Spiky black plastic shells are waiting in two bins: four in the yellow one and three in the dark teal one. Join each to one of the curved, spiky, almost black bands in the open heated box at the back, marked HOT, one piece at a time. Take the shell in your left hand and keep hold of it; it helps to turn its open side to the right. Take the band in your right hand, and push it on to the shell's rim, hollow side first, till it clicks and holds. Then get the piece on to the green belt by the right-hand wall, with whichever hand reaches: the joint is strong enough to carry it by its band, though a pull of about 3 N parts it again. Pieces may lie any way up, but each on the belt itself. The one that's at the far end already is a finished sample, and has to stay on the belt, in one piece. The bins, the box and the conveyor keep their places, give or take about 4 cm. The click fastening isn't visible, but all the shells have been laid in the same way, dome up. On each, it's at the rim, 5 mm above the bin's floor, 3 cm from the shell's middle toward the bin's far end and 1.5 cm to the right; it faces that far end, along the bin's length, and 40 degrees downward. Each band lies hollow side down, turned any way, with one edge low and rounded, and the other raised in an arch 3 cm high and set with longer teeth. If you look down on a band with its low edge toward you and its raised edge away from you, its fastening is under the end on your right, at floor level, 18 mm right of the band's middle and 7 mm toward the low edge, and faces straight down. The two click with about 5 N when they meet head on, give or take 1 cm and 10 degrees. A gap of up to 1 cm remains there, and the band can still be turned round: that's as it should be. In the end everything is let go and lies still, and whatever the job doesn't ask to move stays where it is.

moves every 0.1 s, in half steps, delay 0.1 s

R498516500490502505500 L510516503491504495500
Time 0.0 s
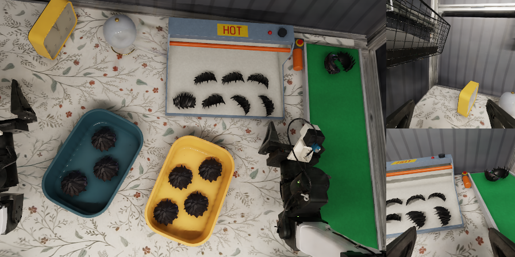C572 R578691309508524597599510489093 L415664317480480596598493519093

R498534500481506512500 L521530506483510488500
R492548505468512523500 L547544505469518477500
R485550514461516530500 L570546501461526468500
R476542519454524537500 L601542488454534459500
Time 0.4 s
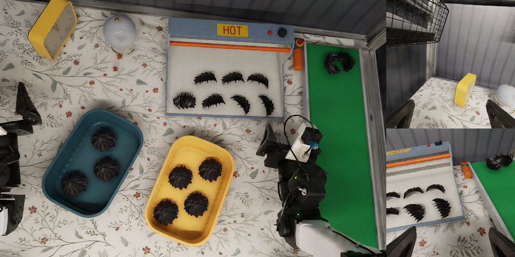C572 R577697309508534594598515486093 L419669318483491598598488516093

R472540517446530540500 L619546480447536451500
R465536514442538540483 L634548470438536448500
R465536508437544537483 L639548464434534448500
R464540498433550531491 L644548449428530449480
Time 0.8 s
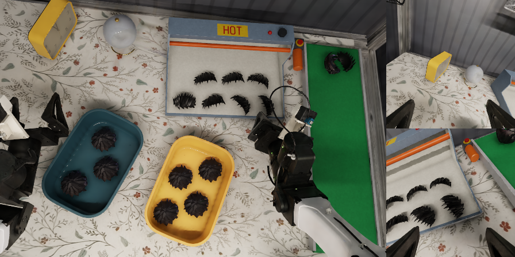C572 R570698316508554584591530472081 L438673315502515599595469502093

R467546489428554525500 L644550437423526452480
R470542479429558515500 L643550425419520458486
R471532473432560507500 L640544417418514462500
R471520471439560496500 L635544408416508468500
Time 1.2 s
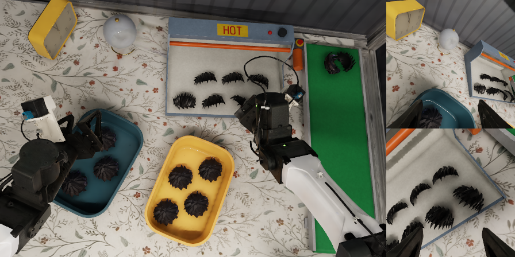C572 R560699322513576563578531446077 L463678307525544586586448502072

R471510469443560490500 L631546404413504477500
R477504474454550485500 L624558397410498487500
R482500478464542482500 L617558389409494493500
R492500481476528482500 L608556380412488503500
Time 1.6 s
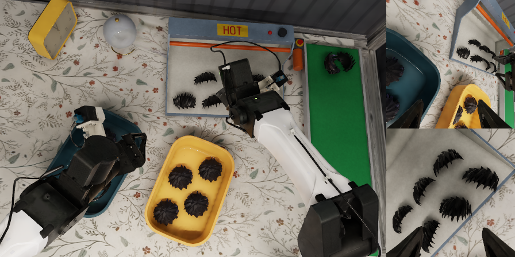C572 R550698326523588541562519424077 L488682294538570561579442518071

R495500490484518486500 L602552375413484511500
R505500485489512487500 L594550374420482520500
R511500487493508489500 L587550372422480528500
R512502485493504489500 L573544386437482531500
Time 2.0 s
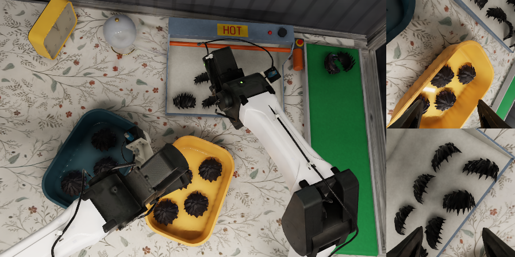C572 R547698327528590534556514418077 L510689277534589530580456540071

R513502487495502488500 L560538401449484531500
R511502489495502488500 L537526428466488524500
R511502491495502488500 L525516453478492518500
R507502493495502490500 L503506472487494511500
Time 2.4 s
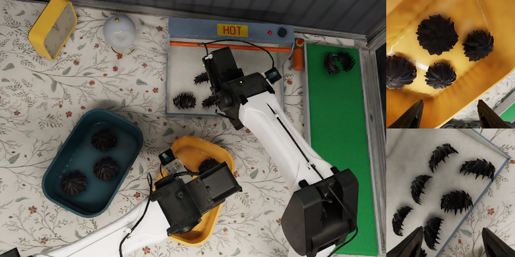C572 R548698326530589533555512417077 L524695265523597511583474550071

R506502495497502494500 L496502484491496509500
R504500498 L489500489495496507500
L491500489495498507500
L493500491497498506500
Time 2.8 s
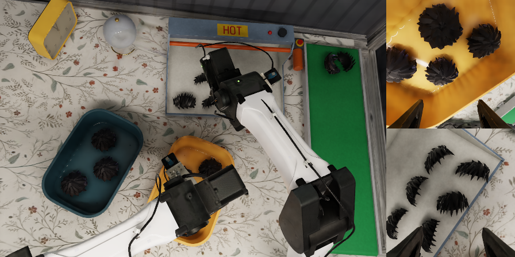C572 R549698325533589531555509417077 L525696263521597509582477553071

L493500491497500506500
L495500492
L495502494
L496502496
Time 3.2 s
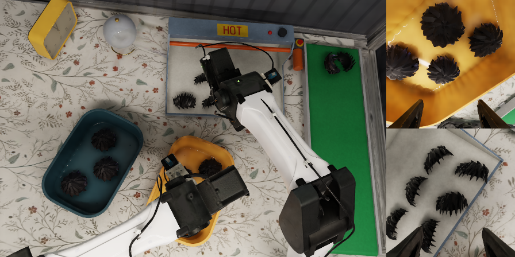C572 R549698325533589531555509417077 L524695262520598508582479553071

hold
hold
hold
hold
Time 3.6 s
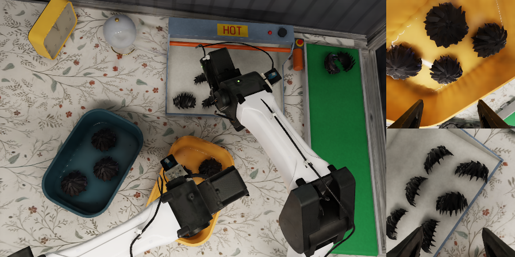C572 R549698325533589531555509417077 L524696262518598507582481553071

R501506506500498500500 L502506504
R503512512 L505512508500498500500
R512530521498496498500 L507532509498498504500
R521548528496496498500 L507548513497498506500
R525560530494498497500 L505564514495498509500
R529564529494500499500 L503572514495496509500
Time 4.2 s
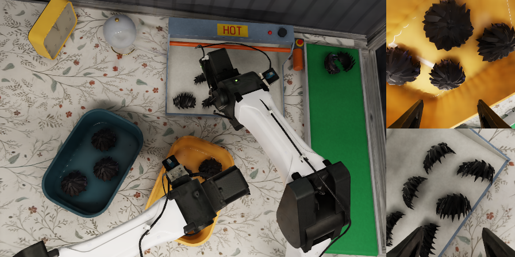C572 R550703327534589530555507417077 L524701262515599505583485554071

R522556522494500499500 L503562510497498506500
R516544516 L503550508498498504500
R509530511496498500500 L501532508498498502500
R507520507 L497524506
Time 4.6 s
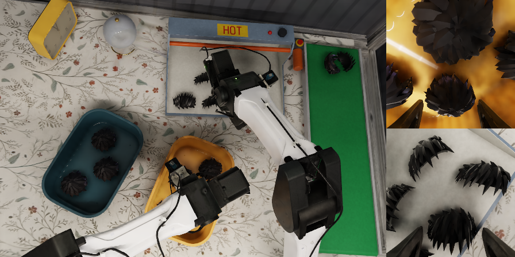C572 R553711329536589527554503416077 L525711262510599503583490554071

R506516503 L497516506
R506510503 L496512504
R506508503 L494512505
R506508503 L494512505
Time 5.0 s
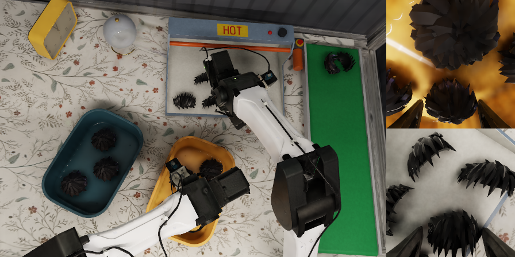C572 R553713330536589527554503416077 L525712262510599503583490554071

R506508503 L494510505
R506506501 L494512505
R504506502 L492512503
R504506502 L492510503
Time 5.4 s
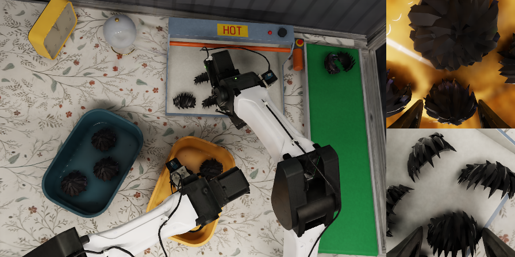C572 R553713330536590526555503417077 L525713263510599503583490554071

R504506502 L494506503
R504506502
R504506502
R504506502
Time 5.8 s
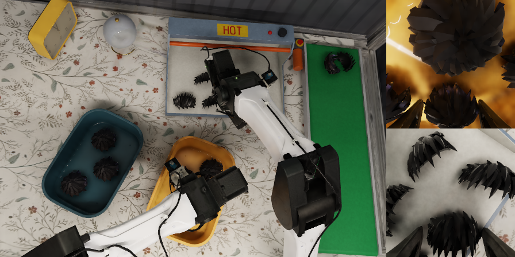C572 R553713330535590526555503417077 L525713263510599502583490555071

R504504502
R504504502
R504504502
R504504502
R504506502500502500460 L498500498500500502460
R504506502500502500460 L498500498500500502460
R499506508504502502460 L498500498500500502460
R494506501500500500460 L498500498500500502460
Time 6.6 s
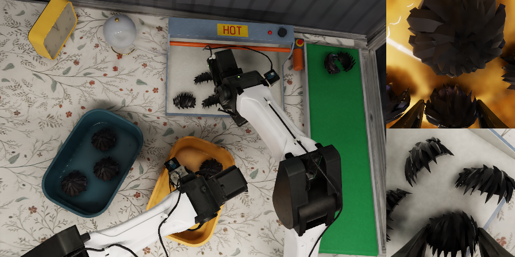C572 R555713330536590526554502416064 L525714263510599502583490555068

R491498495500500500460 L498492498500500502460
R491490495502498502490 L496484496
R483466492509494505490 L494458497502502498490
R477440488513490509490 L496432496503506494490
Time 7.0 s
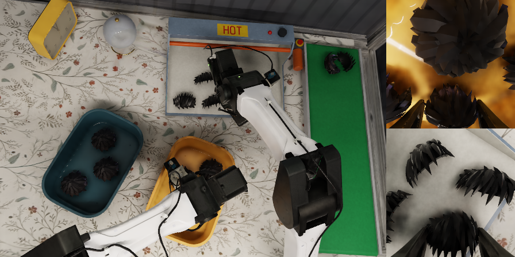C572 R555713331536590526554503416064 L524714263509600502583491555068

R450410485522472520490 L492398497504520483490
R428382481527456529490 L486364497505532473490
R395360479536430541490 L472344503504552461490
R369352481547408547490 L454350503502568458490
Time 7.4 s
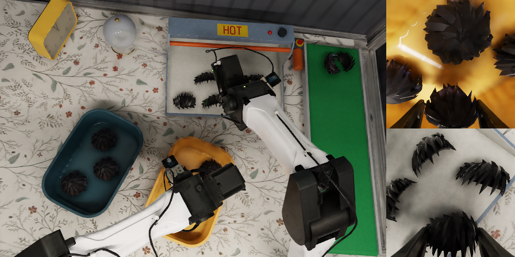C572 R552708327525590534563511423064 L521705262513599500587489549068

R362366468553392545490 L432378499503582455490
R359380460556382540490 L419402494505592453490
R363382454566380533490 L414412489513596448490
R362376450576380530490 L422408488520596440490
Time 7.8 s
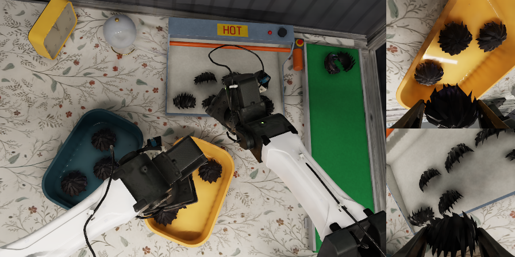C572 R537695320487584553585538462064 L508689265528596493594474521068

R367366441585382527490 L428406487531592434490
R371358437593384527490 L432404485539588430490
R380354428601388524490 L434406483549584429490
R387352419609392523490 L436408480557580428490
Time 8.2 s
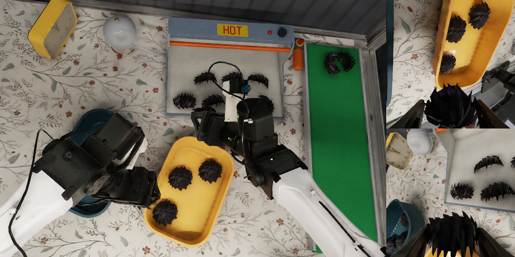C572 R523687311448563558584550521064 L491680265547587487586451485068

R396354408615398520490 L440412480563572431490
R403352401619402520490 L444416480567566433490
R413354392625408521490 L456424482565552443490
R420358386627412521490 L464432486559542450490
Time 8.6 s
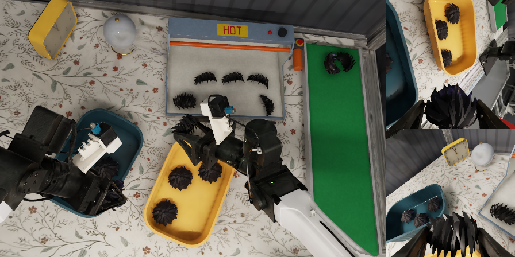C572 R511677301420535549559533573064 L477671265566574490562438452068

R429366377631416523490 L481444488546528463490
R439372374631420523490 L489454491535518470490
R449388371631424525490 L501462492526514477490
R454408368629428523490 L507466491520510482490
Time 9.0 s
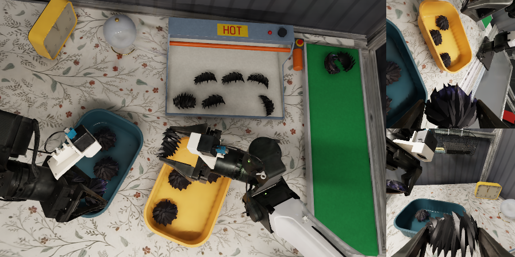C572 R501664288404507526525489596064 L471667264574567495550440437068

R460424367627434525490 L511466493516510484490
R464432367625438525490 L513468493516508484490
R466444383611448525490 L514468495514508484490
R463452397595456524490 L514468495514506484490
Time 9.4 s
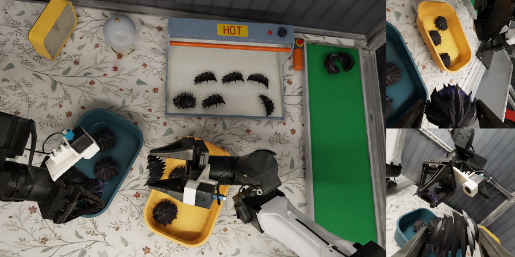C572 R494657273400492495501439579064 L471667264575566495548441435068

R460458426571466521490 L512470497513506487490
R458462446552474517490 L508480499511504491490
R466466461533484513490 L506490501505502493490
R473470469519488508490 L504498504
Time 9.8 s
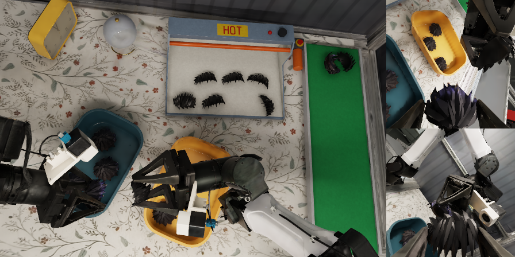C572 R488655264403489476495417556064 L472663263578562497543442431068

R483474476511492505490
R490474481507494505490
R494474483504494504490
R494476483504494504490
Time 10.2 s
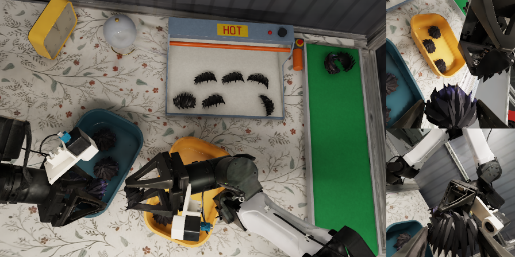C572 R486655263404489474495415552064 L473663263579561497542442430068

R496474482504494504490
R496474482504494504490
R496476484504496504490
R501480486
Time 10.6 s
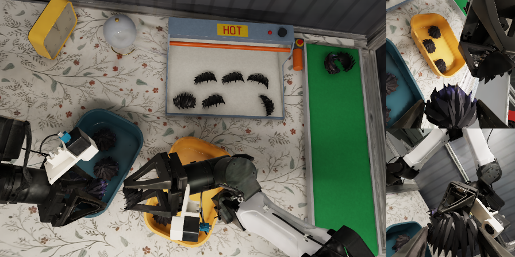C572 R485654262405489472495414551064 L473663263579561497542442430068

R501482490
R502488496
hold
hold
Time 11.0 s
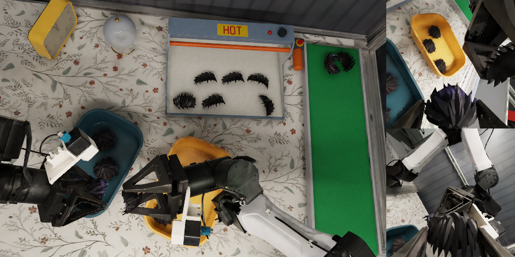C572 R485652261405488471496413550064 L473663263579561497542442430068

hold
hold
hold
hold
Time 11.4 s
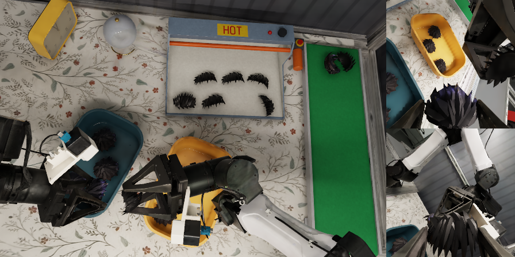C572 R485652261405488471496414550064 L473663263579561497542442431068

R500504502498500498490
R500506502
R501514506494500497490 L502502500500500504490
R501520510491502495490 L504504500
R497524512491502495490 L508504503
R493526515489504493490 L515502505
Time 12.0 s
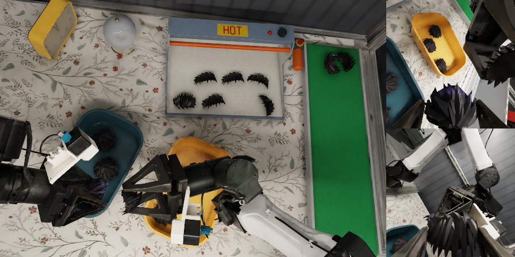C572 R485652261405488471495414551064 L473663263579562497543442431068

R486526516491504495490 L521500504
R479522514491504495490 L522500504
R479518512494502497490 L518500502500500502490
R481516510 L514500501500502500490
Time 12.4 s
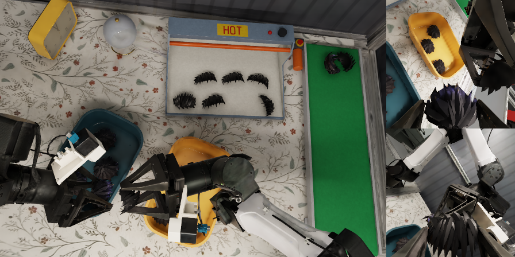C572 R483654261405489471493415553064 L475663263578562496543442431068

R487514509 L508500503
R489508509 L506498503
R487508511498506500490 L514490503504504496490
R484510516496510500490 L520482500503506490490
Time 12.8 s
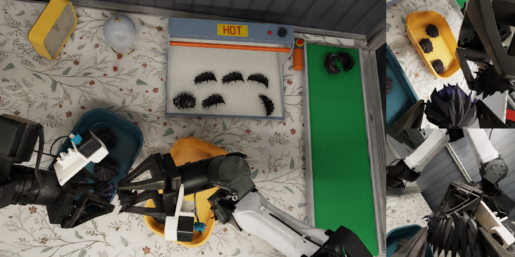C572 R482655262405490471492416554064 L476663262578562495543441431068

R478514524494514499490 L534466495504512479490
R473518533490520499490 L545450489505516469490
R473518531492520499490 L543450490505516469490
R475516531492520499490 L541452490505516469490
R486512522496512498490 L524472498504508481490
R495508515498506500490 L508490503503504494490
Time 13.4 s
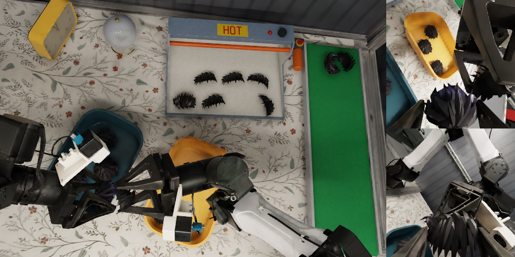C572 R482655262405490472493417555064 L477663262579562495542441431068

R499506510500504500490 L503496506502502498490
R501506508500502500490 L497502506502500502490
R501506508 L497502506
R501506508 L499502506
R501506508 L498502504
R501506508 L498502504
R501506508 L498502504
R501506506 L498502504
R500506504 L498502504
R500504504
R500504504
hold
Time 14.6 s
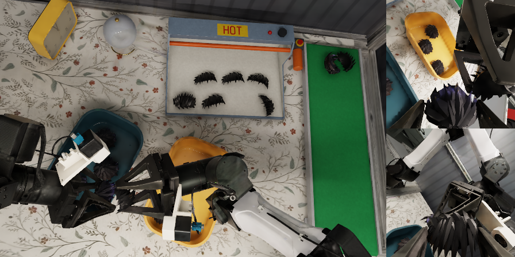C572 R482655262405490472493417555064 L477663262578562495542442430068

hold
hold
hold
L500498500500500500515
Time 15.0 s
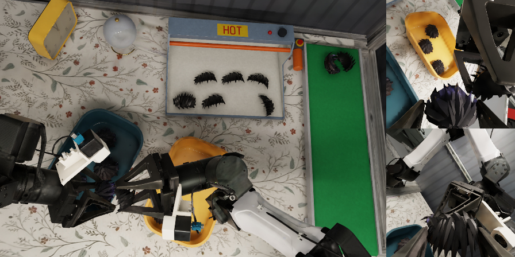C572 R482656262405490472493417555064 L477663263578562495542442430068

L500498498500500500515
L489494489498502502514
L478490482496506502500
R506500499 L458484486492502505500
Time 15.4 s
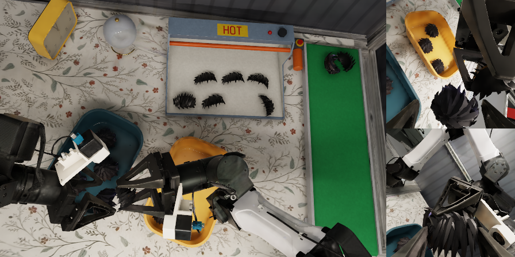C572 R482655263405490472493416554064 L476663262578563495542442430081

R512500501500502500490 L443482490489496509500
R529504525498518498490 L438498504478482520500
R545508544498530496490 L439514514469470529500
R568514577497554492490 L457546535458450543491
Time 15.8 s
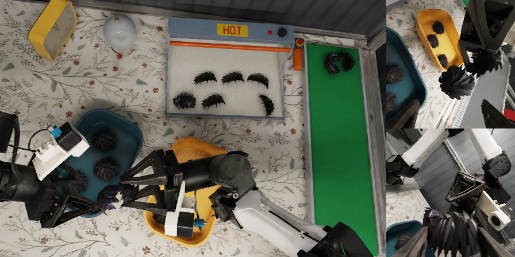C572 R484657265403490477495417556064 L467660264575566497549442435081

R583516604499570488490 L469570551451432553491
R601530622500584480490 L484586560454416557492
R612546633499592472490 L495590567462408556500
R624558632498594462490 L499586572473398551500
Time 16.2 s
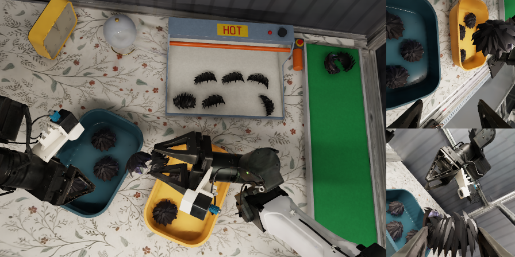C572 R499658282401495513511417555064 L464669271557582499577446466072

R630566627496592456490 L498590575481390548500
R639566618495588448490 L500592574488386541500
R646564610494584442490 L502588574498384536500
R651554603493580436490 L502576562505396528500
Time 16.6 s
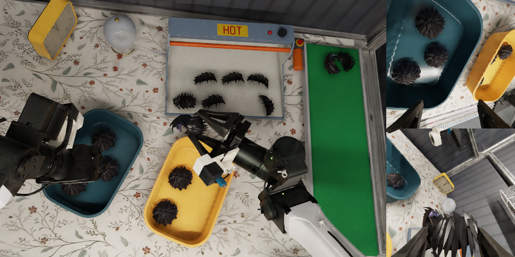C572 R520667303419514557520416550064 L465682280533594509593466510071

R657538596495576432490 L505566550510410521500
R662532586492570426490 L501552530510438515500
R667532577486568421490 L502542516505460512500
R672536569477564418490 L497528508505476508500
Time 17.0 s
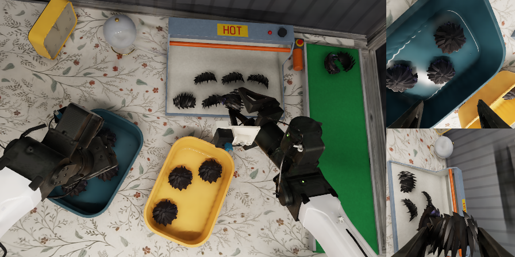C572 R544672319457537582512412546064 L467690285518596519587475543071

R675544560469562415490 L496520504503484506500
R680544548461558412490 L494516501503490506500
R681538538455554410490 L496516500503492506500
R682528528446550407490 L496516498501494506500
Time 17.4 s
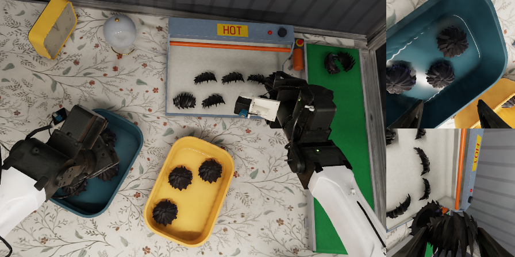C572 R571677331503557582495418557064 L467692286516596521584475548071

R683520519440548408490 L496516498501494506500
R678512514432544408490 L496514496
R674506508425542411490 L498510498
R649508507430534425490 L498506500
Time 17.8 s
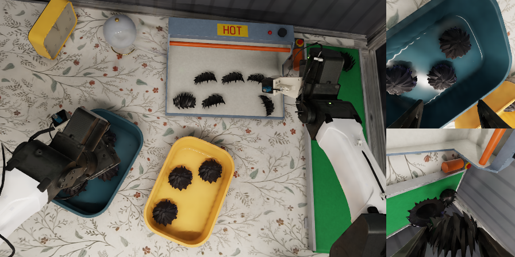C572 R598680340549564559482441579064 L467693286514597522584477550071

R627512507437530436490
R591526501453520455490
R565534505466514467490
R534538497478506480490
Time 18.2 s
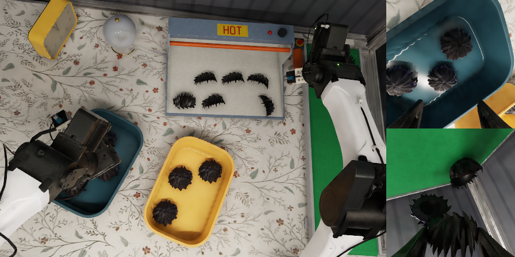C572 R617683345574559534483467593064 L467694286513597523583477550071

R516534498487502489490
R506522495491500493490
R501516494491500495490
R501518490491500495490
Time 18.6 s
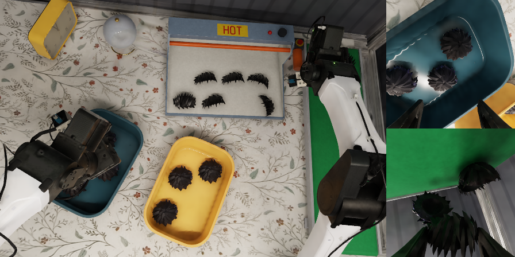C572 R620687346577557530484472595064 L467694286513597523583477550071

R501518490489498495490
R501516490489498495490
R501514492491498495490
R501512492492500497490
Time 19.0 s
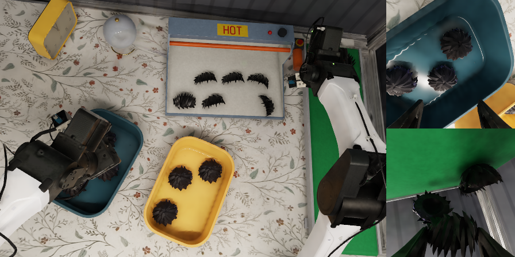C572 R620688346577557530484473595064 L467694286513597523583477550071

R501512492492500497490
R501508492494500497490
R499508494494500497490
R499506494
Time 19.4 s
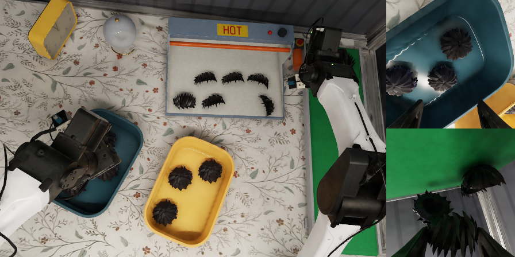C572 R620689345578556529483474595064 L467694286513597523583477550071

R498504498
hold
hold
hold
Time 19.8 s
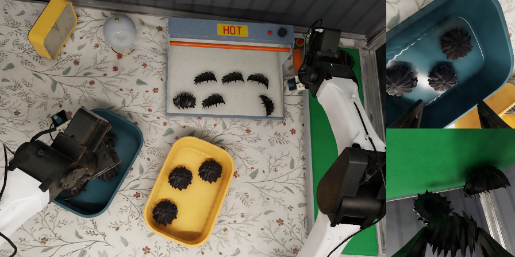C572 R621689345578556528483476596064 L467694286513597523583477550071

hold
hold
hold
R500498500500500500514
R500498500500500500512
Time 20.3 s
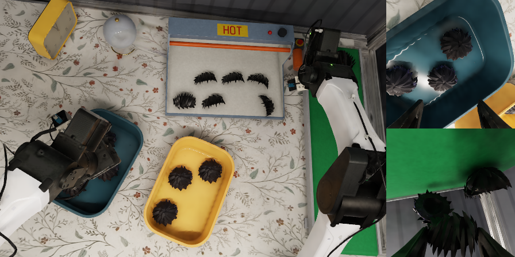C572 R621690344578556527483477596064 L467694286513597522583477550071

R500498500500500500511
hold
hold
hold
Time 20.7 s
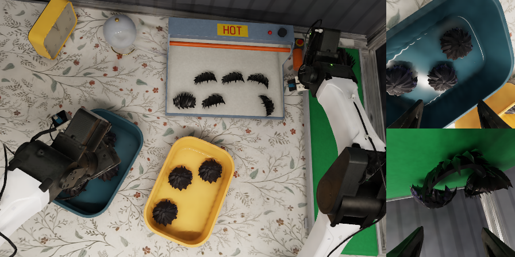C572 R621690344578556527483477596075 L467694286513597522583477550071

R498498498
R498498496
R489486491500502502500
R483476488
R460462486513506511500
R439444492530510519500
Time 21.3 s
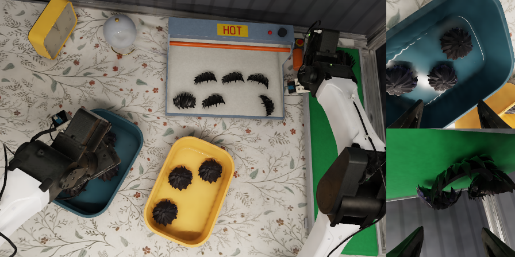C572 R620691343578557525484480597075 L467694286513597522583477550071

R407436497558516536500
R387432500580522552500
R368452489592528571500
R355480483595534587500
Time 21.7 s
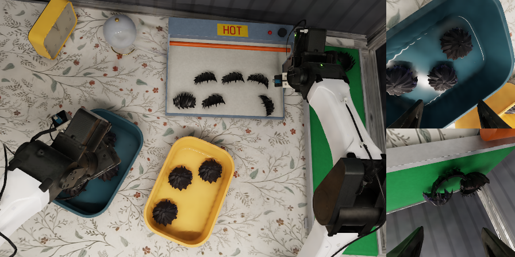C572 R607686341572562532495459591075 L467694286513597522583477550071

R347502480591540599507
R343510480587542606507
R339506482580546614500
R337500481573550619500
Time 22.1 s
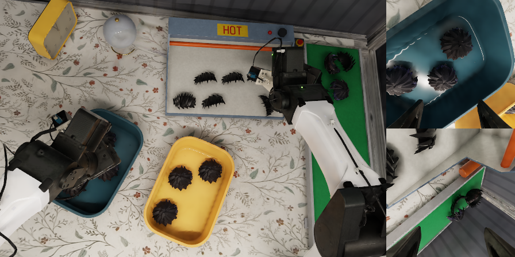C572 R586691334551572546531434569081 L467694286513597522583477550071

R334492485563552624500
R329492483553554627500
R331494479541554628500
R333496475529552628500
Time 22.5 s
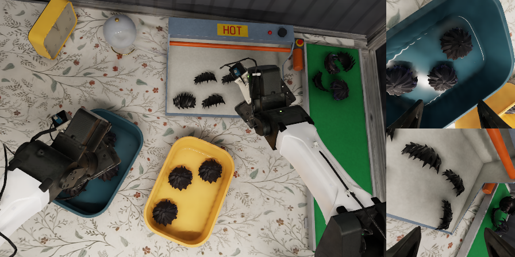C572 R563696328524579556575448541081 L467694286513597522583477550071

R355490477519544611500
R373484481512536595500
R406478488509524569500
R431474493509514549500
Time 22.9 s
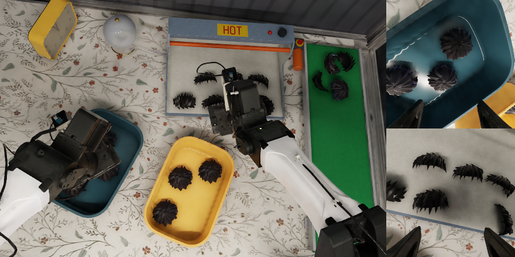C572 R543700323500582557597486521081 L467694286513597522583477550071

R456470499509506533500
R468466503511504525500
R474464505512502519500
R479464506512500517500
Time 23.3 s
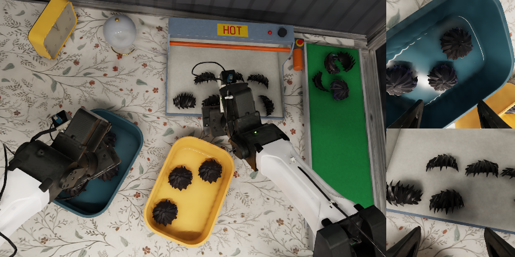C572 R539701321494582557599497516081 L467694286513597522583477550071

R478464504512498515500
R478464504512498515500
R483468506509498511500
R486480505507498507500
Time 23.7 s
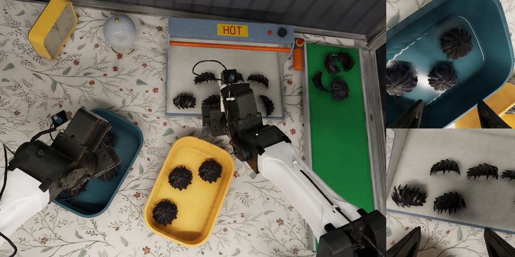C572 R537698322490580559599500516081 L467694286513597522583477550071

R492494503
hold
hold
R502504498
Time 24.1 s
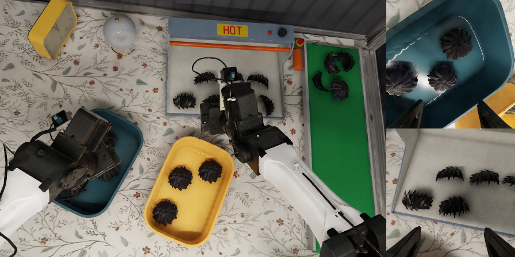C572 R536696322488578561599503516081 L467694286513597522583477550071

R502504500
R502504500
R502504500
R502504500
R502504500
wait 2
R499506510504500500500 L502506500
R496508521510498501500 L504512500498498500500
R497528532512498501500 L506534501494498503500
R498550538510498499500 L508556501490496505500
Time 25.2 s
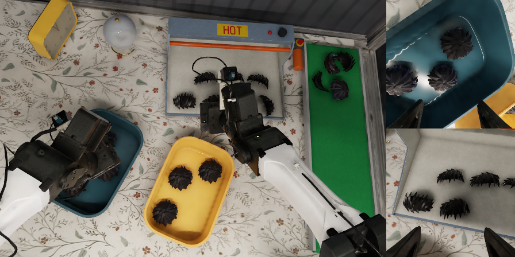C572 R535696323487576563599503517081 L467694286512597522583478551071

R500572540502498496500 L508576499487498507500
R502582538495500494500 L508582499485498508500
R503568534495500494500 L506572499487498507500
R503548534498502496500 L506560499488498505500
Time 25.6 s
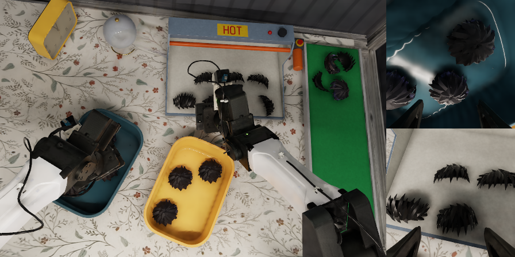C572 R534708327488578562598502518081 L467706285507599513584487552071

R501520532 L504540500492498503500
R503508530504500500500 L504526498
R506508519 L504512498
R506506517 L502508498
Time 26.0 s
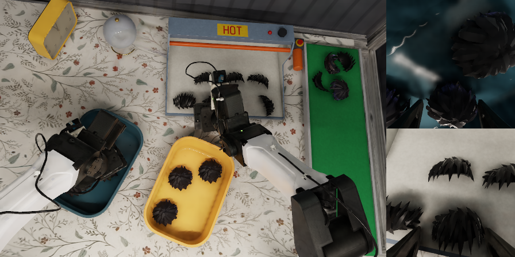C572 R534713329488578561598501517081 L467712285505600508584491553071

R506506516 L502506498
R506506516 L502506498
R505506514 L502504498
R505506514 L502504498
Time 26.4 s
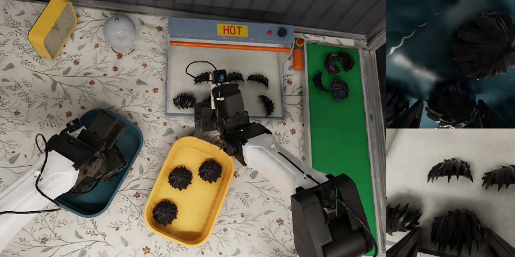C572 R534713329488578561598501517081 L467713285505599509584491553071

R505506510 L502504496
R502506504 L502504498
R500506500 L502504498
R500506498
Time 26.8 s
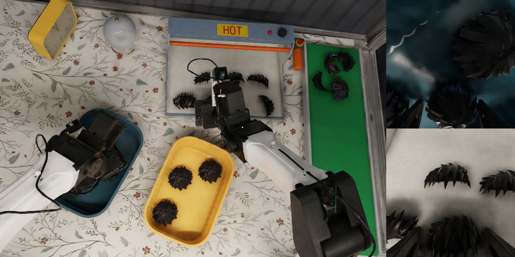C572 R535713331489578562599501517082 L467713285505600508584491554071

R500506498
R502506496
R502506496
R502506496
R502506496
R502506496
R502506496
R502506496498500500460 L500500500500500502460
R502506496498500500460 L500500500500500502460
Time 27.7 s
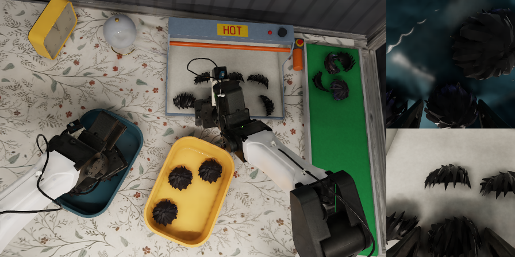C572 R535713331489578562598501517073 L468713285506600508584491554069

R502506496498502498460 L498500500500500502460
R501506494498500498460 L498498500500500502460
R501498494500500500460 L498492498500500500460
R501490492 L498484498
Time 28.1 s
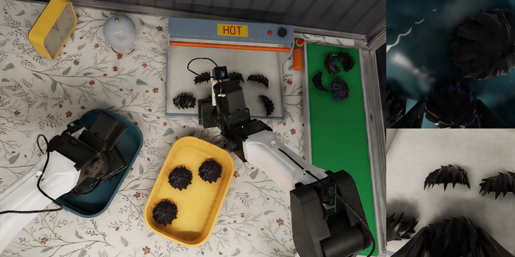C572 R535713331488577562598501517065 L468713285506599508584491554066

R496464484506498503490 L498460496506502497490
R494438477513494507490 L497436494510504495490
R476400462524478514490 L501402486513518487490
R454364461536464522490 L506378483514532476490
R421332458555440530490 L513374474513556469490
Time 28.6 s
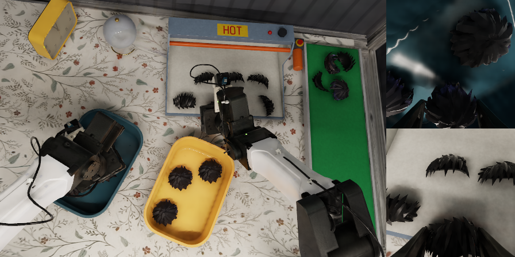C572 R536710325485577562598502521065 L468707283508599511585487551066

R397318452570422537490 L519378468512574463490
R381326434580406536490 L516390462514590456490
R375332420588398533490 L516396458517602452490
R380334408596396530490 L520396458527606447490
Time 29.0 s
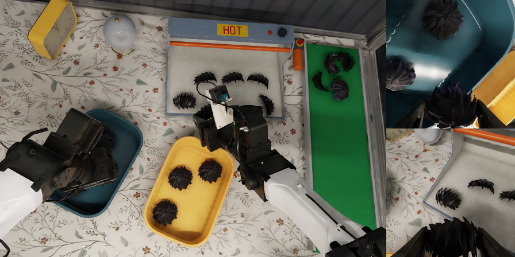C572 R525694315454558567584507553065 L469691278528596509593471521066

R385332399602398530490 L524392457536606440490
R396330390608400529490 L524388457548602435490
R405332379612404531490 L524382457557600432490
R418340370614408529490 L522380460567590431490
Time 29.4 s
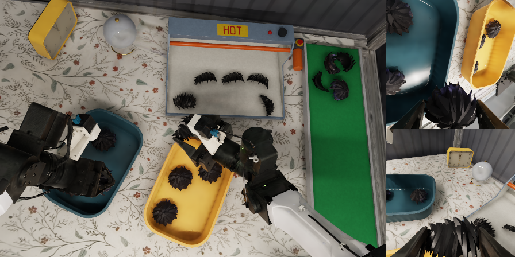C572 R510681301420530551551490585065 L470680272553585500582449475066

R427346361616410528490 L520382460571584430490
R439358355618414530490 L515394466566566437490
R449372352618418530490 L509410469559552446490
R457398354616424528490 L506432475544534459490
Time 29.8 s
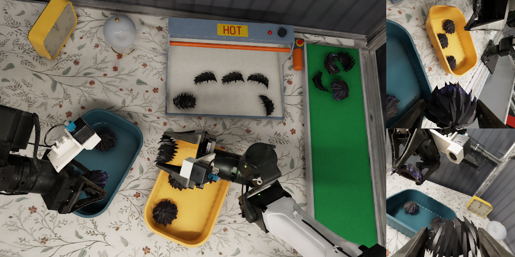C572 R499665285402502519516452586065 L471667268574567498551443435066

R461416359611428527490 L502448480533522470490
R462428381599440526490 L503460486522514478490
R460432404587450527490 L503466490514508482490
R461444434567464523490 L503470492511506485490
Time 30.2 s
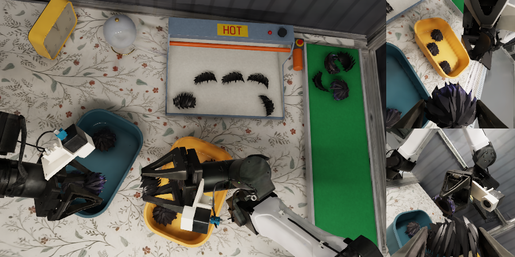C572 R491657266402491482496419558065 L471663266580560498538447424066

R461456454548474519490 L503472494509504487490
R471466473529486513490 L503474494509502487490
R476470484519492510490 L503474494509502487490
R489474489513496509490 L502476496509502489490
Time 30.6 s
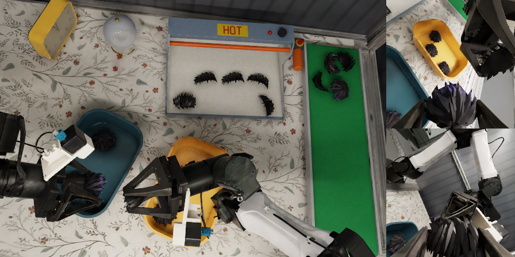C572 R485654260406490467495408540065 L471662265581558498536447423066

R493476493509498507490 L502482500507502493490
R497476492507498505490 L502492502
R497474492507498505490 L502496502
R497474492507498507490 L500498504
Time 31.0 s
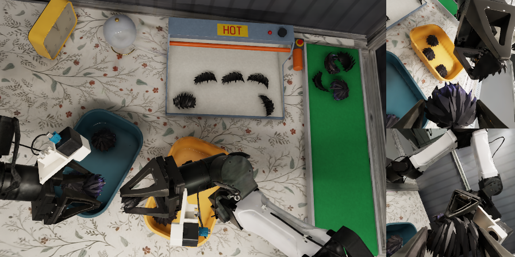C572 R484654260406490466496408539065 L471660265583555499533448421066

R497472492507498505490
R499476492507498505490
R501480494504500504490
R504484496
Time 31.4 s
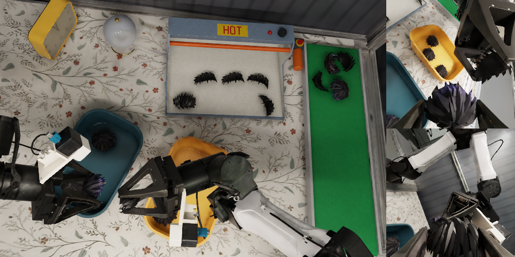C572 R483652260407490465497407537065 L471660265584555499533448421066

R504486496
R502492498
hold
hold
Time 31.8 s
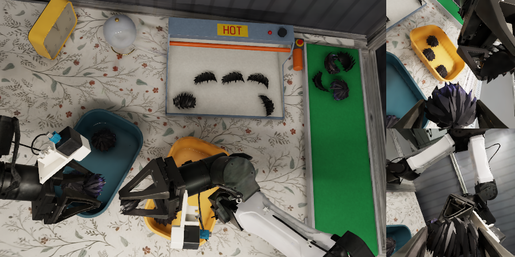C572 R484650259407489465498407536065 L471660265584555499533448421066

hold
hold
hold
hold
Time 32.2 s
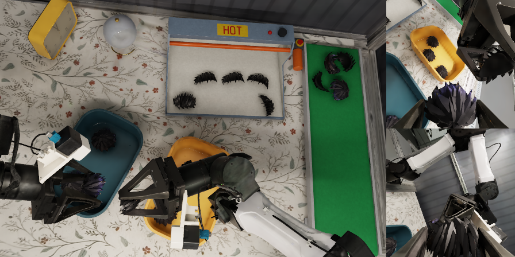C572 R484651259407489465497407536065 L471659265584555499533449421066

R496500502 L500502500496498500490
R494500505500504502490 L502502500492494499490
R489502507 L508502499490492499490
R483504510 L512500499488492499490
R477504512 L517502492492494499490
R473510513 L521502488494498499490
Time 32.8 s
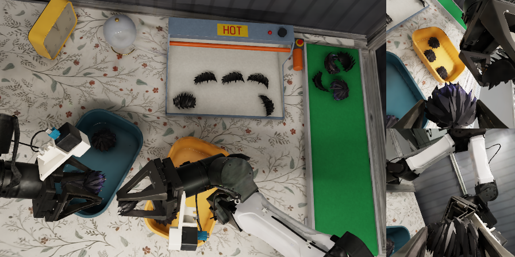C572 R482650258407488465499406534065 L472659266584554501536446424066

R477516514496504496490 L520502484
R481520514494502497490 L514506484496502500490
R485518510494502497490 L509508491
R488518505494500497490 L506510495
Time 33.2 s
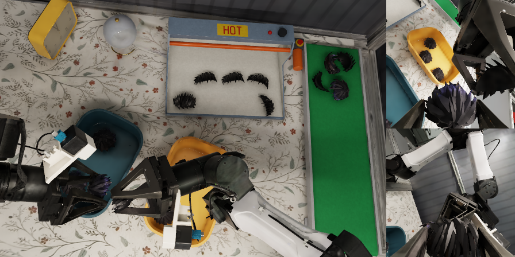C572 R480649260407488466500406534065 L474658264584554499535445424066

R487516509494504497490 L511502491498502496490
R484516516492506497490 L517494486497506492490
R477520529490514497490 L528480475494512483490
R472524539486522497490 L537466464493516473490
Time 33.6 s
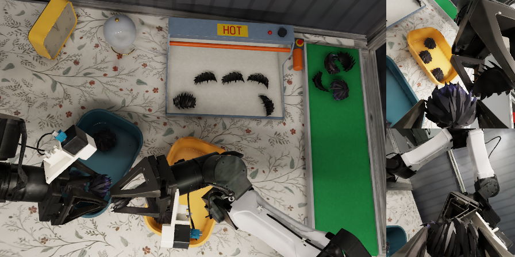C572 R480649260407488466500406534065 L475658264584554499535445424066

R472524539485522495490 L537466464493516475490
R474522537485520495490 L535468466493516475490
R486520524490510497490 L518486478495508486490
R495516509494502497490 L505502489496502496490
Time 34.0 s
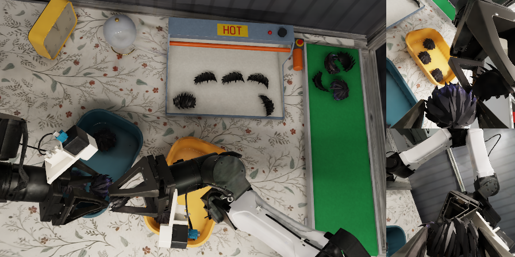C572 R479649260406488467500406535065 L475658264585553499534445424066

R498516504496498496490 L499508494498500500490
R502514498498496496490 L496514498498498504490
R502514498498496496490 L496514498
R502514498 L498512496
R502514498 L498512496
R502514498 L498512496
R502514498 L498512496
R502514500 L499512494
R500514500 L499512494
R500512500 L498510496
R500506500 L496506498
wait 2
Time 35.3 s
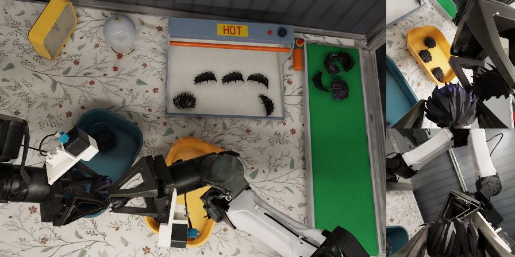C572 R479651260407488466499407536065 L475659264584554499535445424066

hold
hold
hold
L500500498498500500514
L500502496498500500514
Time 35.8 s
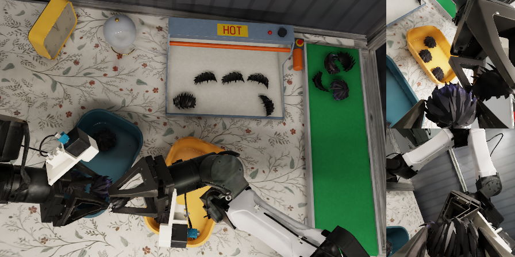C572 R479651260407488466498407536065 L475659264584554499535445424066

L491498489496504500514
L482494482496506500500
R507500505498504500490 L464484484492504503500
R513498507496506498490 L451472491490502505500
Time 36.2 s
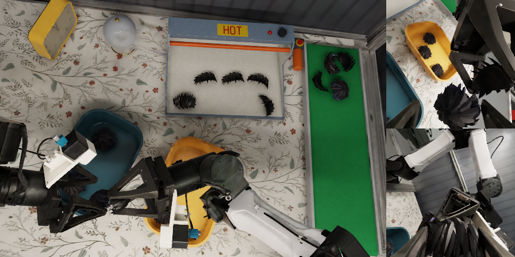C572 R479651259407489465498407536065 L473660262583556497536444425080

R529496527491520495490 L452474505479496512500
R543488548487532493490 L457488510466490522500
R570478579485556489490 L482518520450478537500
R587476604484574486490 L499538528441466550500
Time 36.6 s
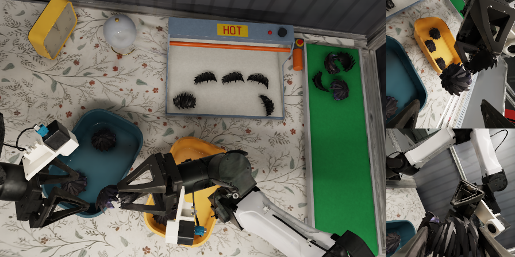C572 R484652263404491473498409541065 L466656265579562497543441432080

R609488622486590477490 L523554532438456561500
R622502632487598471490 L541562532439450569500
R634522631486600461490 L552566537447438574494
R644536626485598455490 L553566543458430577494
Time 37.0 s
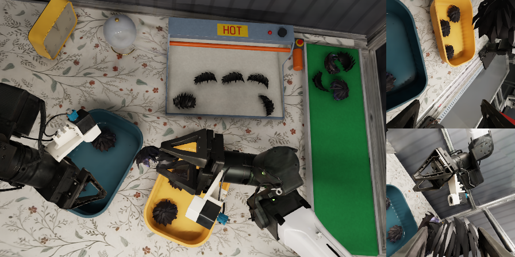C572 R502645281401497516510410542065 L471663268559580487569442457079

R653542615485594449490 L555566547472422575500
R660532608488592445490 L558566552486416576500
R667530595490586441490 L564566554501410570500
R671532583489582437490 L568564555513408567500
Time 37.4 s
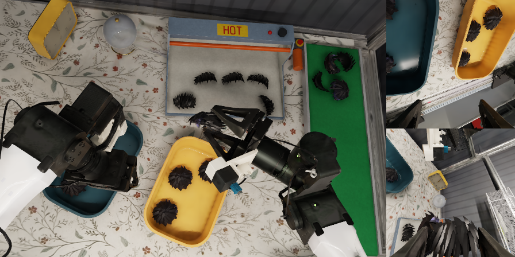C572 R525650300422519560511411544065 L482673272529595487594469489075

R676538572485578431490 L572562555528402557500
R677538564483574429490 L578562558539400550500
R681544558476568426490 L582560552550402537500
R684550549472566424490 L588558551559404526500
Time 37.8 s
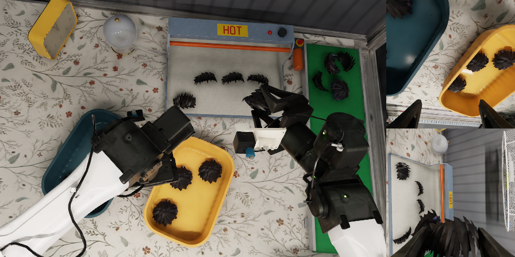C572 R551654312461543581503412548065 L497683277503600504597496525075

R685552539466562423490 L580552538558418516500
R684548529462558421490 L576546530555432506500
R683546521458552420490 L552536521541454504500
R685546515454550420490 L538528514528472503500
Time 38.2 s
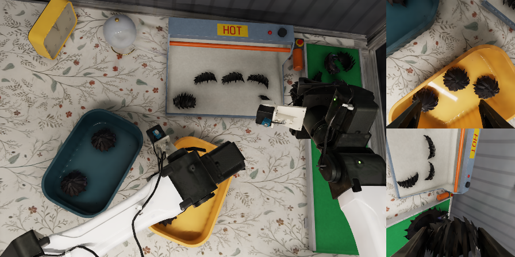C572 R578664321505564576491424565065 L511691279490596526584494554075

R680548508448544423490 L520518514519482504500
R676548506442542426490 L509512513513490505500
R655550506447536435490 L501512514509492505500
R635552506452530445490 L501512512507496505500
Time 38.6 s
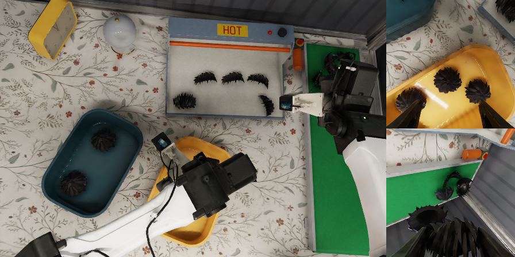C572 R604676325544573552487448584065 L514692279488594533579489560075

R599554502463520458490 L503514510505498506500
R573552503475514468490 L503514510505498506500
R544538499486506479490 L501512506503498506500
R528526501495502486490 L500510504
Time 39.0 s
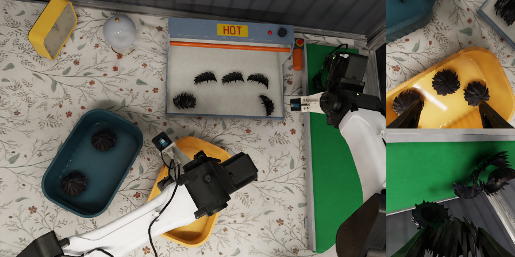C572 R618688327561573532489468594065 L514693280487593534578489561075

R518514496497502490490 L500502500
R513514491493500491490
R511510491493500493490 L498498496
R511506491493500493490 L496500496
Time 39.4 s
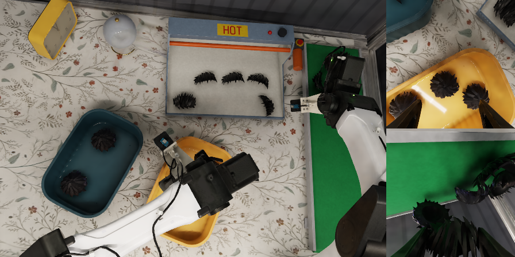C572 R619691327562572532489468594065 L514694281486593535578489562075

R509506491491500493490 L496500496
R511506489491502493490
R511506489491502493490
R509506489491500493490
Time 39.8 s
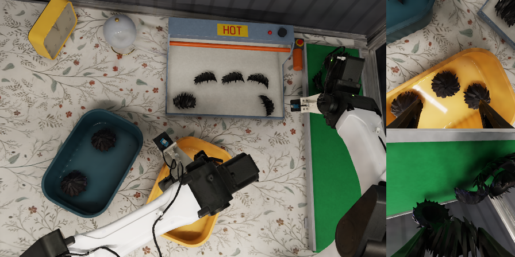C572 R619691327562571532489468594065 L514694281485593535578489562075

R507506489491500495490
R507506491494500497490
R503504492
R503504494
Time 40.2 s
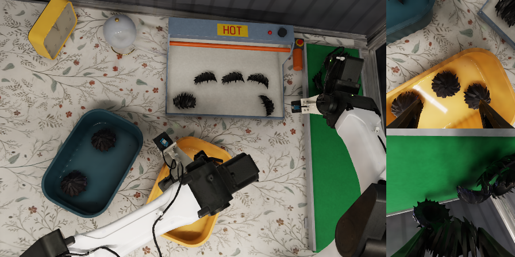C572 R620691327564570531488470595065 L514694281485593535578490562075

R501504494
R502504496
R502504496
R500504496
R500504496
R500502496
R502504496
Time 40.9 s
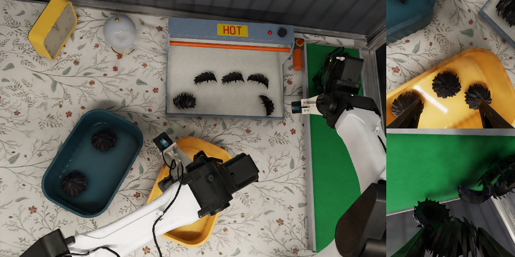C572 R620691327565570530488470595065 L514694280485593534578490562075

R500504496
R500502496
R500502496
R500502496
R500502496498500500514
R500504496498500500512
R500502496498500500510
R497492508
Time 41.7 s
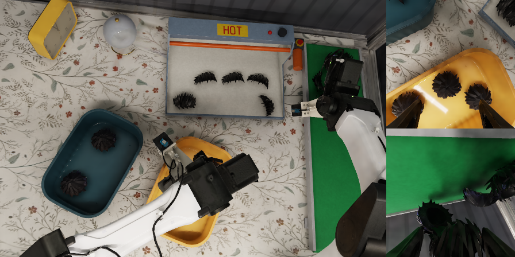C572 R621693324564571527489474596076 L514694280485593534578490562075

R494484519508498499500
R496484519508498499500
R496484517508500499500
R497484512506500499500
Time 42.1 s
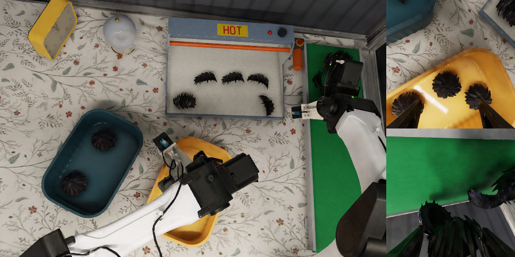C572 R621694324564572526489475596076 L514694280485593534578490562075

R491474507
R486468497502502502500
R467458495511508507500
R455444497521514512500
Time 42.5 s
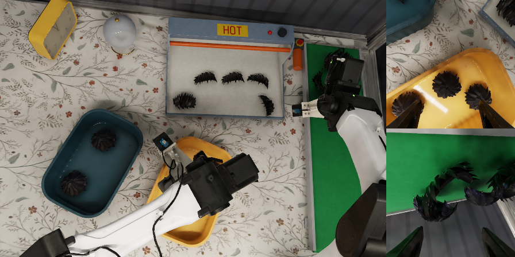C572 R620692324564572527489474596076 L514694280485593534578490562075

R433442509541524526500
R418440521560532536500
R397458533576544555500
R383478540586550570500
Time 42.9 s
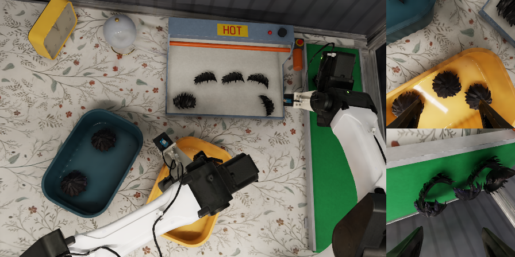C572 R611687326560573533503458591076 L514694280485593534578490562075

R374498541583556582500
R369512538580558590500
R365512538572560597500
R361510538569560602500
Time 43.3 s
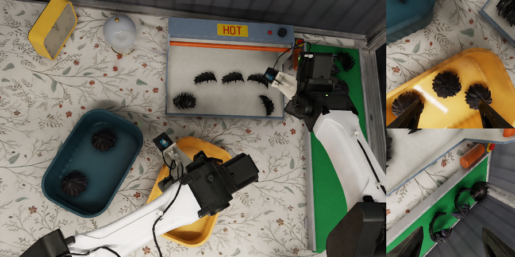C572 R593689332544577547541437566076 L514694280485593534578490562075

R359504539563560606500
R357504537556560611500
R359504533546558612500
R361504532538556611500
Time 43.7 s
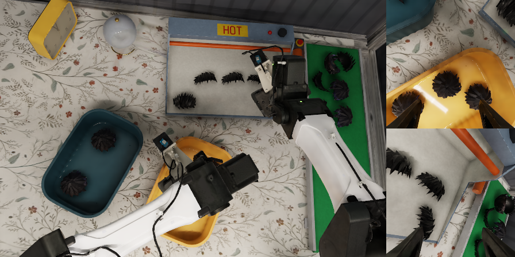C572 R572694336523578558581452533076 L514694280485593534578490562075

R378510525526546598500
R393518517517536583500
R422522508508524557500
R444520504502514540500
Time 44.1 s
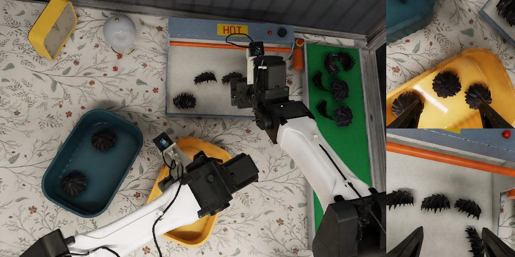C572 R555695339503576565599488509076 L514694280485593534578490562075

R464510504502506524500
R478506502502502516500
R482504502503500512500
R484504502503500510500
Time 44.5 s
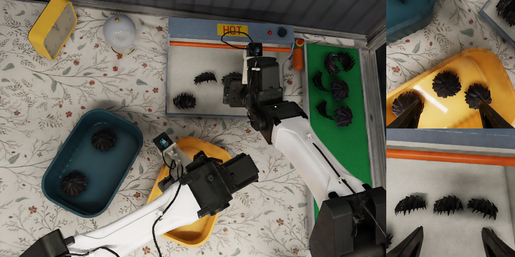C572 R551696339499576565600498504076 L514694280485593534578490562075

R486504501503500508500
R486504501503498506500
R488506499
R490504501
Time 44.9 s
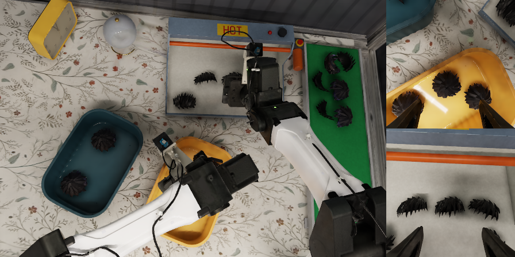C572 R551696340498575566600500503076 L514694280485593534578490562075

R494502501
hold
hold
hold
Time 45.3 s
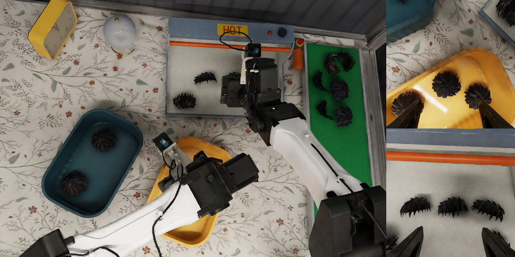C572 R550697340496575566600501504076 L514694280485593534578490562075

hold
R500506502 L502508502
R499510506 L504514502
R498524516 L506536501498502504500
R496532524498500500500 L506554501497504506500
R496542535498500498500 L504578500495504511500
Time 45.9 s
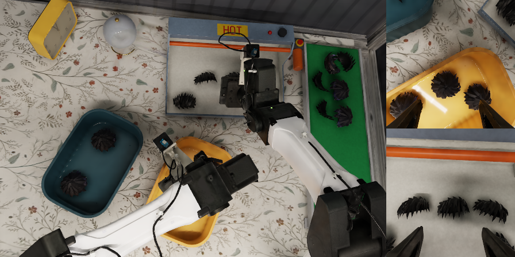C572 R549700340496576565600501504076 L514695281486593535578489562075

R497538547500500500500 L502598498491504515500
R497530551502500500500 L502604496492504517500
R499524548 L500600496490502519500
R502514538 L497578494492502517500
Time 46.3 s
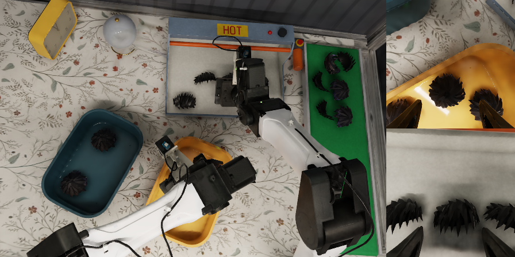C572 R548711344497579562600500504076 L514704281482593533578493562075

R503510530504500500500 L498558496493502513500
R505510526 L500540498497502508500
R504512524 L502530498497502506500
R506512521 L500530498497502506500
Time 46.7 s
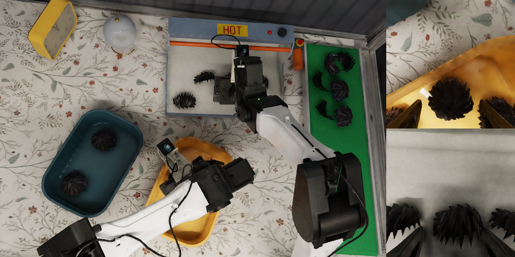C572 R548712346497579561600501504076 L514709280479593531579497562075

R504512522 L500530496497502506500
R504512522 L500530496497502506500
R504512522 L498530496497502508500
R504512522 L498528496497502508500
R504512522 L498522496497502506500
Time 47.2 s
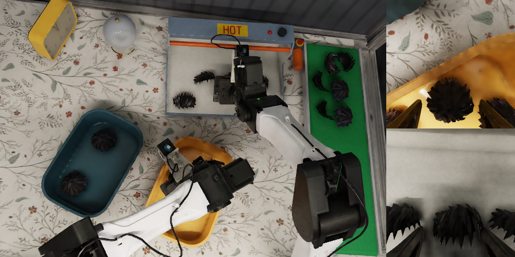C572 R548712346497579561600501504076 L514711280478593531579498562075

R504512522 L500506500
R504512522 L500494502
R504512522 L502492502
R504512522 L498494502
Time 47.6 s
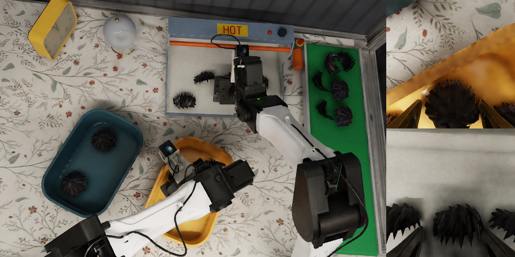C572 R548712346497579561600501504076 L514713280477593530579500561075

R504512522 L498496500
R504512522 L498498500
R504512522 L496498500
R504512522
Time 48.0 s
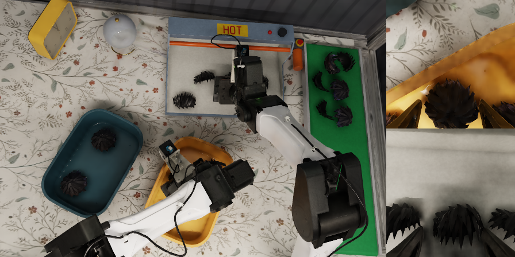C572 R548712346497579561600501504076 L514713280477593530579500561075

R504512522
R504512522 L498498500500500500460
R504512522 L500498500500500500460
R504512522 L500498500500500500460
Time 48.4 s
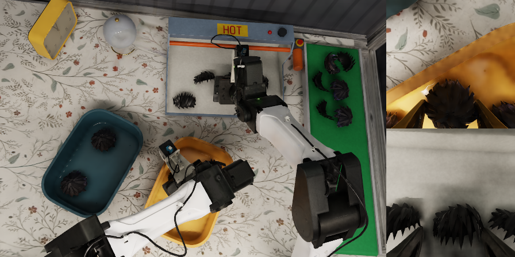C572 R548712346497579561600501504076 L514713280476593530579501561064

R504512522 L500498500500500500460
R504502520 L498490500502500498460
R504494518 L498484500
R504470504508500501500 L498458498501502494490
R505446491510500501500 L498434496501504492490
R507424475510500501500 L495404492494514481490
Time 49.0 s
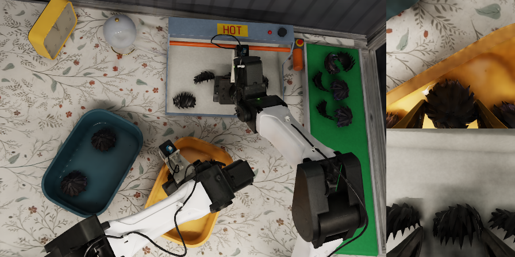C572 R548712346497579562600501504076 L513712279476593529580501560064

R510400463512500501500 L495380490485524471490
R507394469512500503500 L481376488474542458490
R503410474510498503500 L463386490467556451490
R502446482 L440408488468572443490
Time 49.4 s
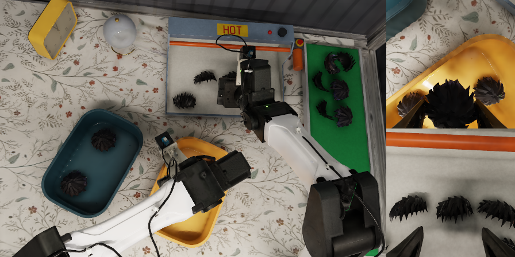C572 R549702341496576565600502505076 L511696278492597524586495550064

R502476482 L440416486475584432490
R503486486 L440420480492592422490
R503482490 L446416479509594415490
R501478494 L449414477531594410490
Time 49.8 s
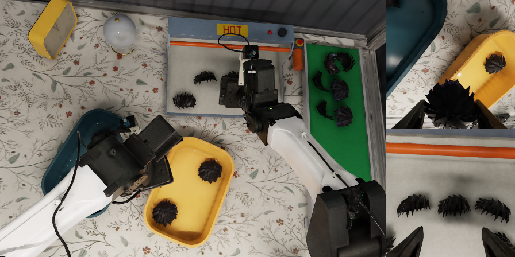C572 R549700340496576565600502505076 L494685276523597506594476524064

R502478498 L453410477549590407490
R500486500 L455412474569586410490
L455412472584580413490
L455414474596570420490
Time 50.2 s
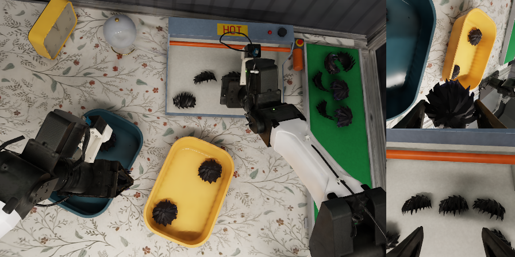C572 R549696339495575566600502505076 L479675271560580505580441487064

L455418474603562427490
L464430480594548440490
L470438481586536453490
L483452488565524465490
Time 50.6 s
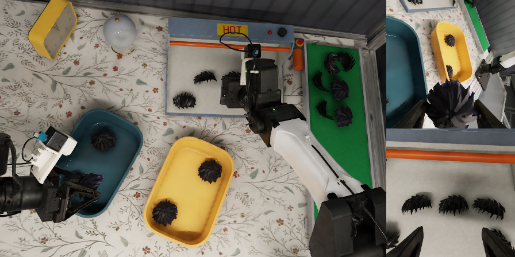C572 R549696339495575566600502505076 L467668267582555517555434449064

L487464493548514475490
L500470498532512483490
L504476500525510485490
L508478501519510488490
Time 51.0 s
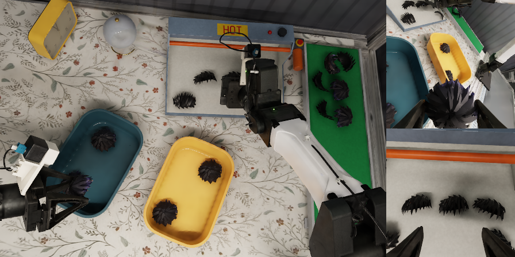C572 R549696339495575566600502505076 L464666265587545521547440436064

L506478501517508488490
L506480501515506488490
L506480501513506489490
L506484501511504491490
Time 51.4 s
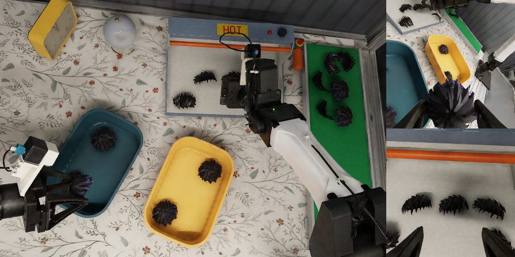C572 R549696339495575566600502505076 L464665265588543521545441433064

L504486502509504493490
L502490502506502495490
L500496502
hold
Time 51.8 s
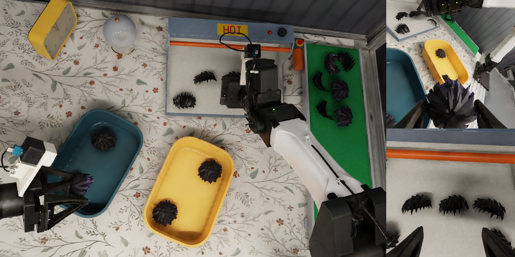C572 R549696339495575566600502505076 L465663265590538521541443429064

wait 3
R501506506
R499510510500498498500
R498524522500496498500
R497532532500496498500
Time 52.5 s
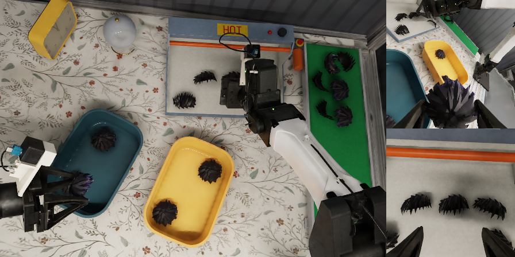C572 R549698339495576565600501505076 L465663265590538521541443429064

R499540546500496498500
R500538554
R502536554502498500500
R503534548
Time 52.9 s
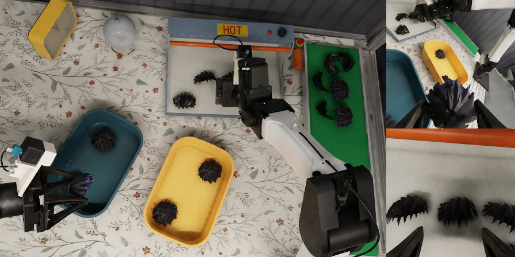C572 R547707343495578562600500508076 L465663265590538521541443429064

R506524538502502502500
R509518531
R506516523
R504518520502500502500
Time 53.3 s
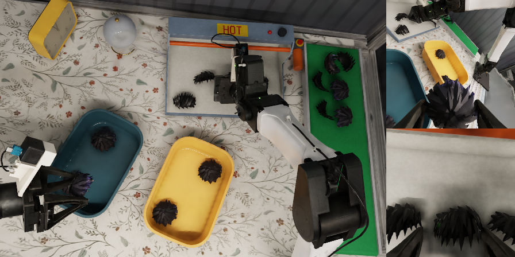C572 R548711347496579562600499507076 L465663265590538521541443429064

R502514518
R502512516
R502512516
R502512516
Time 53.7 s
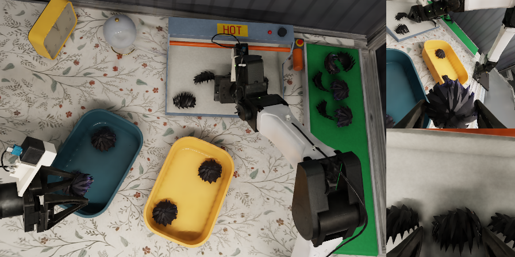C572 R548712347496578562600499507076 L465663265590538521541442429064

R502512516
R502512516
R501508514
R504506500
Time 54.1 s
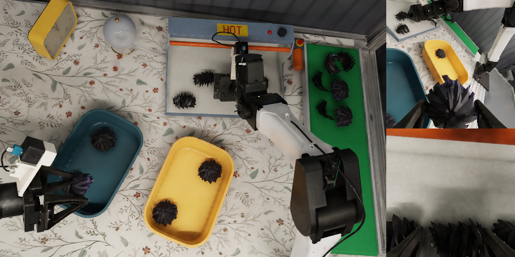C572 R548713349495577563600500508076 L465663265590538521541442429064

R504506498
R504506496
R504504496
R504506496
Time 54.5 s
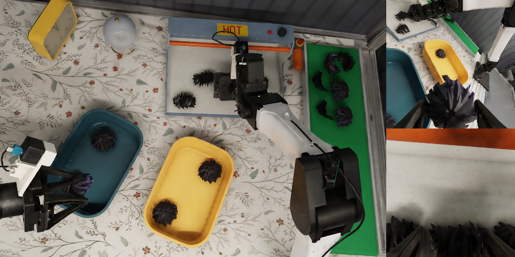C572 R548713350494577564600501508076 L465663265590538521541442429064

R503506494
R503504494
R503504494
R503504494
R503504494
R503496492
R503488490500500500500
R504464478
R504440463502500502500
R505416447504500502500
R504394445508500503500
R499388466517500504500
R498398480517500504500
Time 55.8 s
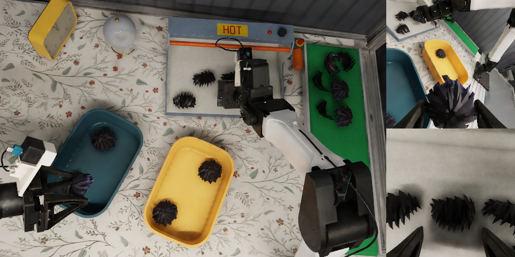C572 R549708341495580560600500508076 L465663265590538521541442429064

R497430490515500505500
R495454492510500503500
R495462494510500503500
R494458501510500503500
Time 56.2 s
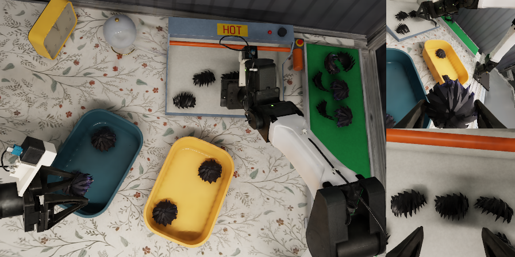C572 R550702339495578562600501508076 L465663265590538521541442429064

R494454505512500503500
R492452505515500505500
R493454507512500503500
R493466507510500503500
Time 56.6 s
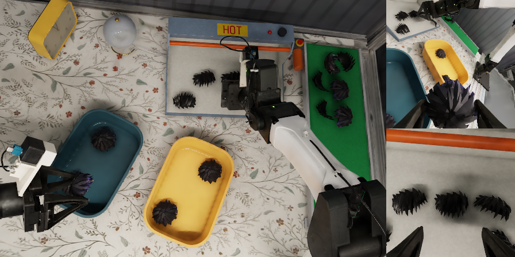C572 R550700339494578563600501508076 L465663265590538521541442429064

R495482507508500501500
R497496506
hold
hold
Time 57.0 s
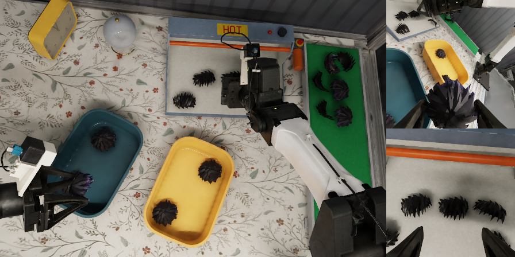C572 R549696340493575566600501509076 L465663265590538521541442429064

hold
R504504500
R504504498
R502504498
hold
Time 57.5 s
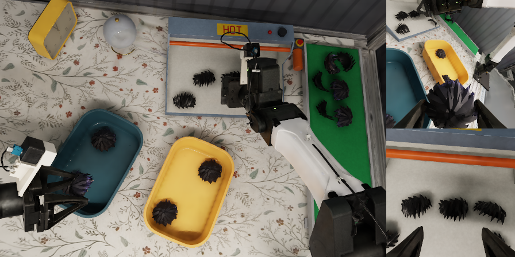C572 R549696340493575566600501509076 L465663265590538521541442429064

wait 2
R501506506
R499512512500496502500
R500532524
R502552536496494500500
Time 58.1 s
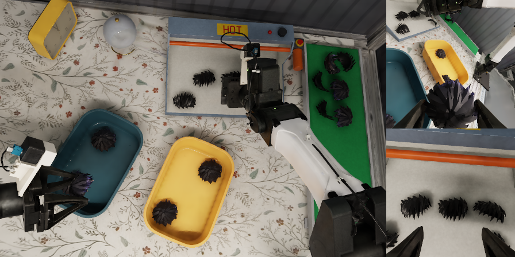C572 R549696340494574567600501508076 L465663265590538521541442429064

R502576542492496501500
R503582546492496499500
R502566542
R500548536498496500500
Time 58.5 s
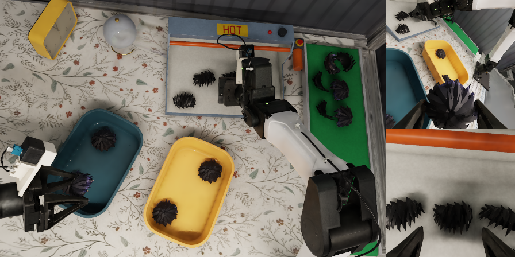C572 R549707344494577564600501508076 L465663265590538521541442429064

R501532528
R502522524
R502516518
R502514516
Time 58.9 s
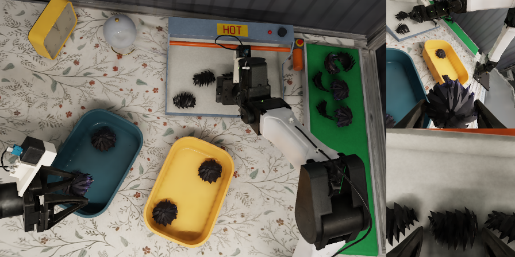C572 R549711346494577563600501508076 L465663265590538521541442429064

R501514514
R503514512
R503514512
R503516512
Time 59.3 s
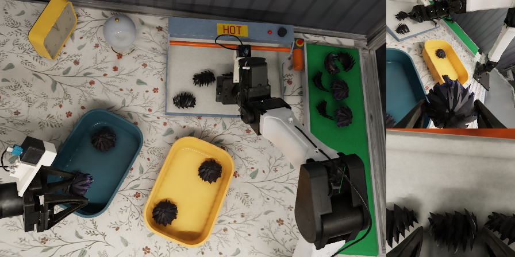C572 R549711347494577564600501508076 L465663265590538521541442429064

R503514508
R502510504
R502504502
R504504500
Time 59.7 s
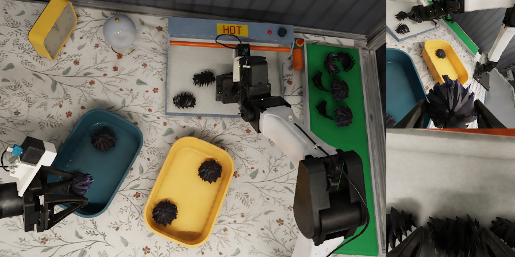C572 R549713348492577563599501510076 L465663265590538521541442429064

R504504500
R502504498
R502504498
R502504498
R502504498
R502504498
R502504498
R502504498
R499490512508500501500
R498478524522500502500
R498478524530500503500
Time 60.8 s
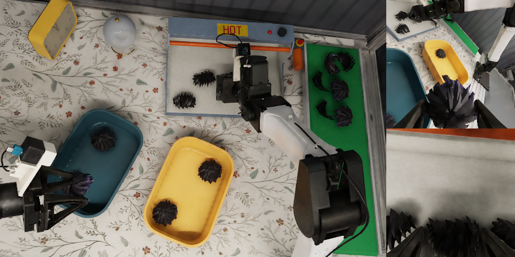C572 R549712349492576564599502511076 L465663265590538521541442429064

R500480516536500502500
R502496500524500502500
R505504489514500499500
R505504485
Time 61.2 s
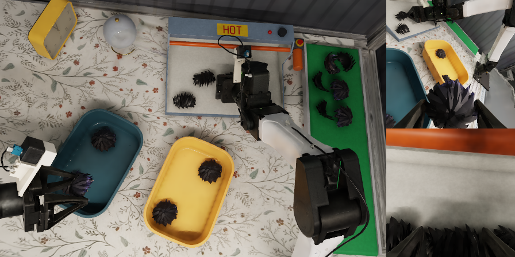C572 R548712351490567574599502511075 L465663265590538521541442429064

R504504483
R504504483
R504504483
R504504483
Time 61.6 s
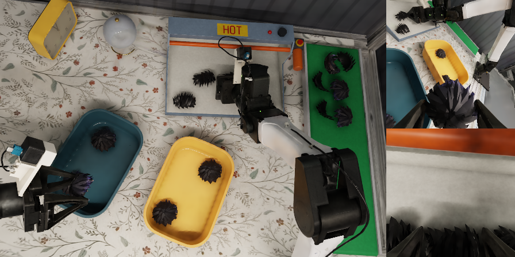C572 R549712351490565575599502511075 L465663265590538521541442429064

R504504483
R504504483
R504504483
R503504488
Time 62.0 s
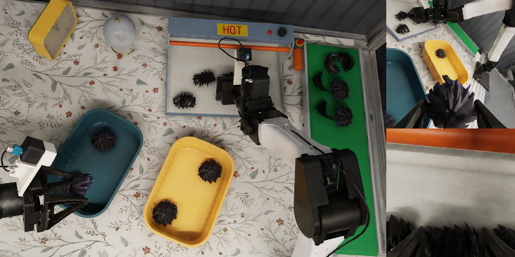C572 R549713351490564576599501512075 L465663265590538521541442429064

R501504490
R501504494
R499504494
R500502496
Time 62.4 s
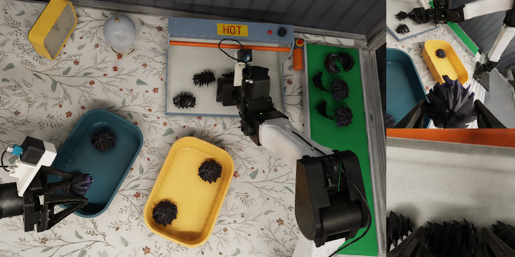C572 R549713350491565575599501511075 L465663265590538521541442429064

R500504498
hold
hold
hold
R500502498500500500460
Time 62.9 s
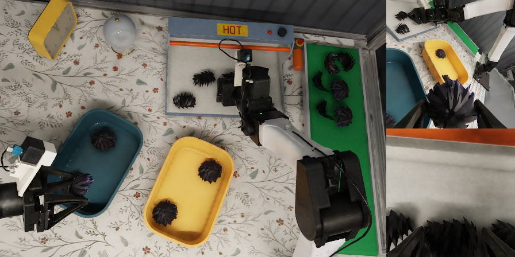C572 R549713350491566575599501511075 L465663265590538521541442429064

R500504498500500500460
R500502500500500500460
R500502500500500500460
R500494498500500500460 L503500508507492507490
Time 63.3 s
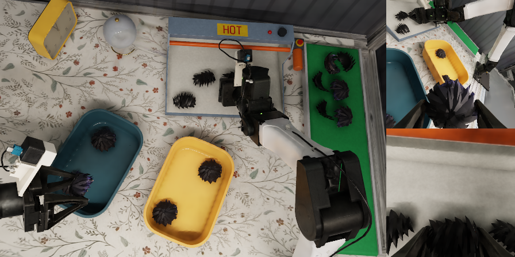C572 R549713349491566575599501511064 L465663265590538521541442429064

R500486496502500502490 L506500516513484513490
R494458484508496501490 L513492513522480514490
R490432477514492503490 L519484508525478511490
R468396461524474502490 L520482500523484508490
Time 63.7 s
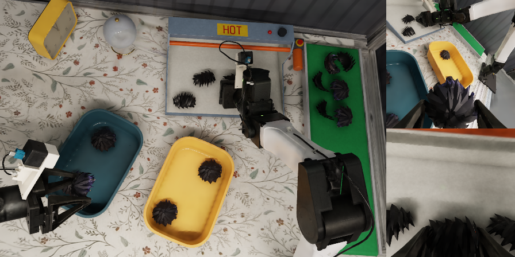C572 R550713346491567574599501511064 L466663266587541528547449428064

R446360459538456500490 L519486494518490502490
R406334447556430498490 L512492499512492501490
R373324437568408497490 L506498503506494501490
R353334419578394494490 L501496510504494502490
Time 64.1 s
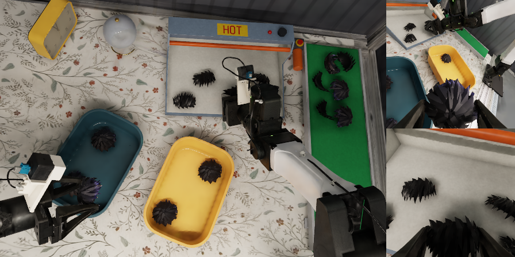C572 R546703333480564574596497528064 L469662263585540534550456426064

R348342407582388492490 L501496508504496500490
R353346399590390493490 L503496508
R356344390596390494490 L503496506
R363344381602394498490 L502498504
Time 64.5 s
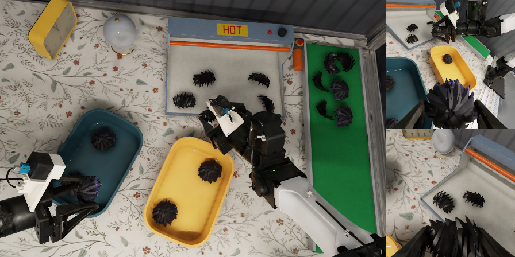C572 R528690314446548569571481568064 L469661264584540535552456426064

R368342373606396499490
R375344362613398504490
R385348355615402508490
R394354348618406514490
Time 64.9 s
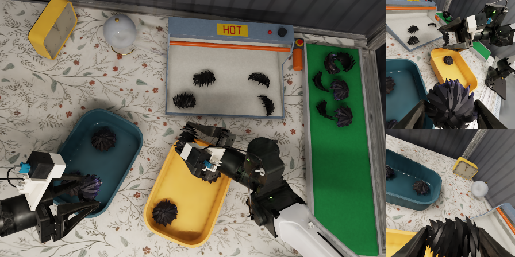C572 R510677294417528549531450581064 L469661265584540536552457426064

R403358341620410518490
R411370354611420523490
R420382367601430526490
R431402400579448526490
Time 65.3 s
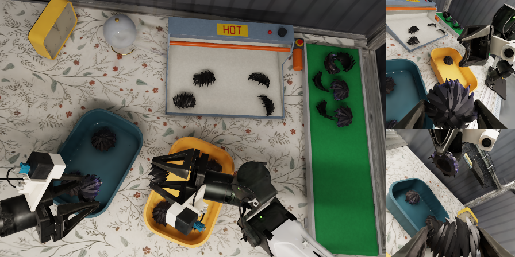C572 R495665272402510517502420559064 L469661265584540536552457426064

R438414428563462526490
R450426461544476522490
R460434482532484521490
R475438493526490519490
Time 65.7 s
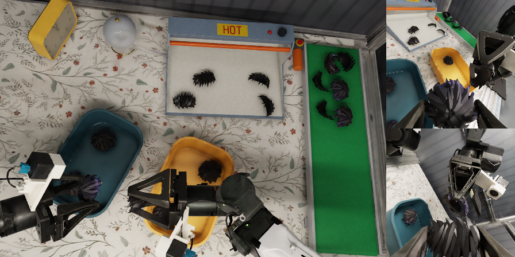C572 R486661261400505500496410542064 L469661264584540536552457426064

R484442498524492518490
R488440497522492518490
R488440497522492518490
R488442497520492518490
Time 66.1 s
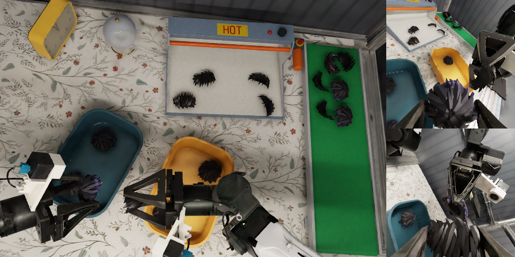C572 R485661261400504499496409541064 L469661264584540536552457426064

R489444495520492518490
R491450495518494516490
R495464492513496513490
R498480496509498507490
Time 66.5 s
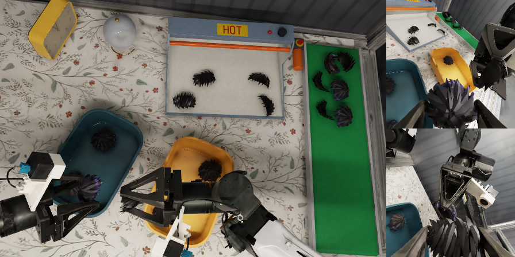C572 R483655261400499497500406535064 L469661264584540536552457426064

R500490498
R500496502
hold
hold
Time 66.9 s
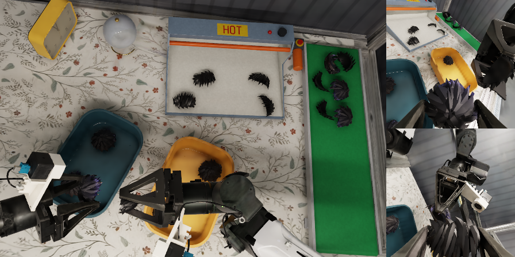C572 R483653260400496495502405532064 L469661264584540536552457426064

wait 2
R502496498502496502490 L504492502502502498490
R502488496506492503490 L510486501506506495490
R498486500509492505490 L517480504508506495490
R494486505509494505490 L521474510509506493490
R489494509506498503490 L525476509507504493490
R483500512 L527480509504500496490
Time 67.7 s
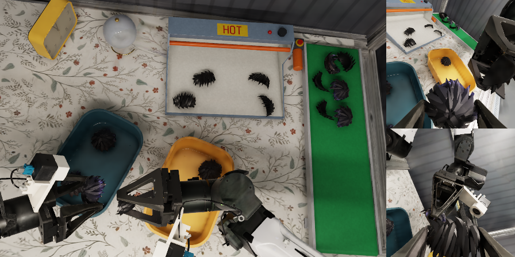C572 R482651260401494491503404529064 L471660264586538534549458424064

R485502510 L525484506504500498490
R487502507 L519488504502500498490
R493494507 L512492503
R495494509 L508490503
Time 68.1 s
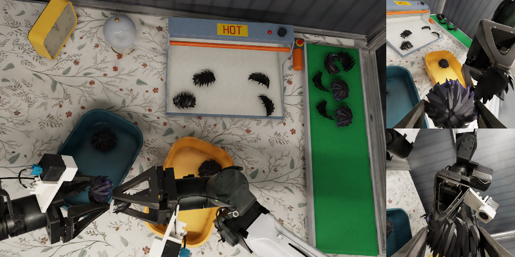C572 R480652260401495489502404528064 L474659264586537534548459423064

R491494513500506502490 L516486494501508494490
R490496517500508502490 L521480486501514492490
R486498524500514502490 L529472469503524486490
R485498532500520500490 L539462454502534482490
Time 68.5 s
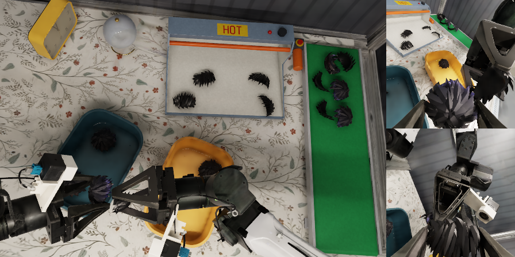C572 R480652261401495489502404528064 L474659264586537534548458423064

R487498531500520500490 L535464454500534482490
R489500533498520500490 L534466458500532482490
R494498525498514500490 L522476476501520488490
R499496514500508502490 L509486493501508494490
R501494510500506502490 L504490500502504496490
R503494508500504502490 L501494506502500498490
R503494508 L501494506
R503494508 L501494506
R503494508 L501494506
R503494508 L501494506
R503494506 L502494504
R502494504 L502494504
R502496504 L502494504
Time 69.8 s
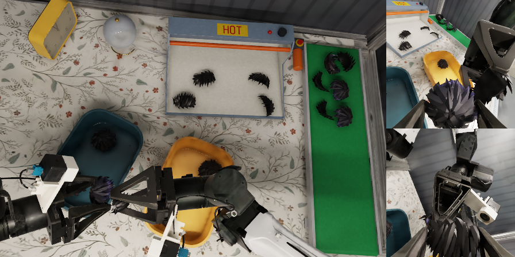C572 R480652260401495489502404528064 L475659263587537534548459422064

R500496504 L500494504
R500496502 L502494502
R500496502 L502496500
L502496498
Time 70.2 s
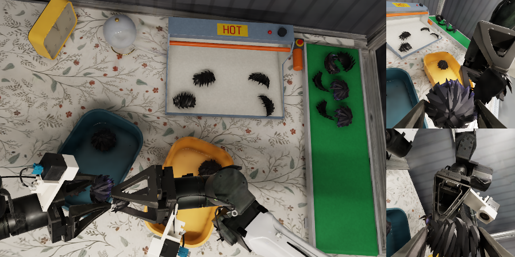C572 R480652261401494490503404528064 L475659264587536534547459422064

L500496498
hold
hold
L502498498
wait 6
L500502498498500502514
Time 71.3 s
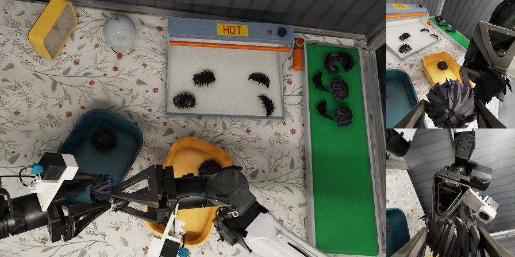C572 R480651261401494490503404528064 L475658264587536534547459422064

L500502496498500502512
L493502493496502502514
R500506498 L487500487494504503500
R508510499498500496490 L476494484496506502500
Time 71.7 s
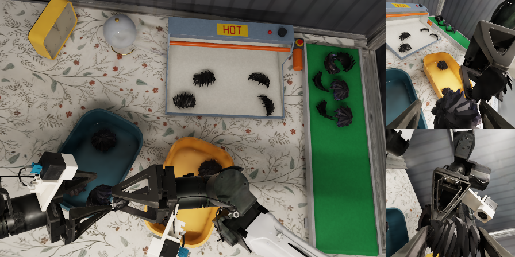C572 R480650261401493491504404527064 L475658264587536533547458422076

R514514501495502492490 L470486483498508502500
R541526508490514485490 L461480490
R564538520486526477490 L457476492
R600558534481548468490 L460486502498498504500
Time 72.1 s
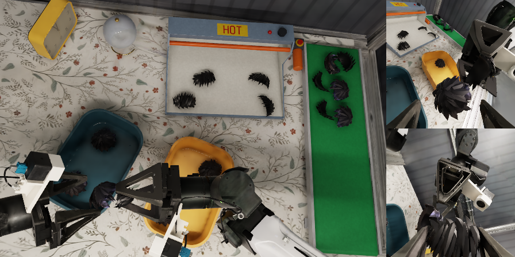C572 R483650263400494498505404528064 L470654262588536530545456422077

R619572546478562460490 L465496510493492507500
R642588552477574450490 L482516522475482511500
R654598555476580444490 L496526535461474514500
R664604553474584438490 L524544554442460522500
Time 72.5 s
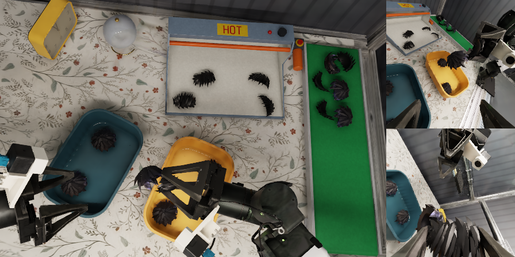C572 R504651271406506533504405529064 L466652264587539531548452427077

R670608551471584433490 L545560566428450527500
R674604548471582429490 L572574571423440534514
R676586546470580427490 L580582576424430540514
R677564544474578426490 L594586575436422545508
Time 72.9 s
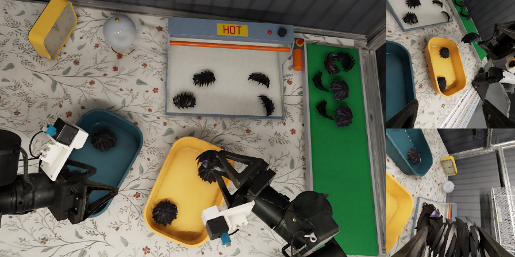C572 R531659281437531571495407537064 L478659270577560523562437454087

R677552542474574424490 L598586574447416548500
R677550542468570423490 L601588568461412548500
R677546542464568421490 L601588568473410549500
R675548540458564420490 L601588560487412546500
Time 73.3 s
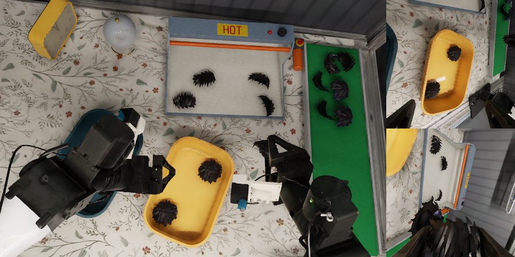C572 R559663290486552584483415550064 L501672277555581519583445493091

R673546537456560420490 L600588552498414542500
R670540533449556419490 L586580537508428535500
R668532535448552421490 L573570529513440529500
R665534537440548424490 L542552522514456523500
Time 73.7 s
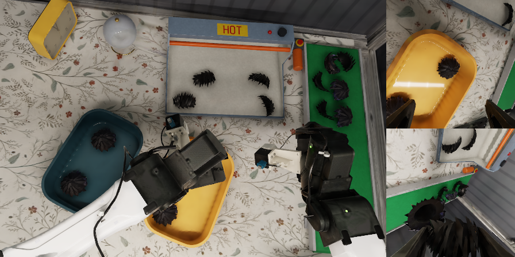C572 R586670298538565566477438575064 L524686281534590526589460521091

R662536536434546426490 L524536520516470516500
R642546534437538436490 L498522518514480515500
R624554532442532448490 L486514520511484513500
R589564521454522463490 L480512520511488513500
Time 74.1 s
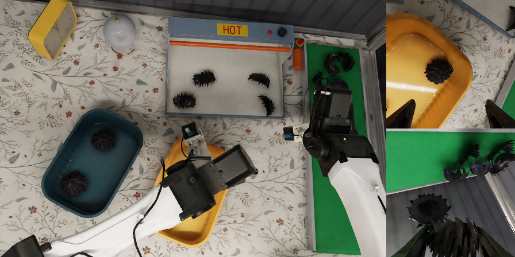C572 R611677307573560533483470594064 L532690281528591532588462530091

R564568520465514475490 L480514518509490513500
R533562509474506487490 L480518516510492515500
R516556500481500496490 L482518516509492513500
R506542497486498499490 L483516514507494513500
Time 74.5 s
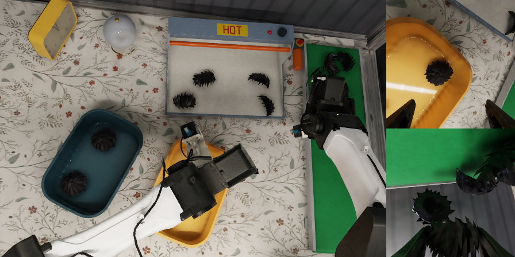C572 R620687310583554517489485598064 L531690282526591533587463531091

R503538490486498501490 L487510509507496509500
R501540486482498502490 L490504505505496506500
R500540482480498502490 L496498502
R500538482478498502490
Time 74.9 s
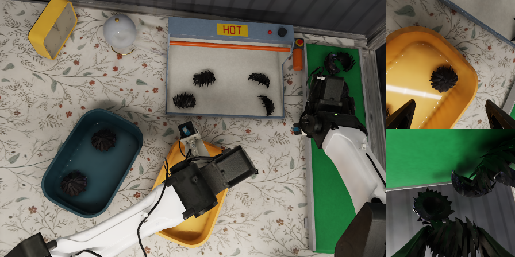C572 R621687312583553518489483598064 L530692283521591537588466532091

R500536482480498502490
R500536482480498502490
R500536482480498502490
R500532482482498502490
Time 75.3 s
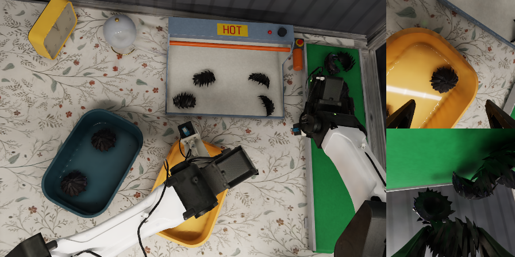C572 R621688311583553517489484598064 L529692284521590537588466533091

R499522486486498501490
R499510492492498501490
R498504496
R498504498
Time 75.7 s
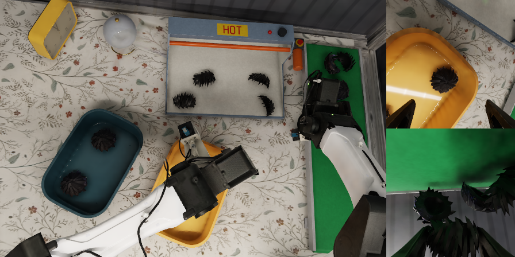C572 R621691310583554515489490599064 L529692284521590537588466533091

R498504498
R498504498
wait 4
R498502500500500502514 L502508500
R500502500500500502512 L504516502
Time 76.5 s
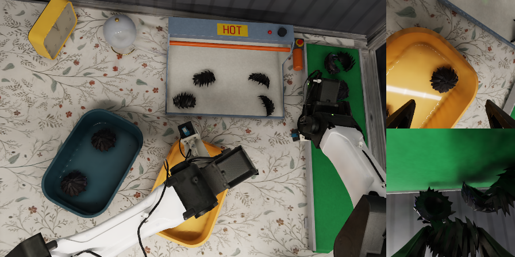C572 R621691310583554515488491599064 L530692283521590537588466533091

R498502496498500502511 L506542503498502502500
R498500498 L508566503497502506500
R489490495498502502500 L506588503495502509500
R483480490498502502500 L504604504493500513500
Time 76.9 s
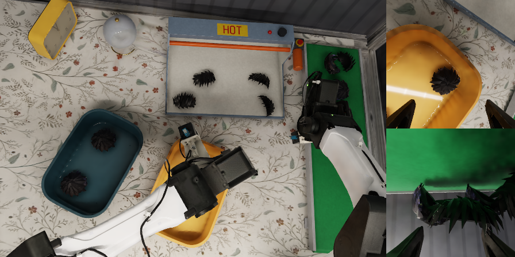C572 R621692308583554513488494599075 L530696283520591536589467533091

R465474492493500515500 L502592502493500511500
R446466500494496525500 L502574504495500509500
R421468516493492547500 L502550502
R402480522491490565500 L500536502
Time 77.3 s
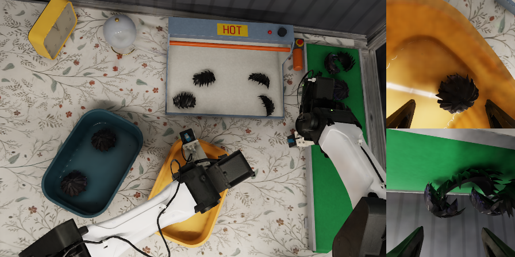C572 R617691307579561510488500599075 L530708283514593533591474534091

R382500530485490590500 L500526504
R367522532479488607500 L502522504
R357536535476490617500 L507516505502502496492
R353534535476492623500 L511514509503502492492
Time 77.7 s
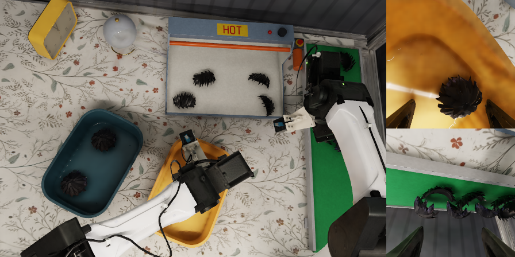C572 R602690315549586511482498598075 L530710283515593533590474534090

R361524538480496623500 L507512507507504487487
R368514542484500620500 L507500507508506483491
R387506538489500604500 L494498503508506483490
R403500534493502587500 L485500495505506487494
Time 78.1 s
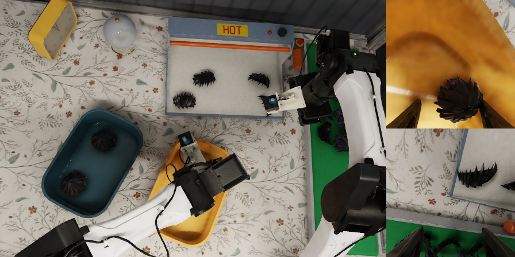C572 R586697324498600503482497598075 L530711283519592535589469532075

R432494523496500563500 L475502489500504496495
R456490521500502542500 L462504484495502507500
R471484513503500528500 L458504484491500515500
R479480508502500518500 L454504485488498521500
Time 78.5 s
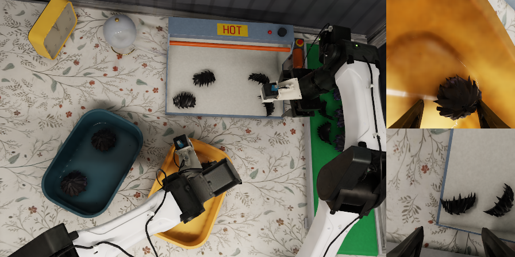C572 R578700328472596500485496599075 L528711281524590536588465531069

R483480506503500514500 L458502486483496532500
R484482506503500512500 L461504488478494542500
R486484503503500510500 L474504497479490548506
R488486503503500510500 L476512500477488553506
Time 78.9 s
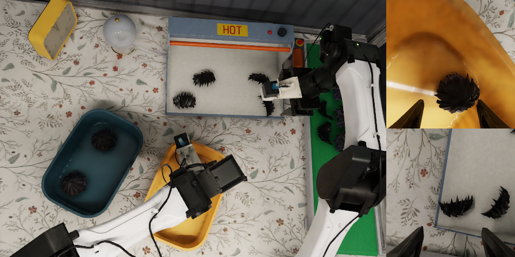C572 R577699328469595500485495599075 L527708281514594530591476533070

R490486505503500508500 L472512501481488550505
R494488505503500506500 L470508497483490546500
R496492502 L476508498489492533500
L486510501496494522500
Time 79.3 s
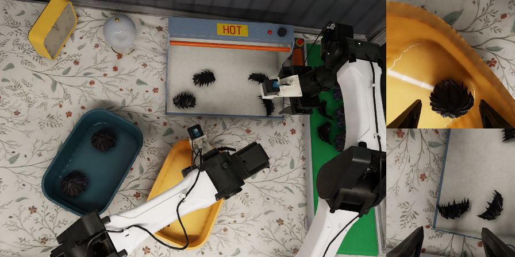C572 R576697329465594501485493599075 L531708284499597524592492539075

L482514498498496518500
L481514496499498514500
L481514496499500512500
L484514498499500510500
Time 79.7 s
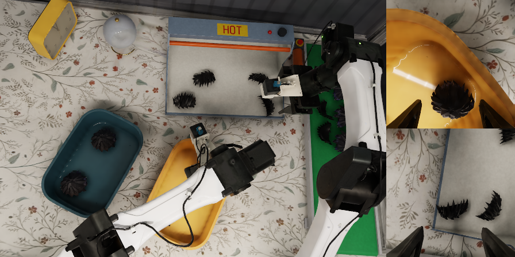C572 R576697329465594502485493599075 L531708284494597523591496540075

L484514500499500510500
L484514500499500510500
L486512499501500508500
L490510501501500506500
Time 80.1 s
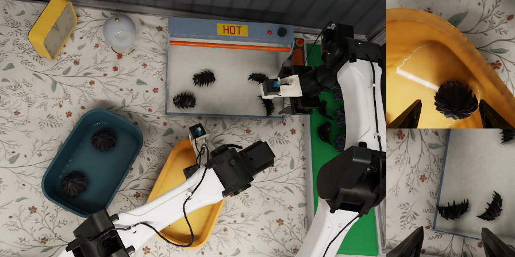C572 R576697329465593501485493599075 L529708284492597522591498540075

L496506500
hold
hold
hold
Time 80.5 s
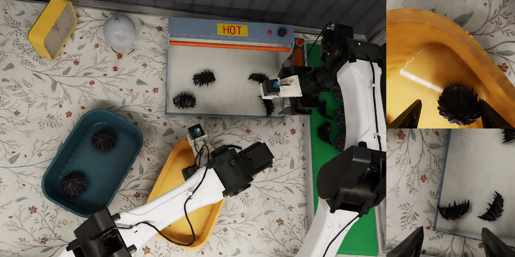C572 R576698329464593501485493599075 L528709284490597522591500540075

hold
R498506504 L500492500
R497514506500496500500 L498484498
R489532511498494500500 L500458498502502496500
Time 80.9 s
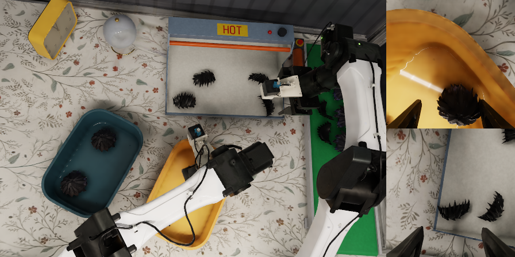C572 R576698329464593501485494599075 L528709284489597522591501540075

R481552514496492500500 L504432498503502490500
R476566517496492500500 L516404502504508478500
R472568519498492500500 L526384503504516465500
R471556513498494500500 L533376507503524453500
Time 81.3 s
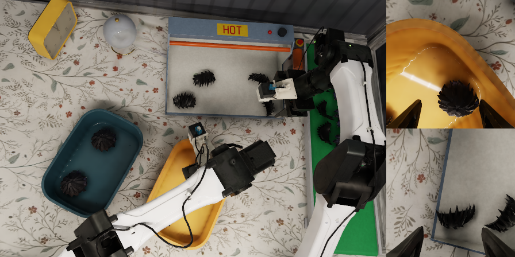C572 R575705329464593497483497599075 L529705284492597523592499539075

R477550506498494500500 L539376510504530445500
R484538502496496500500 L529412511503530449500
R488528501 L518452514502526458500
R490518503 L503484510499518472500
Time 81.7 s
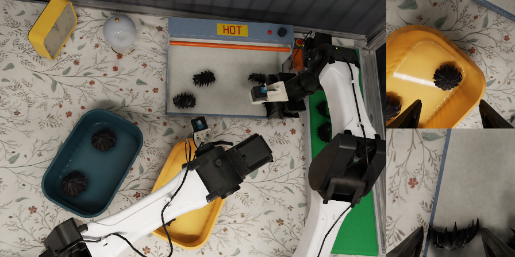C572 R573712329464593494481499598075 L530693282510597522594484528075

R490512503 L498492504500512480500
R490512503 L507476505502508482500
R490512501 L513462507504506481500
R490510501 L515450512506504479500
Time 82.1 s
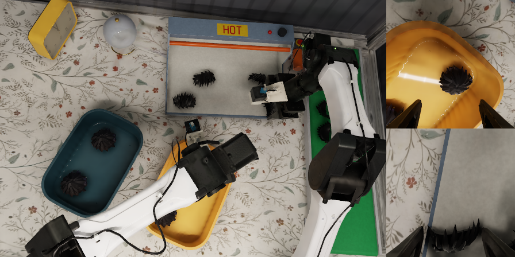C572 R573712330464593494481499598075 L528699281513598518595483525075

R490510501 L513450511506504481500
R492506501 L509450511506504483500
R496502500 L507452509504502483500
L507458509505502485500
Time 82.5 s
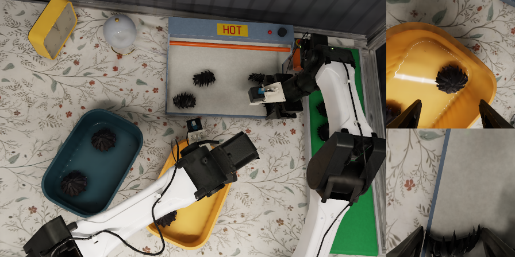C572 R572713330464593494481499598075 L529697282516597519595480523075

L505474506503500492500
L504494502
L502510498
L500512498
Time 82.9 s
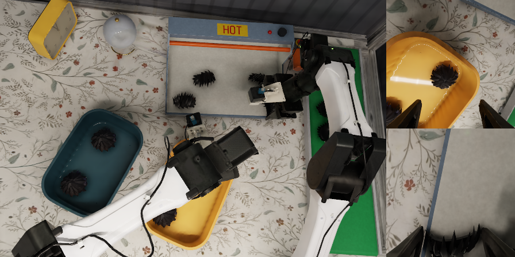C572 R572713330464593494480499598075 L530691283522595521594473522075

L500512498
L500512498
L500510498
L500510498
L500510498
L500510498
L500510500
L498510500
L498508500
R506502497 L500504500
R506502499
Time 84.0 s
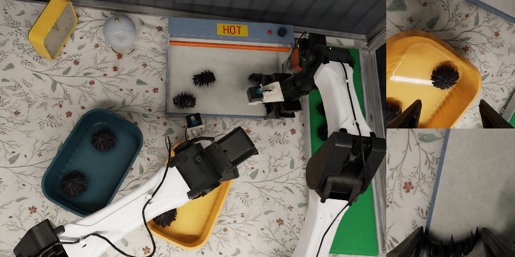C572 R571713330464593494480499598075 L530692283521596520594474523075

R506502499
R506502497
R506502497
R504502498
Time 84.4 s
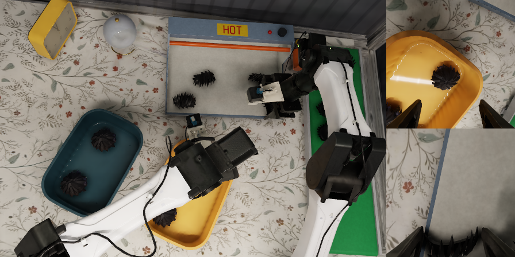C572 R571713330464593494480499598075 L530693283521596520594475523075

R504502500 L500506504500494498516
R504502498 L503514506500488498516
L504540504498484500509
L504568504494484505500
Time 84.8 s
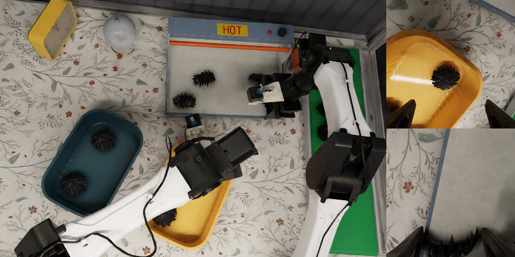C572 R571713330464593494480499598075 L530693283521596520593475525091

L500592502493488509500
L500600500493494511500
L498584500495496509500
L502566502497498506500
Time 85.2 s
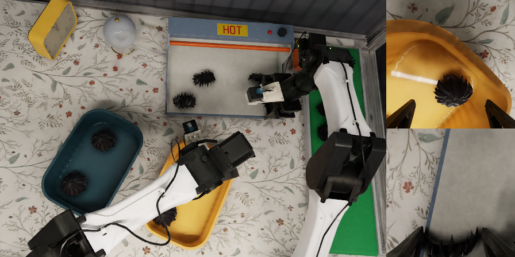C572 R571713330464593494480499598075 L529706283514598517593481530091

L502542504
L500532502
L500518502
L500512500
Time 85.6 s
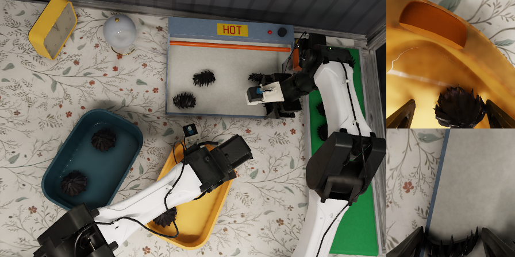C572 R571713330464593494480499598075 L529713283512598515594484531091

L502510502502500496492
L507508505503500492492
L505506506505500487487
L508504503506502481491
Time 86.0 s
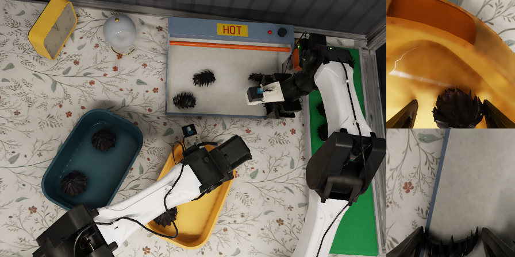C572 R571713330464593494480499598075 L529713283512598516594484531082

L502504498506502483490
L495504494503502486495
L487504489497502494495
L478504484494500503500
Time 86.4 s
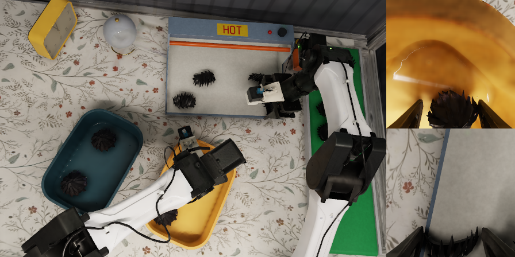C572 R571713330463593494480499598075 L528713282517597519593478530071

L472502483489500511500
L468500479488500517500
L464494478483498528505
L466494481480496536505
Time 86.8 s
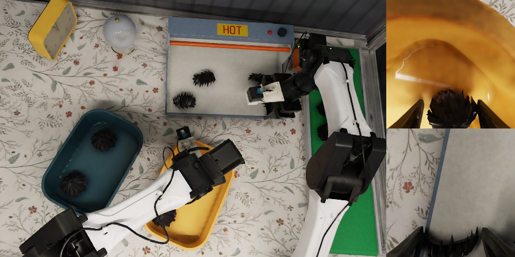C572 R571713330463593494480499598075 L526712281514598517593481530070

L476494486482496538505
L481492488484496538500
L487492491491496527500
L498494496496498517500
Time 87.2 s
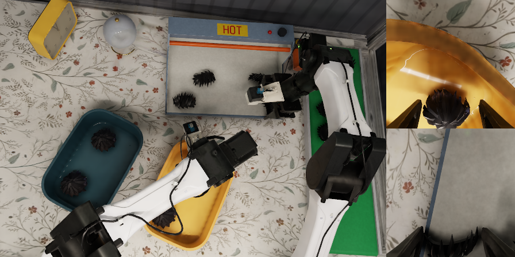C572 R571713330463593494480499598075 L528710284502599512594494533075

L491498489497498512500
L491500489497498508500
L489502489497498508500
L491500491499500506500
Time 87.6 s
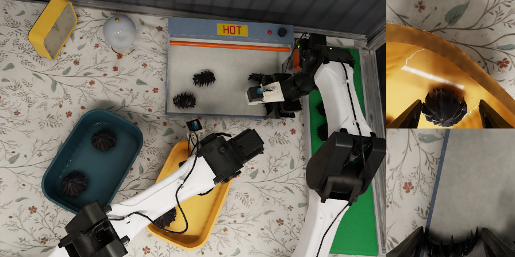C572 R571713330463593494480499598075 L528710284498599511594498533075

L493502493
L493502493
L493502493
L495500492
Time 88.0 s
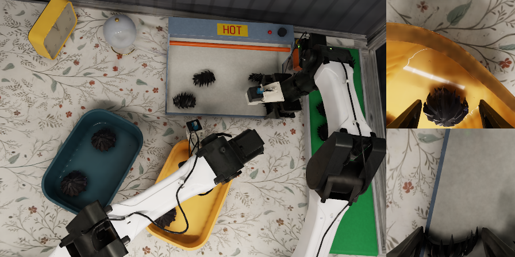C572 R571713330463593494480499598075 L528710284497599511594499533075

L495500494
hold
hold
L502494502
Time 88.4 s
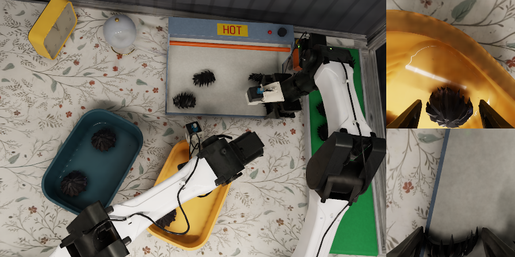C572 R571713330463593494480499598075 L527711282495599510594501533075

L502494502
L502494502
L502494502
L502494502
L502494502
L502494502
L513494507503496492500
L525494509507494485500
L527498505510490479496
L526494499511490475500
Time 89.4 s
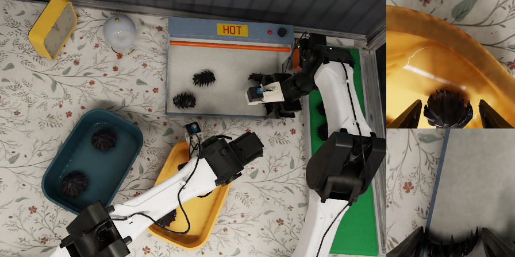C572 R571713330463593494480498598075 L527713283496599511594500535074

L519490492510492477500
L519486492508494479500
L516492494505496485500
L510500495501498492500
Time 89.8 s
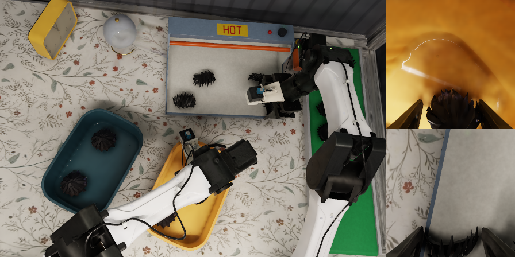C572 R571713330463593494480498598075 L526714280500599513592495538072

L510496499499498492500
L510494499499500494500
L510494499499500494500
L510496499499500494500
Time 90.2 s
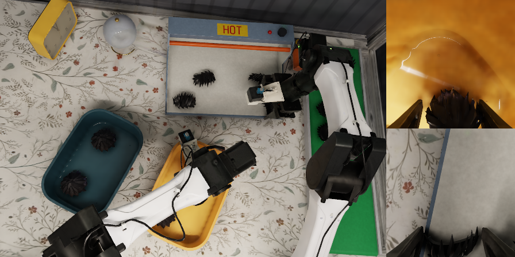C572 R571713330463593494480498598075 L526714280500599513592494539072

L510496499499500494500
L510496499499500494500
L508496497
L508496497
L508496497
L506496497
L502496500
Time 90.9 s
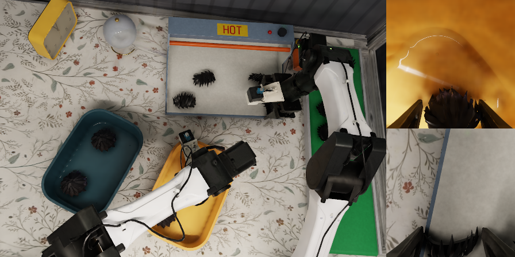C572 R571713330463593494480498598075 L527714280502599513592493539072

hold
hold
hold
hold
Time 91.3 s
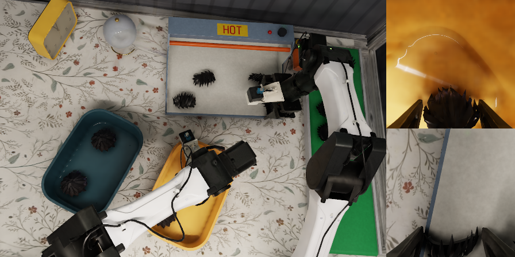C572 R571713330463593494480498598075 L527714280503599513592492539072

L500496500
L500494500
R502500500498500498460 L500494500502500500460
R502502500498500498460 L500494500502500500460
R501502506502502498460 L500494500502500500460
R503502506502502498460 L498496502502500500460
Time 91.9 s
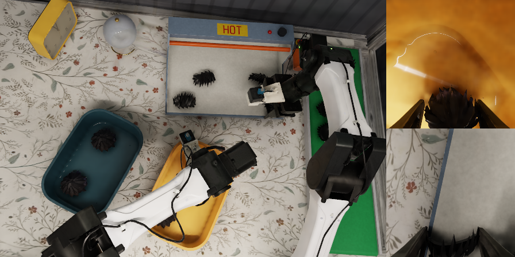C572 R571713329463593493480500598065 L527714279503599513592492539068

R502494504502502498460 L496488502502500500460
R502486504504502498490 L494480501
R502462504510502499490 L496452500502504496490
R505438506518504498490 L496428498501508492490
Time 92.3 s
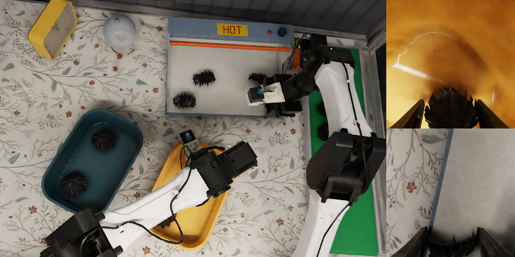C572 R571713329463593493480499598065 L528712279504599514592491539068

R495410511532506501490 L485400495500526484490
R486380518545506503490 L478378496500542476490
R458356524562504514490 L451378493501566468490
R434342541581504522490 L430388499502582462490
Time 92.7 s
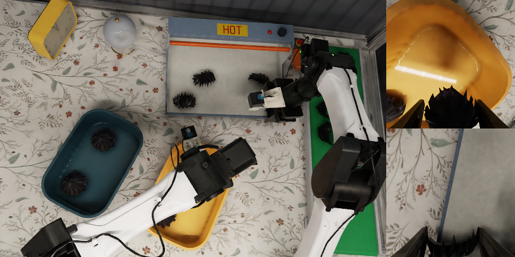C572 R571710326464593498481495598065 L526696277516598513595481527068

R392350525586496537490 L401412494510592459490
R361358514589490547490 L398424490517600452490
R340364492586480557490 L399432480531602447490
R335358481587476563490 L407430477542602441490
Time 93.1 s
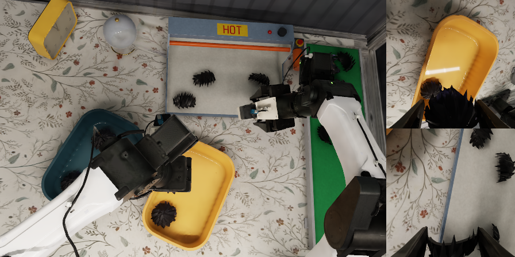C572 R557700320454586521483468593065 L506681274537593504593464491068

R338346464584470570490 L413432473556598440490
R338338452582464572490 L419432470566592439490
R345332438578458574490 L424436468574584442490
R349334423576452573490 L428440469579576446490
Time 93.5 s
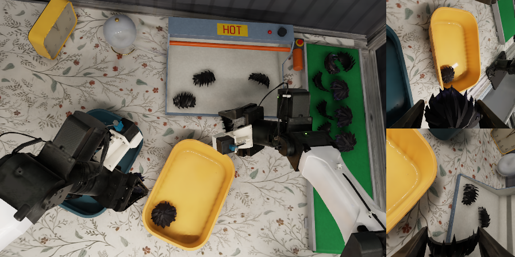C572 R534693307430564532484442580065 L486671268562579504568449448068

R360334408570448573490 L441450476574560456490
R369334395568444571490 L452460481565548463490
R381336382563440570490 L469474491547532473490
R394338370563438568490 L480484498530520481490
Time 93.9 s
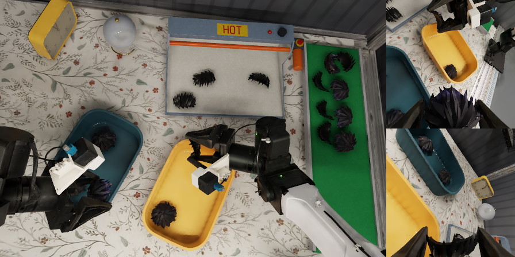C572 R513684291410536524487424564065 L473664264577563511544461419068

R407344363559436564490 L494490503517512488490
R417352356557434563490 L502492504509510491490
R426370365550440555490 L504494504505508491490
R433396376543446548490 L505496506503506492490
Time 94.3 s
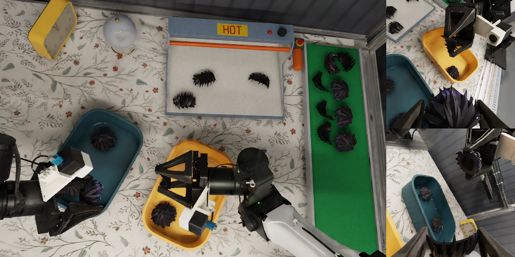C572 R497674270401510499491413548065 L471663263580559513538467414068

R446420407534458537490 L505496506501504492490
R453432430527468529490 L505496506499504494490
R467436457523480524490 L505498508499502494490
R473436475522486522490 L503500508
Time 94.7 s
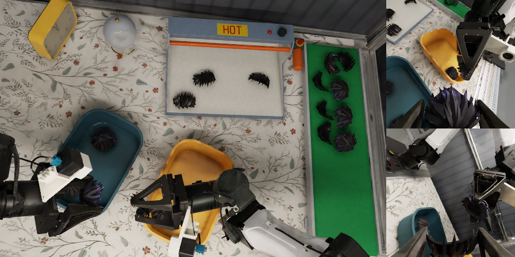C572 R487672256402501479490410542065 L471663263581558512537467413068

R487432489522492522490 L503500508
R493434493520494520490 L503500506
R497436494518496518490
R497436492518496518490
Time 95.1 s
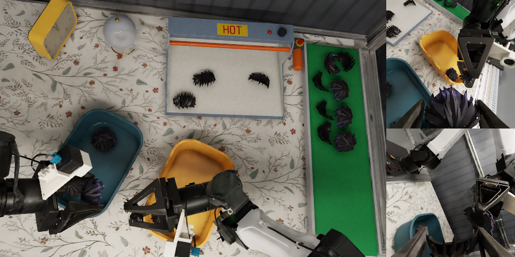C572 R485671255403500476491409540065 L472663264582556512536466413068

R497438492518494518490
R497438492518494518490
R499442494518496516490
R501456492513496513490
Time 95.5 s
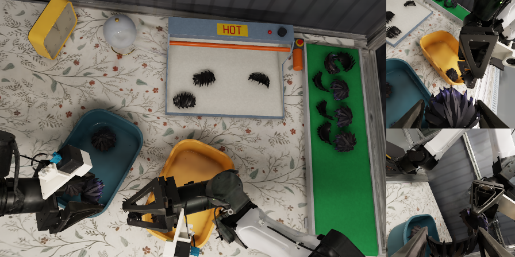C572 R484668255403497476493407537065 L472663264582556512536466413068

R503472492509498509490
R502490496
hold
hold
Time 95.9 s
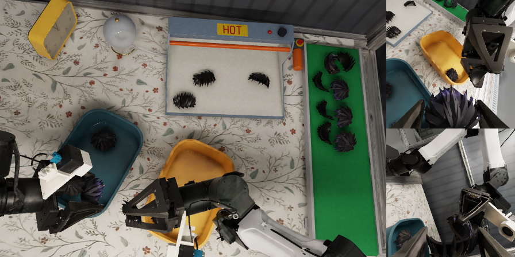C572 R484663254404493474498405532065 L472663264582556512536466413068

R500504500
R500504502
R500506502
R500504500
R500504500
R500506500
R500504502
R500504500
R498502502 L500498502
R496500502502502502490 L502498504500498500490
R488500503 L509496505
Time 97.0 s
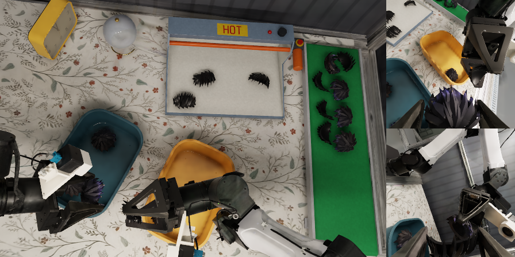C572 R484663254404493474498405532065 L472663264582556512536466413068

R482500504502504502490 L513494509500496498490
R477500506 L519494506
R471500511 L522494504
R473502513 L520498500
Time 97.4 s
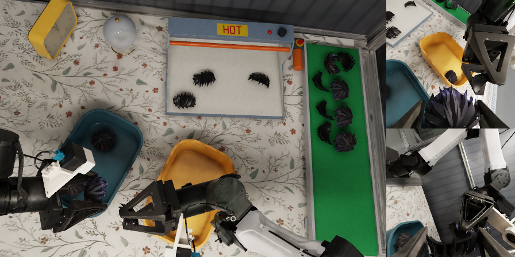C572 R482663253404493473498405532065 L474662264582555512536464414068

R479504512502504502490 L514500497502500502490
R486504505 L506500501
R488502503 L504500502
R486502503502500500490 L512490495505504493490
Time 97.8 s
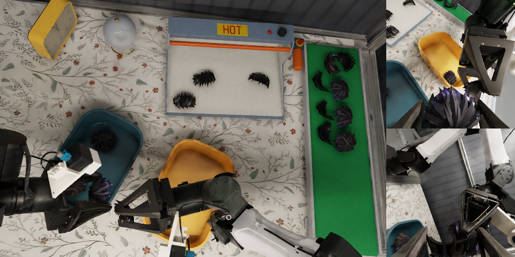C572 R481663254403493475499406533065 L475662264582557512537464414068

R482504504 L519482492505508489490
R479510506498502496490 L530470483506516481490
R475516507493504495490 L540456476507522473490
R475516507493504495490 L540458476507522473490
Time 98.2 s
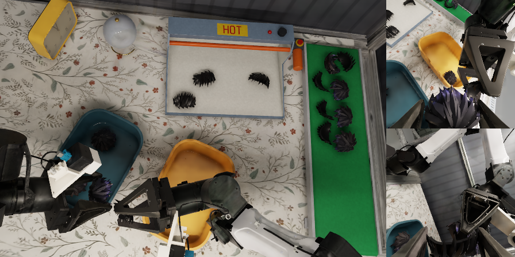C572 R480663254403493475499406533065 L476662264582556511537464414068

R479518508493504493490 L532462479506518477490
R486512505498502496490 L519476488505512485490
R492506505502500500490 L508490495503504494490
R496504502 L502496500504502498490
R498502500504500502490 L496502502504498500490
L496500500
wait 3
L498502498504500500514
L498502498502502500514
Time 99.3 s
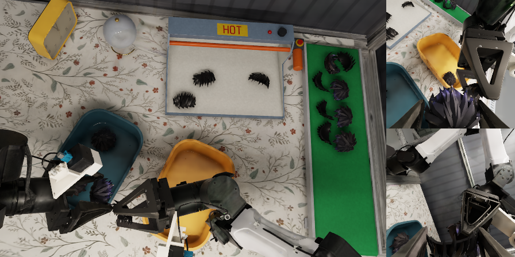C572 R480663254403493475499405532064 L476662264582556512536465414068

L491500489498504502514
L484496480496508502500
R507502505498500498490 L467486475490506503500
R513502507496502496490 L453472475486502503500
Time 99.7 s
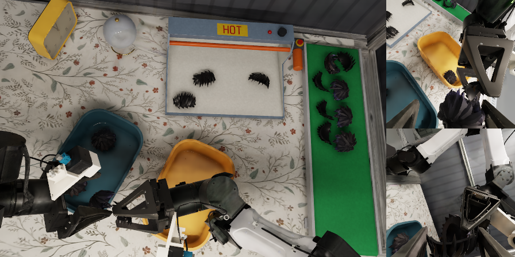C572 R480663254404493474499405531064 L474663263581557511536465414081

R526500517489510491490 L454468485473492507500
R539500528482520484490 L460476486457484510500
R559492544475536476490 L485504493433470517500
R568488557471548471490 L502526500418456524500
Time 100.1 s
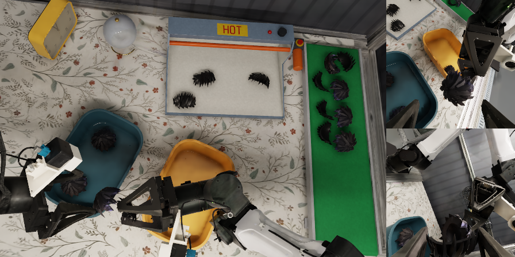C572 R483663256402496480497407535064 L468657264579560511543459420081

R579492564468560467490 L524546500411446535500
R587506567464566461490 L538554498408440544500
R597522568461570458490 L544558497415434549510
R606528570461572454490 L542560502419426555510
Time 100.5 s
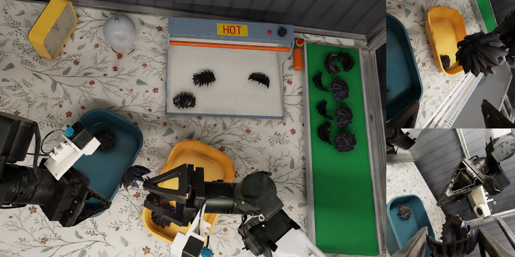C572 R495655265400505508499410544064 L474663264568574499564440451084

R618528568461574452490 L542562502428420560506
R629522565463576450490 L545562503436418565500
R651526557464580443490 L544562501447414568500
R666530551461584438490 L542562500457410569500
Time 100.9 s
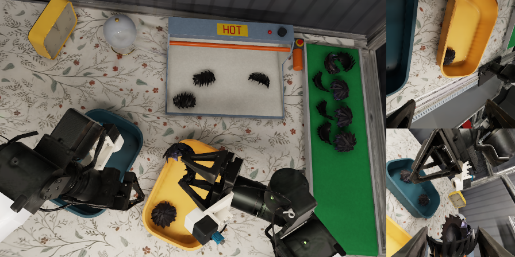C572 R512655276413527542501417556064 L485672264548587489587451494091

R683536540461584432490 L540564498469406570500
R694538530461584430490 L540564500477404571500
R703542519458582426490 L542564500489404567500
R704544511456578424490 L542564498499406566500
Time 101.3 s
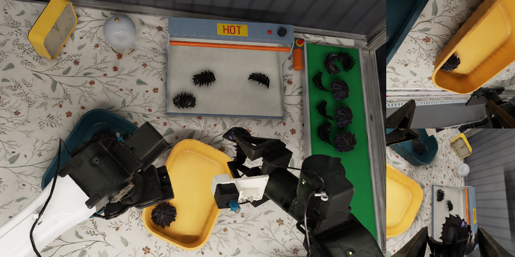C572 R538655286450556566505426567064 L497681263525596489592480534091

R703548501452572425490 L531558493506420558500
R702546493452568425490 L525550491509434549500
R697546484450562423490 L509538491508454537500
R693542478448556423490 L501528492507470529500
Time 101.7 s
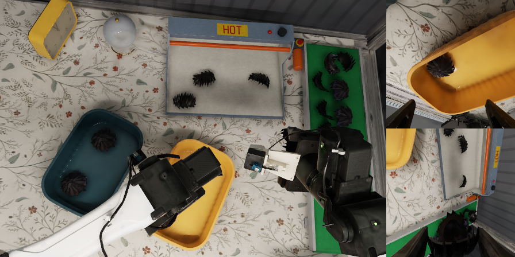C572 R568661290500580560509440579064 L508690261508600495578497563091

R690542472444552423490 L485518495504482524500
R690540470440548426490 L480512498502490520500
R682544469436542428490 L476510500500494518500
R676548468434538428490 L476510498500496518500
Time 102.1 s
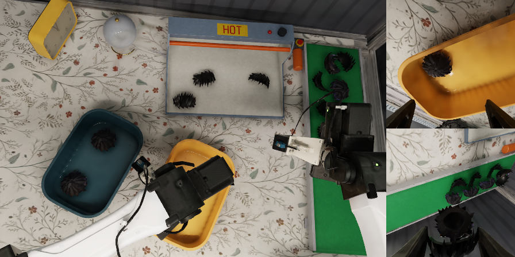C572 R596671290543585529515461591064 L510692261504600498572499569091

R654556470437530438490 L476510498500498518500
R634562472442524448490 L476512498498498518500
R600560478458516462490 L478510496498500516500
R575560482469512473490 L481506496497500512500
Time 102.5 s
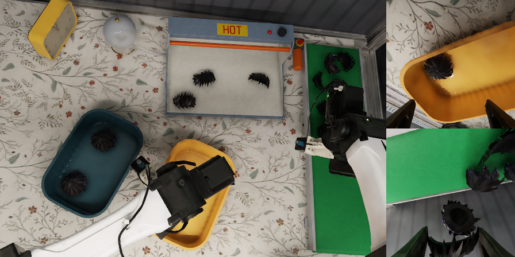C572 R618685288567574494523487596064 L509692261500600498571501570091

R542548480478506484490 L487502495499500506500
R524544475483504492490 L496498496
R511528473485502493490
R509516471485500495490
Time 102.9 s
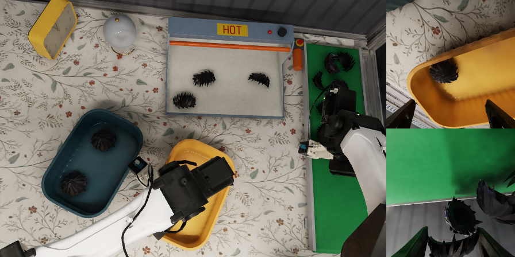C572 R624694288571568486526493596064 L507693261496600497571505570091

R509506473485500495490
R507506471486502497490
R505506469484502500490
R505506469484502500490
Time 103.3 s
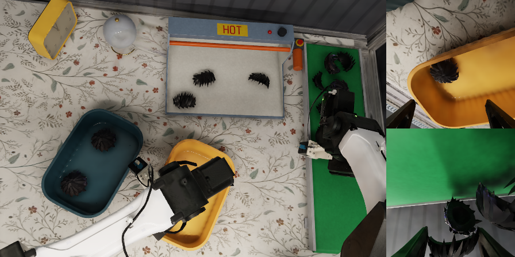C572 R624695288573568487525492596064 L507693261496600497571505570091

R505506469484502500490
R505506469484502500490
R505506469484502500490
R503506472486502501490
R502506478490502501490
R498508484492500503490
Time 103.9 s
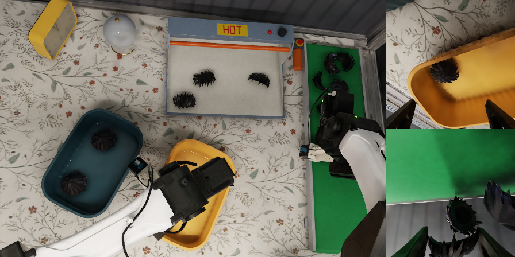C572 R625694286574565484526495597064 L507693261496600497571505570091

R499508488494500505490
R497508490497500506490
R495508490497500506490
R495508492497500506490
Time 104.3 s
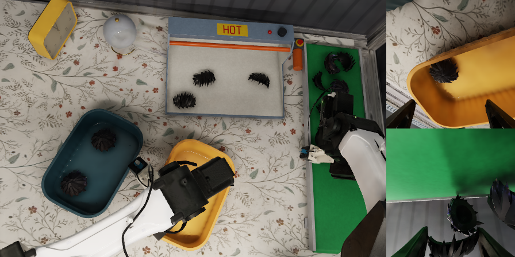C572 R625694286575564483525496597064 L507693261496600497571505570091

R495508492497502506490
R495508492497502506490
R495508492499502506490
R495510494499502506490
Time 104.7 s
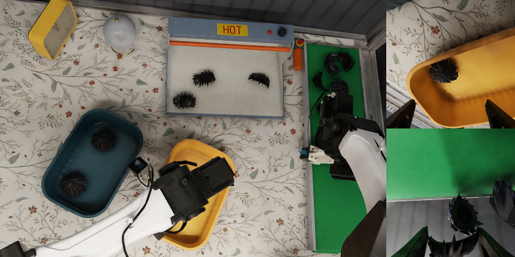C572 R625694285575564482525497597064 L507693261496600497571505570091

R496510496501502506490
R496510496501502506490
R496510496501502506490
R496510496501502506490
R496510496501502506514 L496508498496502504500
R496510496501502506512 L493516495493502511500
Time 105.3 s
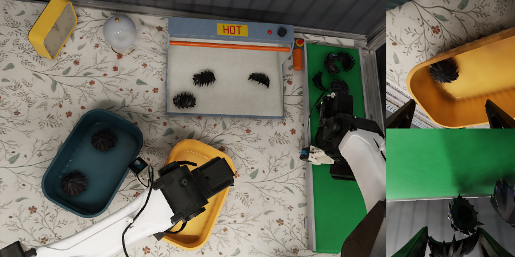C572 R625694285575564482525497597064 L507693261496600497571505570091

R495508494499502506511 L496542496489504515500
R493494507 L498570498486504522500
R488472517508500497500 L502594500484504524500
R483460514508502497500 L500600502484504522500
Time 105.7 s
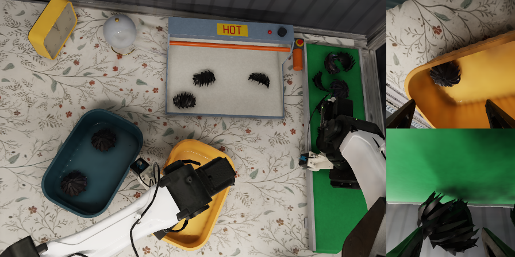C572 R625697281571566477528504596075 L507698260491599494571511570091

R471444527520506496500 L500584502488504517500
R460436538532512495500 L502566504493502511500
R446440560558524494500 L502548504495502507500
R435446575576534494500 L500540504497502506500
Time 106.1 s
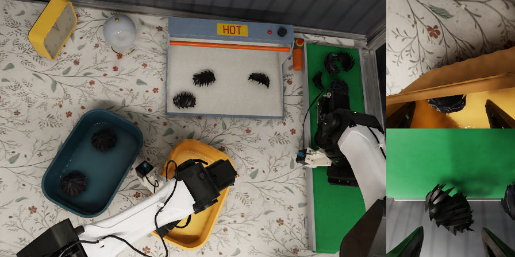C572 R621693283570568477531501595075 L506709260483598488570520569091

R425462594597548500500 L494532501495502507500
R418474607611558505500 L490528497495502509500
R415486613618564514507 L485522495489502515489
R412496620621568520507 L483520494486502520489
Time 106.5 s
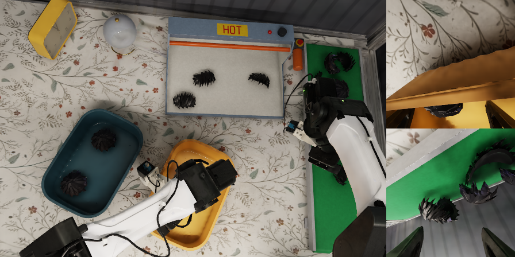C572 R610689293566575491549467581077 L507711260483598488570520569089

R407500628619570528500 L486516497482502524484
R403496637622572534500 L488510499479502526489
R400492641619572542500 L505514514484502518489
R398488643618574548500 L521522524489502509494
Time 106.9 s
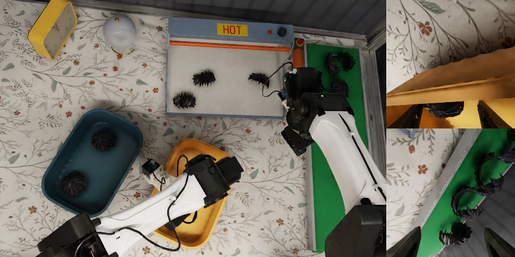C572 R596693306557582508573445540082 L509711261478596484569527567070

R396484645614574557500 L512518521494500505495
R393480648613574563500 L504516518
R392476646606570570500 L493512515500500502500
R390470646600568572500 L493510515504500500500
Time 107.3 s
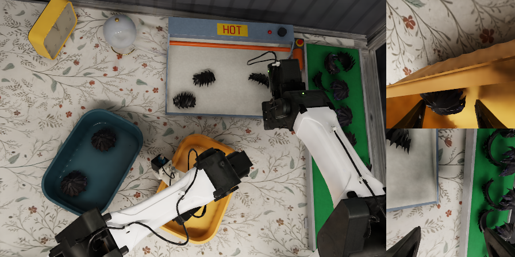C572 R582697319543586527590458490082 L513711263479596484569527567065

R401466635587556567500 L502510518515500486508
R412464620574546559500 L515506527529500473508
R433460595559532542500 L510490521537502464508
R450458580545520530500 L503478514540500460500
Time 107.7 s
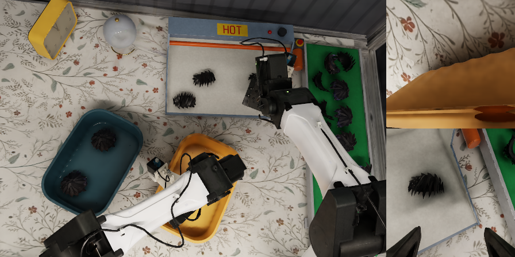C572 R571701331529586542590490458082 L511713262483598487571521568072

R463454566538512518500 L488480501531500471500
R472452559533508513500 L481486492522500484500
R475452555529504509500 L494494503513500491500
R477452551529502507500 L499502508508500497500
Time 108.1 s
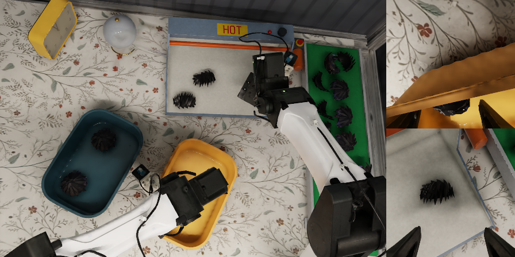C572 R568701334526585545588499452082 L507709259495600499573504569075

R477452551527502505500 L503504514506500499500
R479452548527502505500 L501502512
R480456544524502504500 L499502510
R489470533518502502500 L497502510
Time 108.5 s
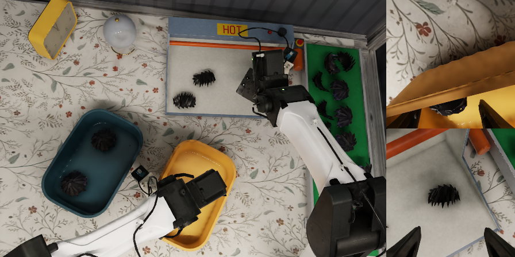C572 R566698337524583550588503452082 L507709259497600500573502569075

R498482518512502499500 L497502508
R503488510508502497500 L499502506
R505492506 L498502504
R504496500 L498502502
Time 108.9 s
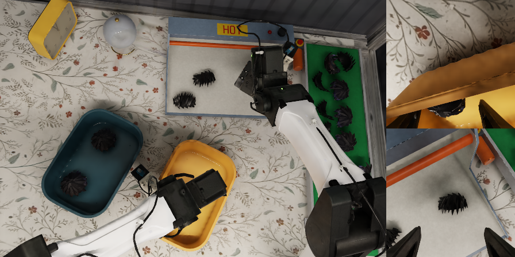C572 R565696340524580555587507452082 L507709260496600502573501569075

hold
hold
hold
R500500496
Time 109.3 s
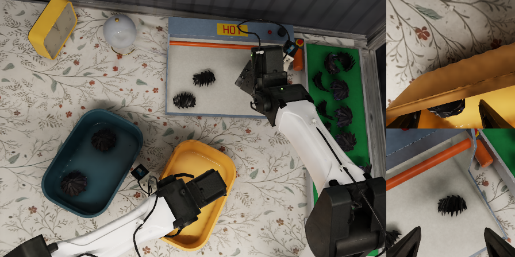C572 R565695341525579555587507451082 L507709260496600502573501569075

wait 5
R502508502 L500496500
R503514506 L498488498500500498500
R508530517496500498500 L496466498502500496500
R511546529 L496444496503502494500
R516564539494502499500 L491414495508512495500
R519572544494502499500 L489390495510522495500
R520562542 L492394499510536501500
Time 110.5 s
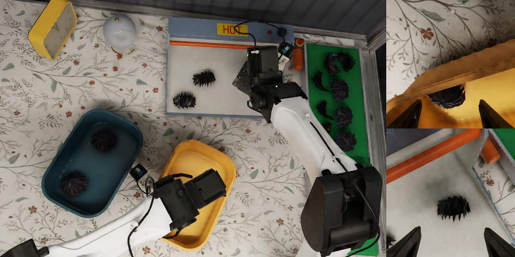C572 R565702343525581553587505451082 L506704260498600503574499568075

R520550540498502498500 L491410495509548509500
R513538531 L495446492506552517500
R509530525 L495474490504554524500
R510524515500500500500 L497500492502540522500
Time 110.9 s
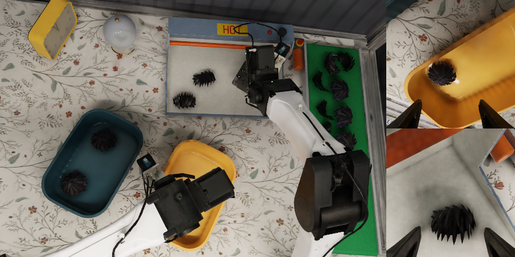C572 R567709347527582551587503450082 L508691261499600510586496552075

R509524511 L499520494498528520500
R509522509 L495518494497518514500
R511522509 L498508498499510508500
R511522507 L498500498500508504500
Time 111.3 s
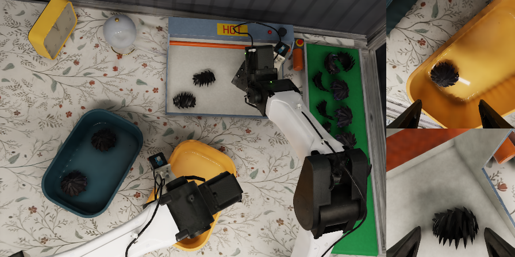C572 R567709348527581552587504450082 L508693260493599510592503540075

R511522505 L498498498500506504500
R511522505
R511522505
R509518505
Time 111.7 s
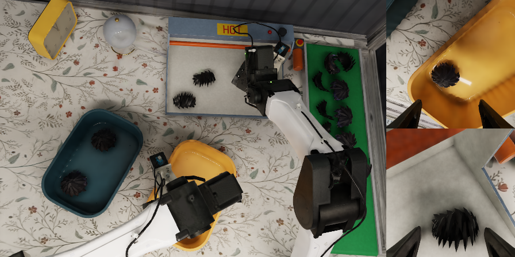C572 R567711348527581552586503450082 L508693260492599510592503538075

R504508504
R499498506
R496498504
R496498504
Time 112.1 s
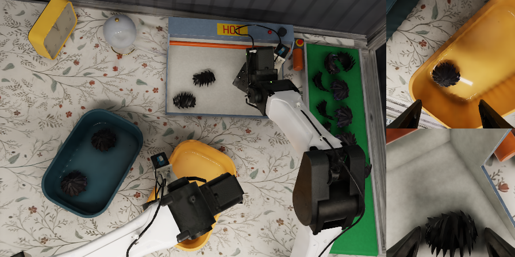C572 R568713348527582551586502450082 L508692260492599510593504537075

R496498502
hold
hold
hold
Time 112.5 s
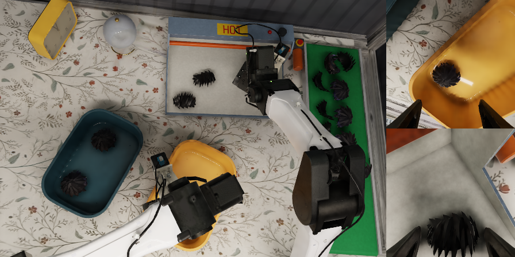C572 R568712348527582551586503450082 L508692260491599510593504537075

hold
L508510503504506496517
L517518504505514493517
L514544503504518498509
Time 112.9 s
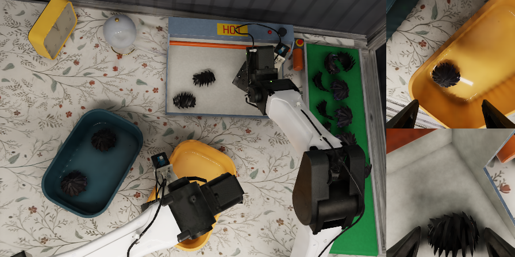C572 R568712348527582551587503450082 L509693260492599510593504536086

L510566497502518502500
L504582498497510508500
L500592498495504513500
L500582500495502513500
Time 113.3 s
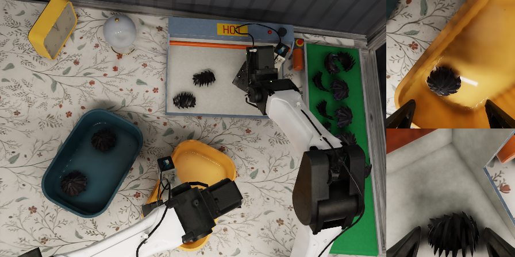C572 R568712348527582551587503450082 L509702259490599510595507529091

L496568500495500509500
L498546500
L496532500498500502500
L494522501
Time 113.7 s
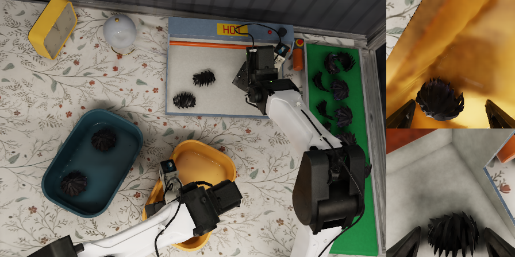C572 R568712348527582551587503450082 L509711259485598508595513529091

L492518499
L490514497497500508491
L485512495495498513491
L489508495494498517485
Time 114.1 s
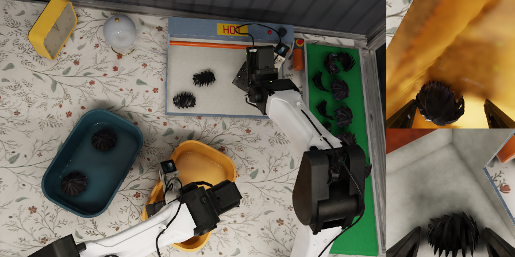C572 R568712348527582551587503450082 L509712259483598508595514528085

L498502496494496519490
L506496499496496517488
L510496501496496517492
L510496501497496510493
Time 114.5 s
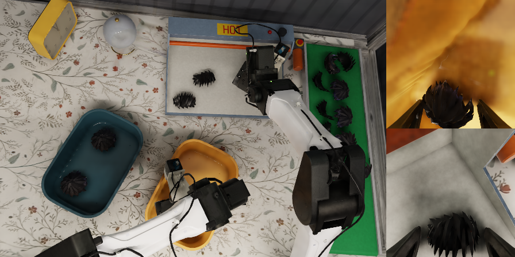C572 R568712348527582551587503450082 L511713260477597505594521528069

L512496503500498502500
L510494501501498494500
L512492503505498487500
L523490508507500475508
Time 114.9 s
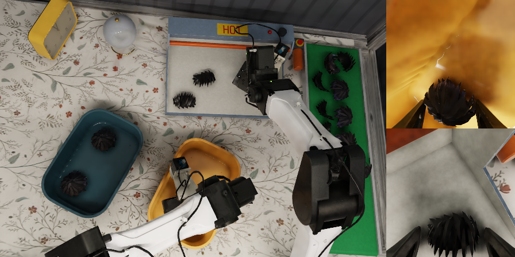C572 R568712348527582551587503450082 L513713260475597505594522527064

L531486513512502461508
L523476510515504450509
L513468507514504444505
L494466499511502455500
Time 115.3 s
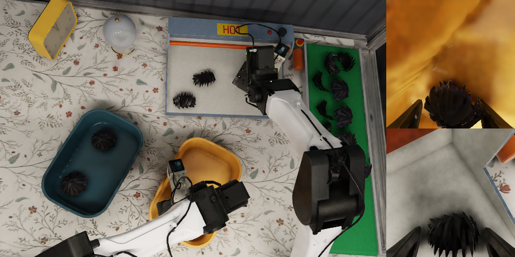C572 R568712348527582551587503450082 L512714260486598510596512526074

L485468495507500467500
L496478502504498478500
L501486506500498484500
L507490505499498488500
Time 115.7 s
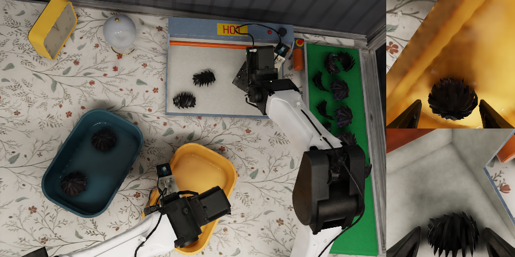C572 R568712348527582551587503450082 L509711258497599513597499525075

L505488506499498490500
L502486504499498490500
L502486504499498490500
L500486504499498492500
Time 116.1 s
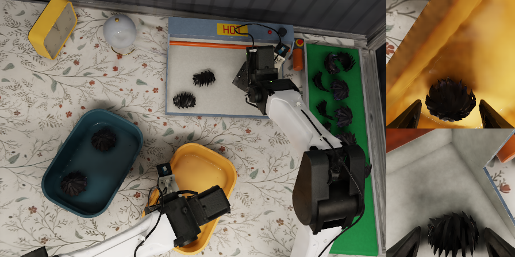C572 R568712348527582551587503450082 L510711258499599513597498525075

L502488504501500494500
L502494502
hold
hold
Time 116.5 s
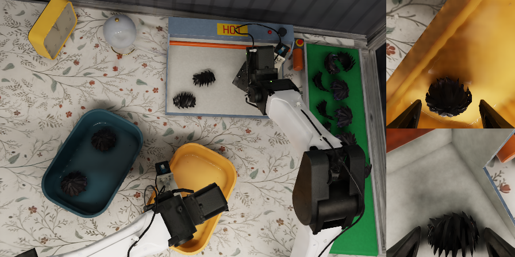C572 R568712348527582551587503450082 L510709259502599513596494526075

hold
hold
L496504500503492506494
L492508503507486509494
L492516503507484513500
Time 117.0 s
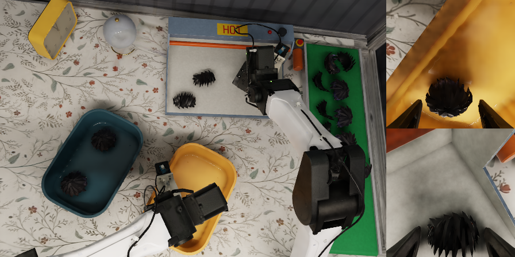C572 R568712348527582551587503450082 L510709259502599513596494527072

L492524503510482517500
L496530498506488516500
L500534496503494514500
L498526498501496512500
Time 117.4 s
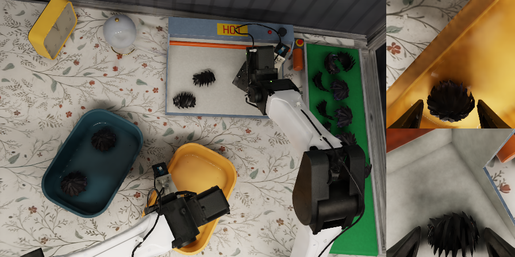C572 R568712348527582551587503450082 L509711259498599516595497532070

L498520500503496510500
L500516500503496508500
L500514500503498508500
L500514500501498508500
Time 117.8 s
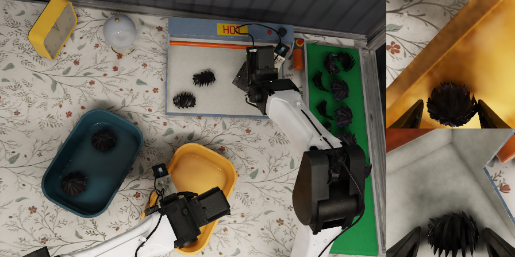C572 R568712348527582551587503450082 L509712259497599516594498533070

L500516500501498508500
L498514500501498506500
L496508498
L496504498
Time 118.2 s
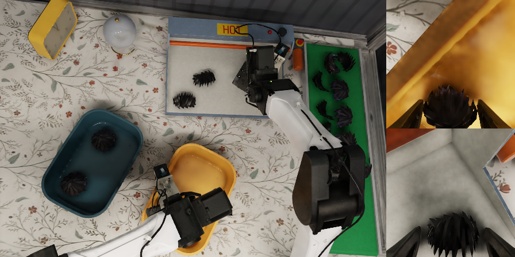C572 R568712348527582551587503450082 L509713259495598517594499534070

L496502498
L498502498
hold
hold
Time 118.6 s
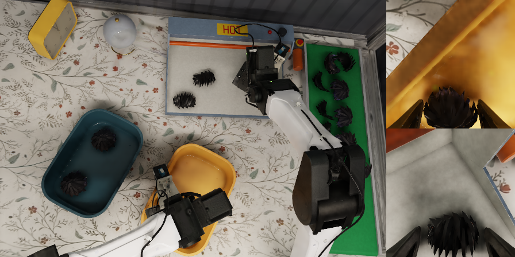C572 R568712348527582551587503450082 L509713259494598517594500534070

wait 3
L502500496
L501500492
R502500500498500500460 L501500492500500500460
R502500500498500500460 L499500494500500500460
R500500500498500500460 L498500498500500500460
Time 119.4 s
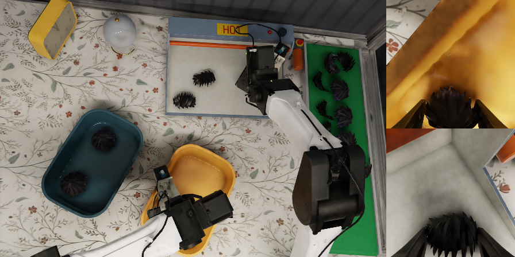C572 R568712348527582551586503450064 L509713258493598517594501534065

R500504498498500500460 L498500500500500500460
R500496496500500500460 L496492500500500500460
R500488496 L494484503
R491460491508494503490 L496454502501502494490
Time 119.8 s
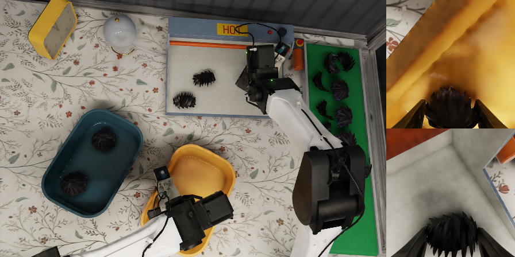C572 R568712348527582551587502450064 L509713258493598517594501533065

R485434488515490505490 L498426502503506488490
R456398478525472511490 L494392505498520476490
R431364479538454516490 L494364505494536464490
R390352469550426521490 L479360506489558453490
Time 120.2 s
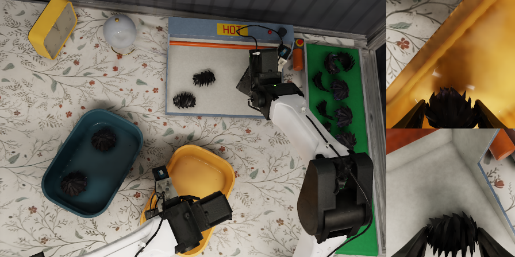C572 R567707344522581554589506455064 L508706257497599516596498529065

R359356462559406522490 L461376508485574449490
R343374442564390518490 L442402506491586447490
R338386430570382515490 L440416506498596442490
R343388416577382510490 L440420500516598436490
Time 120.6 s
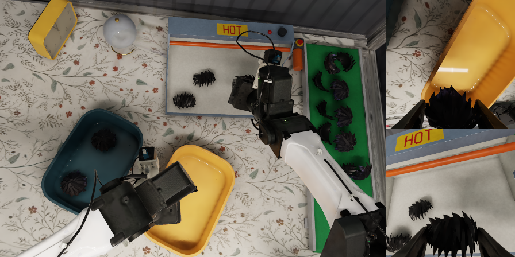C572 R550691334488568572598521496064 L499688261522597507597477503065

R346380407585382507490 L448412503531600428490
R351372397595386506490 L452406501549596425490
R358368388601388506490 L456402504562594421490
R369370377607394507490 L456406503577586426490
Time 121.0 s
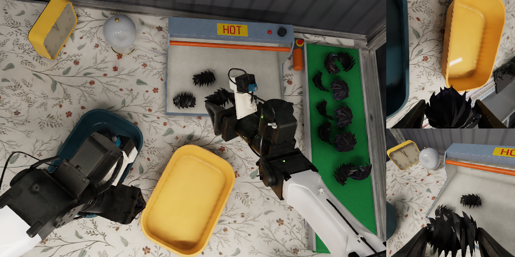C572 R530682319446545571583517553064 L485678262550587501582454466065

R378374366611396507490 L456406503587580429490
R389380355615402506490 L462416500586564439490
R400386347617406508490 L468424501583550447490
R411394340620410512490 L480442502564534461490
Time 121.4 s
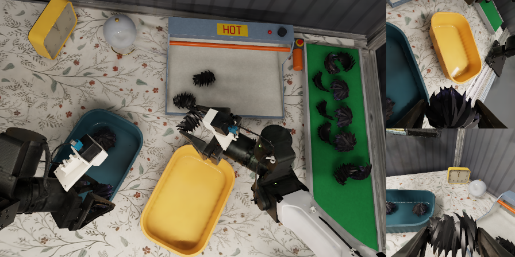C572 R512671302414516549548488587064 L474669263572569508554451432065

R421404337622414514490 L486454503547522471490
R431424336620420516490 L500462504534516478490
R437444340616424514490 L506468501526512481490
R443464359600436516490 L510470499522512484490
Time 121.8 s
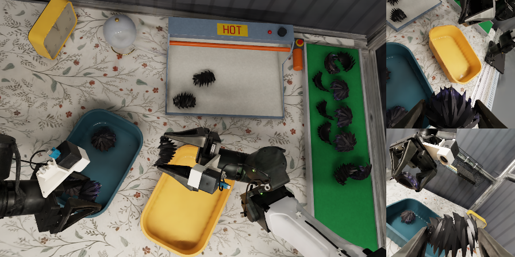C572 R498658281401494512513443581064 L470666264578561513545459421065

R447472379588446515490 L508470501521510486490
R449478413566460515490 L508470501519508486490
R453478438548472513490 L508472501517506486490
R464486463529482509490 L508476501515506486490
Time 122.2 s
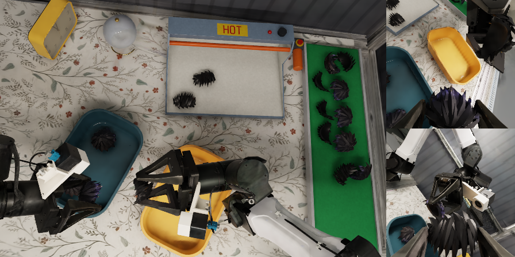C572 R489655265403489480498417555064 L470665263580558513542461418065

R474492479517490506490 L506484501509504491490
R487496487508494503490 L504492502504502496490
R495498490506496503490
R499496490504498502490
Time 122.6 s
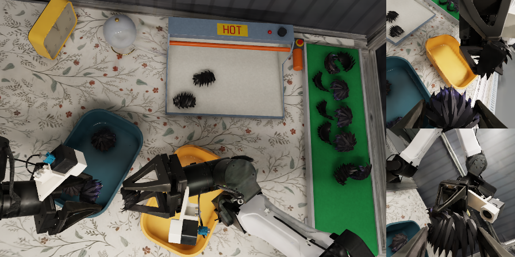C572 R485654262404489474497413549064 L471662264583554515539463415065

R499496490
R499494490
R499494490
R499494492
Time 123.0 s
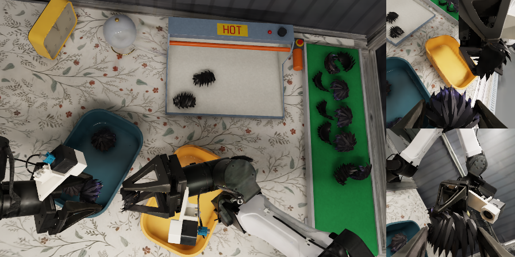C572 R484654262404489474497412548064 L471662264583553515539463415065

R501494494
R502494496
R502494496
R502496496
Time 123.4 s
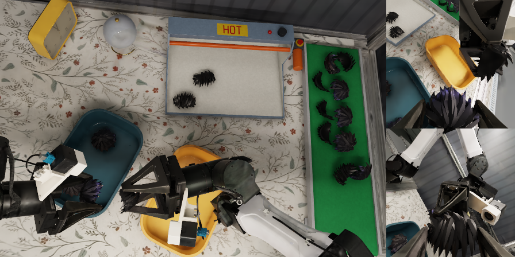C572 R484654261404489473497412547064 L471662264583553515539463415065

R502496498
hold
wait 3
R498506502498502500490 L498508504500498504490
R496512504494502499490 L497512508501496508490
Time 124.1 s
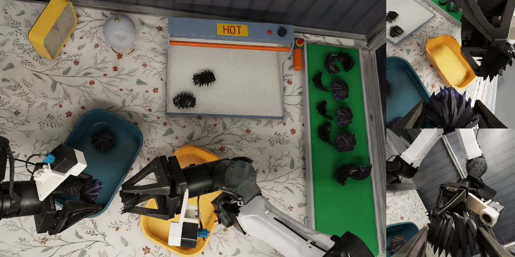C572 R484653261404488473498412547064 L471662264583554515539463416065

R491520507492504497490 L503514510499494508490
R485530510487506495490 L511516511499494508490
R477532512487506495490 L521510508501498506490
R471532515487506493490 L525506506
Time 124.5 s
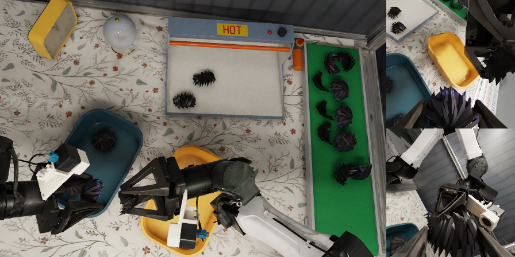C572 R483654261404489473497412547064 L472664264581557516542463417065

R473524515491504495490 L521502504
R477514514494504499490 L517502504502500500490
R484510516496504498490 L509502505
R487510511 L505500508
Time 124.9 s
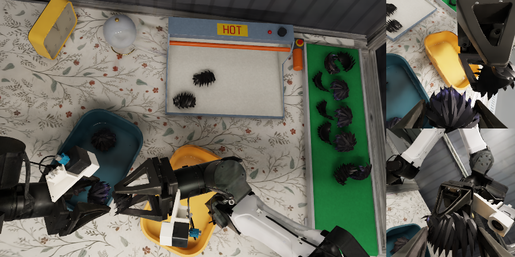C572 R481656261404490473495414550064 L474664263580558514542463417065

R485508514496506500490 L512492503505504493490
R484510518496510500490 L518484498507508489490
R478512524494514499490 L531468489506516481490
R473516533492520499490 L542452480507524473490
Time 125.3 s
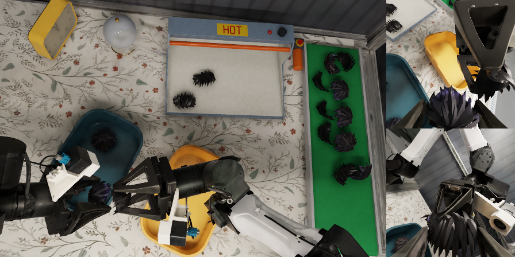C572 R480657261404490474495414551064 L475664263580558515542463417065

R473516531492518499490 L540454480507524473490
R475516533492518499490 L538454482507522473490
R486512524494512499490 L519474492505512485490
R495508515498506500490 L506490503504504496490
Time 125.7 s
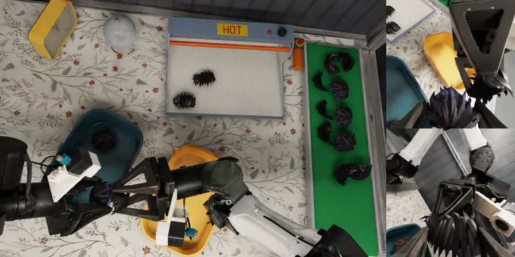C572 R480657261404490475496414551064 L475664263581557514541463417065

R497508512498504500490 L501498506504500500490
R501506508500500500490 L493504511504498502490
R501506508 L495504509
R501506508 L497504508
R499506506 L497504506
R499506506 L497504506
R499506506 L497502506
R498506504 L497502506
R500504504 L499500506
R500502502 L498500504
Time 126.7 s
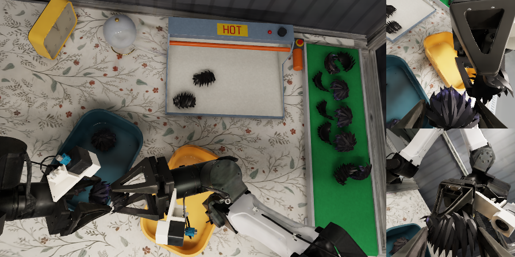C572 R479657261404489474496414551064 L475664263581557515541463417065

L500500504
L500500504
hold
hold
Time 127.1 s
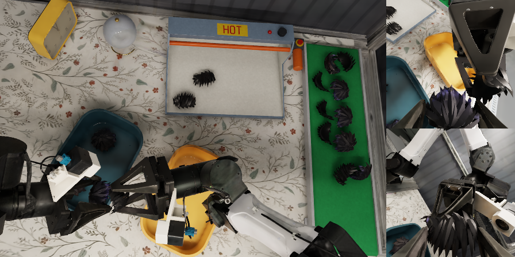C572 R479657262404489474496414551064 L475664263581557515541464416065

hold
R502502502 L498500502
hold
hold
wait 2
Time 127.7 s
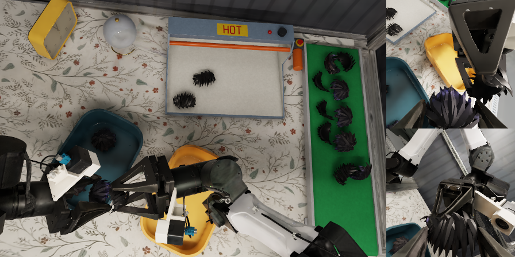C572 R479657262404489475496414551064 L475664264581557515541465416065

hold
L498502498498500502514
L498502498498500502511
L491500491496502502514
L488496481494506503500
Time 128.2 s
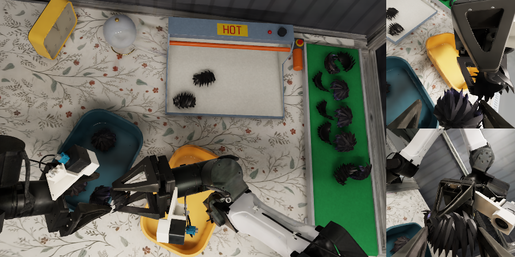C572 R480657262404490474496414551064 L474665264581557516541465416076

R506502499498504498490 L472488483492504505500
R512502503498506498490 L458476486490502505500
R532502521493522493490 L448480507483488512500
R552496537491538489490 L446492520474478519500
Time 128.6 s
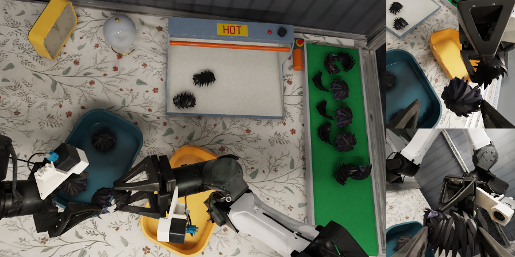C572 R481659263403491476494416553064 L468663265578560516545464418078

R582492556492564483490 L453522547461456530500
R600498570494582477490 L455546571454436541500
R616518573493590467490 L471568589452418545500
R626536573492594457490 L482576600457404547500
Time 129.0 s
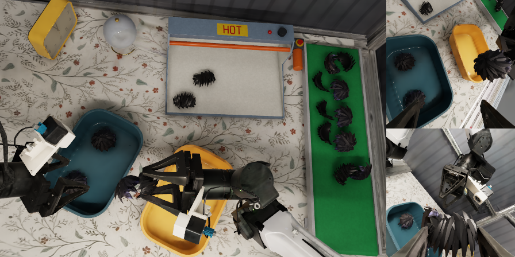C572 R494655269400497505505418557064 L461667274564574520566460436078

R638554568491594447490 L493574609472394543500
R647566561490592441490 L494568619484386542500
R660576552487592431490 L496560621502382536500
R673578545484590423490 L503554622513382531500
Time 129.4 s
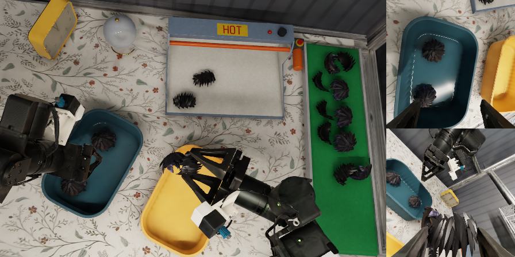C572 R515656279414515549516417553064 L461681288533591525593471479078

R687564535485588415490 L506546602520400522500
R698546526487584411490 L511536585524416516500
R704540511482578405490 L510522559521442510500
R707540499478572402490 L514512539517462508500
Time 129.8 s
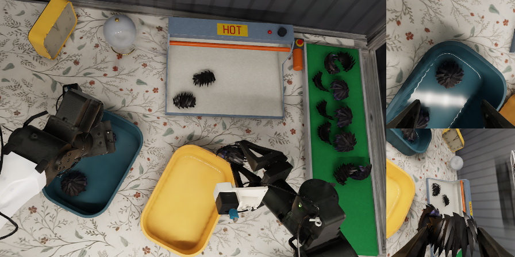C572 R542664285455545577509416554064 L463693300507593536597485519078

R706536487469566397490 L511498527515476505500
R703532479463560395490 L510492519510486503500
R700526473455554396490 L508488515508490501500
R698522468449550397490 L507490511508494501500
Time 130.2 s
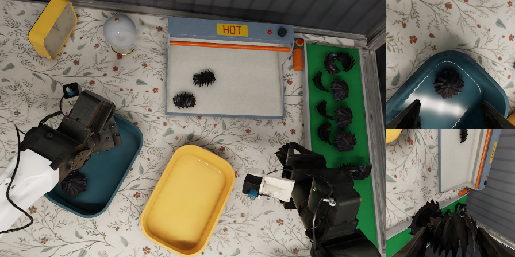C572 R572669285509566575493426567064 L464695303501592540595486529078

R691520462441542397490 L507492509506494503500
R683514461435538400490 L507494507506494503500
R661514465439532414490 L507494505504496502500
R640518472442526426490 L504496504
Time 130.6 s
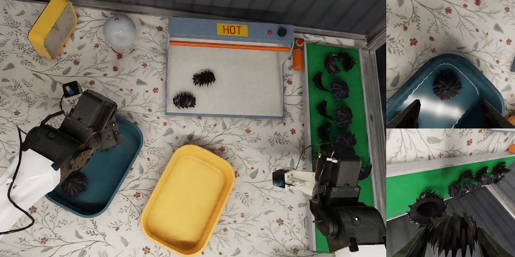C572 R601678280556571542486458590064 L464694304500591542594486530078

R602526479454518444490
R577540484464514459490
R545548483473506475490
R525546485484502484490
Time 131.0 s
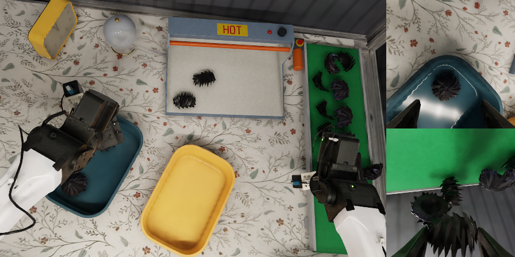C572 R616686277575564519489484598064 L464693304499590543594486531078

R513524489491498489490
R509512491493498489490
R507508489491498491490
R507506487489500493490
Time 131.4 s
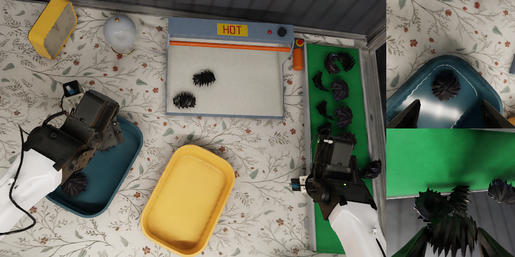C572 R617690277577562517489486598064 L464694304499590543594486531078

R505508487489500493490
R505508487489498493490
R505508485489500495490
R505506485489500495490
R505508487489500495490
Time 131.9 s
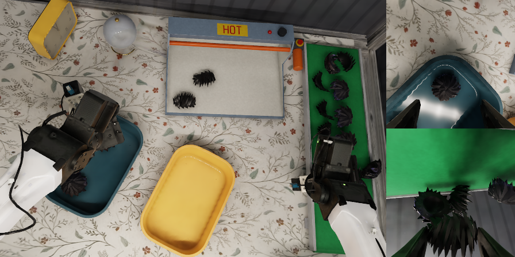C572 R617690277577561517489486598064 L464693304499590543594486531078

R505508487489500495490
R503508488492500497490
R499504492
R497504492
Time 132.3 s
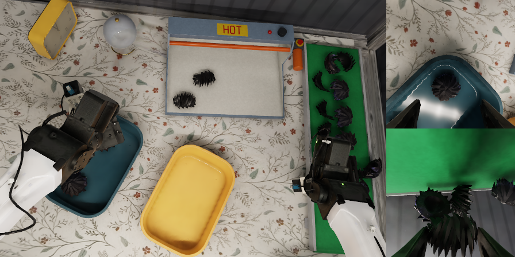C572 R618690276579559515489489599064 L464693304499590543594486531078

R497504494
R497504494
R497504494
R497504494
R497504494
R498504496
R498504496
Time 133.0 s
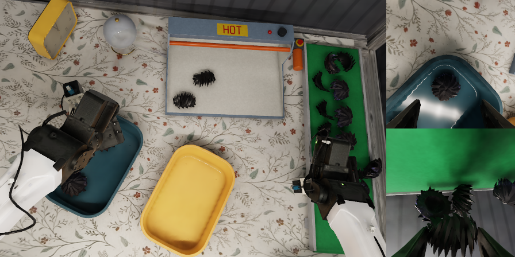C572 R618690276580559515489490599064 L464694304499590543594486531078

R498504498
hold
hold
hold
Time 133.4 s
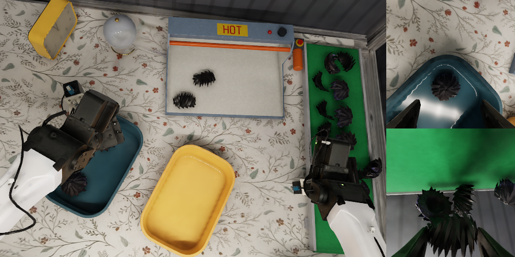C572 R618690275580559514489491599064 L464694304500590543594486531078

hold
R498502500500498502514
R498502500500500502513
R500502502500500502511
R503484514508500497500
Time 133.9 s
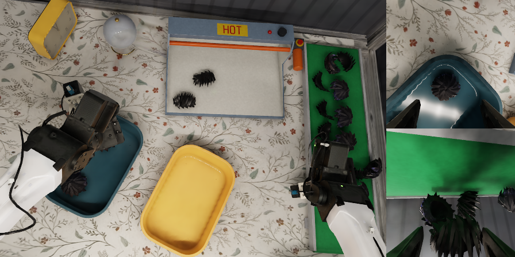C572 R617693273577562512489495599076 L464694304500590543594486531078

R506478523512500495500
R504478524512500495500
R504478516510502495500
R501478508506502495500
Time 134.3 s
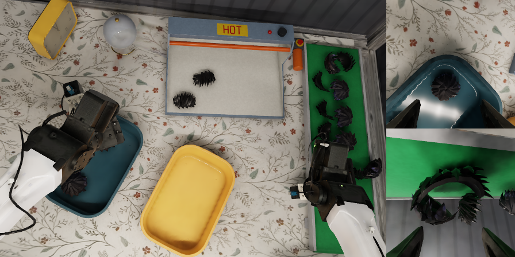C572 R617693273577562512489494599076 L464694304500590543594486531078

R493472495502504496500
R484466484500506496500
R465454492512512501500
R452446501525518506500
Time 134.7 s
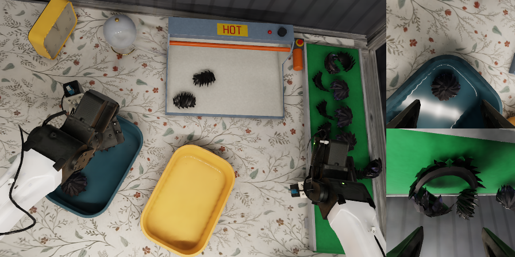C572 R616690274577563512490493599076 L464694304500590543594486531078

R434452523546526517500
R420464538561534526500
R399490557573542541500
R383512570580546552500
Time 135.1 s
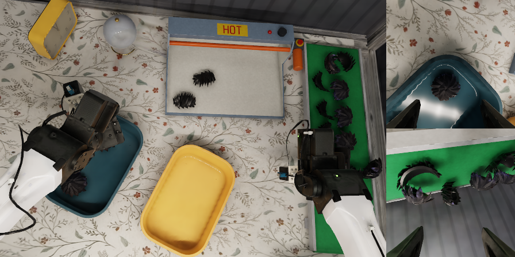C572 R605682281573565521499470595076 L464694304500590543594486531078

R369526578581554564500
R360528583580558572500
R348526588577562581500
R340524589573564585500
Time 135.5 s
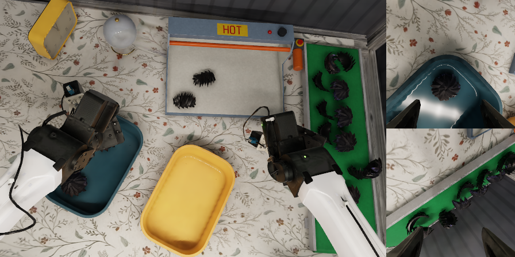C572 R584686293559574533529442577076 L464694304500590543594486531078

R334524587566568590500
R330524586560570594500
R326526584550572597500
R323526580542572600500
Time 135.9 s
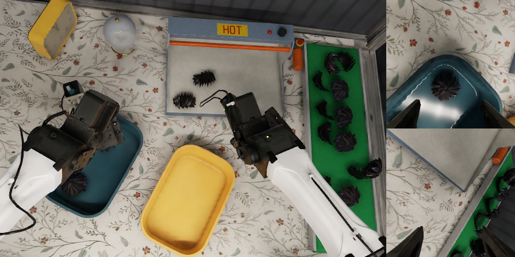C572 R559690307538582543570444545076 L464694304500590543594486531078

R321526575532572599500
R320524571522570598500
R339520561515560585500
R358518551508552574500
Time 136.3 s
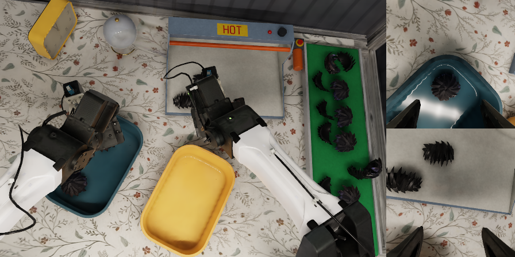C572 R533695318515587547596476512076 L464694304500590543594486531078

R399512534505536552500
R426508526504522536500
R455504515502512522500
R469500511503508514500
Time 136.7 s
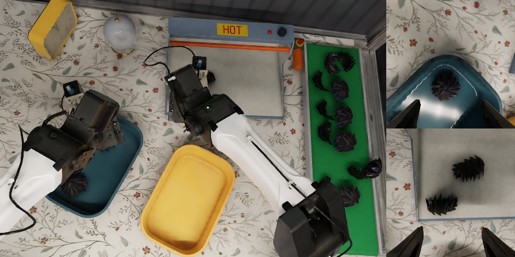C572 R519697323503588547600499496076 L464694304500590543594486531078

R477498506503506510500
R479500506503504508500
R481500506503502506500
R481500506
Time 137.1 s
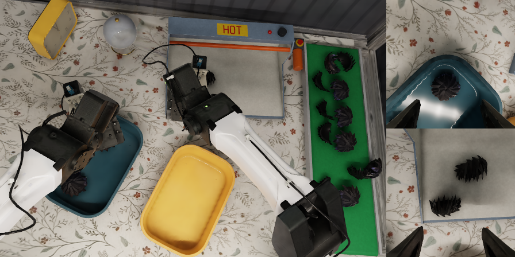C572 R518697324502588547600502493076 L464694304500590543594486531078

R484500504
R490500503
R496500502
hold
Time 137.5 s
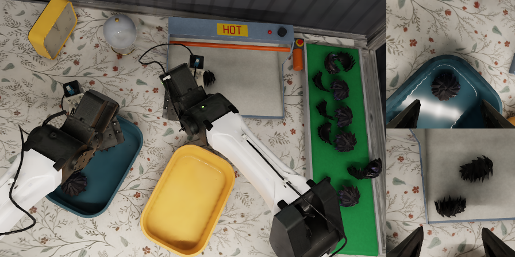C572 R516697324500588548600504493076 L464694304500590543594486531078

hold
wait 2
R501508506 L503504506504500500500
R499514512 L505508514510502499500
R500532524 L505532514510502501500
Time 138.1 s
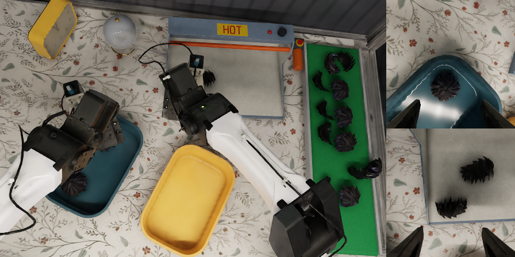C572 R516698325500588548600504493076 L465693305500590544594485531078

R503546532498500498500 L501556510506502503500
R506556536498500496500 L494584499497502508500
R508560539496500496500 L491596493491502511500
R511550531 L489586491489500511500
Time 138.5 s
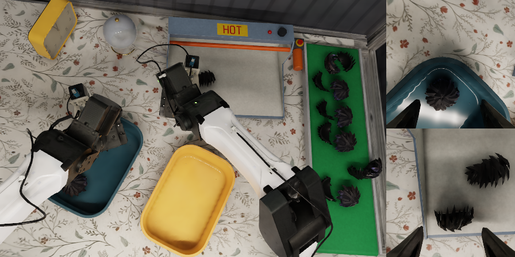C572 R514706328501589546600503492076 L466701306500590544594485529078

R511538525498500496500 L489572491491500511500
R509524513 L491548495495500509500
R507514509 L489536493497500508500
R509508505 L489524491497500506500
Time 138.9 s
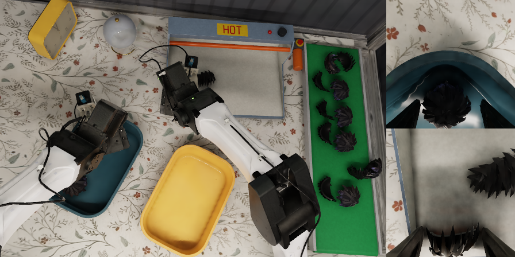C572 R515713331502589545600502491076 L466711305498592540595489530078

R510508503 L487518491497500506500
R512508501 L487516489497500506500
R512508501 L489516489497500506500
R512508499 L487516489497500506500
R512508499 L487516489497500506500
R512508499 L489516491497500506500
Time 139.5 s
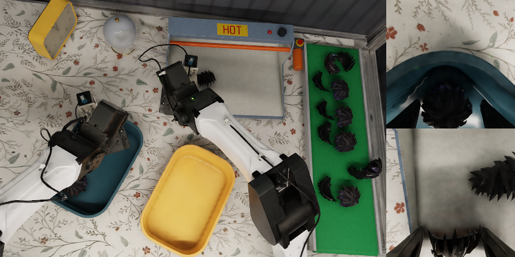C572 R515713332502589546600503491076 L465712305497592540595490530078

R510508499 L491510495
R508508497 L496504498
R506508495
R506508495
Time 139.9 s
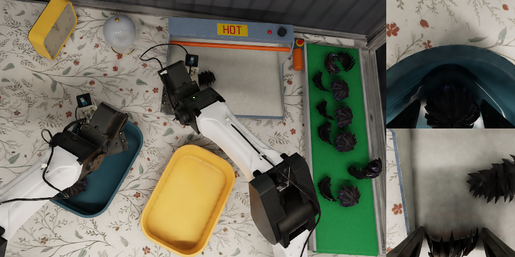C572 R515713332502589546600502492076 L464713304495592539595493530078

R506508495
R506508495
R506508495
R506508495
R504508496
R503508494
R503508494
R503506494
R503508494496500498460 L500500498500500500460
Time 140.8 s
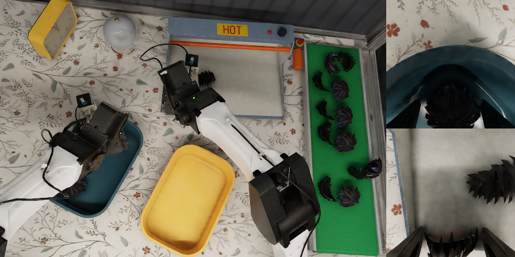C572 R515713333502589546600502492076 L464713304495592539595493530078

R503508494496500498460 L500500498500500498460
R499506494496500500460 L500500498500500500460
R497506494496498500460 L500500498500500498460
R497498492496498502460 L500492498502500498460
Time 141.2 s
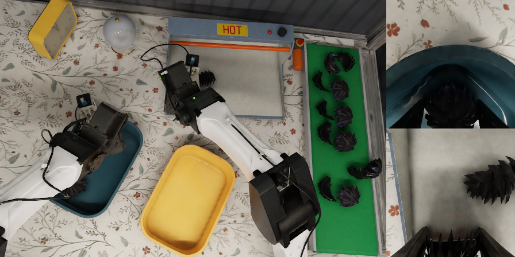C572 R516713333503588547600501492065 L464713304495592539595493530068

R497490490 L498486496
R492462485503494508490 L501460494506502495490
R486436479507490511490 L503436494507504493490
R464402467516470522490 L515400486512518481490
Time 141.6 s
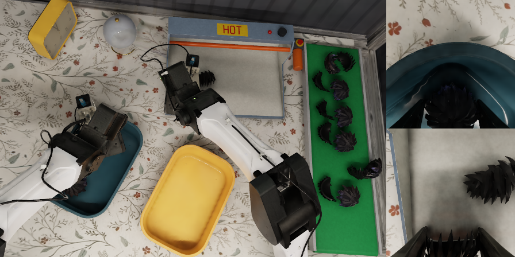C572 R516713332503588547600501492065 L464713303495592539595493530068

R442368464525452532490 L528374481515532468490
R412340461543426544490 L540362460520556456490
R390320465560408554490 L546364443521574450490
R384330452572394555490 L542376421529590447490
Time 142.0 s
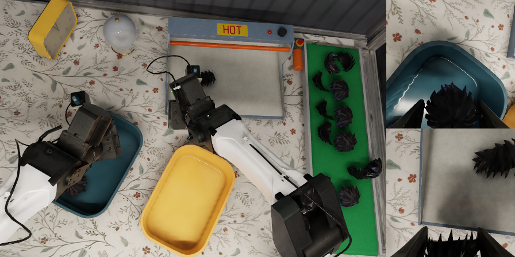C572 R515706321485587547599510513065 L467695299514588545597478513068

R385342441580386552490 L545380411538602444490
R392348431587384547490 L544384403553606444490
R400342426597386546490 L546378401565606445490
R411334419607390545490 L542376403575600448490
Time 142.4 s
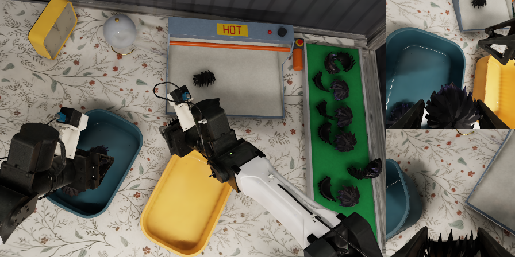C572 R505697308445569547577519561065 L469681283553574542585457470068

R421330414613394547490 L538376404581594449490
R432330406619400546490 L530392419576578458490
R439334400624404548490 L521408428571564465490
R453342390627408547490 L515430450553544472490
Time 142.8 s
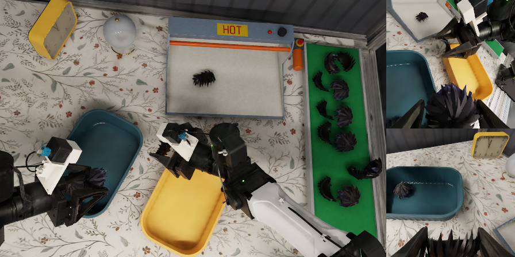C572 R497688294416541534537498593065 L471669269580548535556458429068

R460350383631412547490 L509446467540530480490
R469358376634418549490 L508456483527520485490
R477366372636422548490 L507464491521514488490
R483380369634426549490 L506466495517510490490
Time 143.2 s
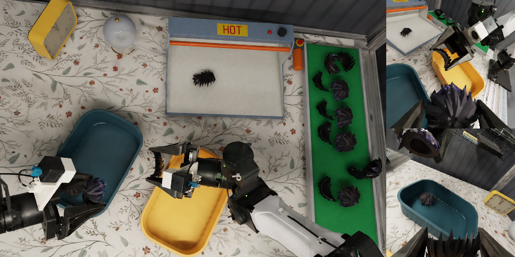C572 R493678279402514512504455589065 L471665264587538531544465417068

R488398366631428547490 L504468498515508490490
R486420381615438542490 L504468500515508490490
R481440395598448536490 L504468500515506490490
R474454422573462529490 L504472498513506493490
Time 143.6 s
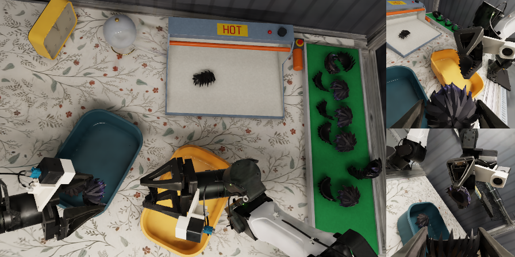C572 R491668263401498483493415553065 L471664264588536530542466416068

R468462443553472523490 L504480498510504495490
R468464467534480519490 L502490500
R468462481524486516490
R477458490520492514490
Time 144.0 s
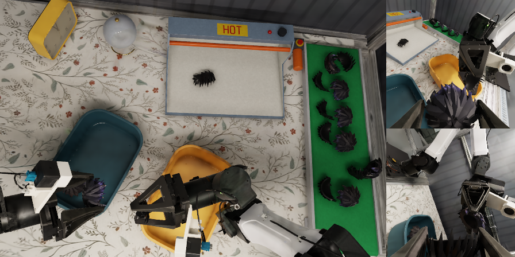C572 R487668255405496469493406534065 L472661264590532530539470413068

R485458489517494512490
R489458493515494511490
R489458493513494511490
R489460493511494511490
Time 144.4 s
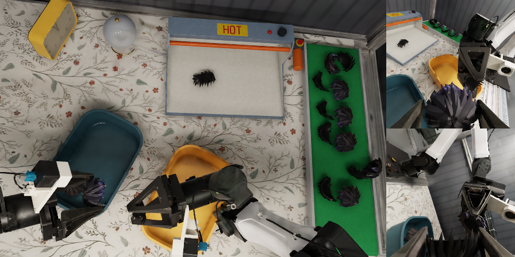C572 R486668255405496468493405532065 L472661264590532530539470413068

R491460493511494509490
R493466493509496509490
R497474494507498505490
R501482494
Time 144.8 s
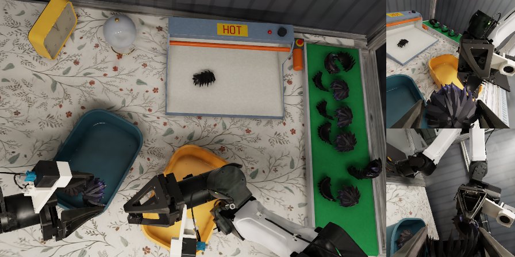C572 R485665255406494466496404528065 L472661264590532530539470413068

R502486498
R500494500
hold
R500504500
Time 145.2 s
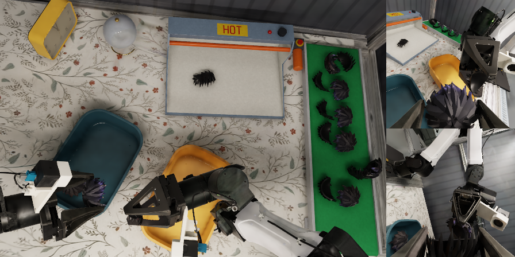C572 R485662254406493466498403526065 L472661264590532530539470413068

R500504500
hold
hold
hold
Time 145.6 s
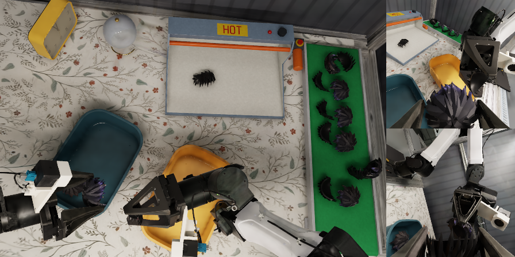C572 R485663254406493466497404527065 L472661264590532530540470413068

R500502496494498499490 L506496495504512498490
R499500492489496495490 L513490491510524495490
R497498488485492493490 L518488498513534491490
R494494484483490492490 L522484502517540486490
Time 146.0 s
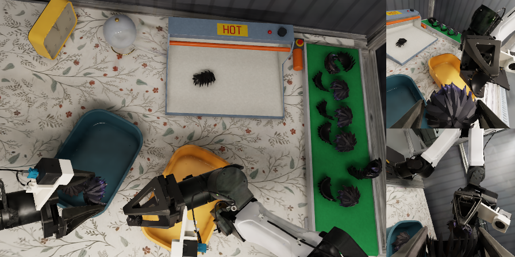C572 R485663254407494465496404529065 L473662265591532526536470412068

R489492489487492495490 L523486506513530487490
R483492496492496497490 L522488504509520489490
R480496502 L524482496509512491490
R479500506 L527482489507510493490
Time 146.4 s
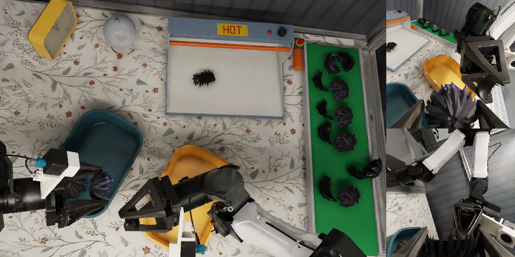C572 R483662252408494462493406532065 L475662267594529518526470408068

R481506510 L526486483505510493490
R483510512494502497490 L520492484504508496490
R485514510494502497490 L515494488504506496490
R486512505 L511500493
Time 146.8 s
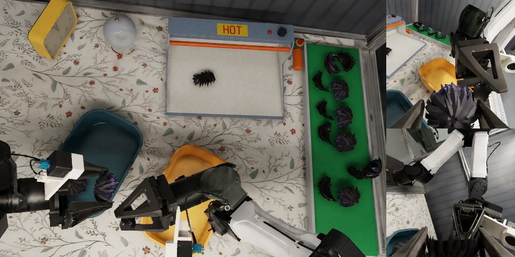C572 R481661252408494461493406532065 L477660266595526514522471407068

R485510510494504497490 L513498487504506498490
R481512514491506495490 L516496480504510496490
R476518525485512493490 L523488468503518492490
R471524535481520490490 L524484455501526488490
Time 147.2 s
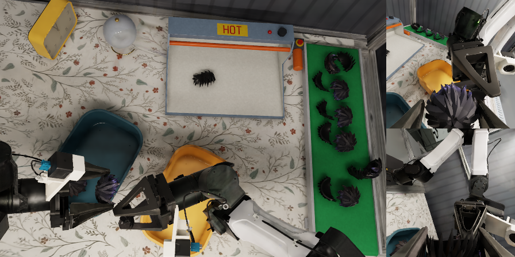C572 R481661253408494462493406533065 L478660265596525513521471406068

R473524535481520490490 L524484455501524488490
R475524533483518492490 L522484458499524488490
R488516521489510495490 L511494475501514494490
R495510509496504496490 L503502490502504498490
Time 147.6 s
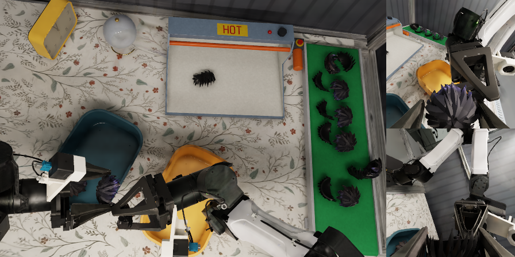C572 R480661253408494462492406534065 L478659265596525513520472406068

R498508504498500498490 L500504496502502500490
R502506498500498500490 L498508502500498500490
R502506498 L498508500
R502506498 L500508498
R502506500 L500508498
R502506500 L500508498
R502506500 L500508498
R502506500 L500508498
R502506500 L500508498
R502504500 L500506498
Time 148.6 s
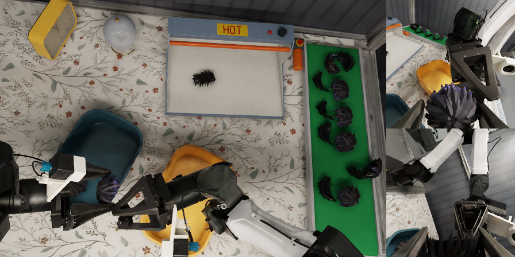C572 R480662253408494462492407535065 L478660265596525513520472406068

hold
hold
hold
hold
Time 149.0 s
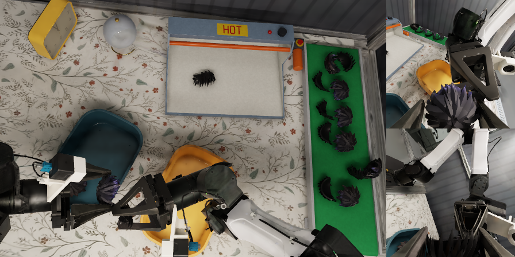C572 R480662253408494462492407535065 L478660265596525513520472406068

R504500500 L498502500
R506500497 L496502500
R504500498 L496502500
R504500498 L496502500
R504500498 L496502500
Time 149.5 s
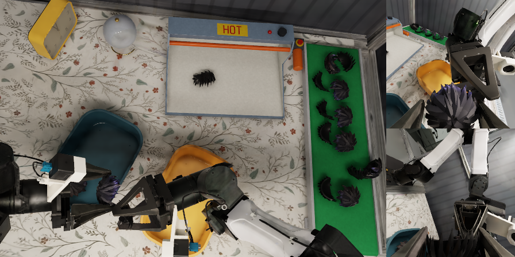C572 R480662253408493462493406535065 L478660265596525513520472406068

R504500498 L496502500
R504500498 L496502500
R502498498
hold
hold
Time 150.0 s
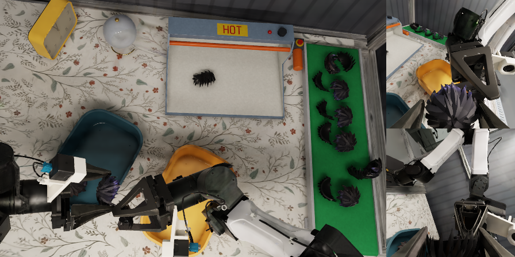C572 R480662252408493462492407535065 L478661265596525513520472406068

hold
hold
hold
L508496497
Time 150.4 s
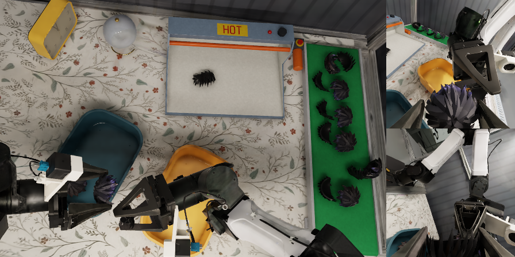C572 R481662252408494461492406534065 L477661265596525514521471407068

L508494497
R496500502 L506496499
R496502504 L506496499
R496502504 L506494499
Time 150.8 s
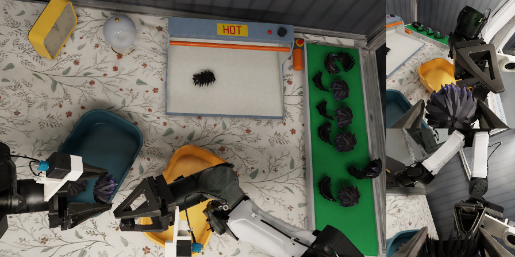C572 R481662252408493460492406534065 L477661265596525514521470407068

R496502504 L504494500
R498500504 L502494502
R498500504 L502494502
L502496502
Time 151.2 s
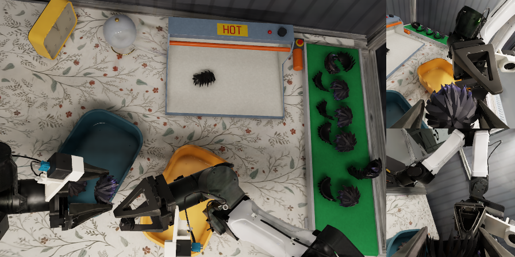C572 R481662252408494461492406534065 L477661265596525513521471407068

L502496500
hold
hold
hold
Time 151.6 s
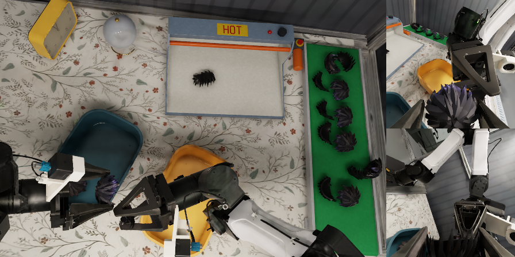C572 R481662252408494462492407535065 L478661265596525513520472406068

hold
R498500502504500502490 L500498502504500502490
R498502504506502503490 L502496504508500501490
R498504504506502503490 L508496503512502501490
R498506504506502501490 L514498503514504503490
R498508504 L516500500512506503490
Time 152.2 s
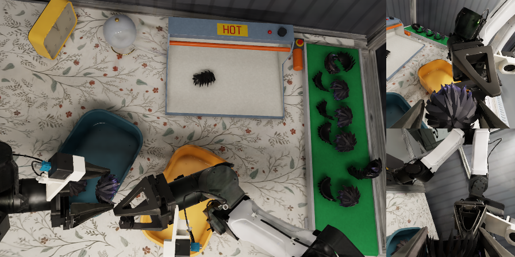C572 R481662253408494462493406533065 L478660265596525514521473406068

R498508502 L516502496510506501490
R496506500 L514502495506506499490
R496506498 L512502495504506500490
R489510507494504497490 L516498482502512498490
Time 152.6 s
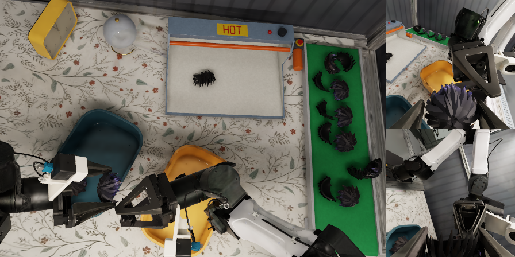C572 R481662254407494463495405531065 L479660266596526515521477405068

R484512516489508495490 L523494471501518494490
R475520533483518492490 L531484453501528490490
R467526550477528488490 L536476436498540484490
R464530560473534487490 L533474430496542482490
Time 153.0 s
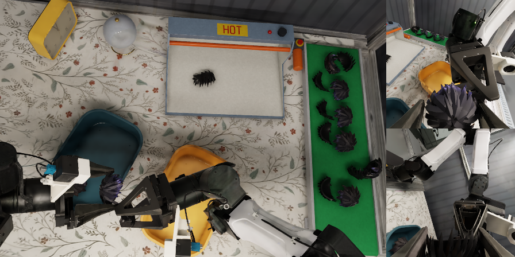C572 R481662253407494463494405530065 L480660265596525513519478404068

R461534566470538485490 L536470422494546481490
R461534566472538485490 L536470422494546481490
R461532566473538487490 L534470422494546481490
R471524547479526490490 L527480445497534486490
R481514528487516493490 L517490466497520492490
R489510513494506497490 L508500483498510496490
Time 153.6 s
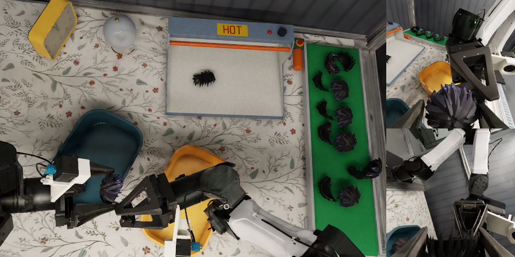C572 R481662253407493463494405531065 L480660265596525513519479404068

R500506498498498498490 L500508500498502500490
R498506498 L500508500
R498506498 L502508498
R498506498 L502506498
R498506498 L502506498
R498506498 L502506498
R498506498 L502506498
R498506498 L502506498
R498504500 L500504498
R498504500 L500504498
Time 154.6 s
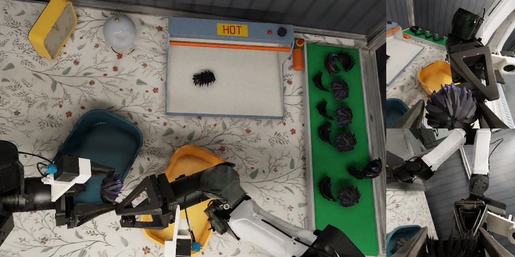C572 R482662253407494463494405531065 L480660265596525512518478404068

hold
hold
hold
hold
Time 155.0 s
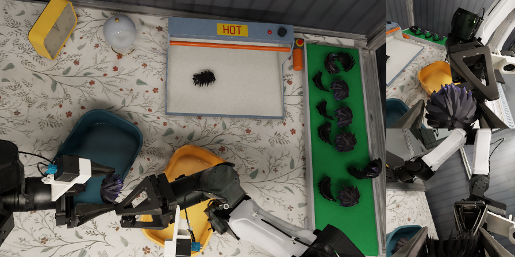C572 R481663253407494463494405532065 L480660265596525512518478404068

hold
hold
hold
R500500500 L498500500
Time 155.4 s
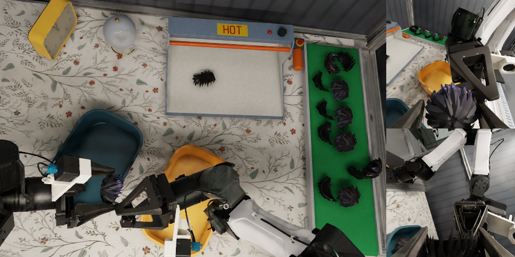C572 R481663253407494463494405532065 L480661265596525512518478404068

R504498498 L494500501
R504498498 L494500501
R504498498 L496500498
R504498500
R504498500
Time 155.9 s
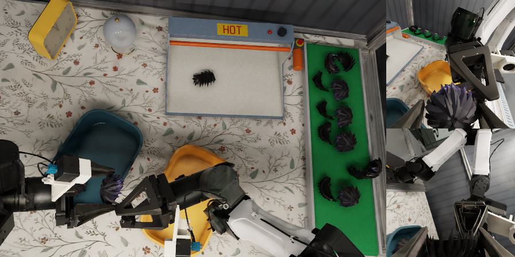C572 R481663253407494463493406532065 L480661265596525512518478404068

R504498500
R504498500
R504498500
R504498500
R504498500
R504498500
R504498500
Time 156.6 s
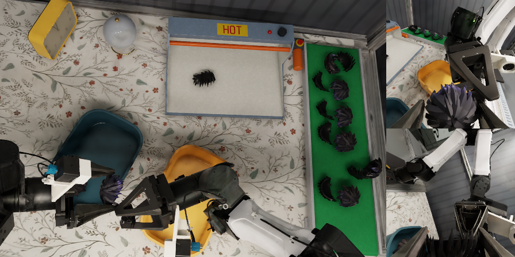C572 R481663253408494462493406532065 L480661265596525511517478404068

R504498500
hold
hold
hold
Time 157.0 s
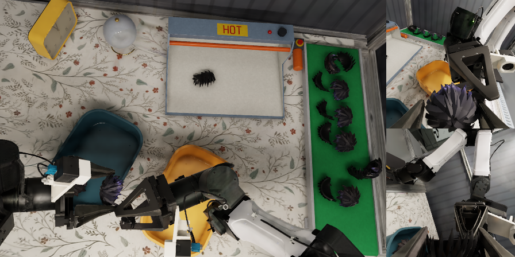C572 R481663252408494462493406532065 L480661265596525511517478404068

L498500502500498500514
L498500502500498500513
L494500497498500502514
L491500491498502502500
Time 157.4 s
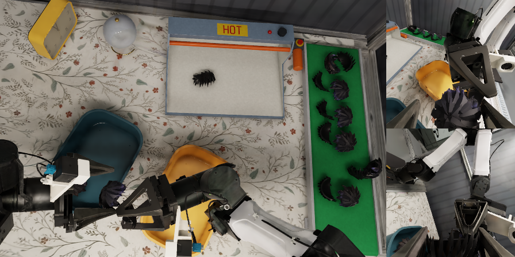C572 R482663253407494463493406533065 L479661265596525511516477404080

R502498498500500500490 L476494484498504504500
R508500499498502498490 L466488479498506504500
R523500508489514491490 L454484485493502507500
R532502519480526486490 L448488487485496510500
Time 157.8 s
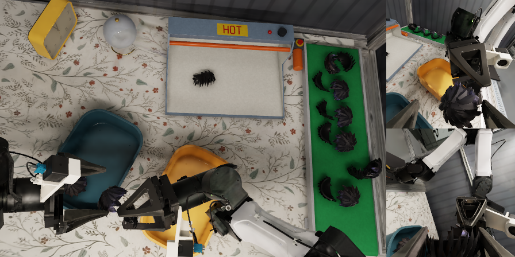C572 R483663253407494463493406533065 L475659264596526511517476404081

R548508533469544477490 L449516497464486522500
R557518546463556470490 L454540505445478534500
R570534551456568464490 L461570510427466550500
R578544552456574460490 L461590516414454561500
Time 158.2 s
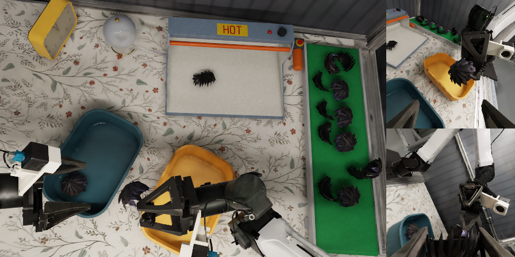C572 R492660255401498483495410542065 L467657267592535514527465410081

R582558550455574456490 L459602514411440569510
R586564550455572454490 L457606514413430575510
R593576545453572451490 L453602517424420578506
R602584538452572449490 L446598522432410579500
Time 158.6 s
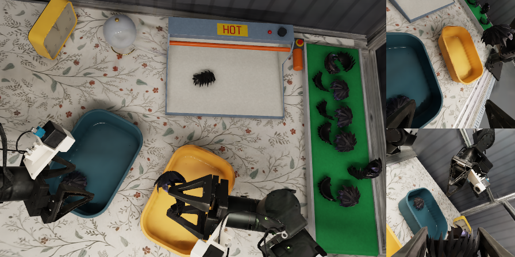C572 R506659261402511518501417556065 L464668270574566514559447439091

R616582530454574444490 L441592528448400580500
R625574525456574442490 L435586533460394582500
R643564518457576436490 L435576535480392578500
R658566508457578432490 L436568539496392577500
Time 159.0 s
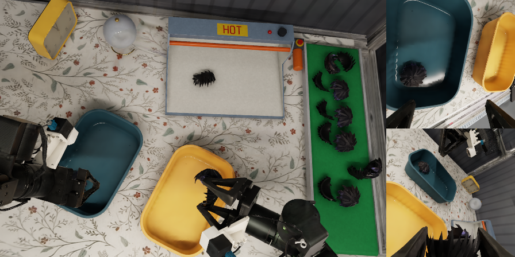C572 R523667266420537548508428568065 L459681272539591514591464482091

R672566494456578426490 L445554534509408567500
R681564483454578422490 L455546531516422557500
R688556471453574418490 L466536522514446543500
R691550464451570415490 L475530513511466531500
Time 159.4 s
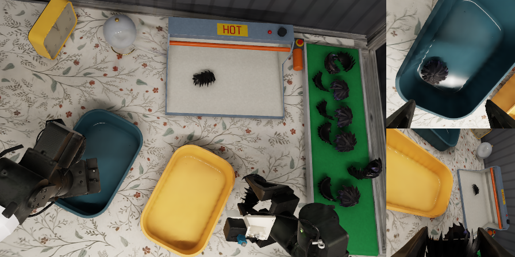C572 R547673267460566564516437576065 L456689275505598520598491518091

R690546454449564413490 L477524506508478523500
R686540449445558411490 L480518502506486519500
R681532445443550411490 L480516502506490516500
R679524443441544412490 L482516502504494516500
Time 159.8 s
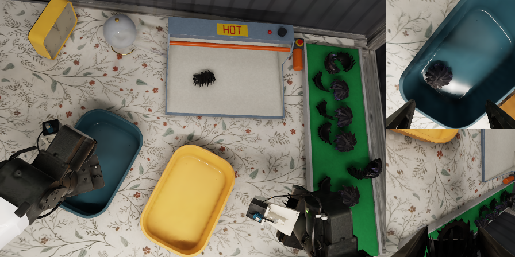C572 R574680262511586549523450583065 L455690277498597523596496527091

R673518440435536414490 L484516500503496514500
R663516439431530417490 L484514500503496514500
R636518438431520431490 L486512499501496514500
R612522438432514443490 L488506503503498510500
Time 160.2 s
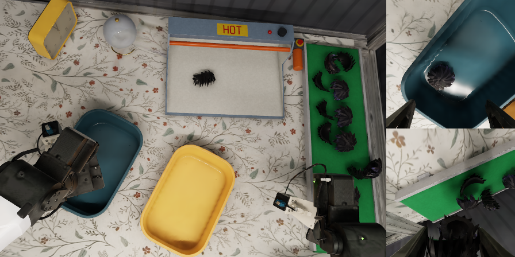C572 R600686254553584513530468590065 L454692276494597523596499528091

R575516448448508461490 L492504503503498506500
R550510461459504474490 L496500502
R528502475472498485490
R518496482479496490490
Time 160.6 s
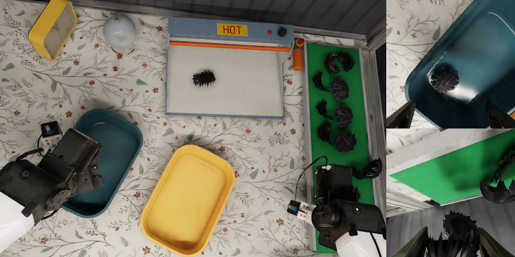C572 R611690248566574490533482593065 L453692277490597524595502530091

R511494487481494494490
R509496485481496494490
R507496485483496496490
R507496485483496496490
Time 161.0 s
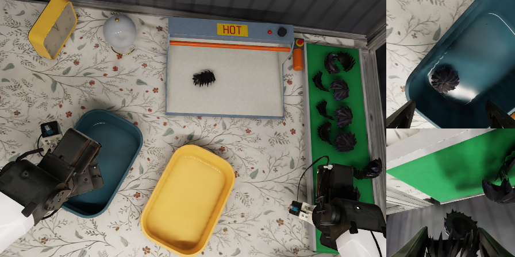C572 R612690248567573489533483593065 L452692277490597524595502530091

R505496487485496495490
R503498488488498497490
R501498492492498499490
R500498496
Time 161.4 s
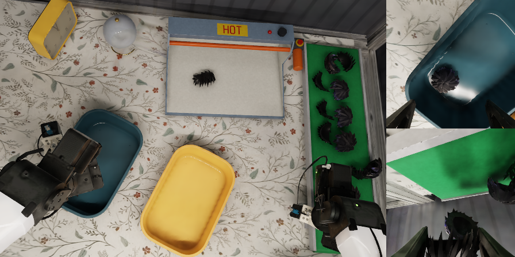C572 R613690246569571486531488594065 L452692277490597524595502530091

hold
hold
hold
hold
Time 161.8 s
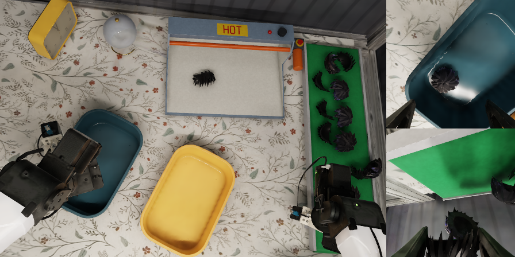C572 R613689246569571485531490595065 L453692277490597524595502530091

R500504502510506499490
R500510502518512496490
R500522498526520495490
R499532494534526495490
R499538492536528494490
R499542492538528494490
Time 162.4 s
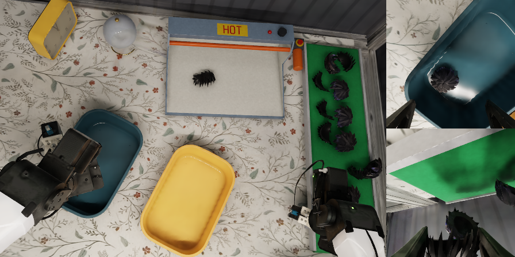C572 R612693244569571485537483591065 L453692277491597524595502530091

R501538494530522495490
R501534494522516496490
R502522500516510498490
R502516502512508499490
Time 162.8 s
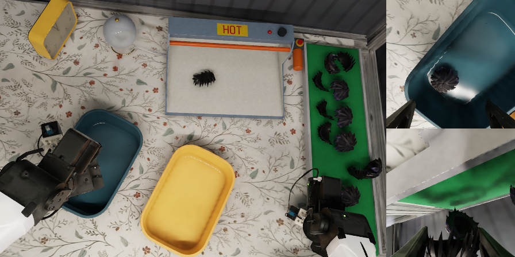C572 R612699241569571485544475586065 L453692277491597524595502530091

R500510502508506499490
R500510500506506499490
R498510500504506502490
R498510498504504502490
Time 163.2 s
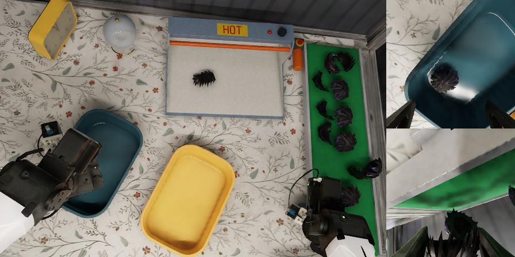C572 R612699242570570486545472585065 L453692277491597524596502530091

R498510498
R498510498
R498510498
R498508496
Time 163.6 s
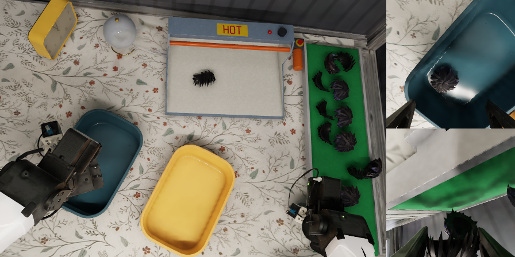C572 R613699242570570487545471584065 L453692277491597524596502530091

R495508494
R495508492
R495508492
R495506492
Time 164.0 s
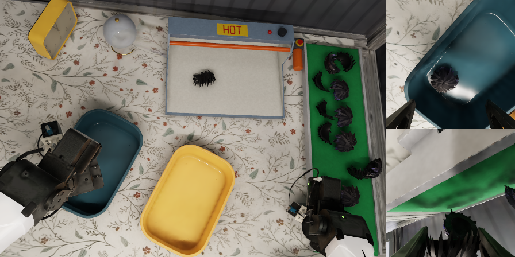C572 R613699243570570488545469583065 L453692277491597524596502530091

R495506492
R497506492
R497506492
R497508494
R497510494
R495514492
R495514492496500502514
R495514488494500503512
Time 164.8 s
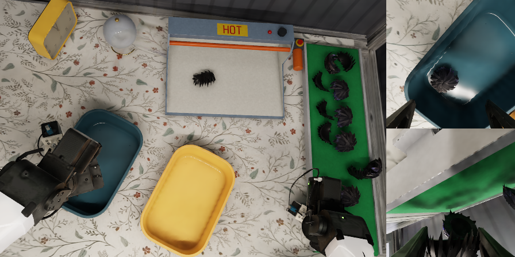C572 R613699243571570489545467583065 L453692277491597524596502530091

R495514486492500505511
R500498500
R494486499498502500500
R489480491494502501500
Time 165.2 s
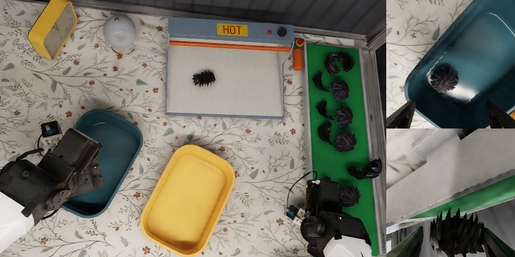C572 R612702240569571485548471583076 L453692277491597524596502530091

R479458492490500505500
R472438503490498505500
R474422537490490517500
R478420563489486529500
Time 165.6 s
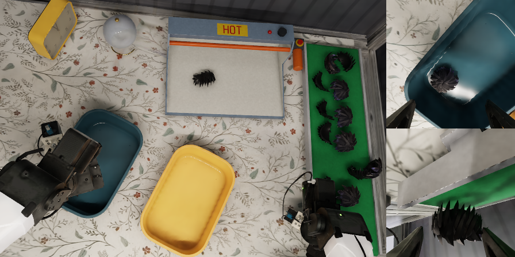C572 R609698238566573481549478584076 L453692277491597524596502530091

R504428600489482547500
R527438624488478564500
R557454645499472568500
R572464657511466569500
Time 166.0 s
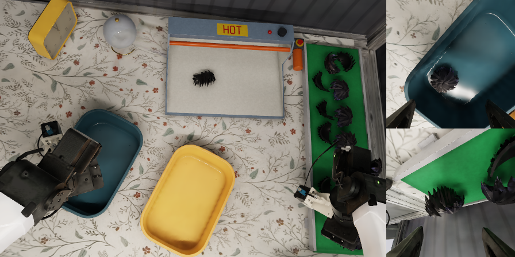C572 R612688252547585477553494584076 L453692277491597524596502530091

R584478648520464558500
R589486640527466546500
R571492601523472528500
R556490573520480514500
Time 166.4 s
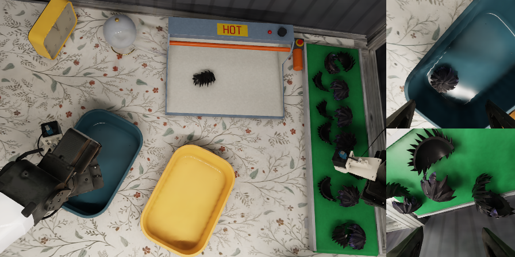C572 R627687272521597485549503587076 L453692277491597524596502530091

R529486547515484505500
R518484536512486499500
R511484529510488497500
R511484527508490495500
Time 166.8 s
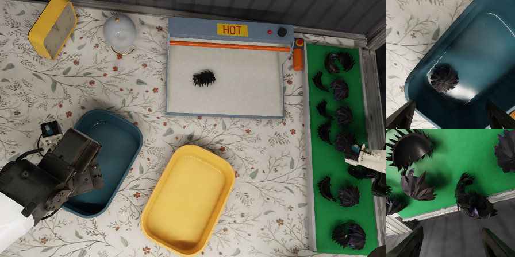C572 R631688276515598490545503589076 L453692277491597524596502530091

R513482527507492493500
R515482527507492493500
R512486523505494493500
R507494513504496496500
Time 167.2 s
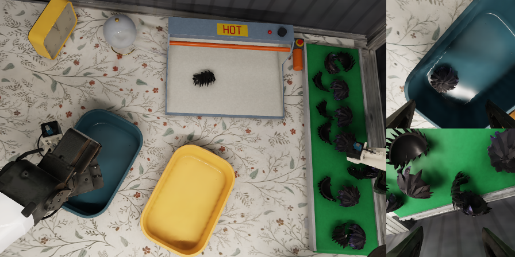C572 R632686278516598492543500590076 L453692277491597524596502530091

R503498508
R502500504
R500500504
hold
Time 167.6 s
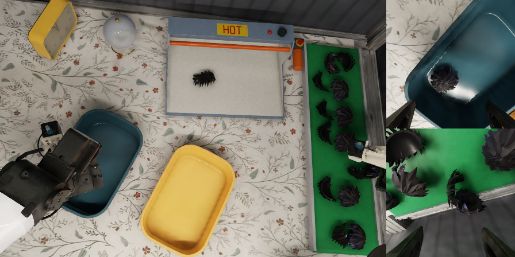C572 R633686279517598494542499591076 L453692277491597524596502530091

hold
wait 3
R494498499498498496500
R485500495493496491500
R463502492488488485500
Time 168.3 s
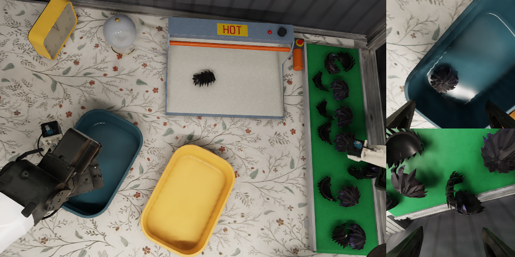C572 R632686280518598494541499591076 L453692277491597524596502530091

R444504482484482480500
R423504470481474472500
R414498465484468465500
R422508464488466465500
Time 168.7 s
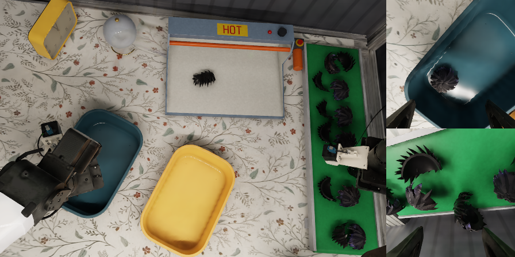C572 R621688279527596488527505596076 L453692277491597524596502530091

R436520466493470469500
R465536473497478474500
R480548482502486480500
R499552488505494485500
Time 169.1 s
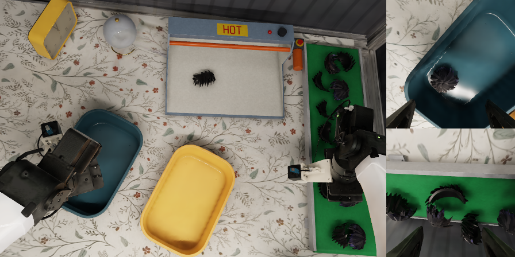C572 R608693275540591489508509599076 L453692277491597524596502530091

R509550491505498491500
R513538491503502494500
R513532489
R511524485498502496500
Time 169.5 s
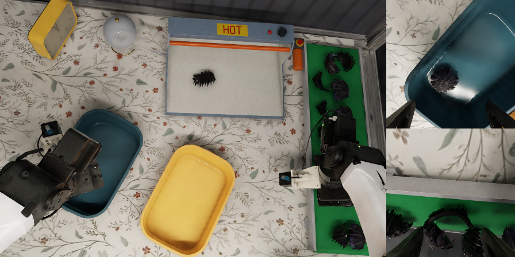C572 R607701273543590490506508599076 L453692277491597524596502530091

R511522485
R509516487
R507512487
R507510487
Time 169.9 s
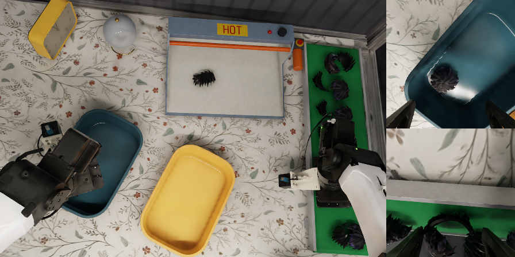C572 R608703273544589490506508599076 L453692277491597524596502530091

R507508487
R507508487
R505508487
R505506487
R503502490
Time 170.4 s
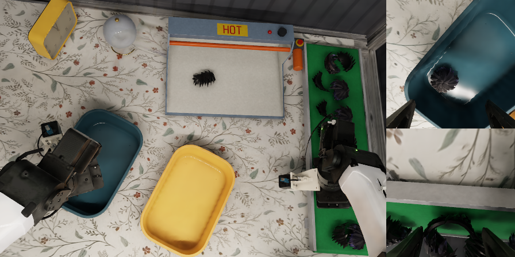C572 R608704272544589490507508599076 L453692277491597524596502530091

R503500494
R502498496
R500498496
hold
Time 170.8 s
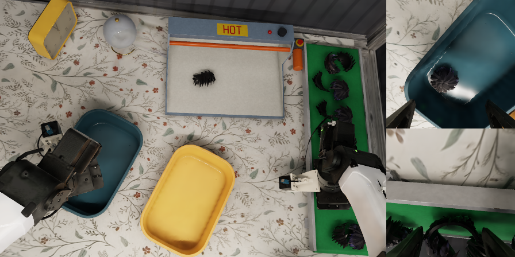C572 R609704272544589489507509599076 L453692277491597524596502530091

hold
R500498498498500500481
R500498498498500500481
R500498498498500500490
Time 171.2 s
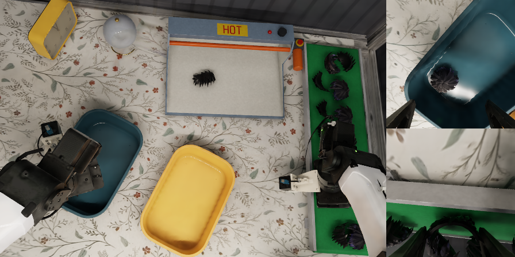C572 R609704272545589489507509599065 L453692277491597524596502530091

R498500500500500500495
R498500500500500500495
R498500500500500500495
R500500500500500500504
R500498500
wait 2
R500498496
R499496492
R498494482
R497494470
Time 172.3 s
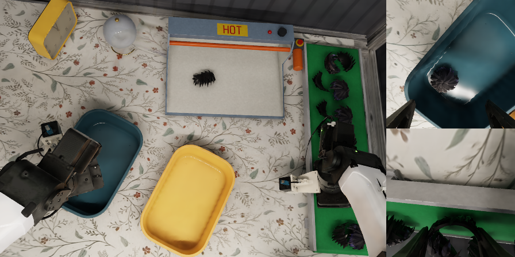C572 R609704271545589488507510599063 L453692277491597524596502530091

R496496464
R498498462
R501500470
R502502476
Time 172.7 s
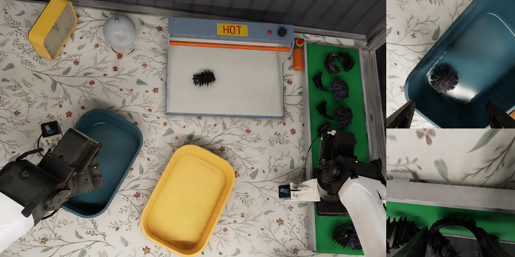C572 R608704266545589488507510599063 L453692277491597524596502530091

R501502486500500500514
R501502492500498500510
R502500496502500500506
hold
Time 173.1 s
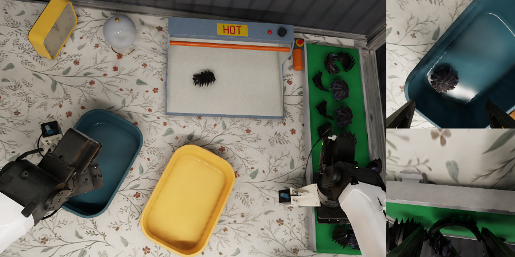C572 R608704263544589488507510599074 L453692277491597524596502530091

R499492492498500500500
R497486488496500500500
R492462485492500503500
R489438487490502503500
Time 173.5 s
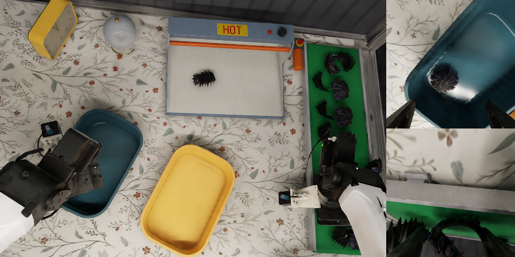C572 R608703262544589486507512599073 L453692277491597524596502530091

R488410503498506502500
R488396515506510501500
R495408531527532505500
R504424542543554510500
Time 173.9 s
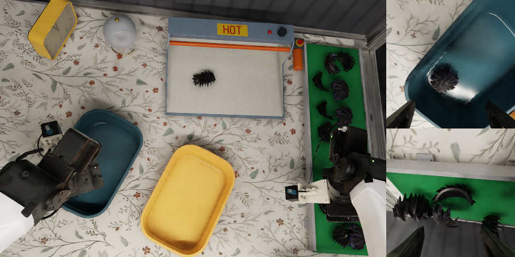C572 R608690265544589487510510599073 L453692277491597524596502530091

R515456545558578516500
R525476546566594519500
R529490549571600523516
R534492559575604522516
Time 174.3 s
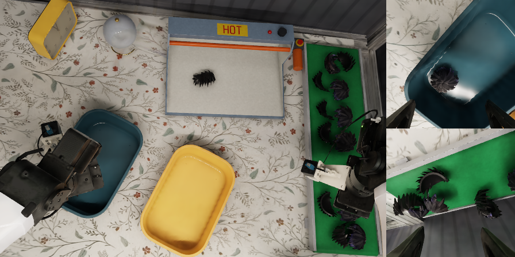C572 R612683269537593494544488589077 L453692277491597524596502530091

R539488568579604522511
R542488574581604522500
R546488578581604524500
R550488579583604526500
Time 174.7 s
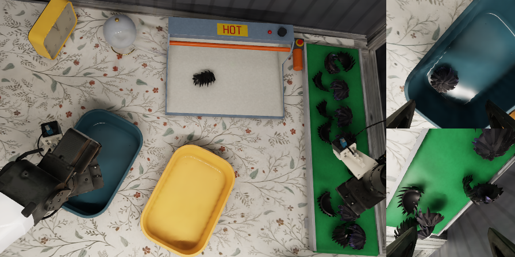C572 R618684272529596506583472549091 L453692277491597524596502530091

R554492579583604530500
R558498576584602532500
R555506569578594532500
R555510563574586533500
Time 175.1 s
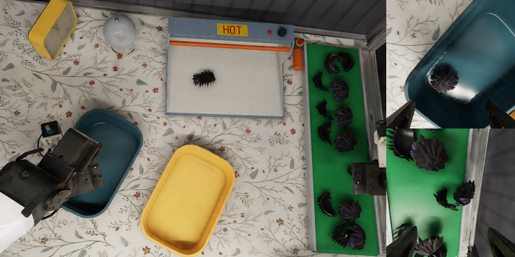C572 R626684278527593525596475491091 L453692277491597524596502530091

R543510548555562525500
R532510535538542516500
R519502532527522509500
R511498529521512504500
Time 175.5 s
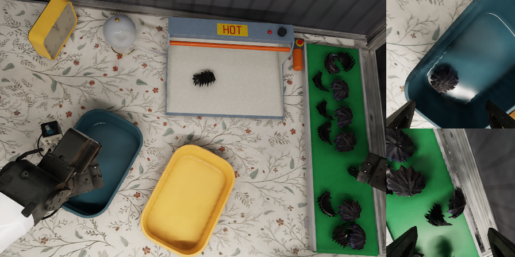C572 R631687281526590534590490457091 L453692277491597524596502530091

R511496529516506502500
R509496525514504501500
R509496525514502501500
R509496525514502501500
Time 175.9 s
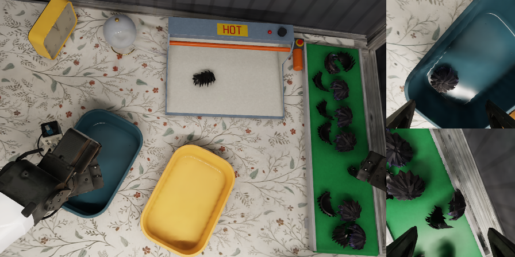C572 R632687281526590536589492454091 L453692277491597524596502530091

R508496521510502499500
R505498514508500499500
R503498508
R502498504
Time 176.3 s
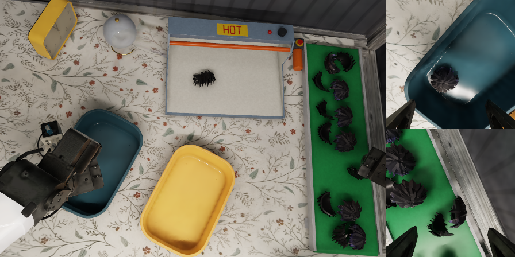C572 R632687284527588540588495453091 L453692277491597524596502530091

hold
hold
hold
hold
R497502492494490499485
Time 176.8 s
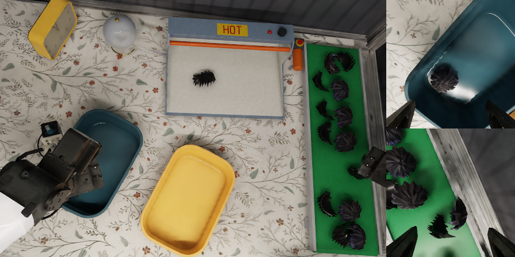C572 R633687284527587541588495453091 L453692277491597524596502530091

R495506486489480495485
R489512471483464494475
R486516459477452490483
R485520453477448490481
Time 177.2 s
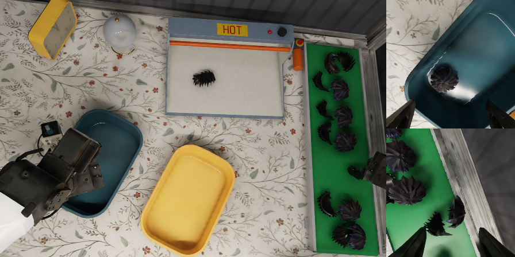C572 R633688282525588540592491461064 L453692277491597524596502530091

R483518451479446490490
R491522467487456489495
R496526480493468489500
R498542496499480490500
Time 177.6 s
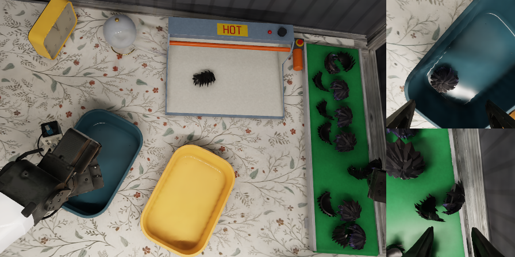C572 R633692276521591536597485481050 L453692277491597524596502530091

R501554506501488494500
R499554506502492498500
R497552506498496500500
R495532511
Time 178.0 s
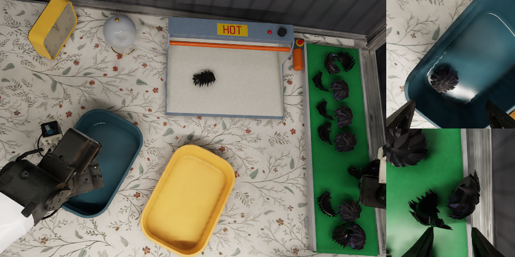C572 R632701275520591535598484486050 L453692277491597524596502530091

R493516515498498500500
R494506521
R491502525
R491500527
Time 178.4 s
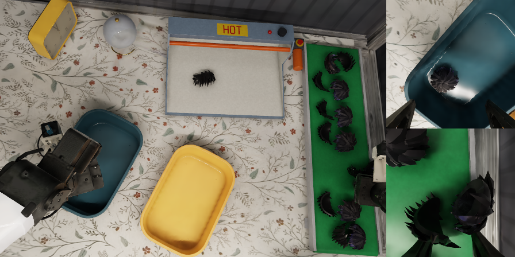C572 R631705276519592535598485487050 L453692277491597524596502530091

R493494529
R497490530
R497488530
R497490526500500496500
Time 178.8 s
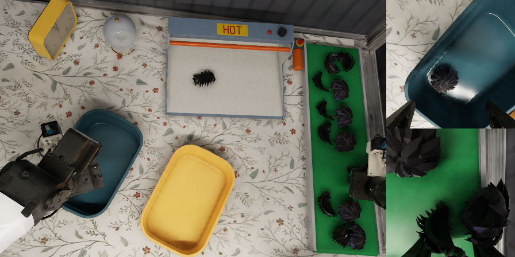C572 R629706280518592534598486487050 L453692277491597524596502530091

R496492521
R494488503498498500500
R491482489496496502500
R483460476493494511500
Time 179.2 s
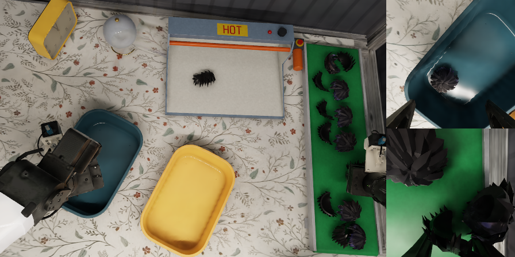C572 R628706281517592534598486488050 L453692277491597524596502530091

R474436466493492515500
R481402472497492514500
R480386478501492512500
R487400489503492508500
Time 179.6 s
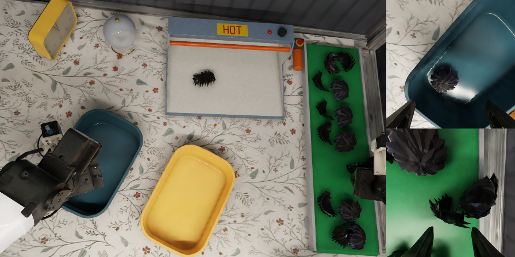C572 R627697278513594533599491488050 L453692277491597524596502530091

R491424495504494504500
R489458491500494504500
R487476491500494504500
R489482493
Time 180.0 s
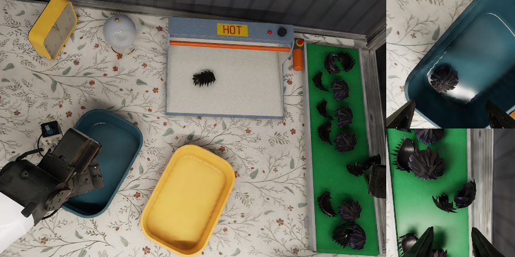C572 R628687278511593535599492489050 L453692277491597524596502530091

R492482497
R492482499
R494482499
R496482500
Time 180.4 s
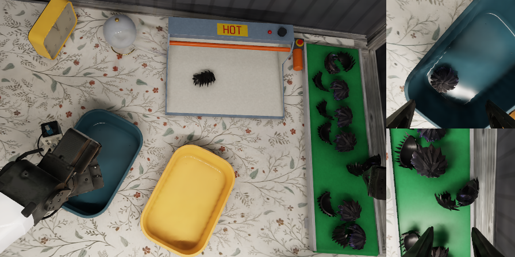C572 R627687278510593535599494490050 L453692277491597524596502530091

R498486500
R498492500
hold
hold
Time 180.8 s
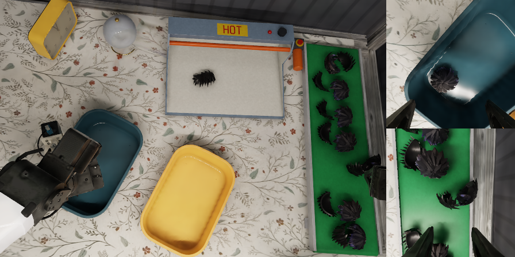C572 R627685278510593536599493491050 L453692277491597524596502530091

hold
hold
R503502506500502500515
R505504512500502500515
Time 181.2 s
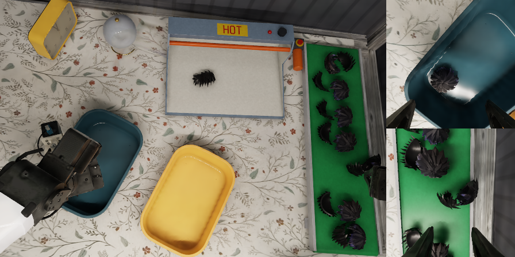C572 R627685278510593536599493491054 L453692277491597524596502530091

R513510525498502502524
R520516536498502504516
R523526546497502506520
R521532550499502508512
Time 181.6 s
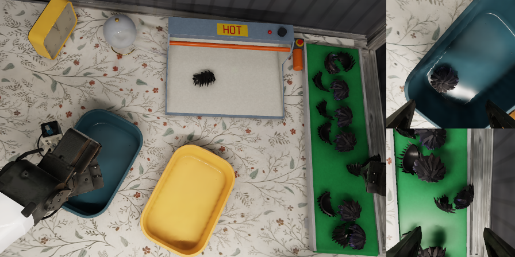C572 R629685281509593536599493492083 L453692277491597524596502530091

R521538550500502504507
R523544550
R516558539
R513568529
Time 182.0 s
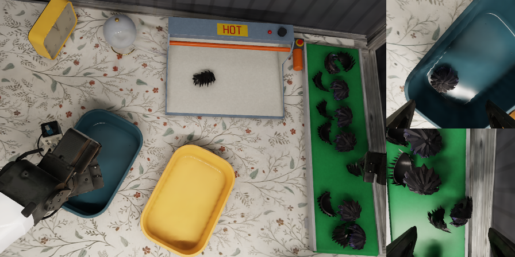C572 R632690287507593535600495492092 L453692277491597524596502530091

R506572517
R497580508
R490574503497504506500
R488562503497504506500
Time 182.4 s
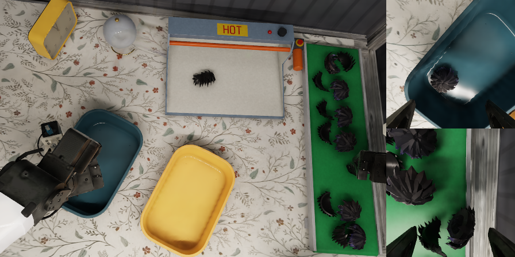C572 R633697289508593536600495492092 L453692277491597524596502530091

R483546506497504506500
R476538504494504505500
R470534505494504505500
R466532505494504505500
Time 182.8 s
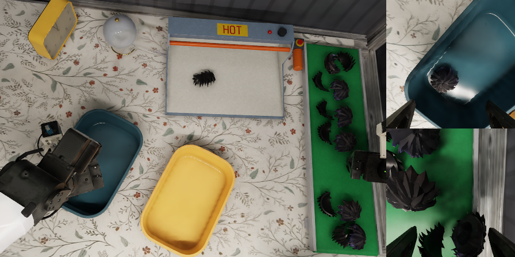C572 R631701290507593537600496492092 L453692277491597524596502530091

R470528503494504503500
R468524501494504503500
R469524493492504505500
R469522487491502507500
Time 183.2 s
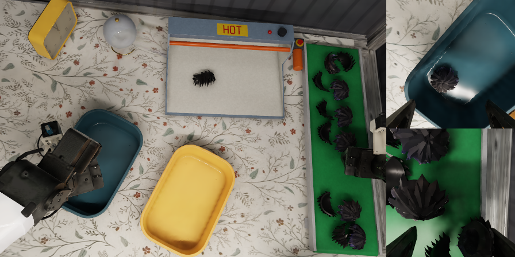C572 R629701292508592538600495492092 L453692277491597524596502530091

R471512477489502509500
R471502471487502511500
R470476461485500512500
R472452459485500512500
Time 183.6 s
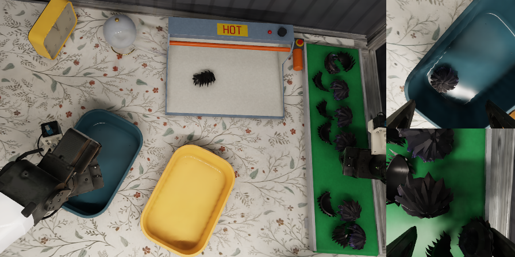C572 R627701291506593536600496492092 L453692277491597524596502530091

R477428454491500507500
R481416452
R490430457500502502500
R497448468502502500500
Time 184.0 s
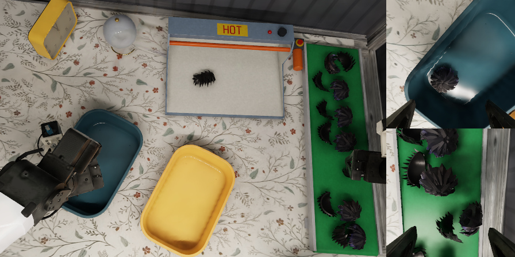C572 R625689286505594534600497492092 L453692277491597524596502530091

R496480480
R495498488
R497504494
R500504496
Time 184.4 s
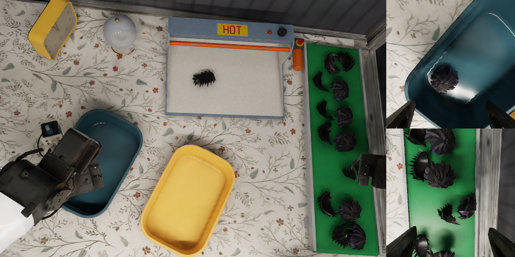C572 R624684283506593535600497491092 L453692277491597524596502530091

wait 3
R495502513502502498500 L500508500498500500500
R491502525506502495500 L502516502496500502500
R469504551511500493500 L502542502490500505500
R451508573515500488500 L502568504485500510500
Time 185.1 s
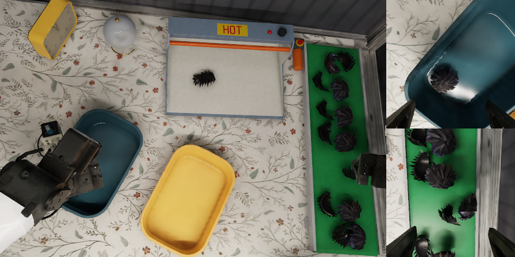C572 R624684285506593536600497492092 L453693277491597524596502530091

R417514591519496488500 L502590502479500512500
R402514603525496487500 L500598496475500515500
R386512608529496489491 L498588496479500512500
R383510611531496493491 L498576496483500510500
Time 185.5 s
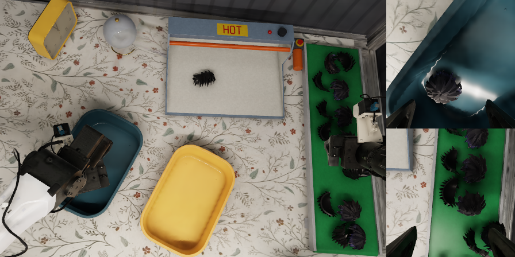C572 R607686299505590544600494502090 L453704277484598514595511529091

R378506609534496495494 L497556494489500507500
R378508607534496499500 L495544492490500505500
R372518604532494503500 L495532490492500505500
R368524600531494507500 L493524489492498505500
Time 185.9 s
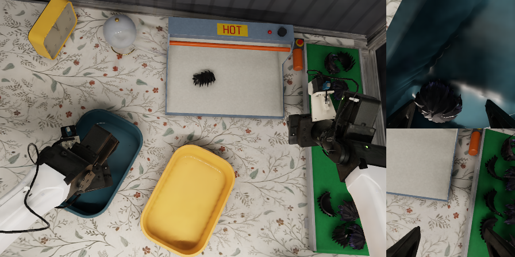C572 R583686314499582557599492513083 L453711277482598509595515528091

R363522594529494509500 L493520487493498507491
R359516591531492513500 L490518485491496509491
R356512587532492515500 L496516484489496513485
R356504587532492517500 L501514486488494517490
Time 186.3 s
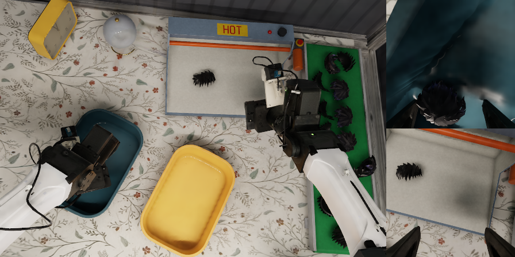C572 R559692325488576564597495524083 L453712277480598508594517529081

R371498578530492517500 L512508495490496517487
R386494566526494515500 L516506498492496517492
R423496548519498512500 L514502499493498511493
R445500536515500509500 L512502497495500507500
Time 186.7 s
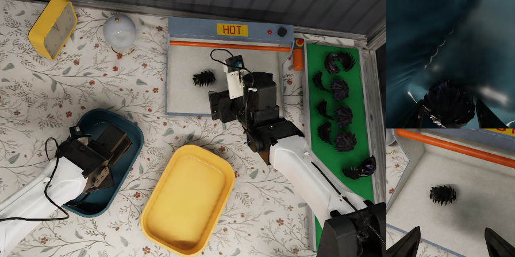C572 R538695333477569568594499533083 L456713277475597505593523528066

R470500525511504505500 L506500497496500500500
R484500522509506505500 L506498499497500494500
R490498519508506503500 L506498499500504484508
R494496519508506503500 L508496501501506474508
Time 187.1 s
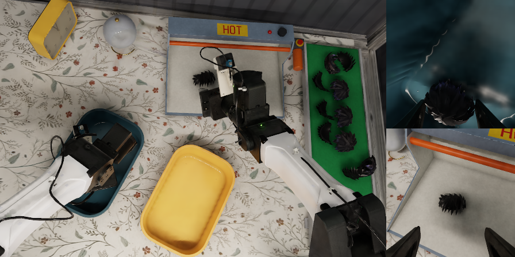C572 R533695335474567570594501535083 L458712278475597506593523528066

R494498517506506501500 L498490500506508465509
R493500515506506501500 L486486499508506461505
R495500513504506502500 L477488494507504469500
R497500508 L479494492504502479500
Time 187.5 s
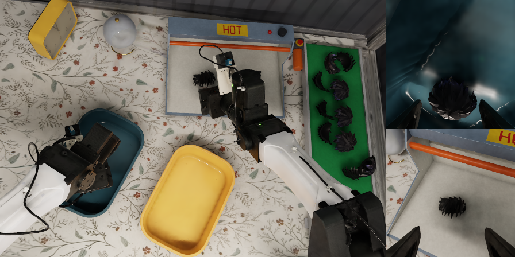C572 R533695336474566571594501533083 L456710277490599510596508527075

R501498506 L491500493501502488500
R500498504 L497506494499502494500
L502506496
L500504496
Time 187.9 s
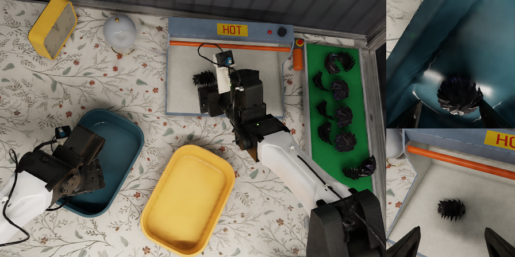C572 R533695337475564572595501532083 L454709277495599511596502527075

L500504496
L500504496
L500504496
hold
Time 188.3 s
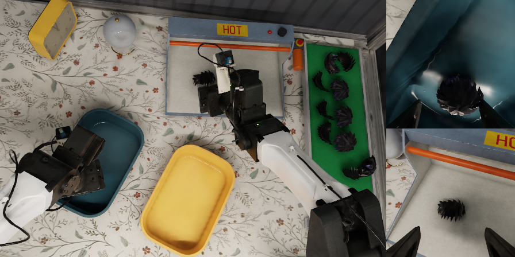C572 R533695338475564573595501531083 L454709276496599511596501527075

hold
hold
hold
hold
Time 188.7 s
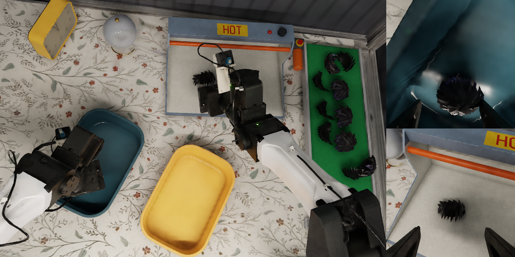C572 R533695338475564573595501531083 L454709276496599511596501527075

hold
R499504506500502504500 L503500506504500500500
R495508513503506506500 L505500514510498499500
R493524525503508510500 L512506517514498501500
R488534535503510510500 L516510518516498500500
R487546546501508508500 L516516514514498503500
R487550548501508506500 L513520507511500505500
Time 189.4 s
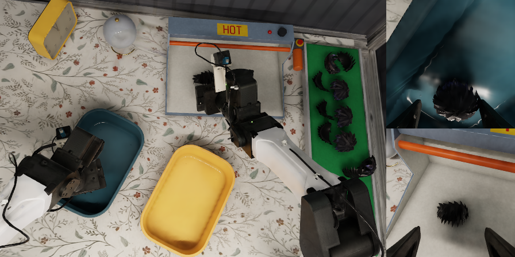C572 R531701341476565572596504529083 L455710278498599515596498527075

R490542543502506504500 L508520503505500506500
R492538537502504502500 L504518502501498506500
R497526526 L502516502499498506500
R498518520 L500516500499498506500
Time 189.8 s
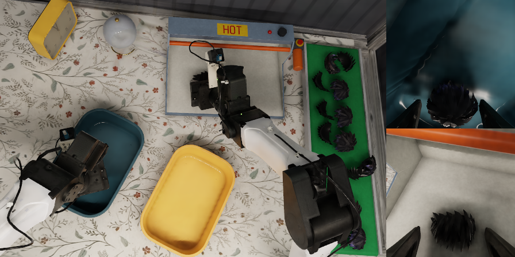C572 R529710346476566571596505527083 L456712278498598518597498526075

R501512510502502500500 L500514500499498506500
R501506508 L502512500
R503502506 L500512500
R502502504 L500512500
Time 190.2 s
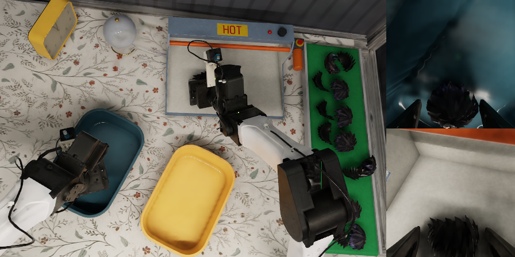C572 R529712348476566571596505527083 L456712278497598518597498526075

R502502504 L500510500
R502502504 L500506500
R502502504
R504502502
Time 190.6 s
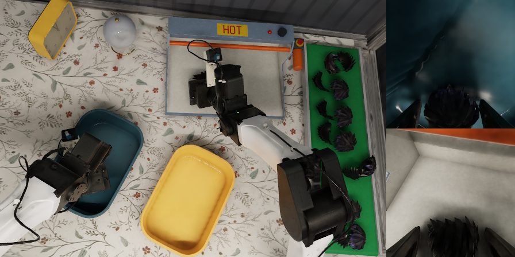C572 R529712348477566571596505527083 L456714278495598518596500527075

hold
hold
hold
R502502500500500500460 L500500500500500500460
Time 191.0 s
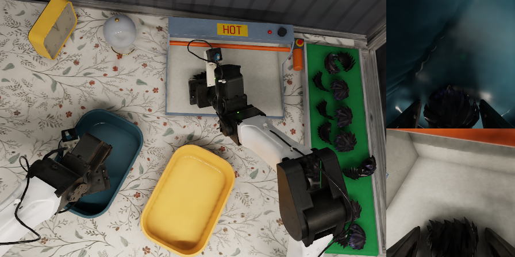C572 R529712348477566572596505526083 L456714278495598518596501527075

R502502500500500500460 L500500500500500500460
R502502498500500500460 L500498500500500500460
R502502498498500500460 L502498500500500500460
R504494496500500500460 L500490498500500498460
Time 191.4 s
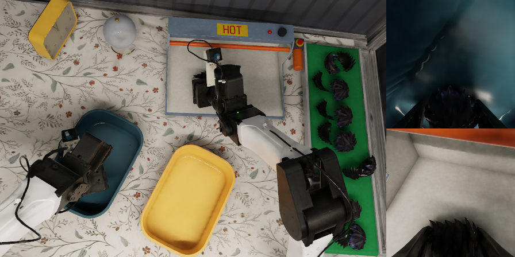C572 R529712348477565572596505527063 L456714278494598517596501527065

R504486496502500502460 L500482498502500498490
R501462486506498501490 L502456498507504493490
R500438476510494503490 L504430496513506489490
R485402451518478502490 L515398490516522476490
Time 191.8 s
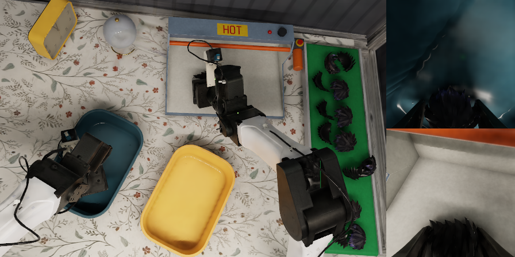C572 R529712348477565572596505527063 L456712277495598518596500527065

R467368437530462503490 L527382485517538468490
R439348416546438501490 L540382476516566460490
R415344398556418500490 L549386471515586454490
R399360376566404495490 L551392467521602450490
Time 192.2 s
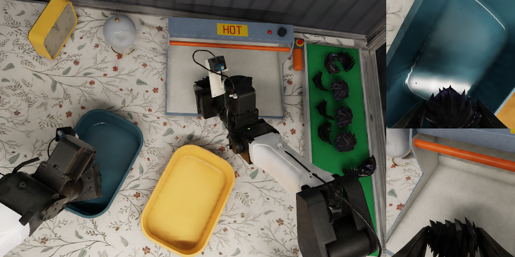C572 R527698337466557574591501541063 L460696275513596526598484509065

R393372362571396491490 L557394466529612447490
R396380352579396490490 L559392464543616445490
R400380345586396491490 L561388464554614442490
R407382341592400495490 L555384464567608443490
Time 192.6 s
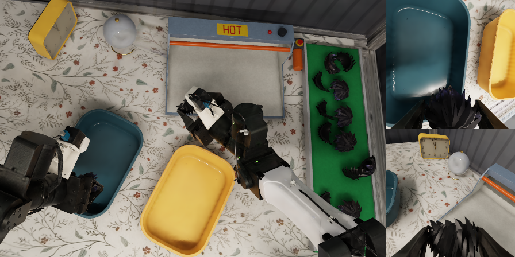C572 R514684317435539565563481575063 L464683270546586522585465462065

R415384334596402498490 L551382465574600442490
R424390329601406502490 L541394468571582448490
R432394326603408505490 L531408473566566455490
R440402325604414509490 L522432480549546467490
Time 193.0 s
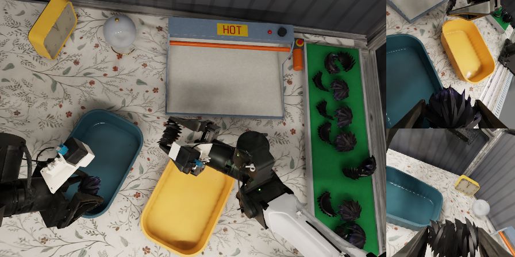C572 R501670295410518541526447581063 L469670266572567519553465423065

R448408326604420511490 L515452486536530474490
R454422344592432515490 L511466491524520481490
R456436366580442516490 L508472495518514484490
R462456401558458512490 L508474495517510486490
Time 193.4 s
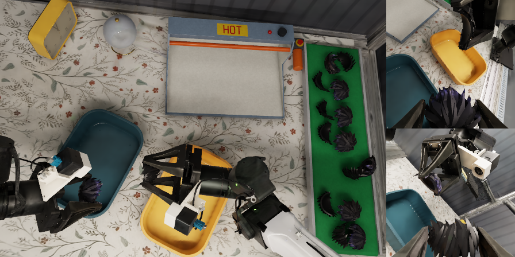C572 R491658272400502508503416555063 L470665265579559517540471413065

R464470427541470510490 L508476497515508486490
R471482457525482506490 L508478497513508489490
R475486476515488505490 L506478497513508489490
R487488489508494503490 L506480497511506489490
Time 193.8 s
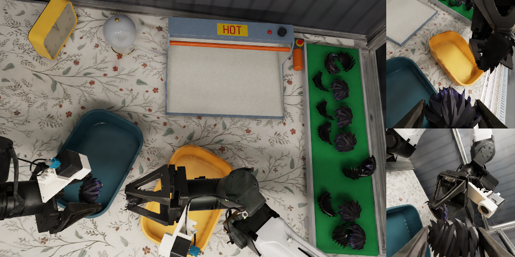C572 R485655262400498494500408539063 L470664264580557517538473411065

R493488493506496503490 L504486498507504493490
R497486492506496501490 L504492500
R497486492506496501490
R497488492504496502490
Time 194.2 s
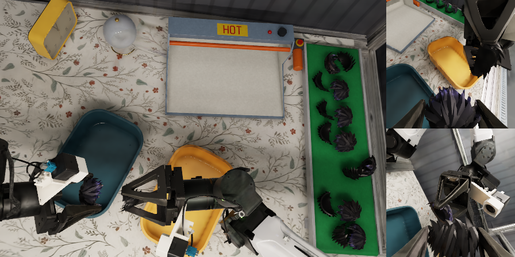C572 R484655261400497493500407538063 L471662264583553517535475409065

R499490490504496502490
R499492492
R499494494
R502494496
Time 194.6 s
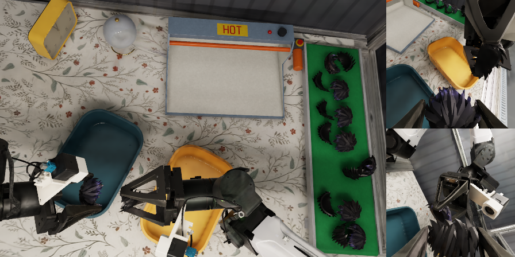C572 R484654261400497492500407536063 L471662264583553517535476409065

R502496496
R502496498
R502496498
R502496498
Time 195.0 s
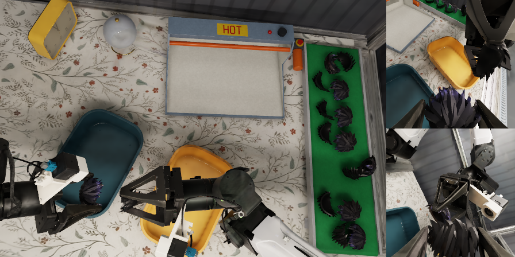C572 R484654261400497491500407536063 L471662264583553517535475410065

R502496498
hold
hold
hold
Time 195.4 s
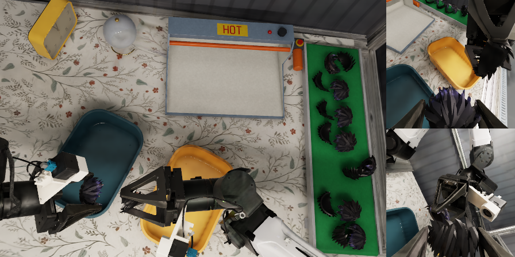C572 R484653260400496491500406535063 L471662264583553517535475409065

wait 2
R498502500 L500502502
L503500506502498500490
R492504501 L509498507
R488506503 L515496509
R483508506 L522496504
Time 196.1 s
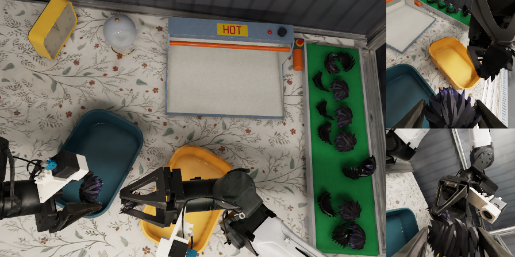C572 R483653260401496491500406535063 L471662265583553518536476410065

R477508510 L526496501
R477508512 L522498500504500500490
R481506510 L516500498504502500490
R487504509 L508500501
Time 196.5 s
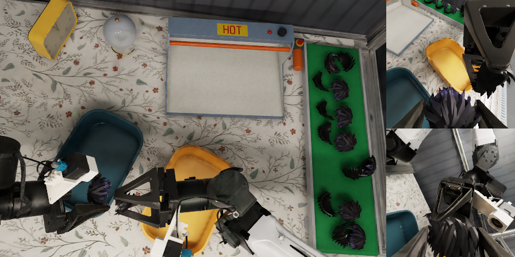C572 R481654260401497490499407536063 L475662264583554517534475409065

R490504505 L504500504
R489504509 L512490497505504493490
R485504512500504500490 L521482490505510487490
R482506518500510500490 L534464474504520478490
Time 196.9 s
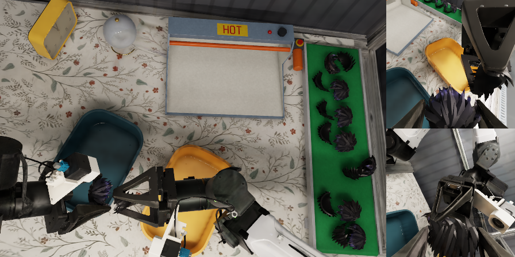C572 R481654260401497490499407536063 L475662264582554517535475409065

R478508524500514500490 L548448459503532468490
R475510529500516500490 L553440450502536462490
R475514533500520498490 L553434446502538460490
R477514532500520498490 L553434448502538460490
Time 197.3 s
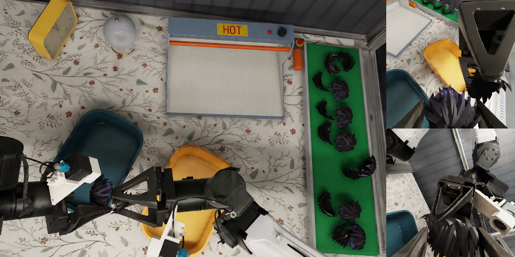C572 R480654260401497490500407536063 L476661264583553516533475409065

R477514532500520498490 L553436448502538460490
R485510526500514498490 L537456466503526472490
R490508517500508500490 L522474484504514483490
R495506511500504500490 L508490495503506492490
R502506504500498500490 L493504509504496502490
R500506504 L495504507
R500506504 L496504504
R500506504 L498502504
R500506504 L498504504
R500506504 L498502504
R500504504 L498502504
R500504502 L498502502
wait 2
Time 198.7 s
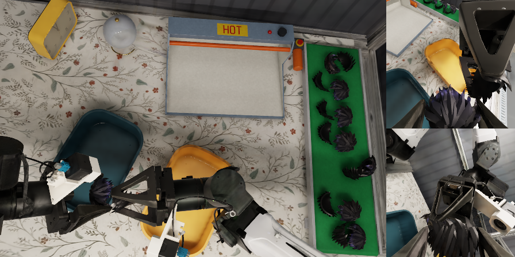C572 R480654260401497490500407536063 L476662264583554517534476409065

hold
hold
hold
hold
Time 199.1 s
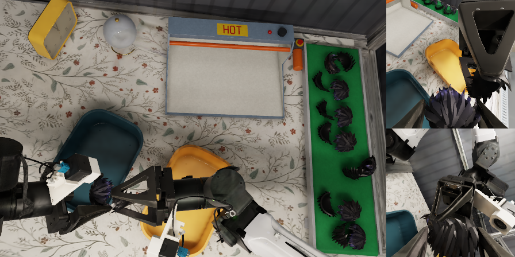C572 R480654260401496490500406535063 L476662264583553517534477409065

L500502500500502500514
L500502498498502500514
L491500491496504500514
L484498480494508501500
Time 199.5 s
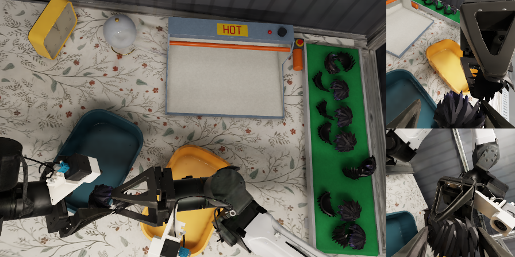C572 R480654260401496488499406535063 L476662264583553518534477409077

R505504506496506498490 L460486478494508501500
R513508505493506495490 L443472476494506501500
R526516515485516488490 L414454485504490500500
R541522524474524481490 L396450487508478497500
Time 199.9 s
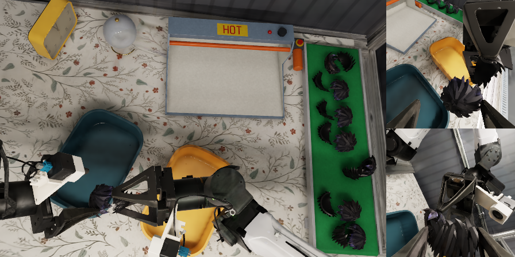C572 R480655260401498489498407537063 L468659265582554520537478410079

R562526536463540472490 L394456485512466499500
R575536549452554463490 L404460484514462499500
R590546553445568455490 L436472480512472497500
R598558556439574450490 L458484480508478495500
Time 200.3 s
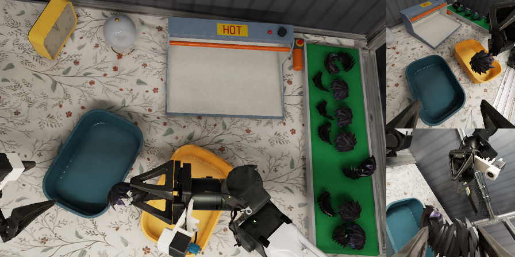C572 R489655265400508506496413549063 L448653267572552545559488420079

R612568555436580444490 L488494481499492494500
R622566556438584442490 L502502484495500492500
R640560548441588438490 L511504487491506493500
R655560538443590435490 L509506489491506493500
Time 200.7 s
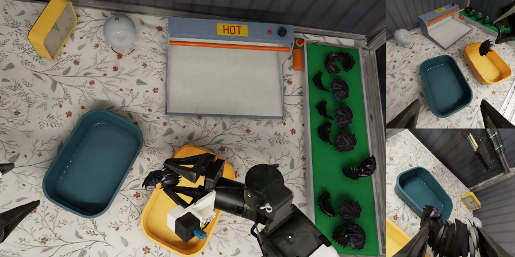C572 R505660274413536535500429571063 L444651266568551554565493424079

R672560527443592431490 L509506489491504493500
R683560519444592427490 L509504489493504493500
R692556508446590423490 L509502491493504493500
R697556500447588419490 L507502493495504494500
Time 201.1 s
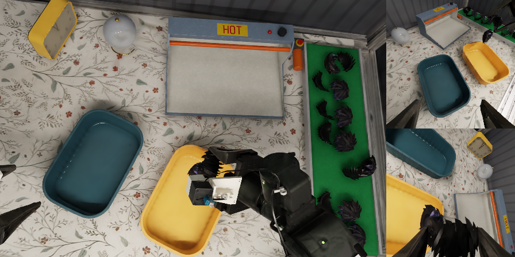C572 R527664280449568553514446583063 L445651265569551552564491424079

R702552489449584413490 L504502496
R705542481451580411490
R707530477452572406490
R706520473452566402490
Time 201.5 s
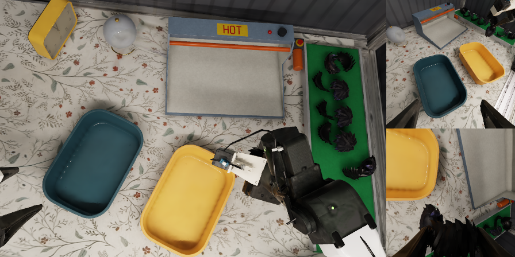C572 R554671283500591542530460586063 L445652264571550550563488423079

R704512469451556398490
R702504469449548395490
R696498472447536393490
R691492478443528393490
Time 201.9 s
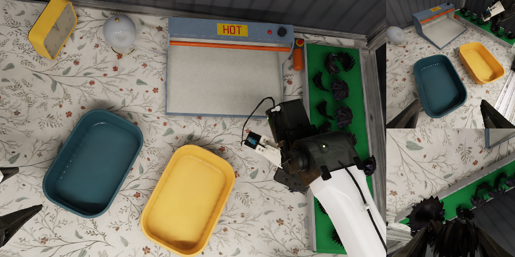C572 R582676282549586511540466585063 L445652264571550550563488423079

R663492481444516407490
R637490484448508421490
R597486484458500444490
R567486483466498461490
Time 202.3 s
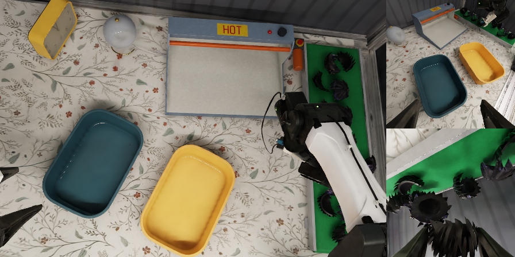C572 R605682281577561482540475588063 L445652264571550550563488423079

R539480484475496474490
R525476485480494480490
R517474486482494484490
R514476484484494486490
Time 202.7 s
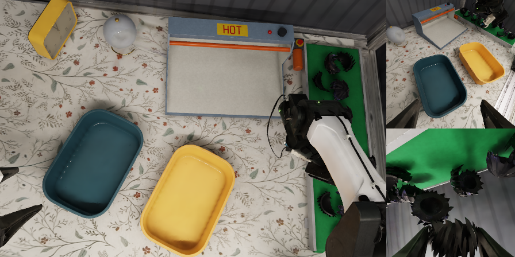C572 R610683281582553478540477589063 L445652264571550550563488423079

R512476485485494488490
R512478485485494488490
R511480485485496489490
R509486487487496491490
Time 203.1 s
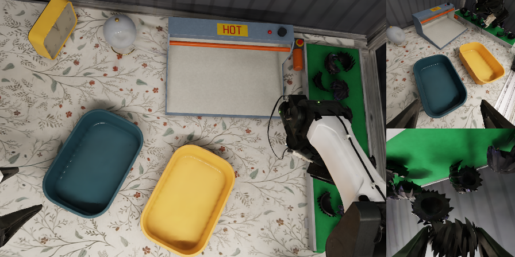C572 R611681281584550478538477590063 L445652264571550550563488423079

R505492489491498495490
R503498494
R500502496
R500504498
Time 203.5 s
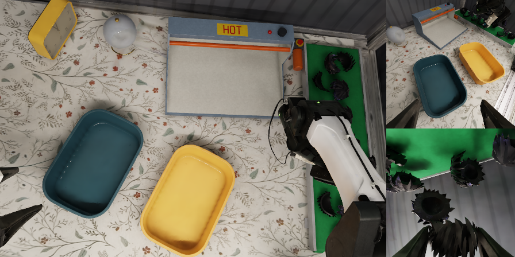C572 R612679279586546477536480591063 L445652264571550550563488423079

R498504498
hold
hold
hold
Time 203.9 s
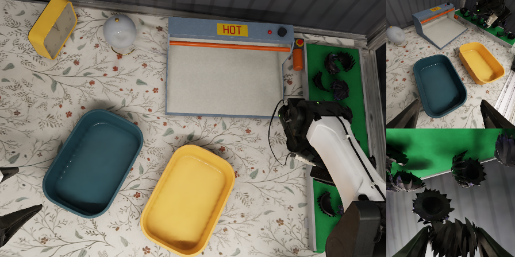C572 R612679279586546476536481591063 L445652264571550550563488423079

hold
R501506506
R503512510502500502490
R507522511504500500490
R512530515
R511536513
R509538513
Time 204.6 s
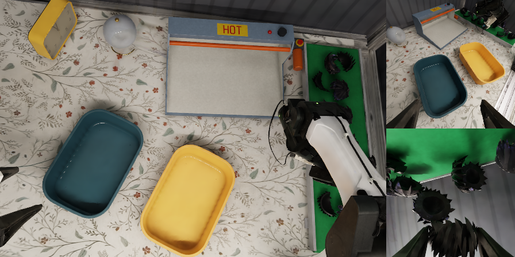C572 R613683279585546475537480591063 L445652265571550550563488423079

R505538512
R503540512
R503534510
R503530508502498500490
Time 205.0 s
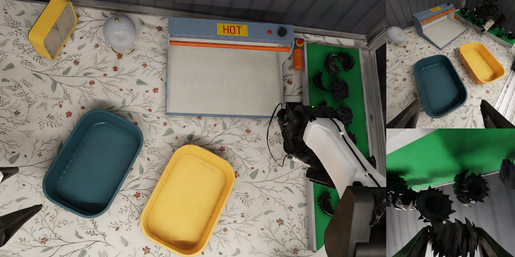C572 R613689279585546475537480591063 L445652265571550550563488423079

R503518508
R503512508500498500490
R501510506500498500514
R500510504500498502514
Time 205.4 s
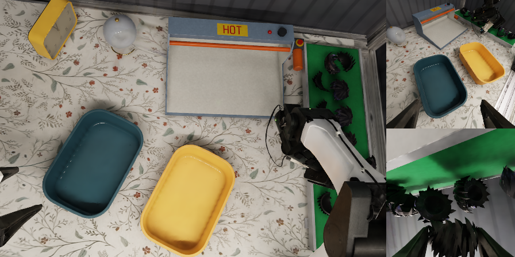C572 R613691280586545476536480591063 L445652265571550550563488423079

R500510504500498502512
R500506504
R500504504
hold
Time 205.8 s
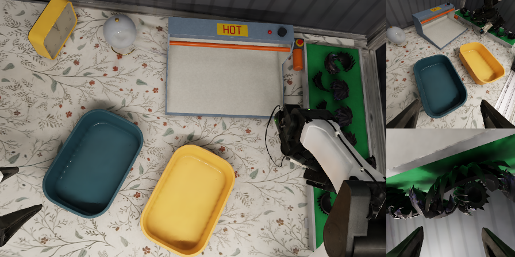C572 R614692280586545476536480591075 L445652265571550550563488423079

R500500500
R500500496
R491486491496504500500
R483472488494506501500
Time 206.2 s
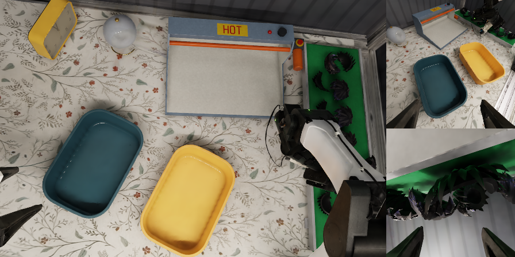C572 R614692280586545476535481592075 L445652265571550550563488423079

R466450501504504502500
R449436515516504502500
R435426535547498507500
R430416543574496513500
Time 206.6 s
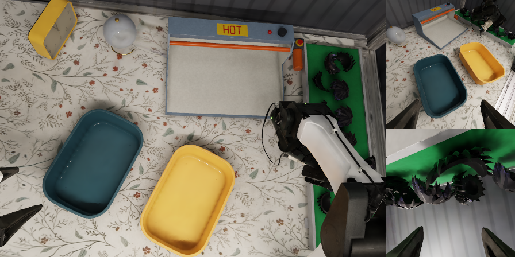C572 R610687282586546478535478591075 L445652265571550550563488423079

R431398535592494519500
R433388535603494524500
R448408523585494521500
R461434514560496518500
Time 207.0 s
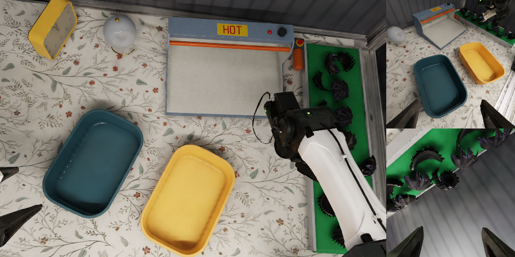C572 R600672286583555504532446578075 L445652265571550550563488423079

R477468508535498512500
R483488508521500510500
R487494507517502508500
R488494505515502509500
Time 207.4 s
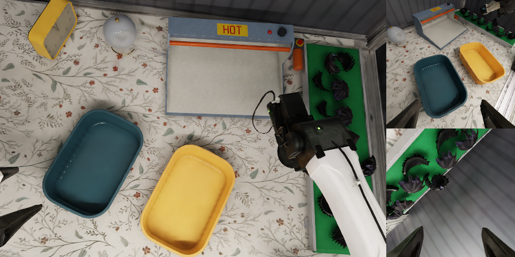C572 R598667287581557514533437570075 L445652265571550550563488423079

R488492505515502509500
R488492505513500507500
R490492503513500507500
R494492503509500505500
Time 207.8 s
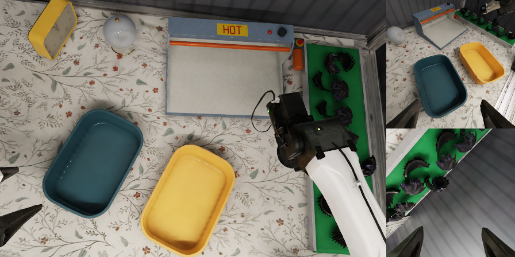C572 R597667287580558515534435568075 L445652265571550550563488423079

R498496502506502501500
hold
hold
hold
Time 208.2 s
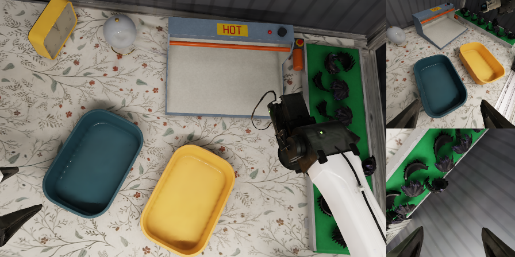C572 R596666287579559517536433565075 L445652265571550550563488423079

hold
hold
hold
hold
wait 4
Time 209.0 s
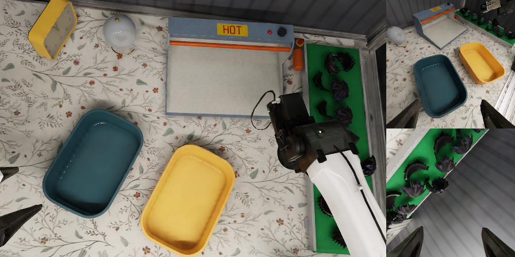C572 R596666288579559517536433566075 L445652265571550550563488423079

hold
hold
hold
hold
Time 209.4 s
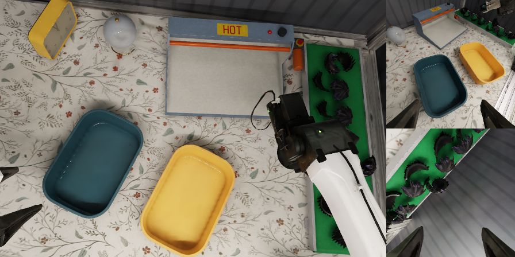C572 R596666288579559516536434566075 L445652265571550550563488423079

done
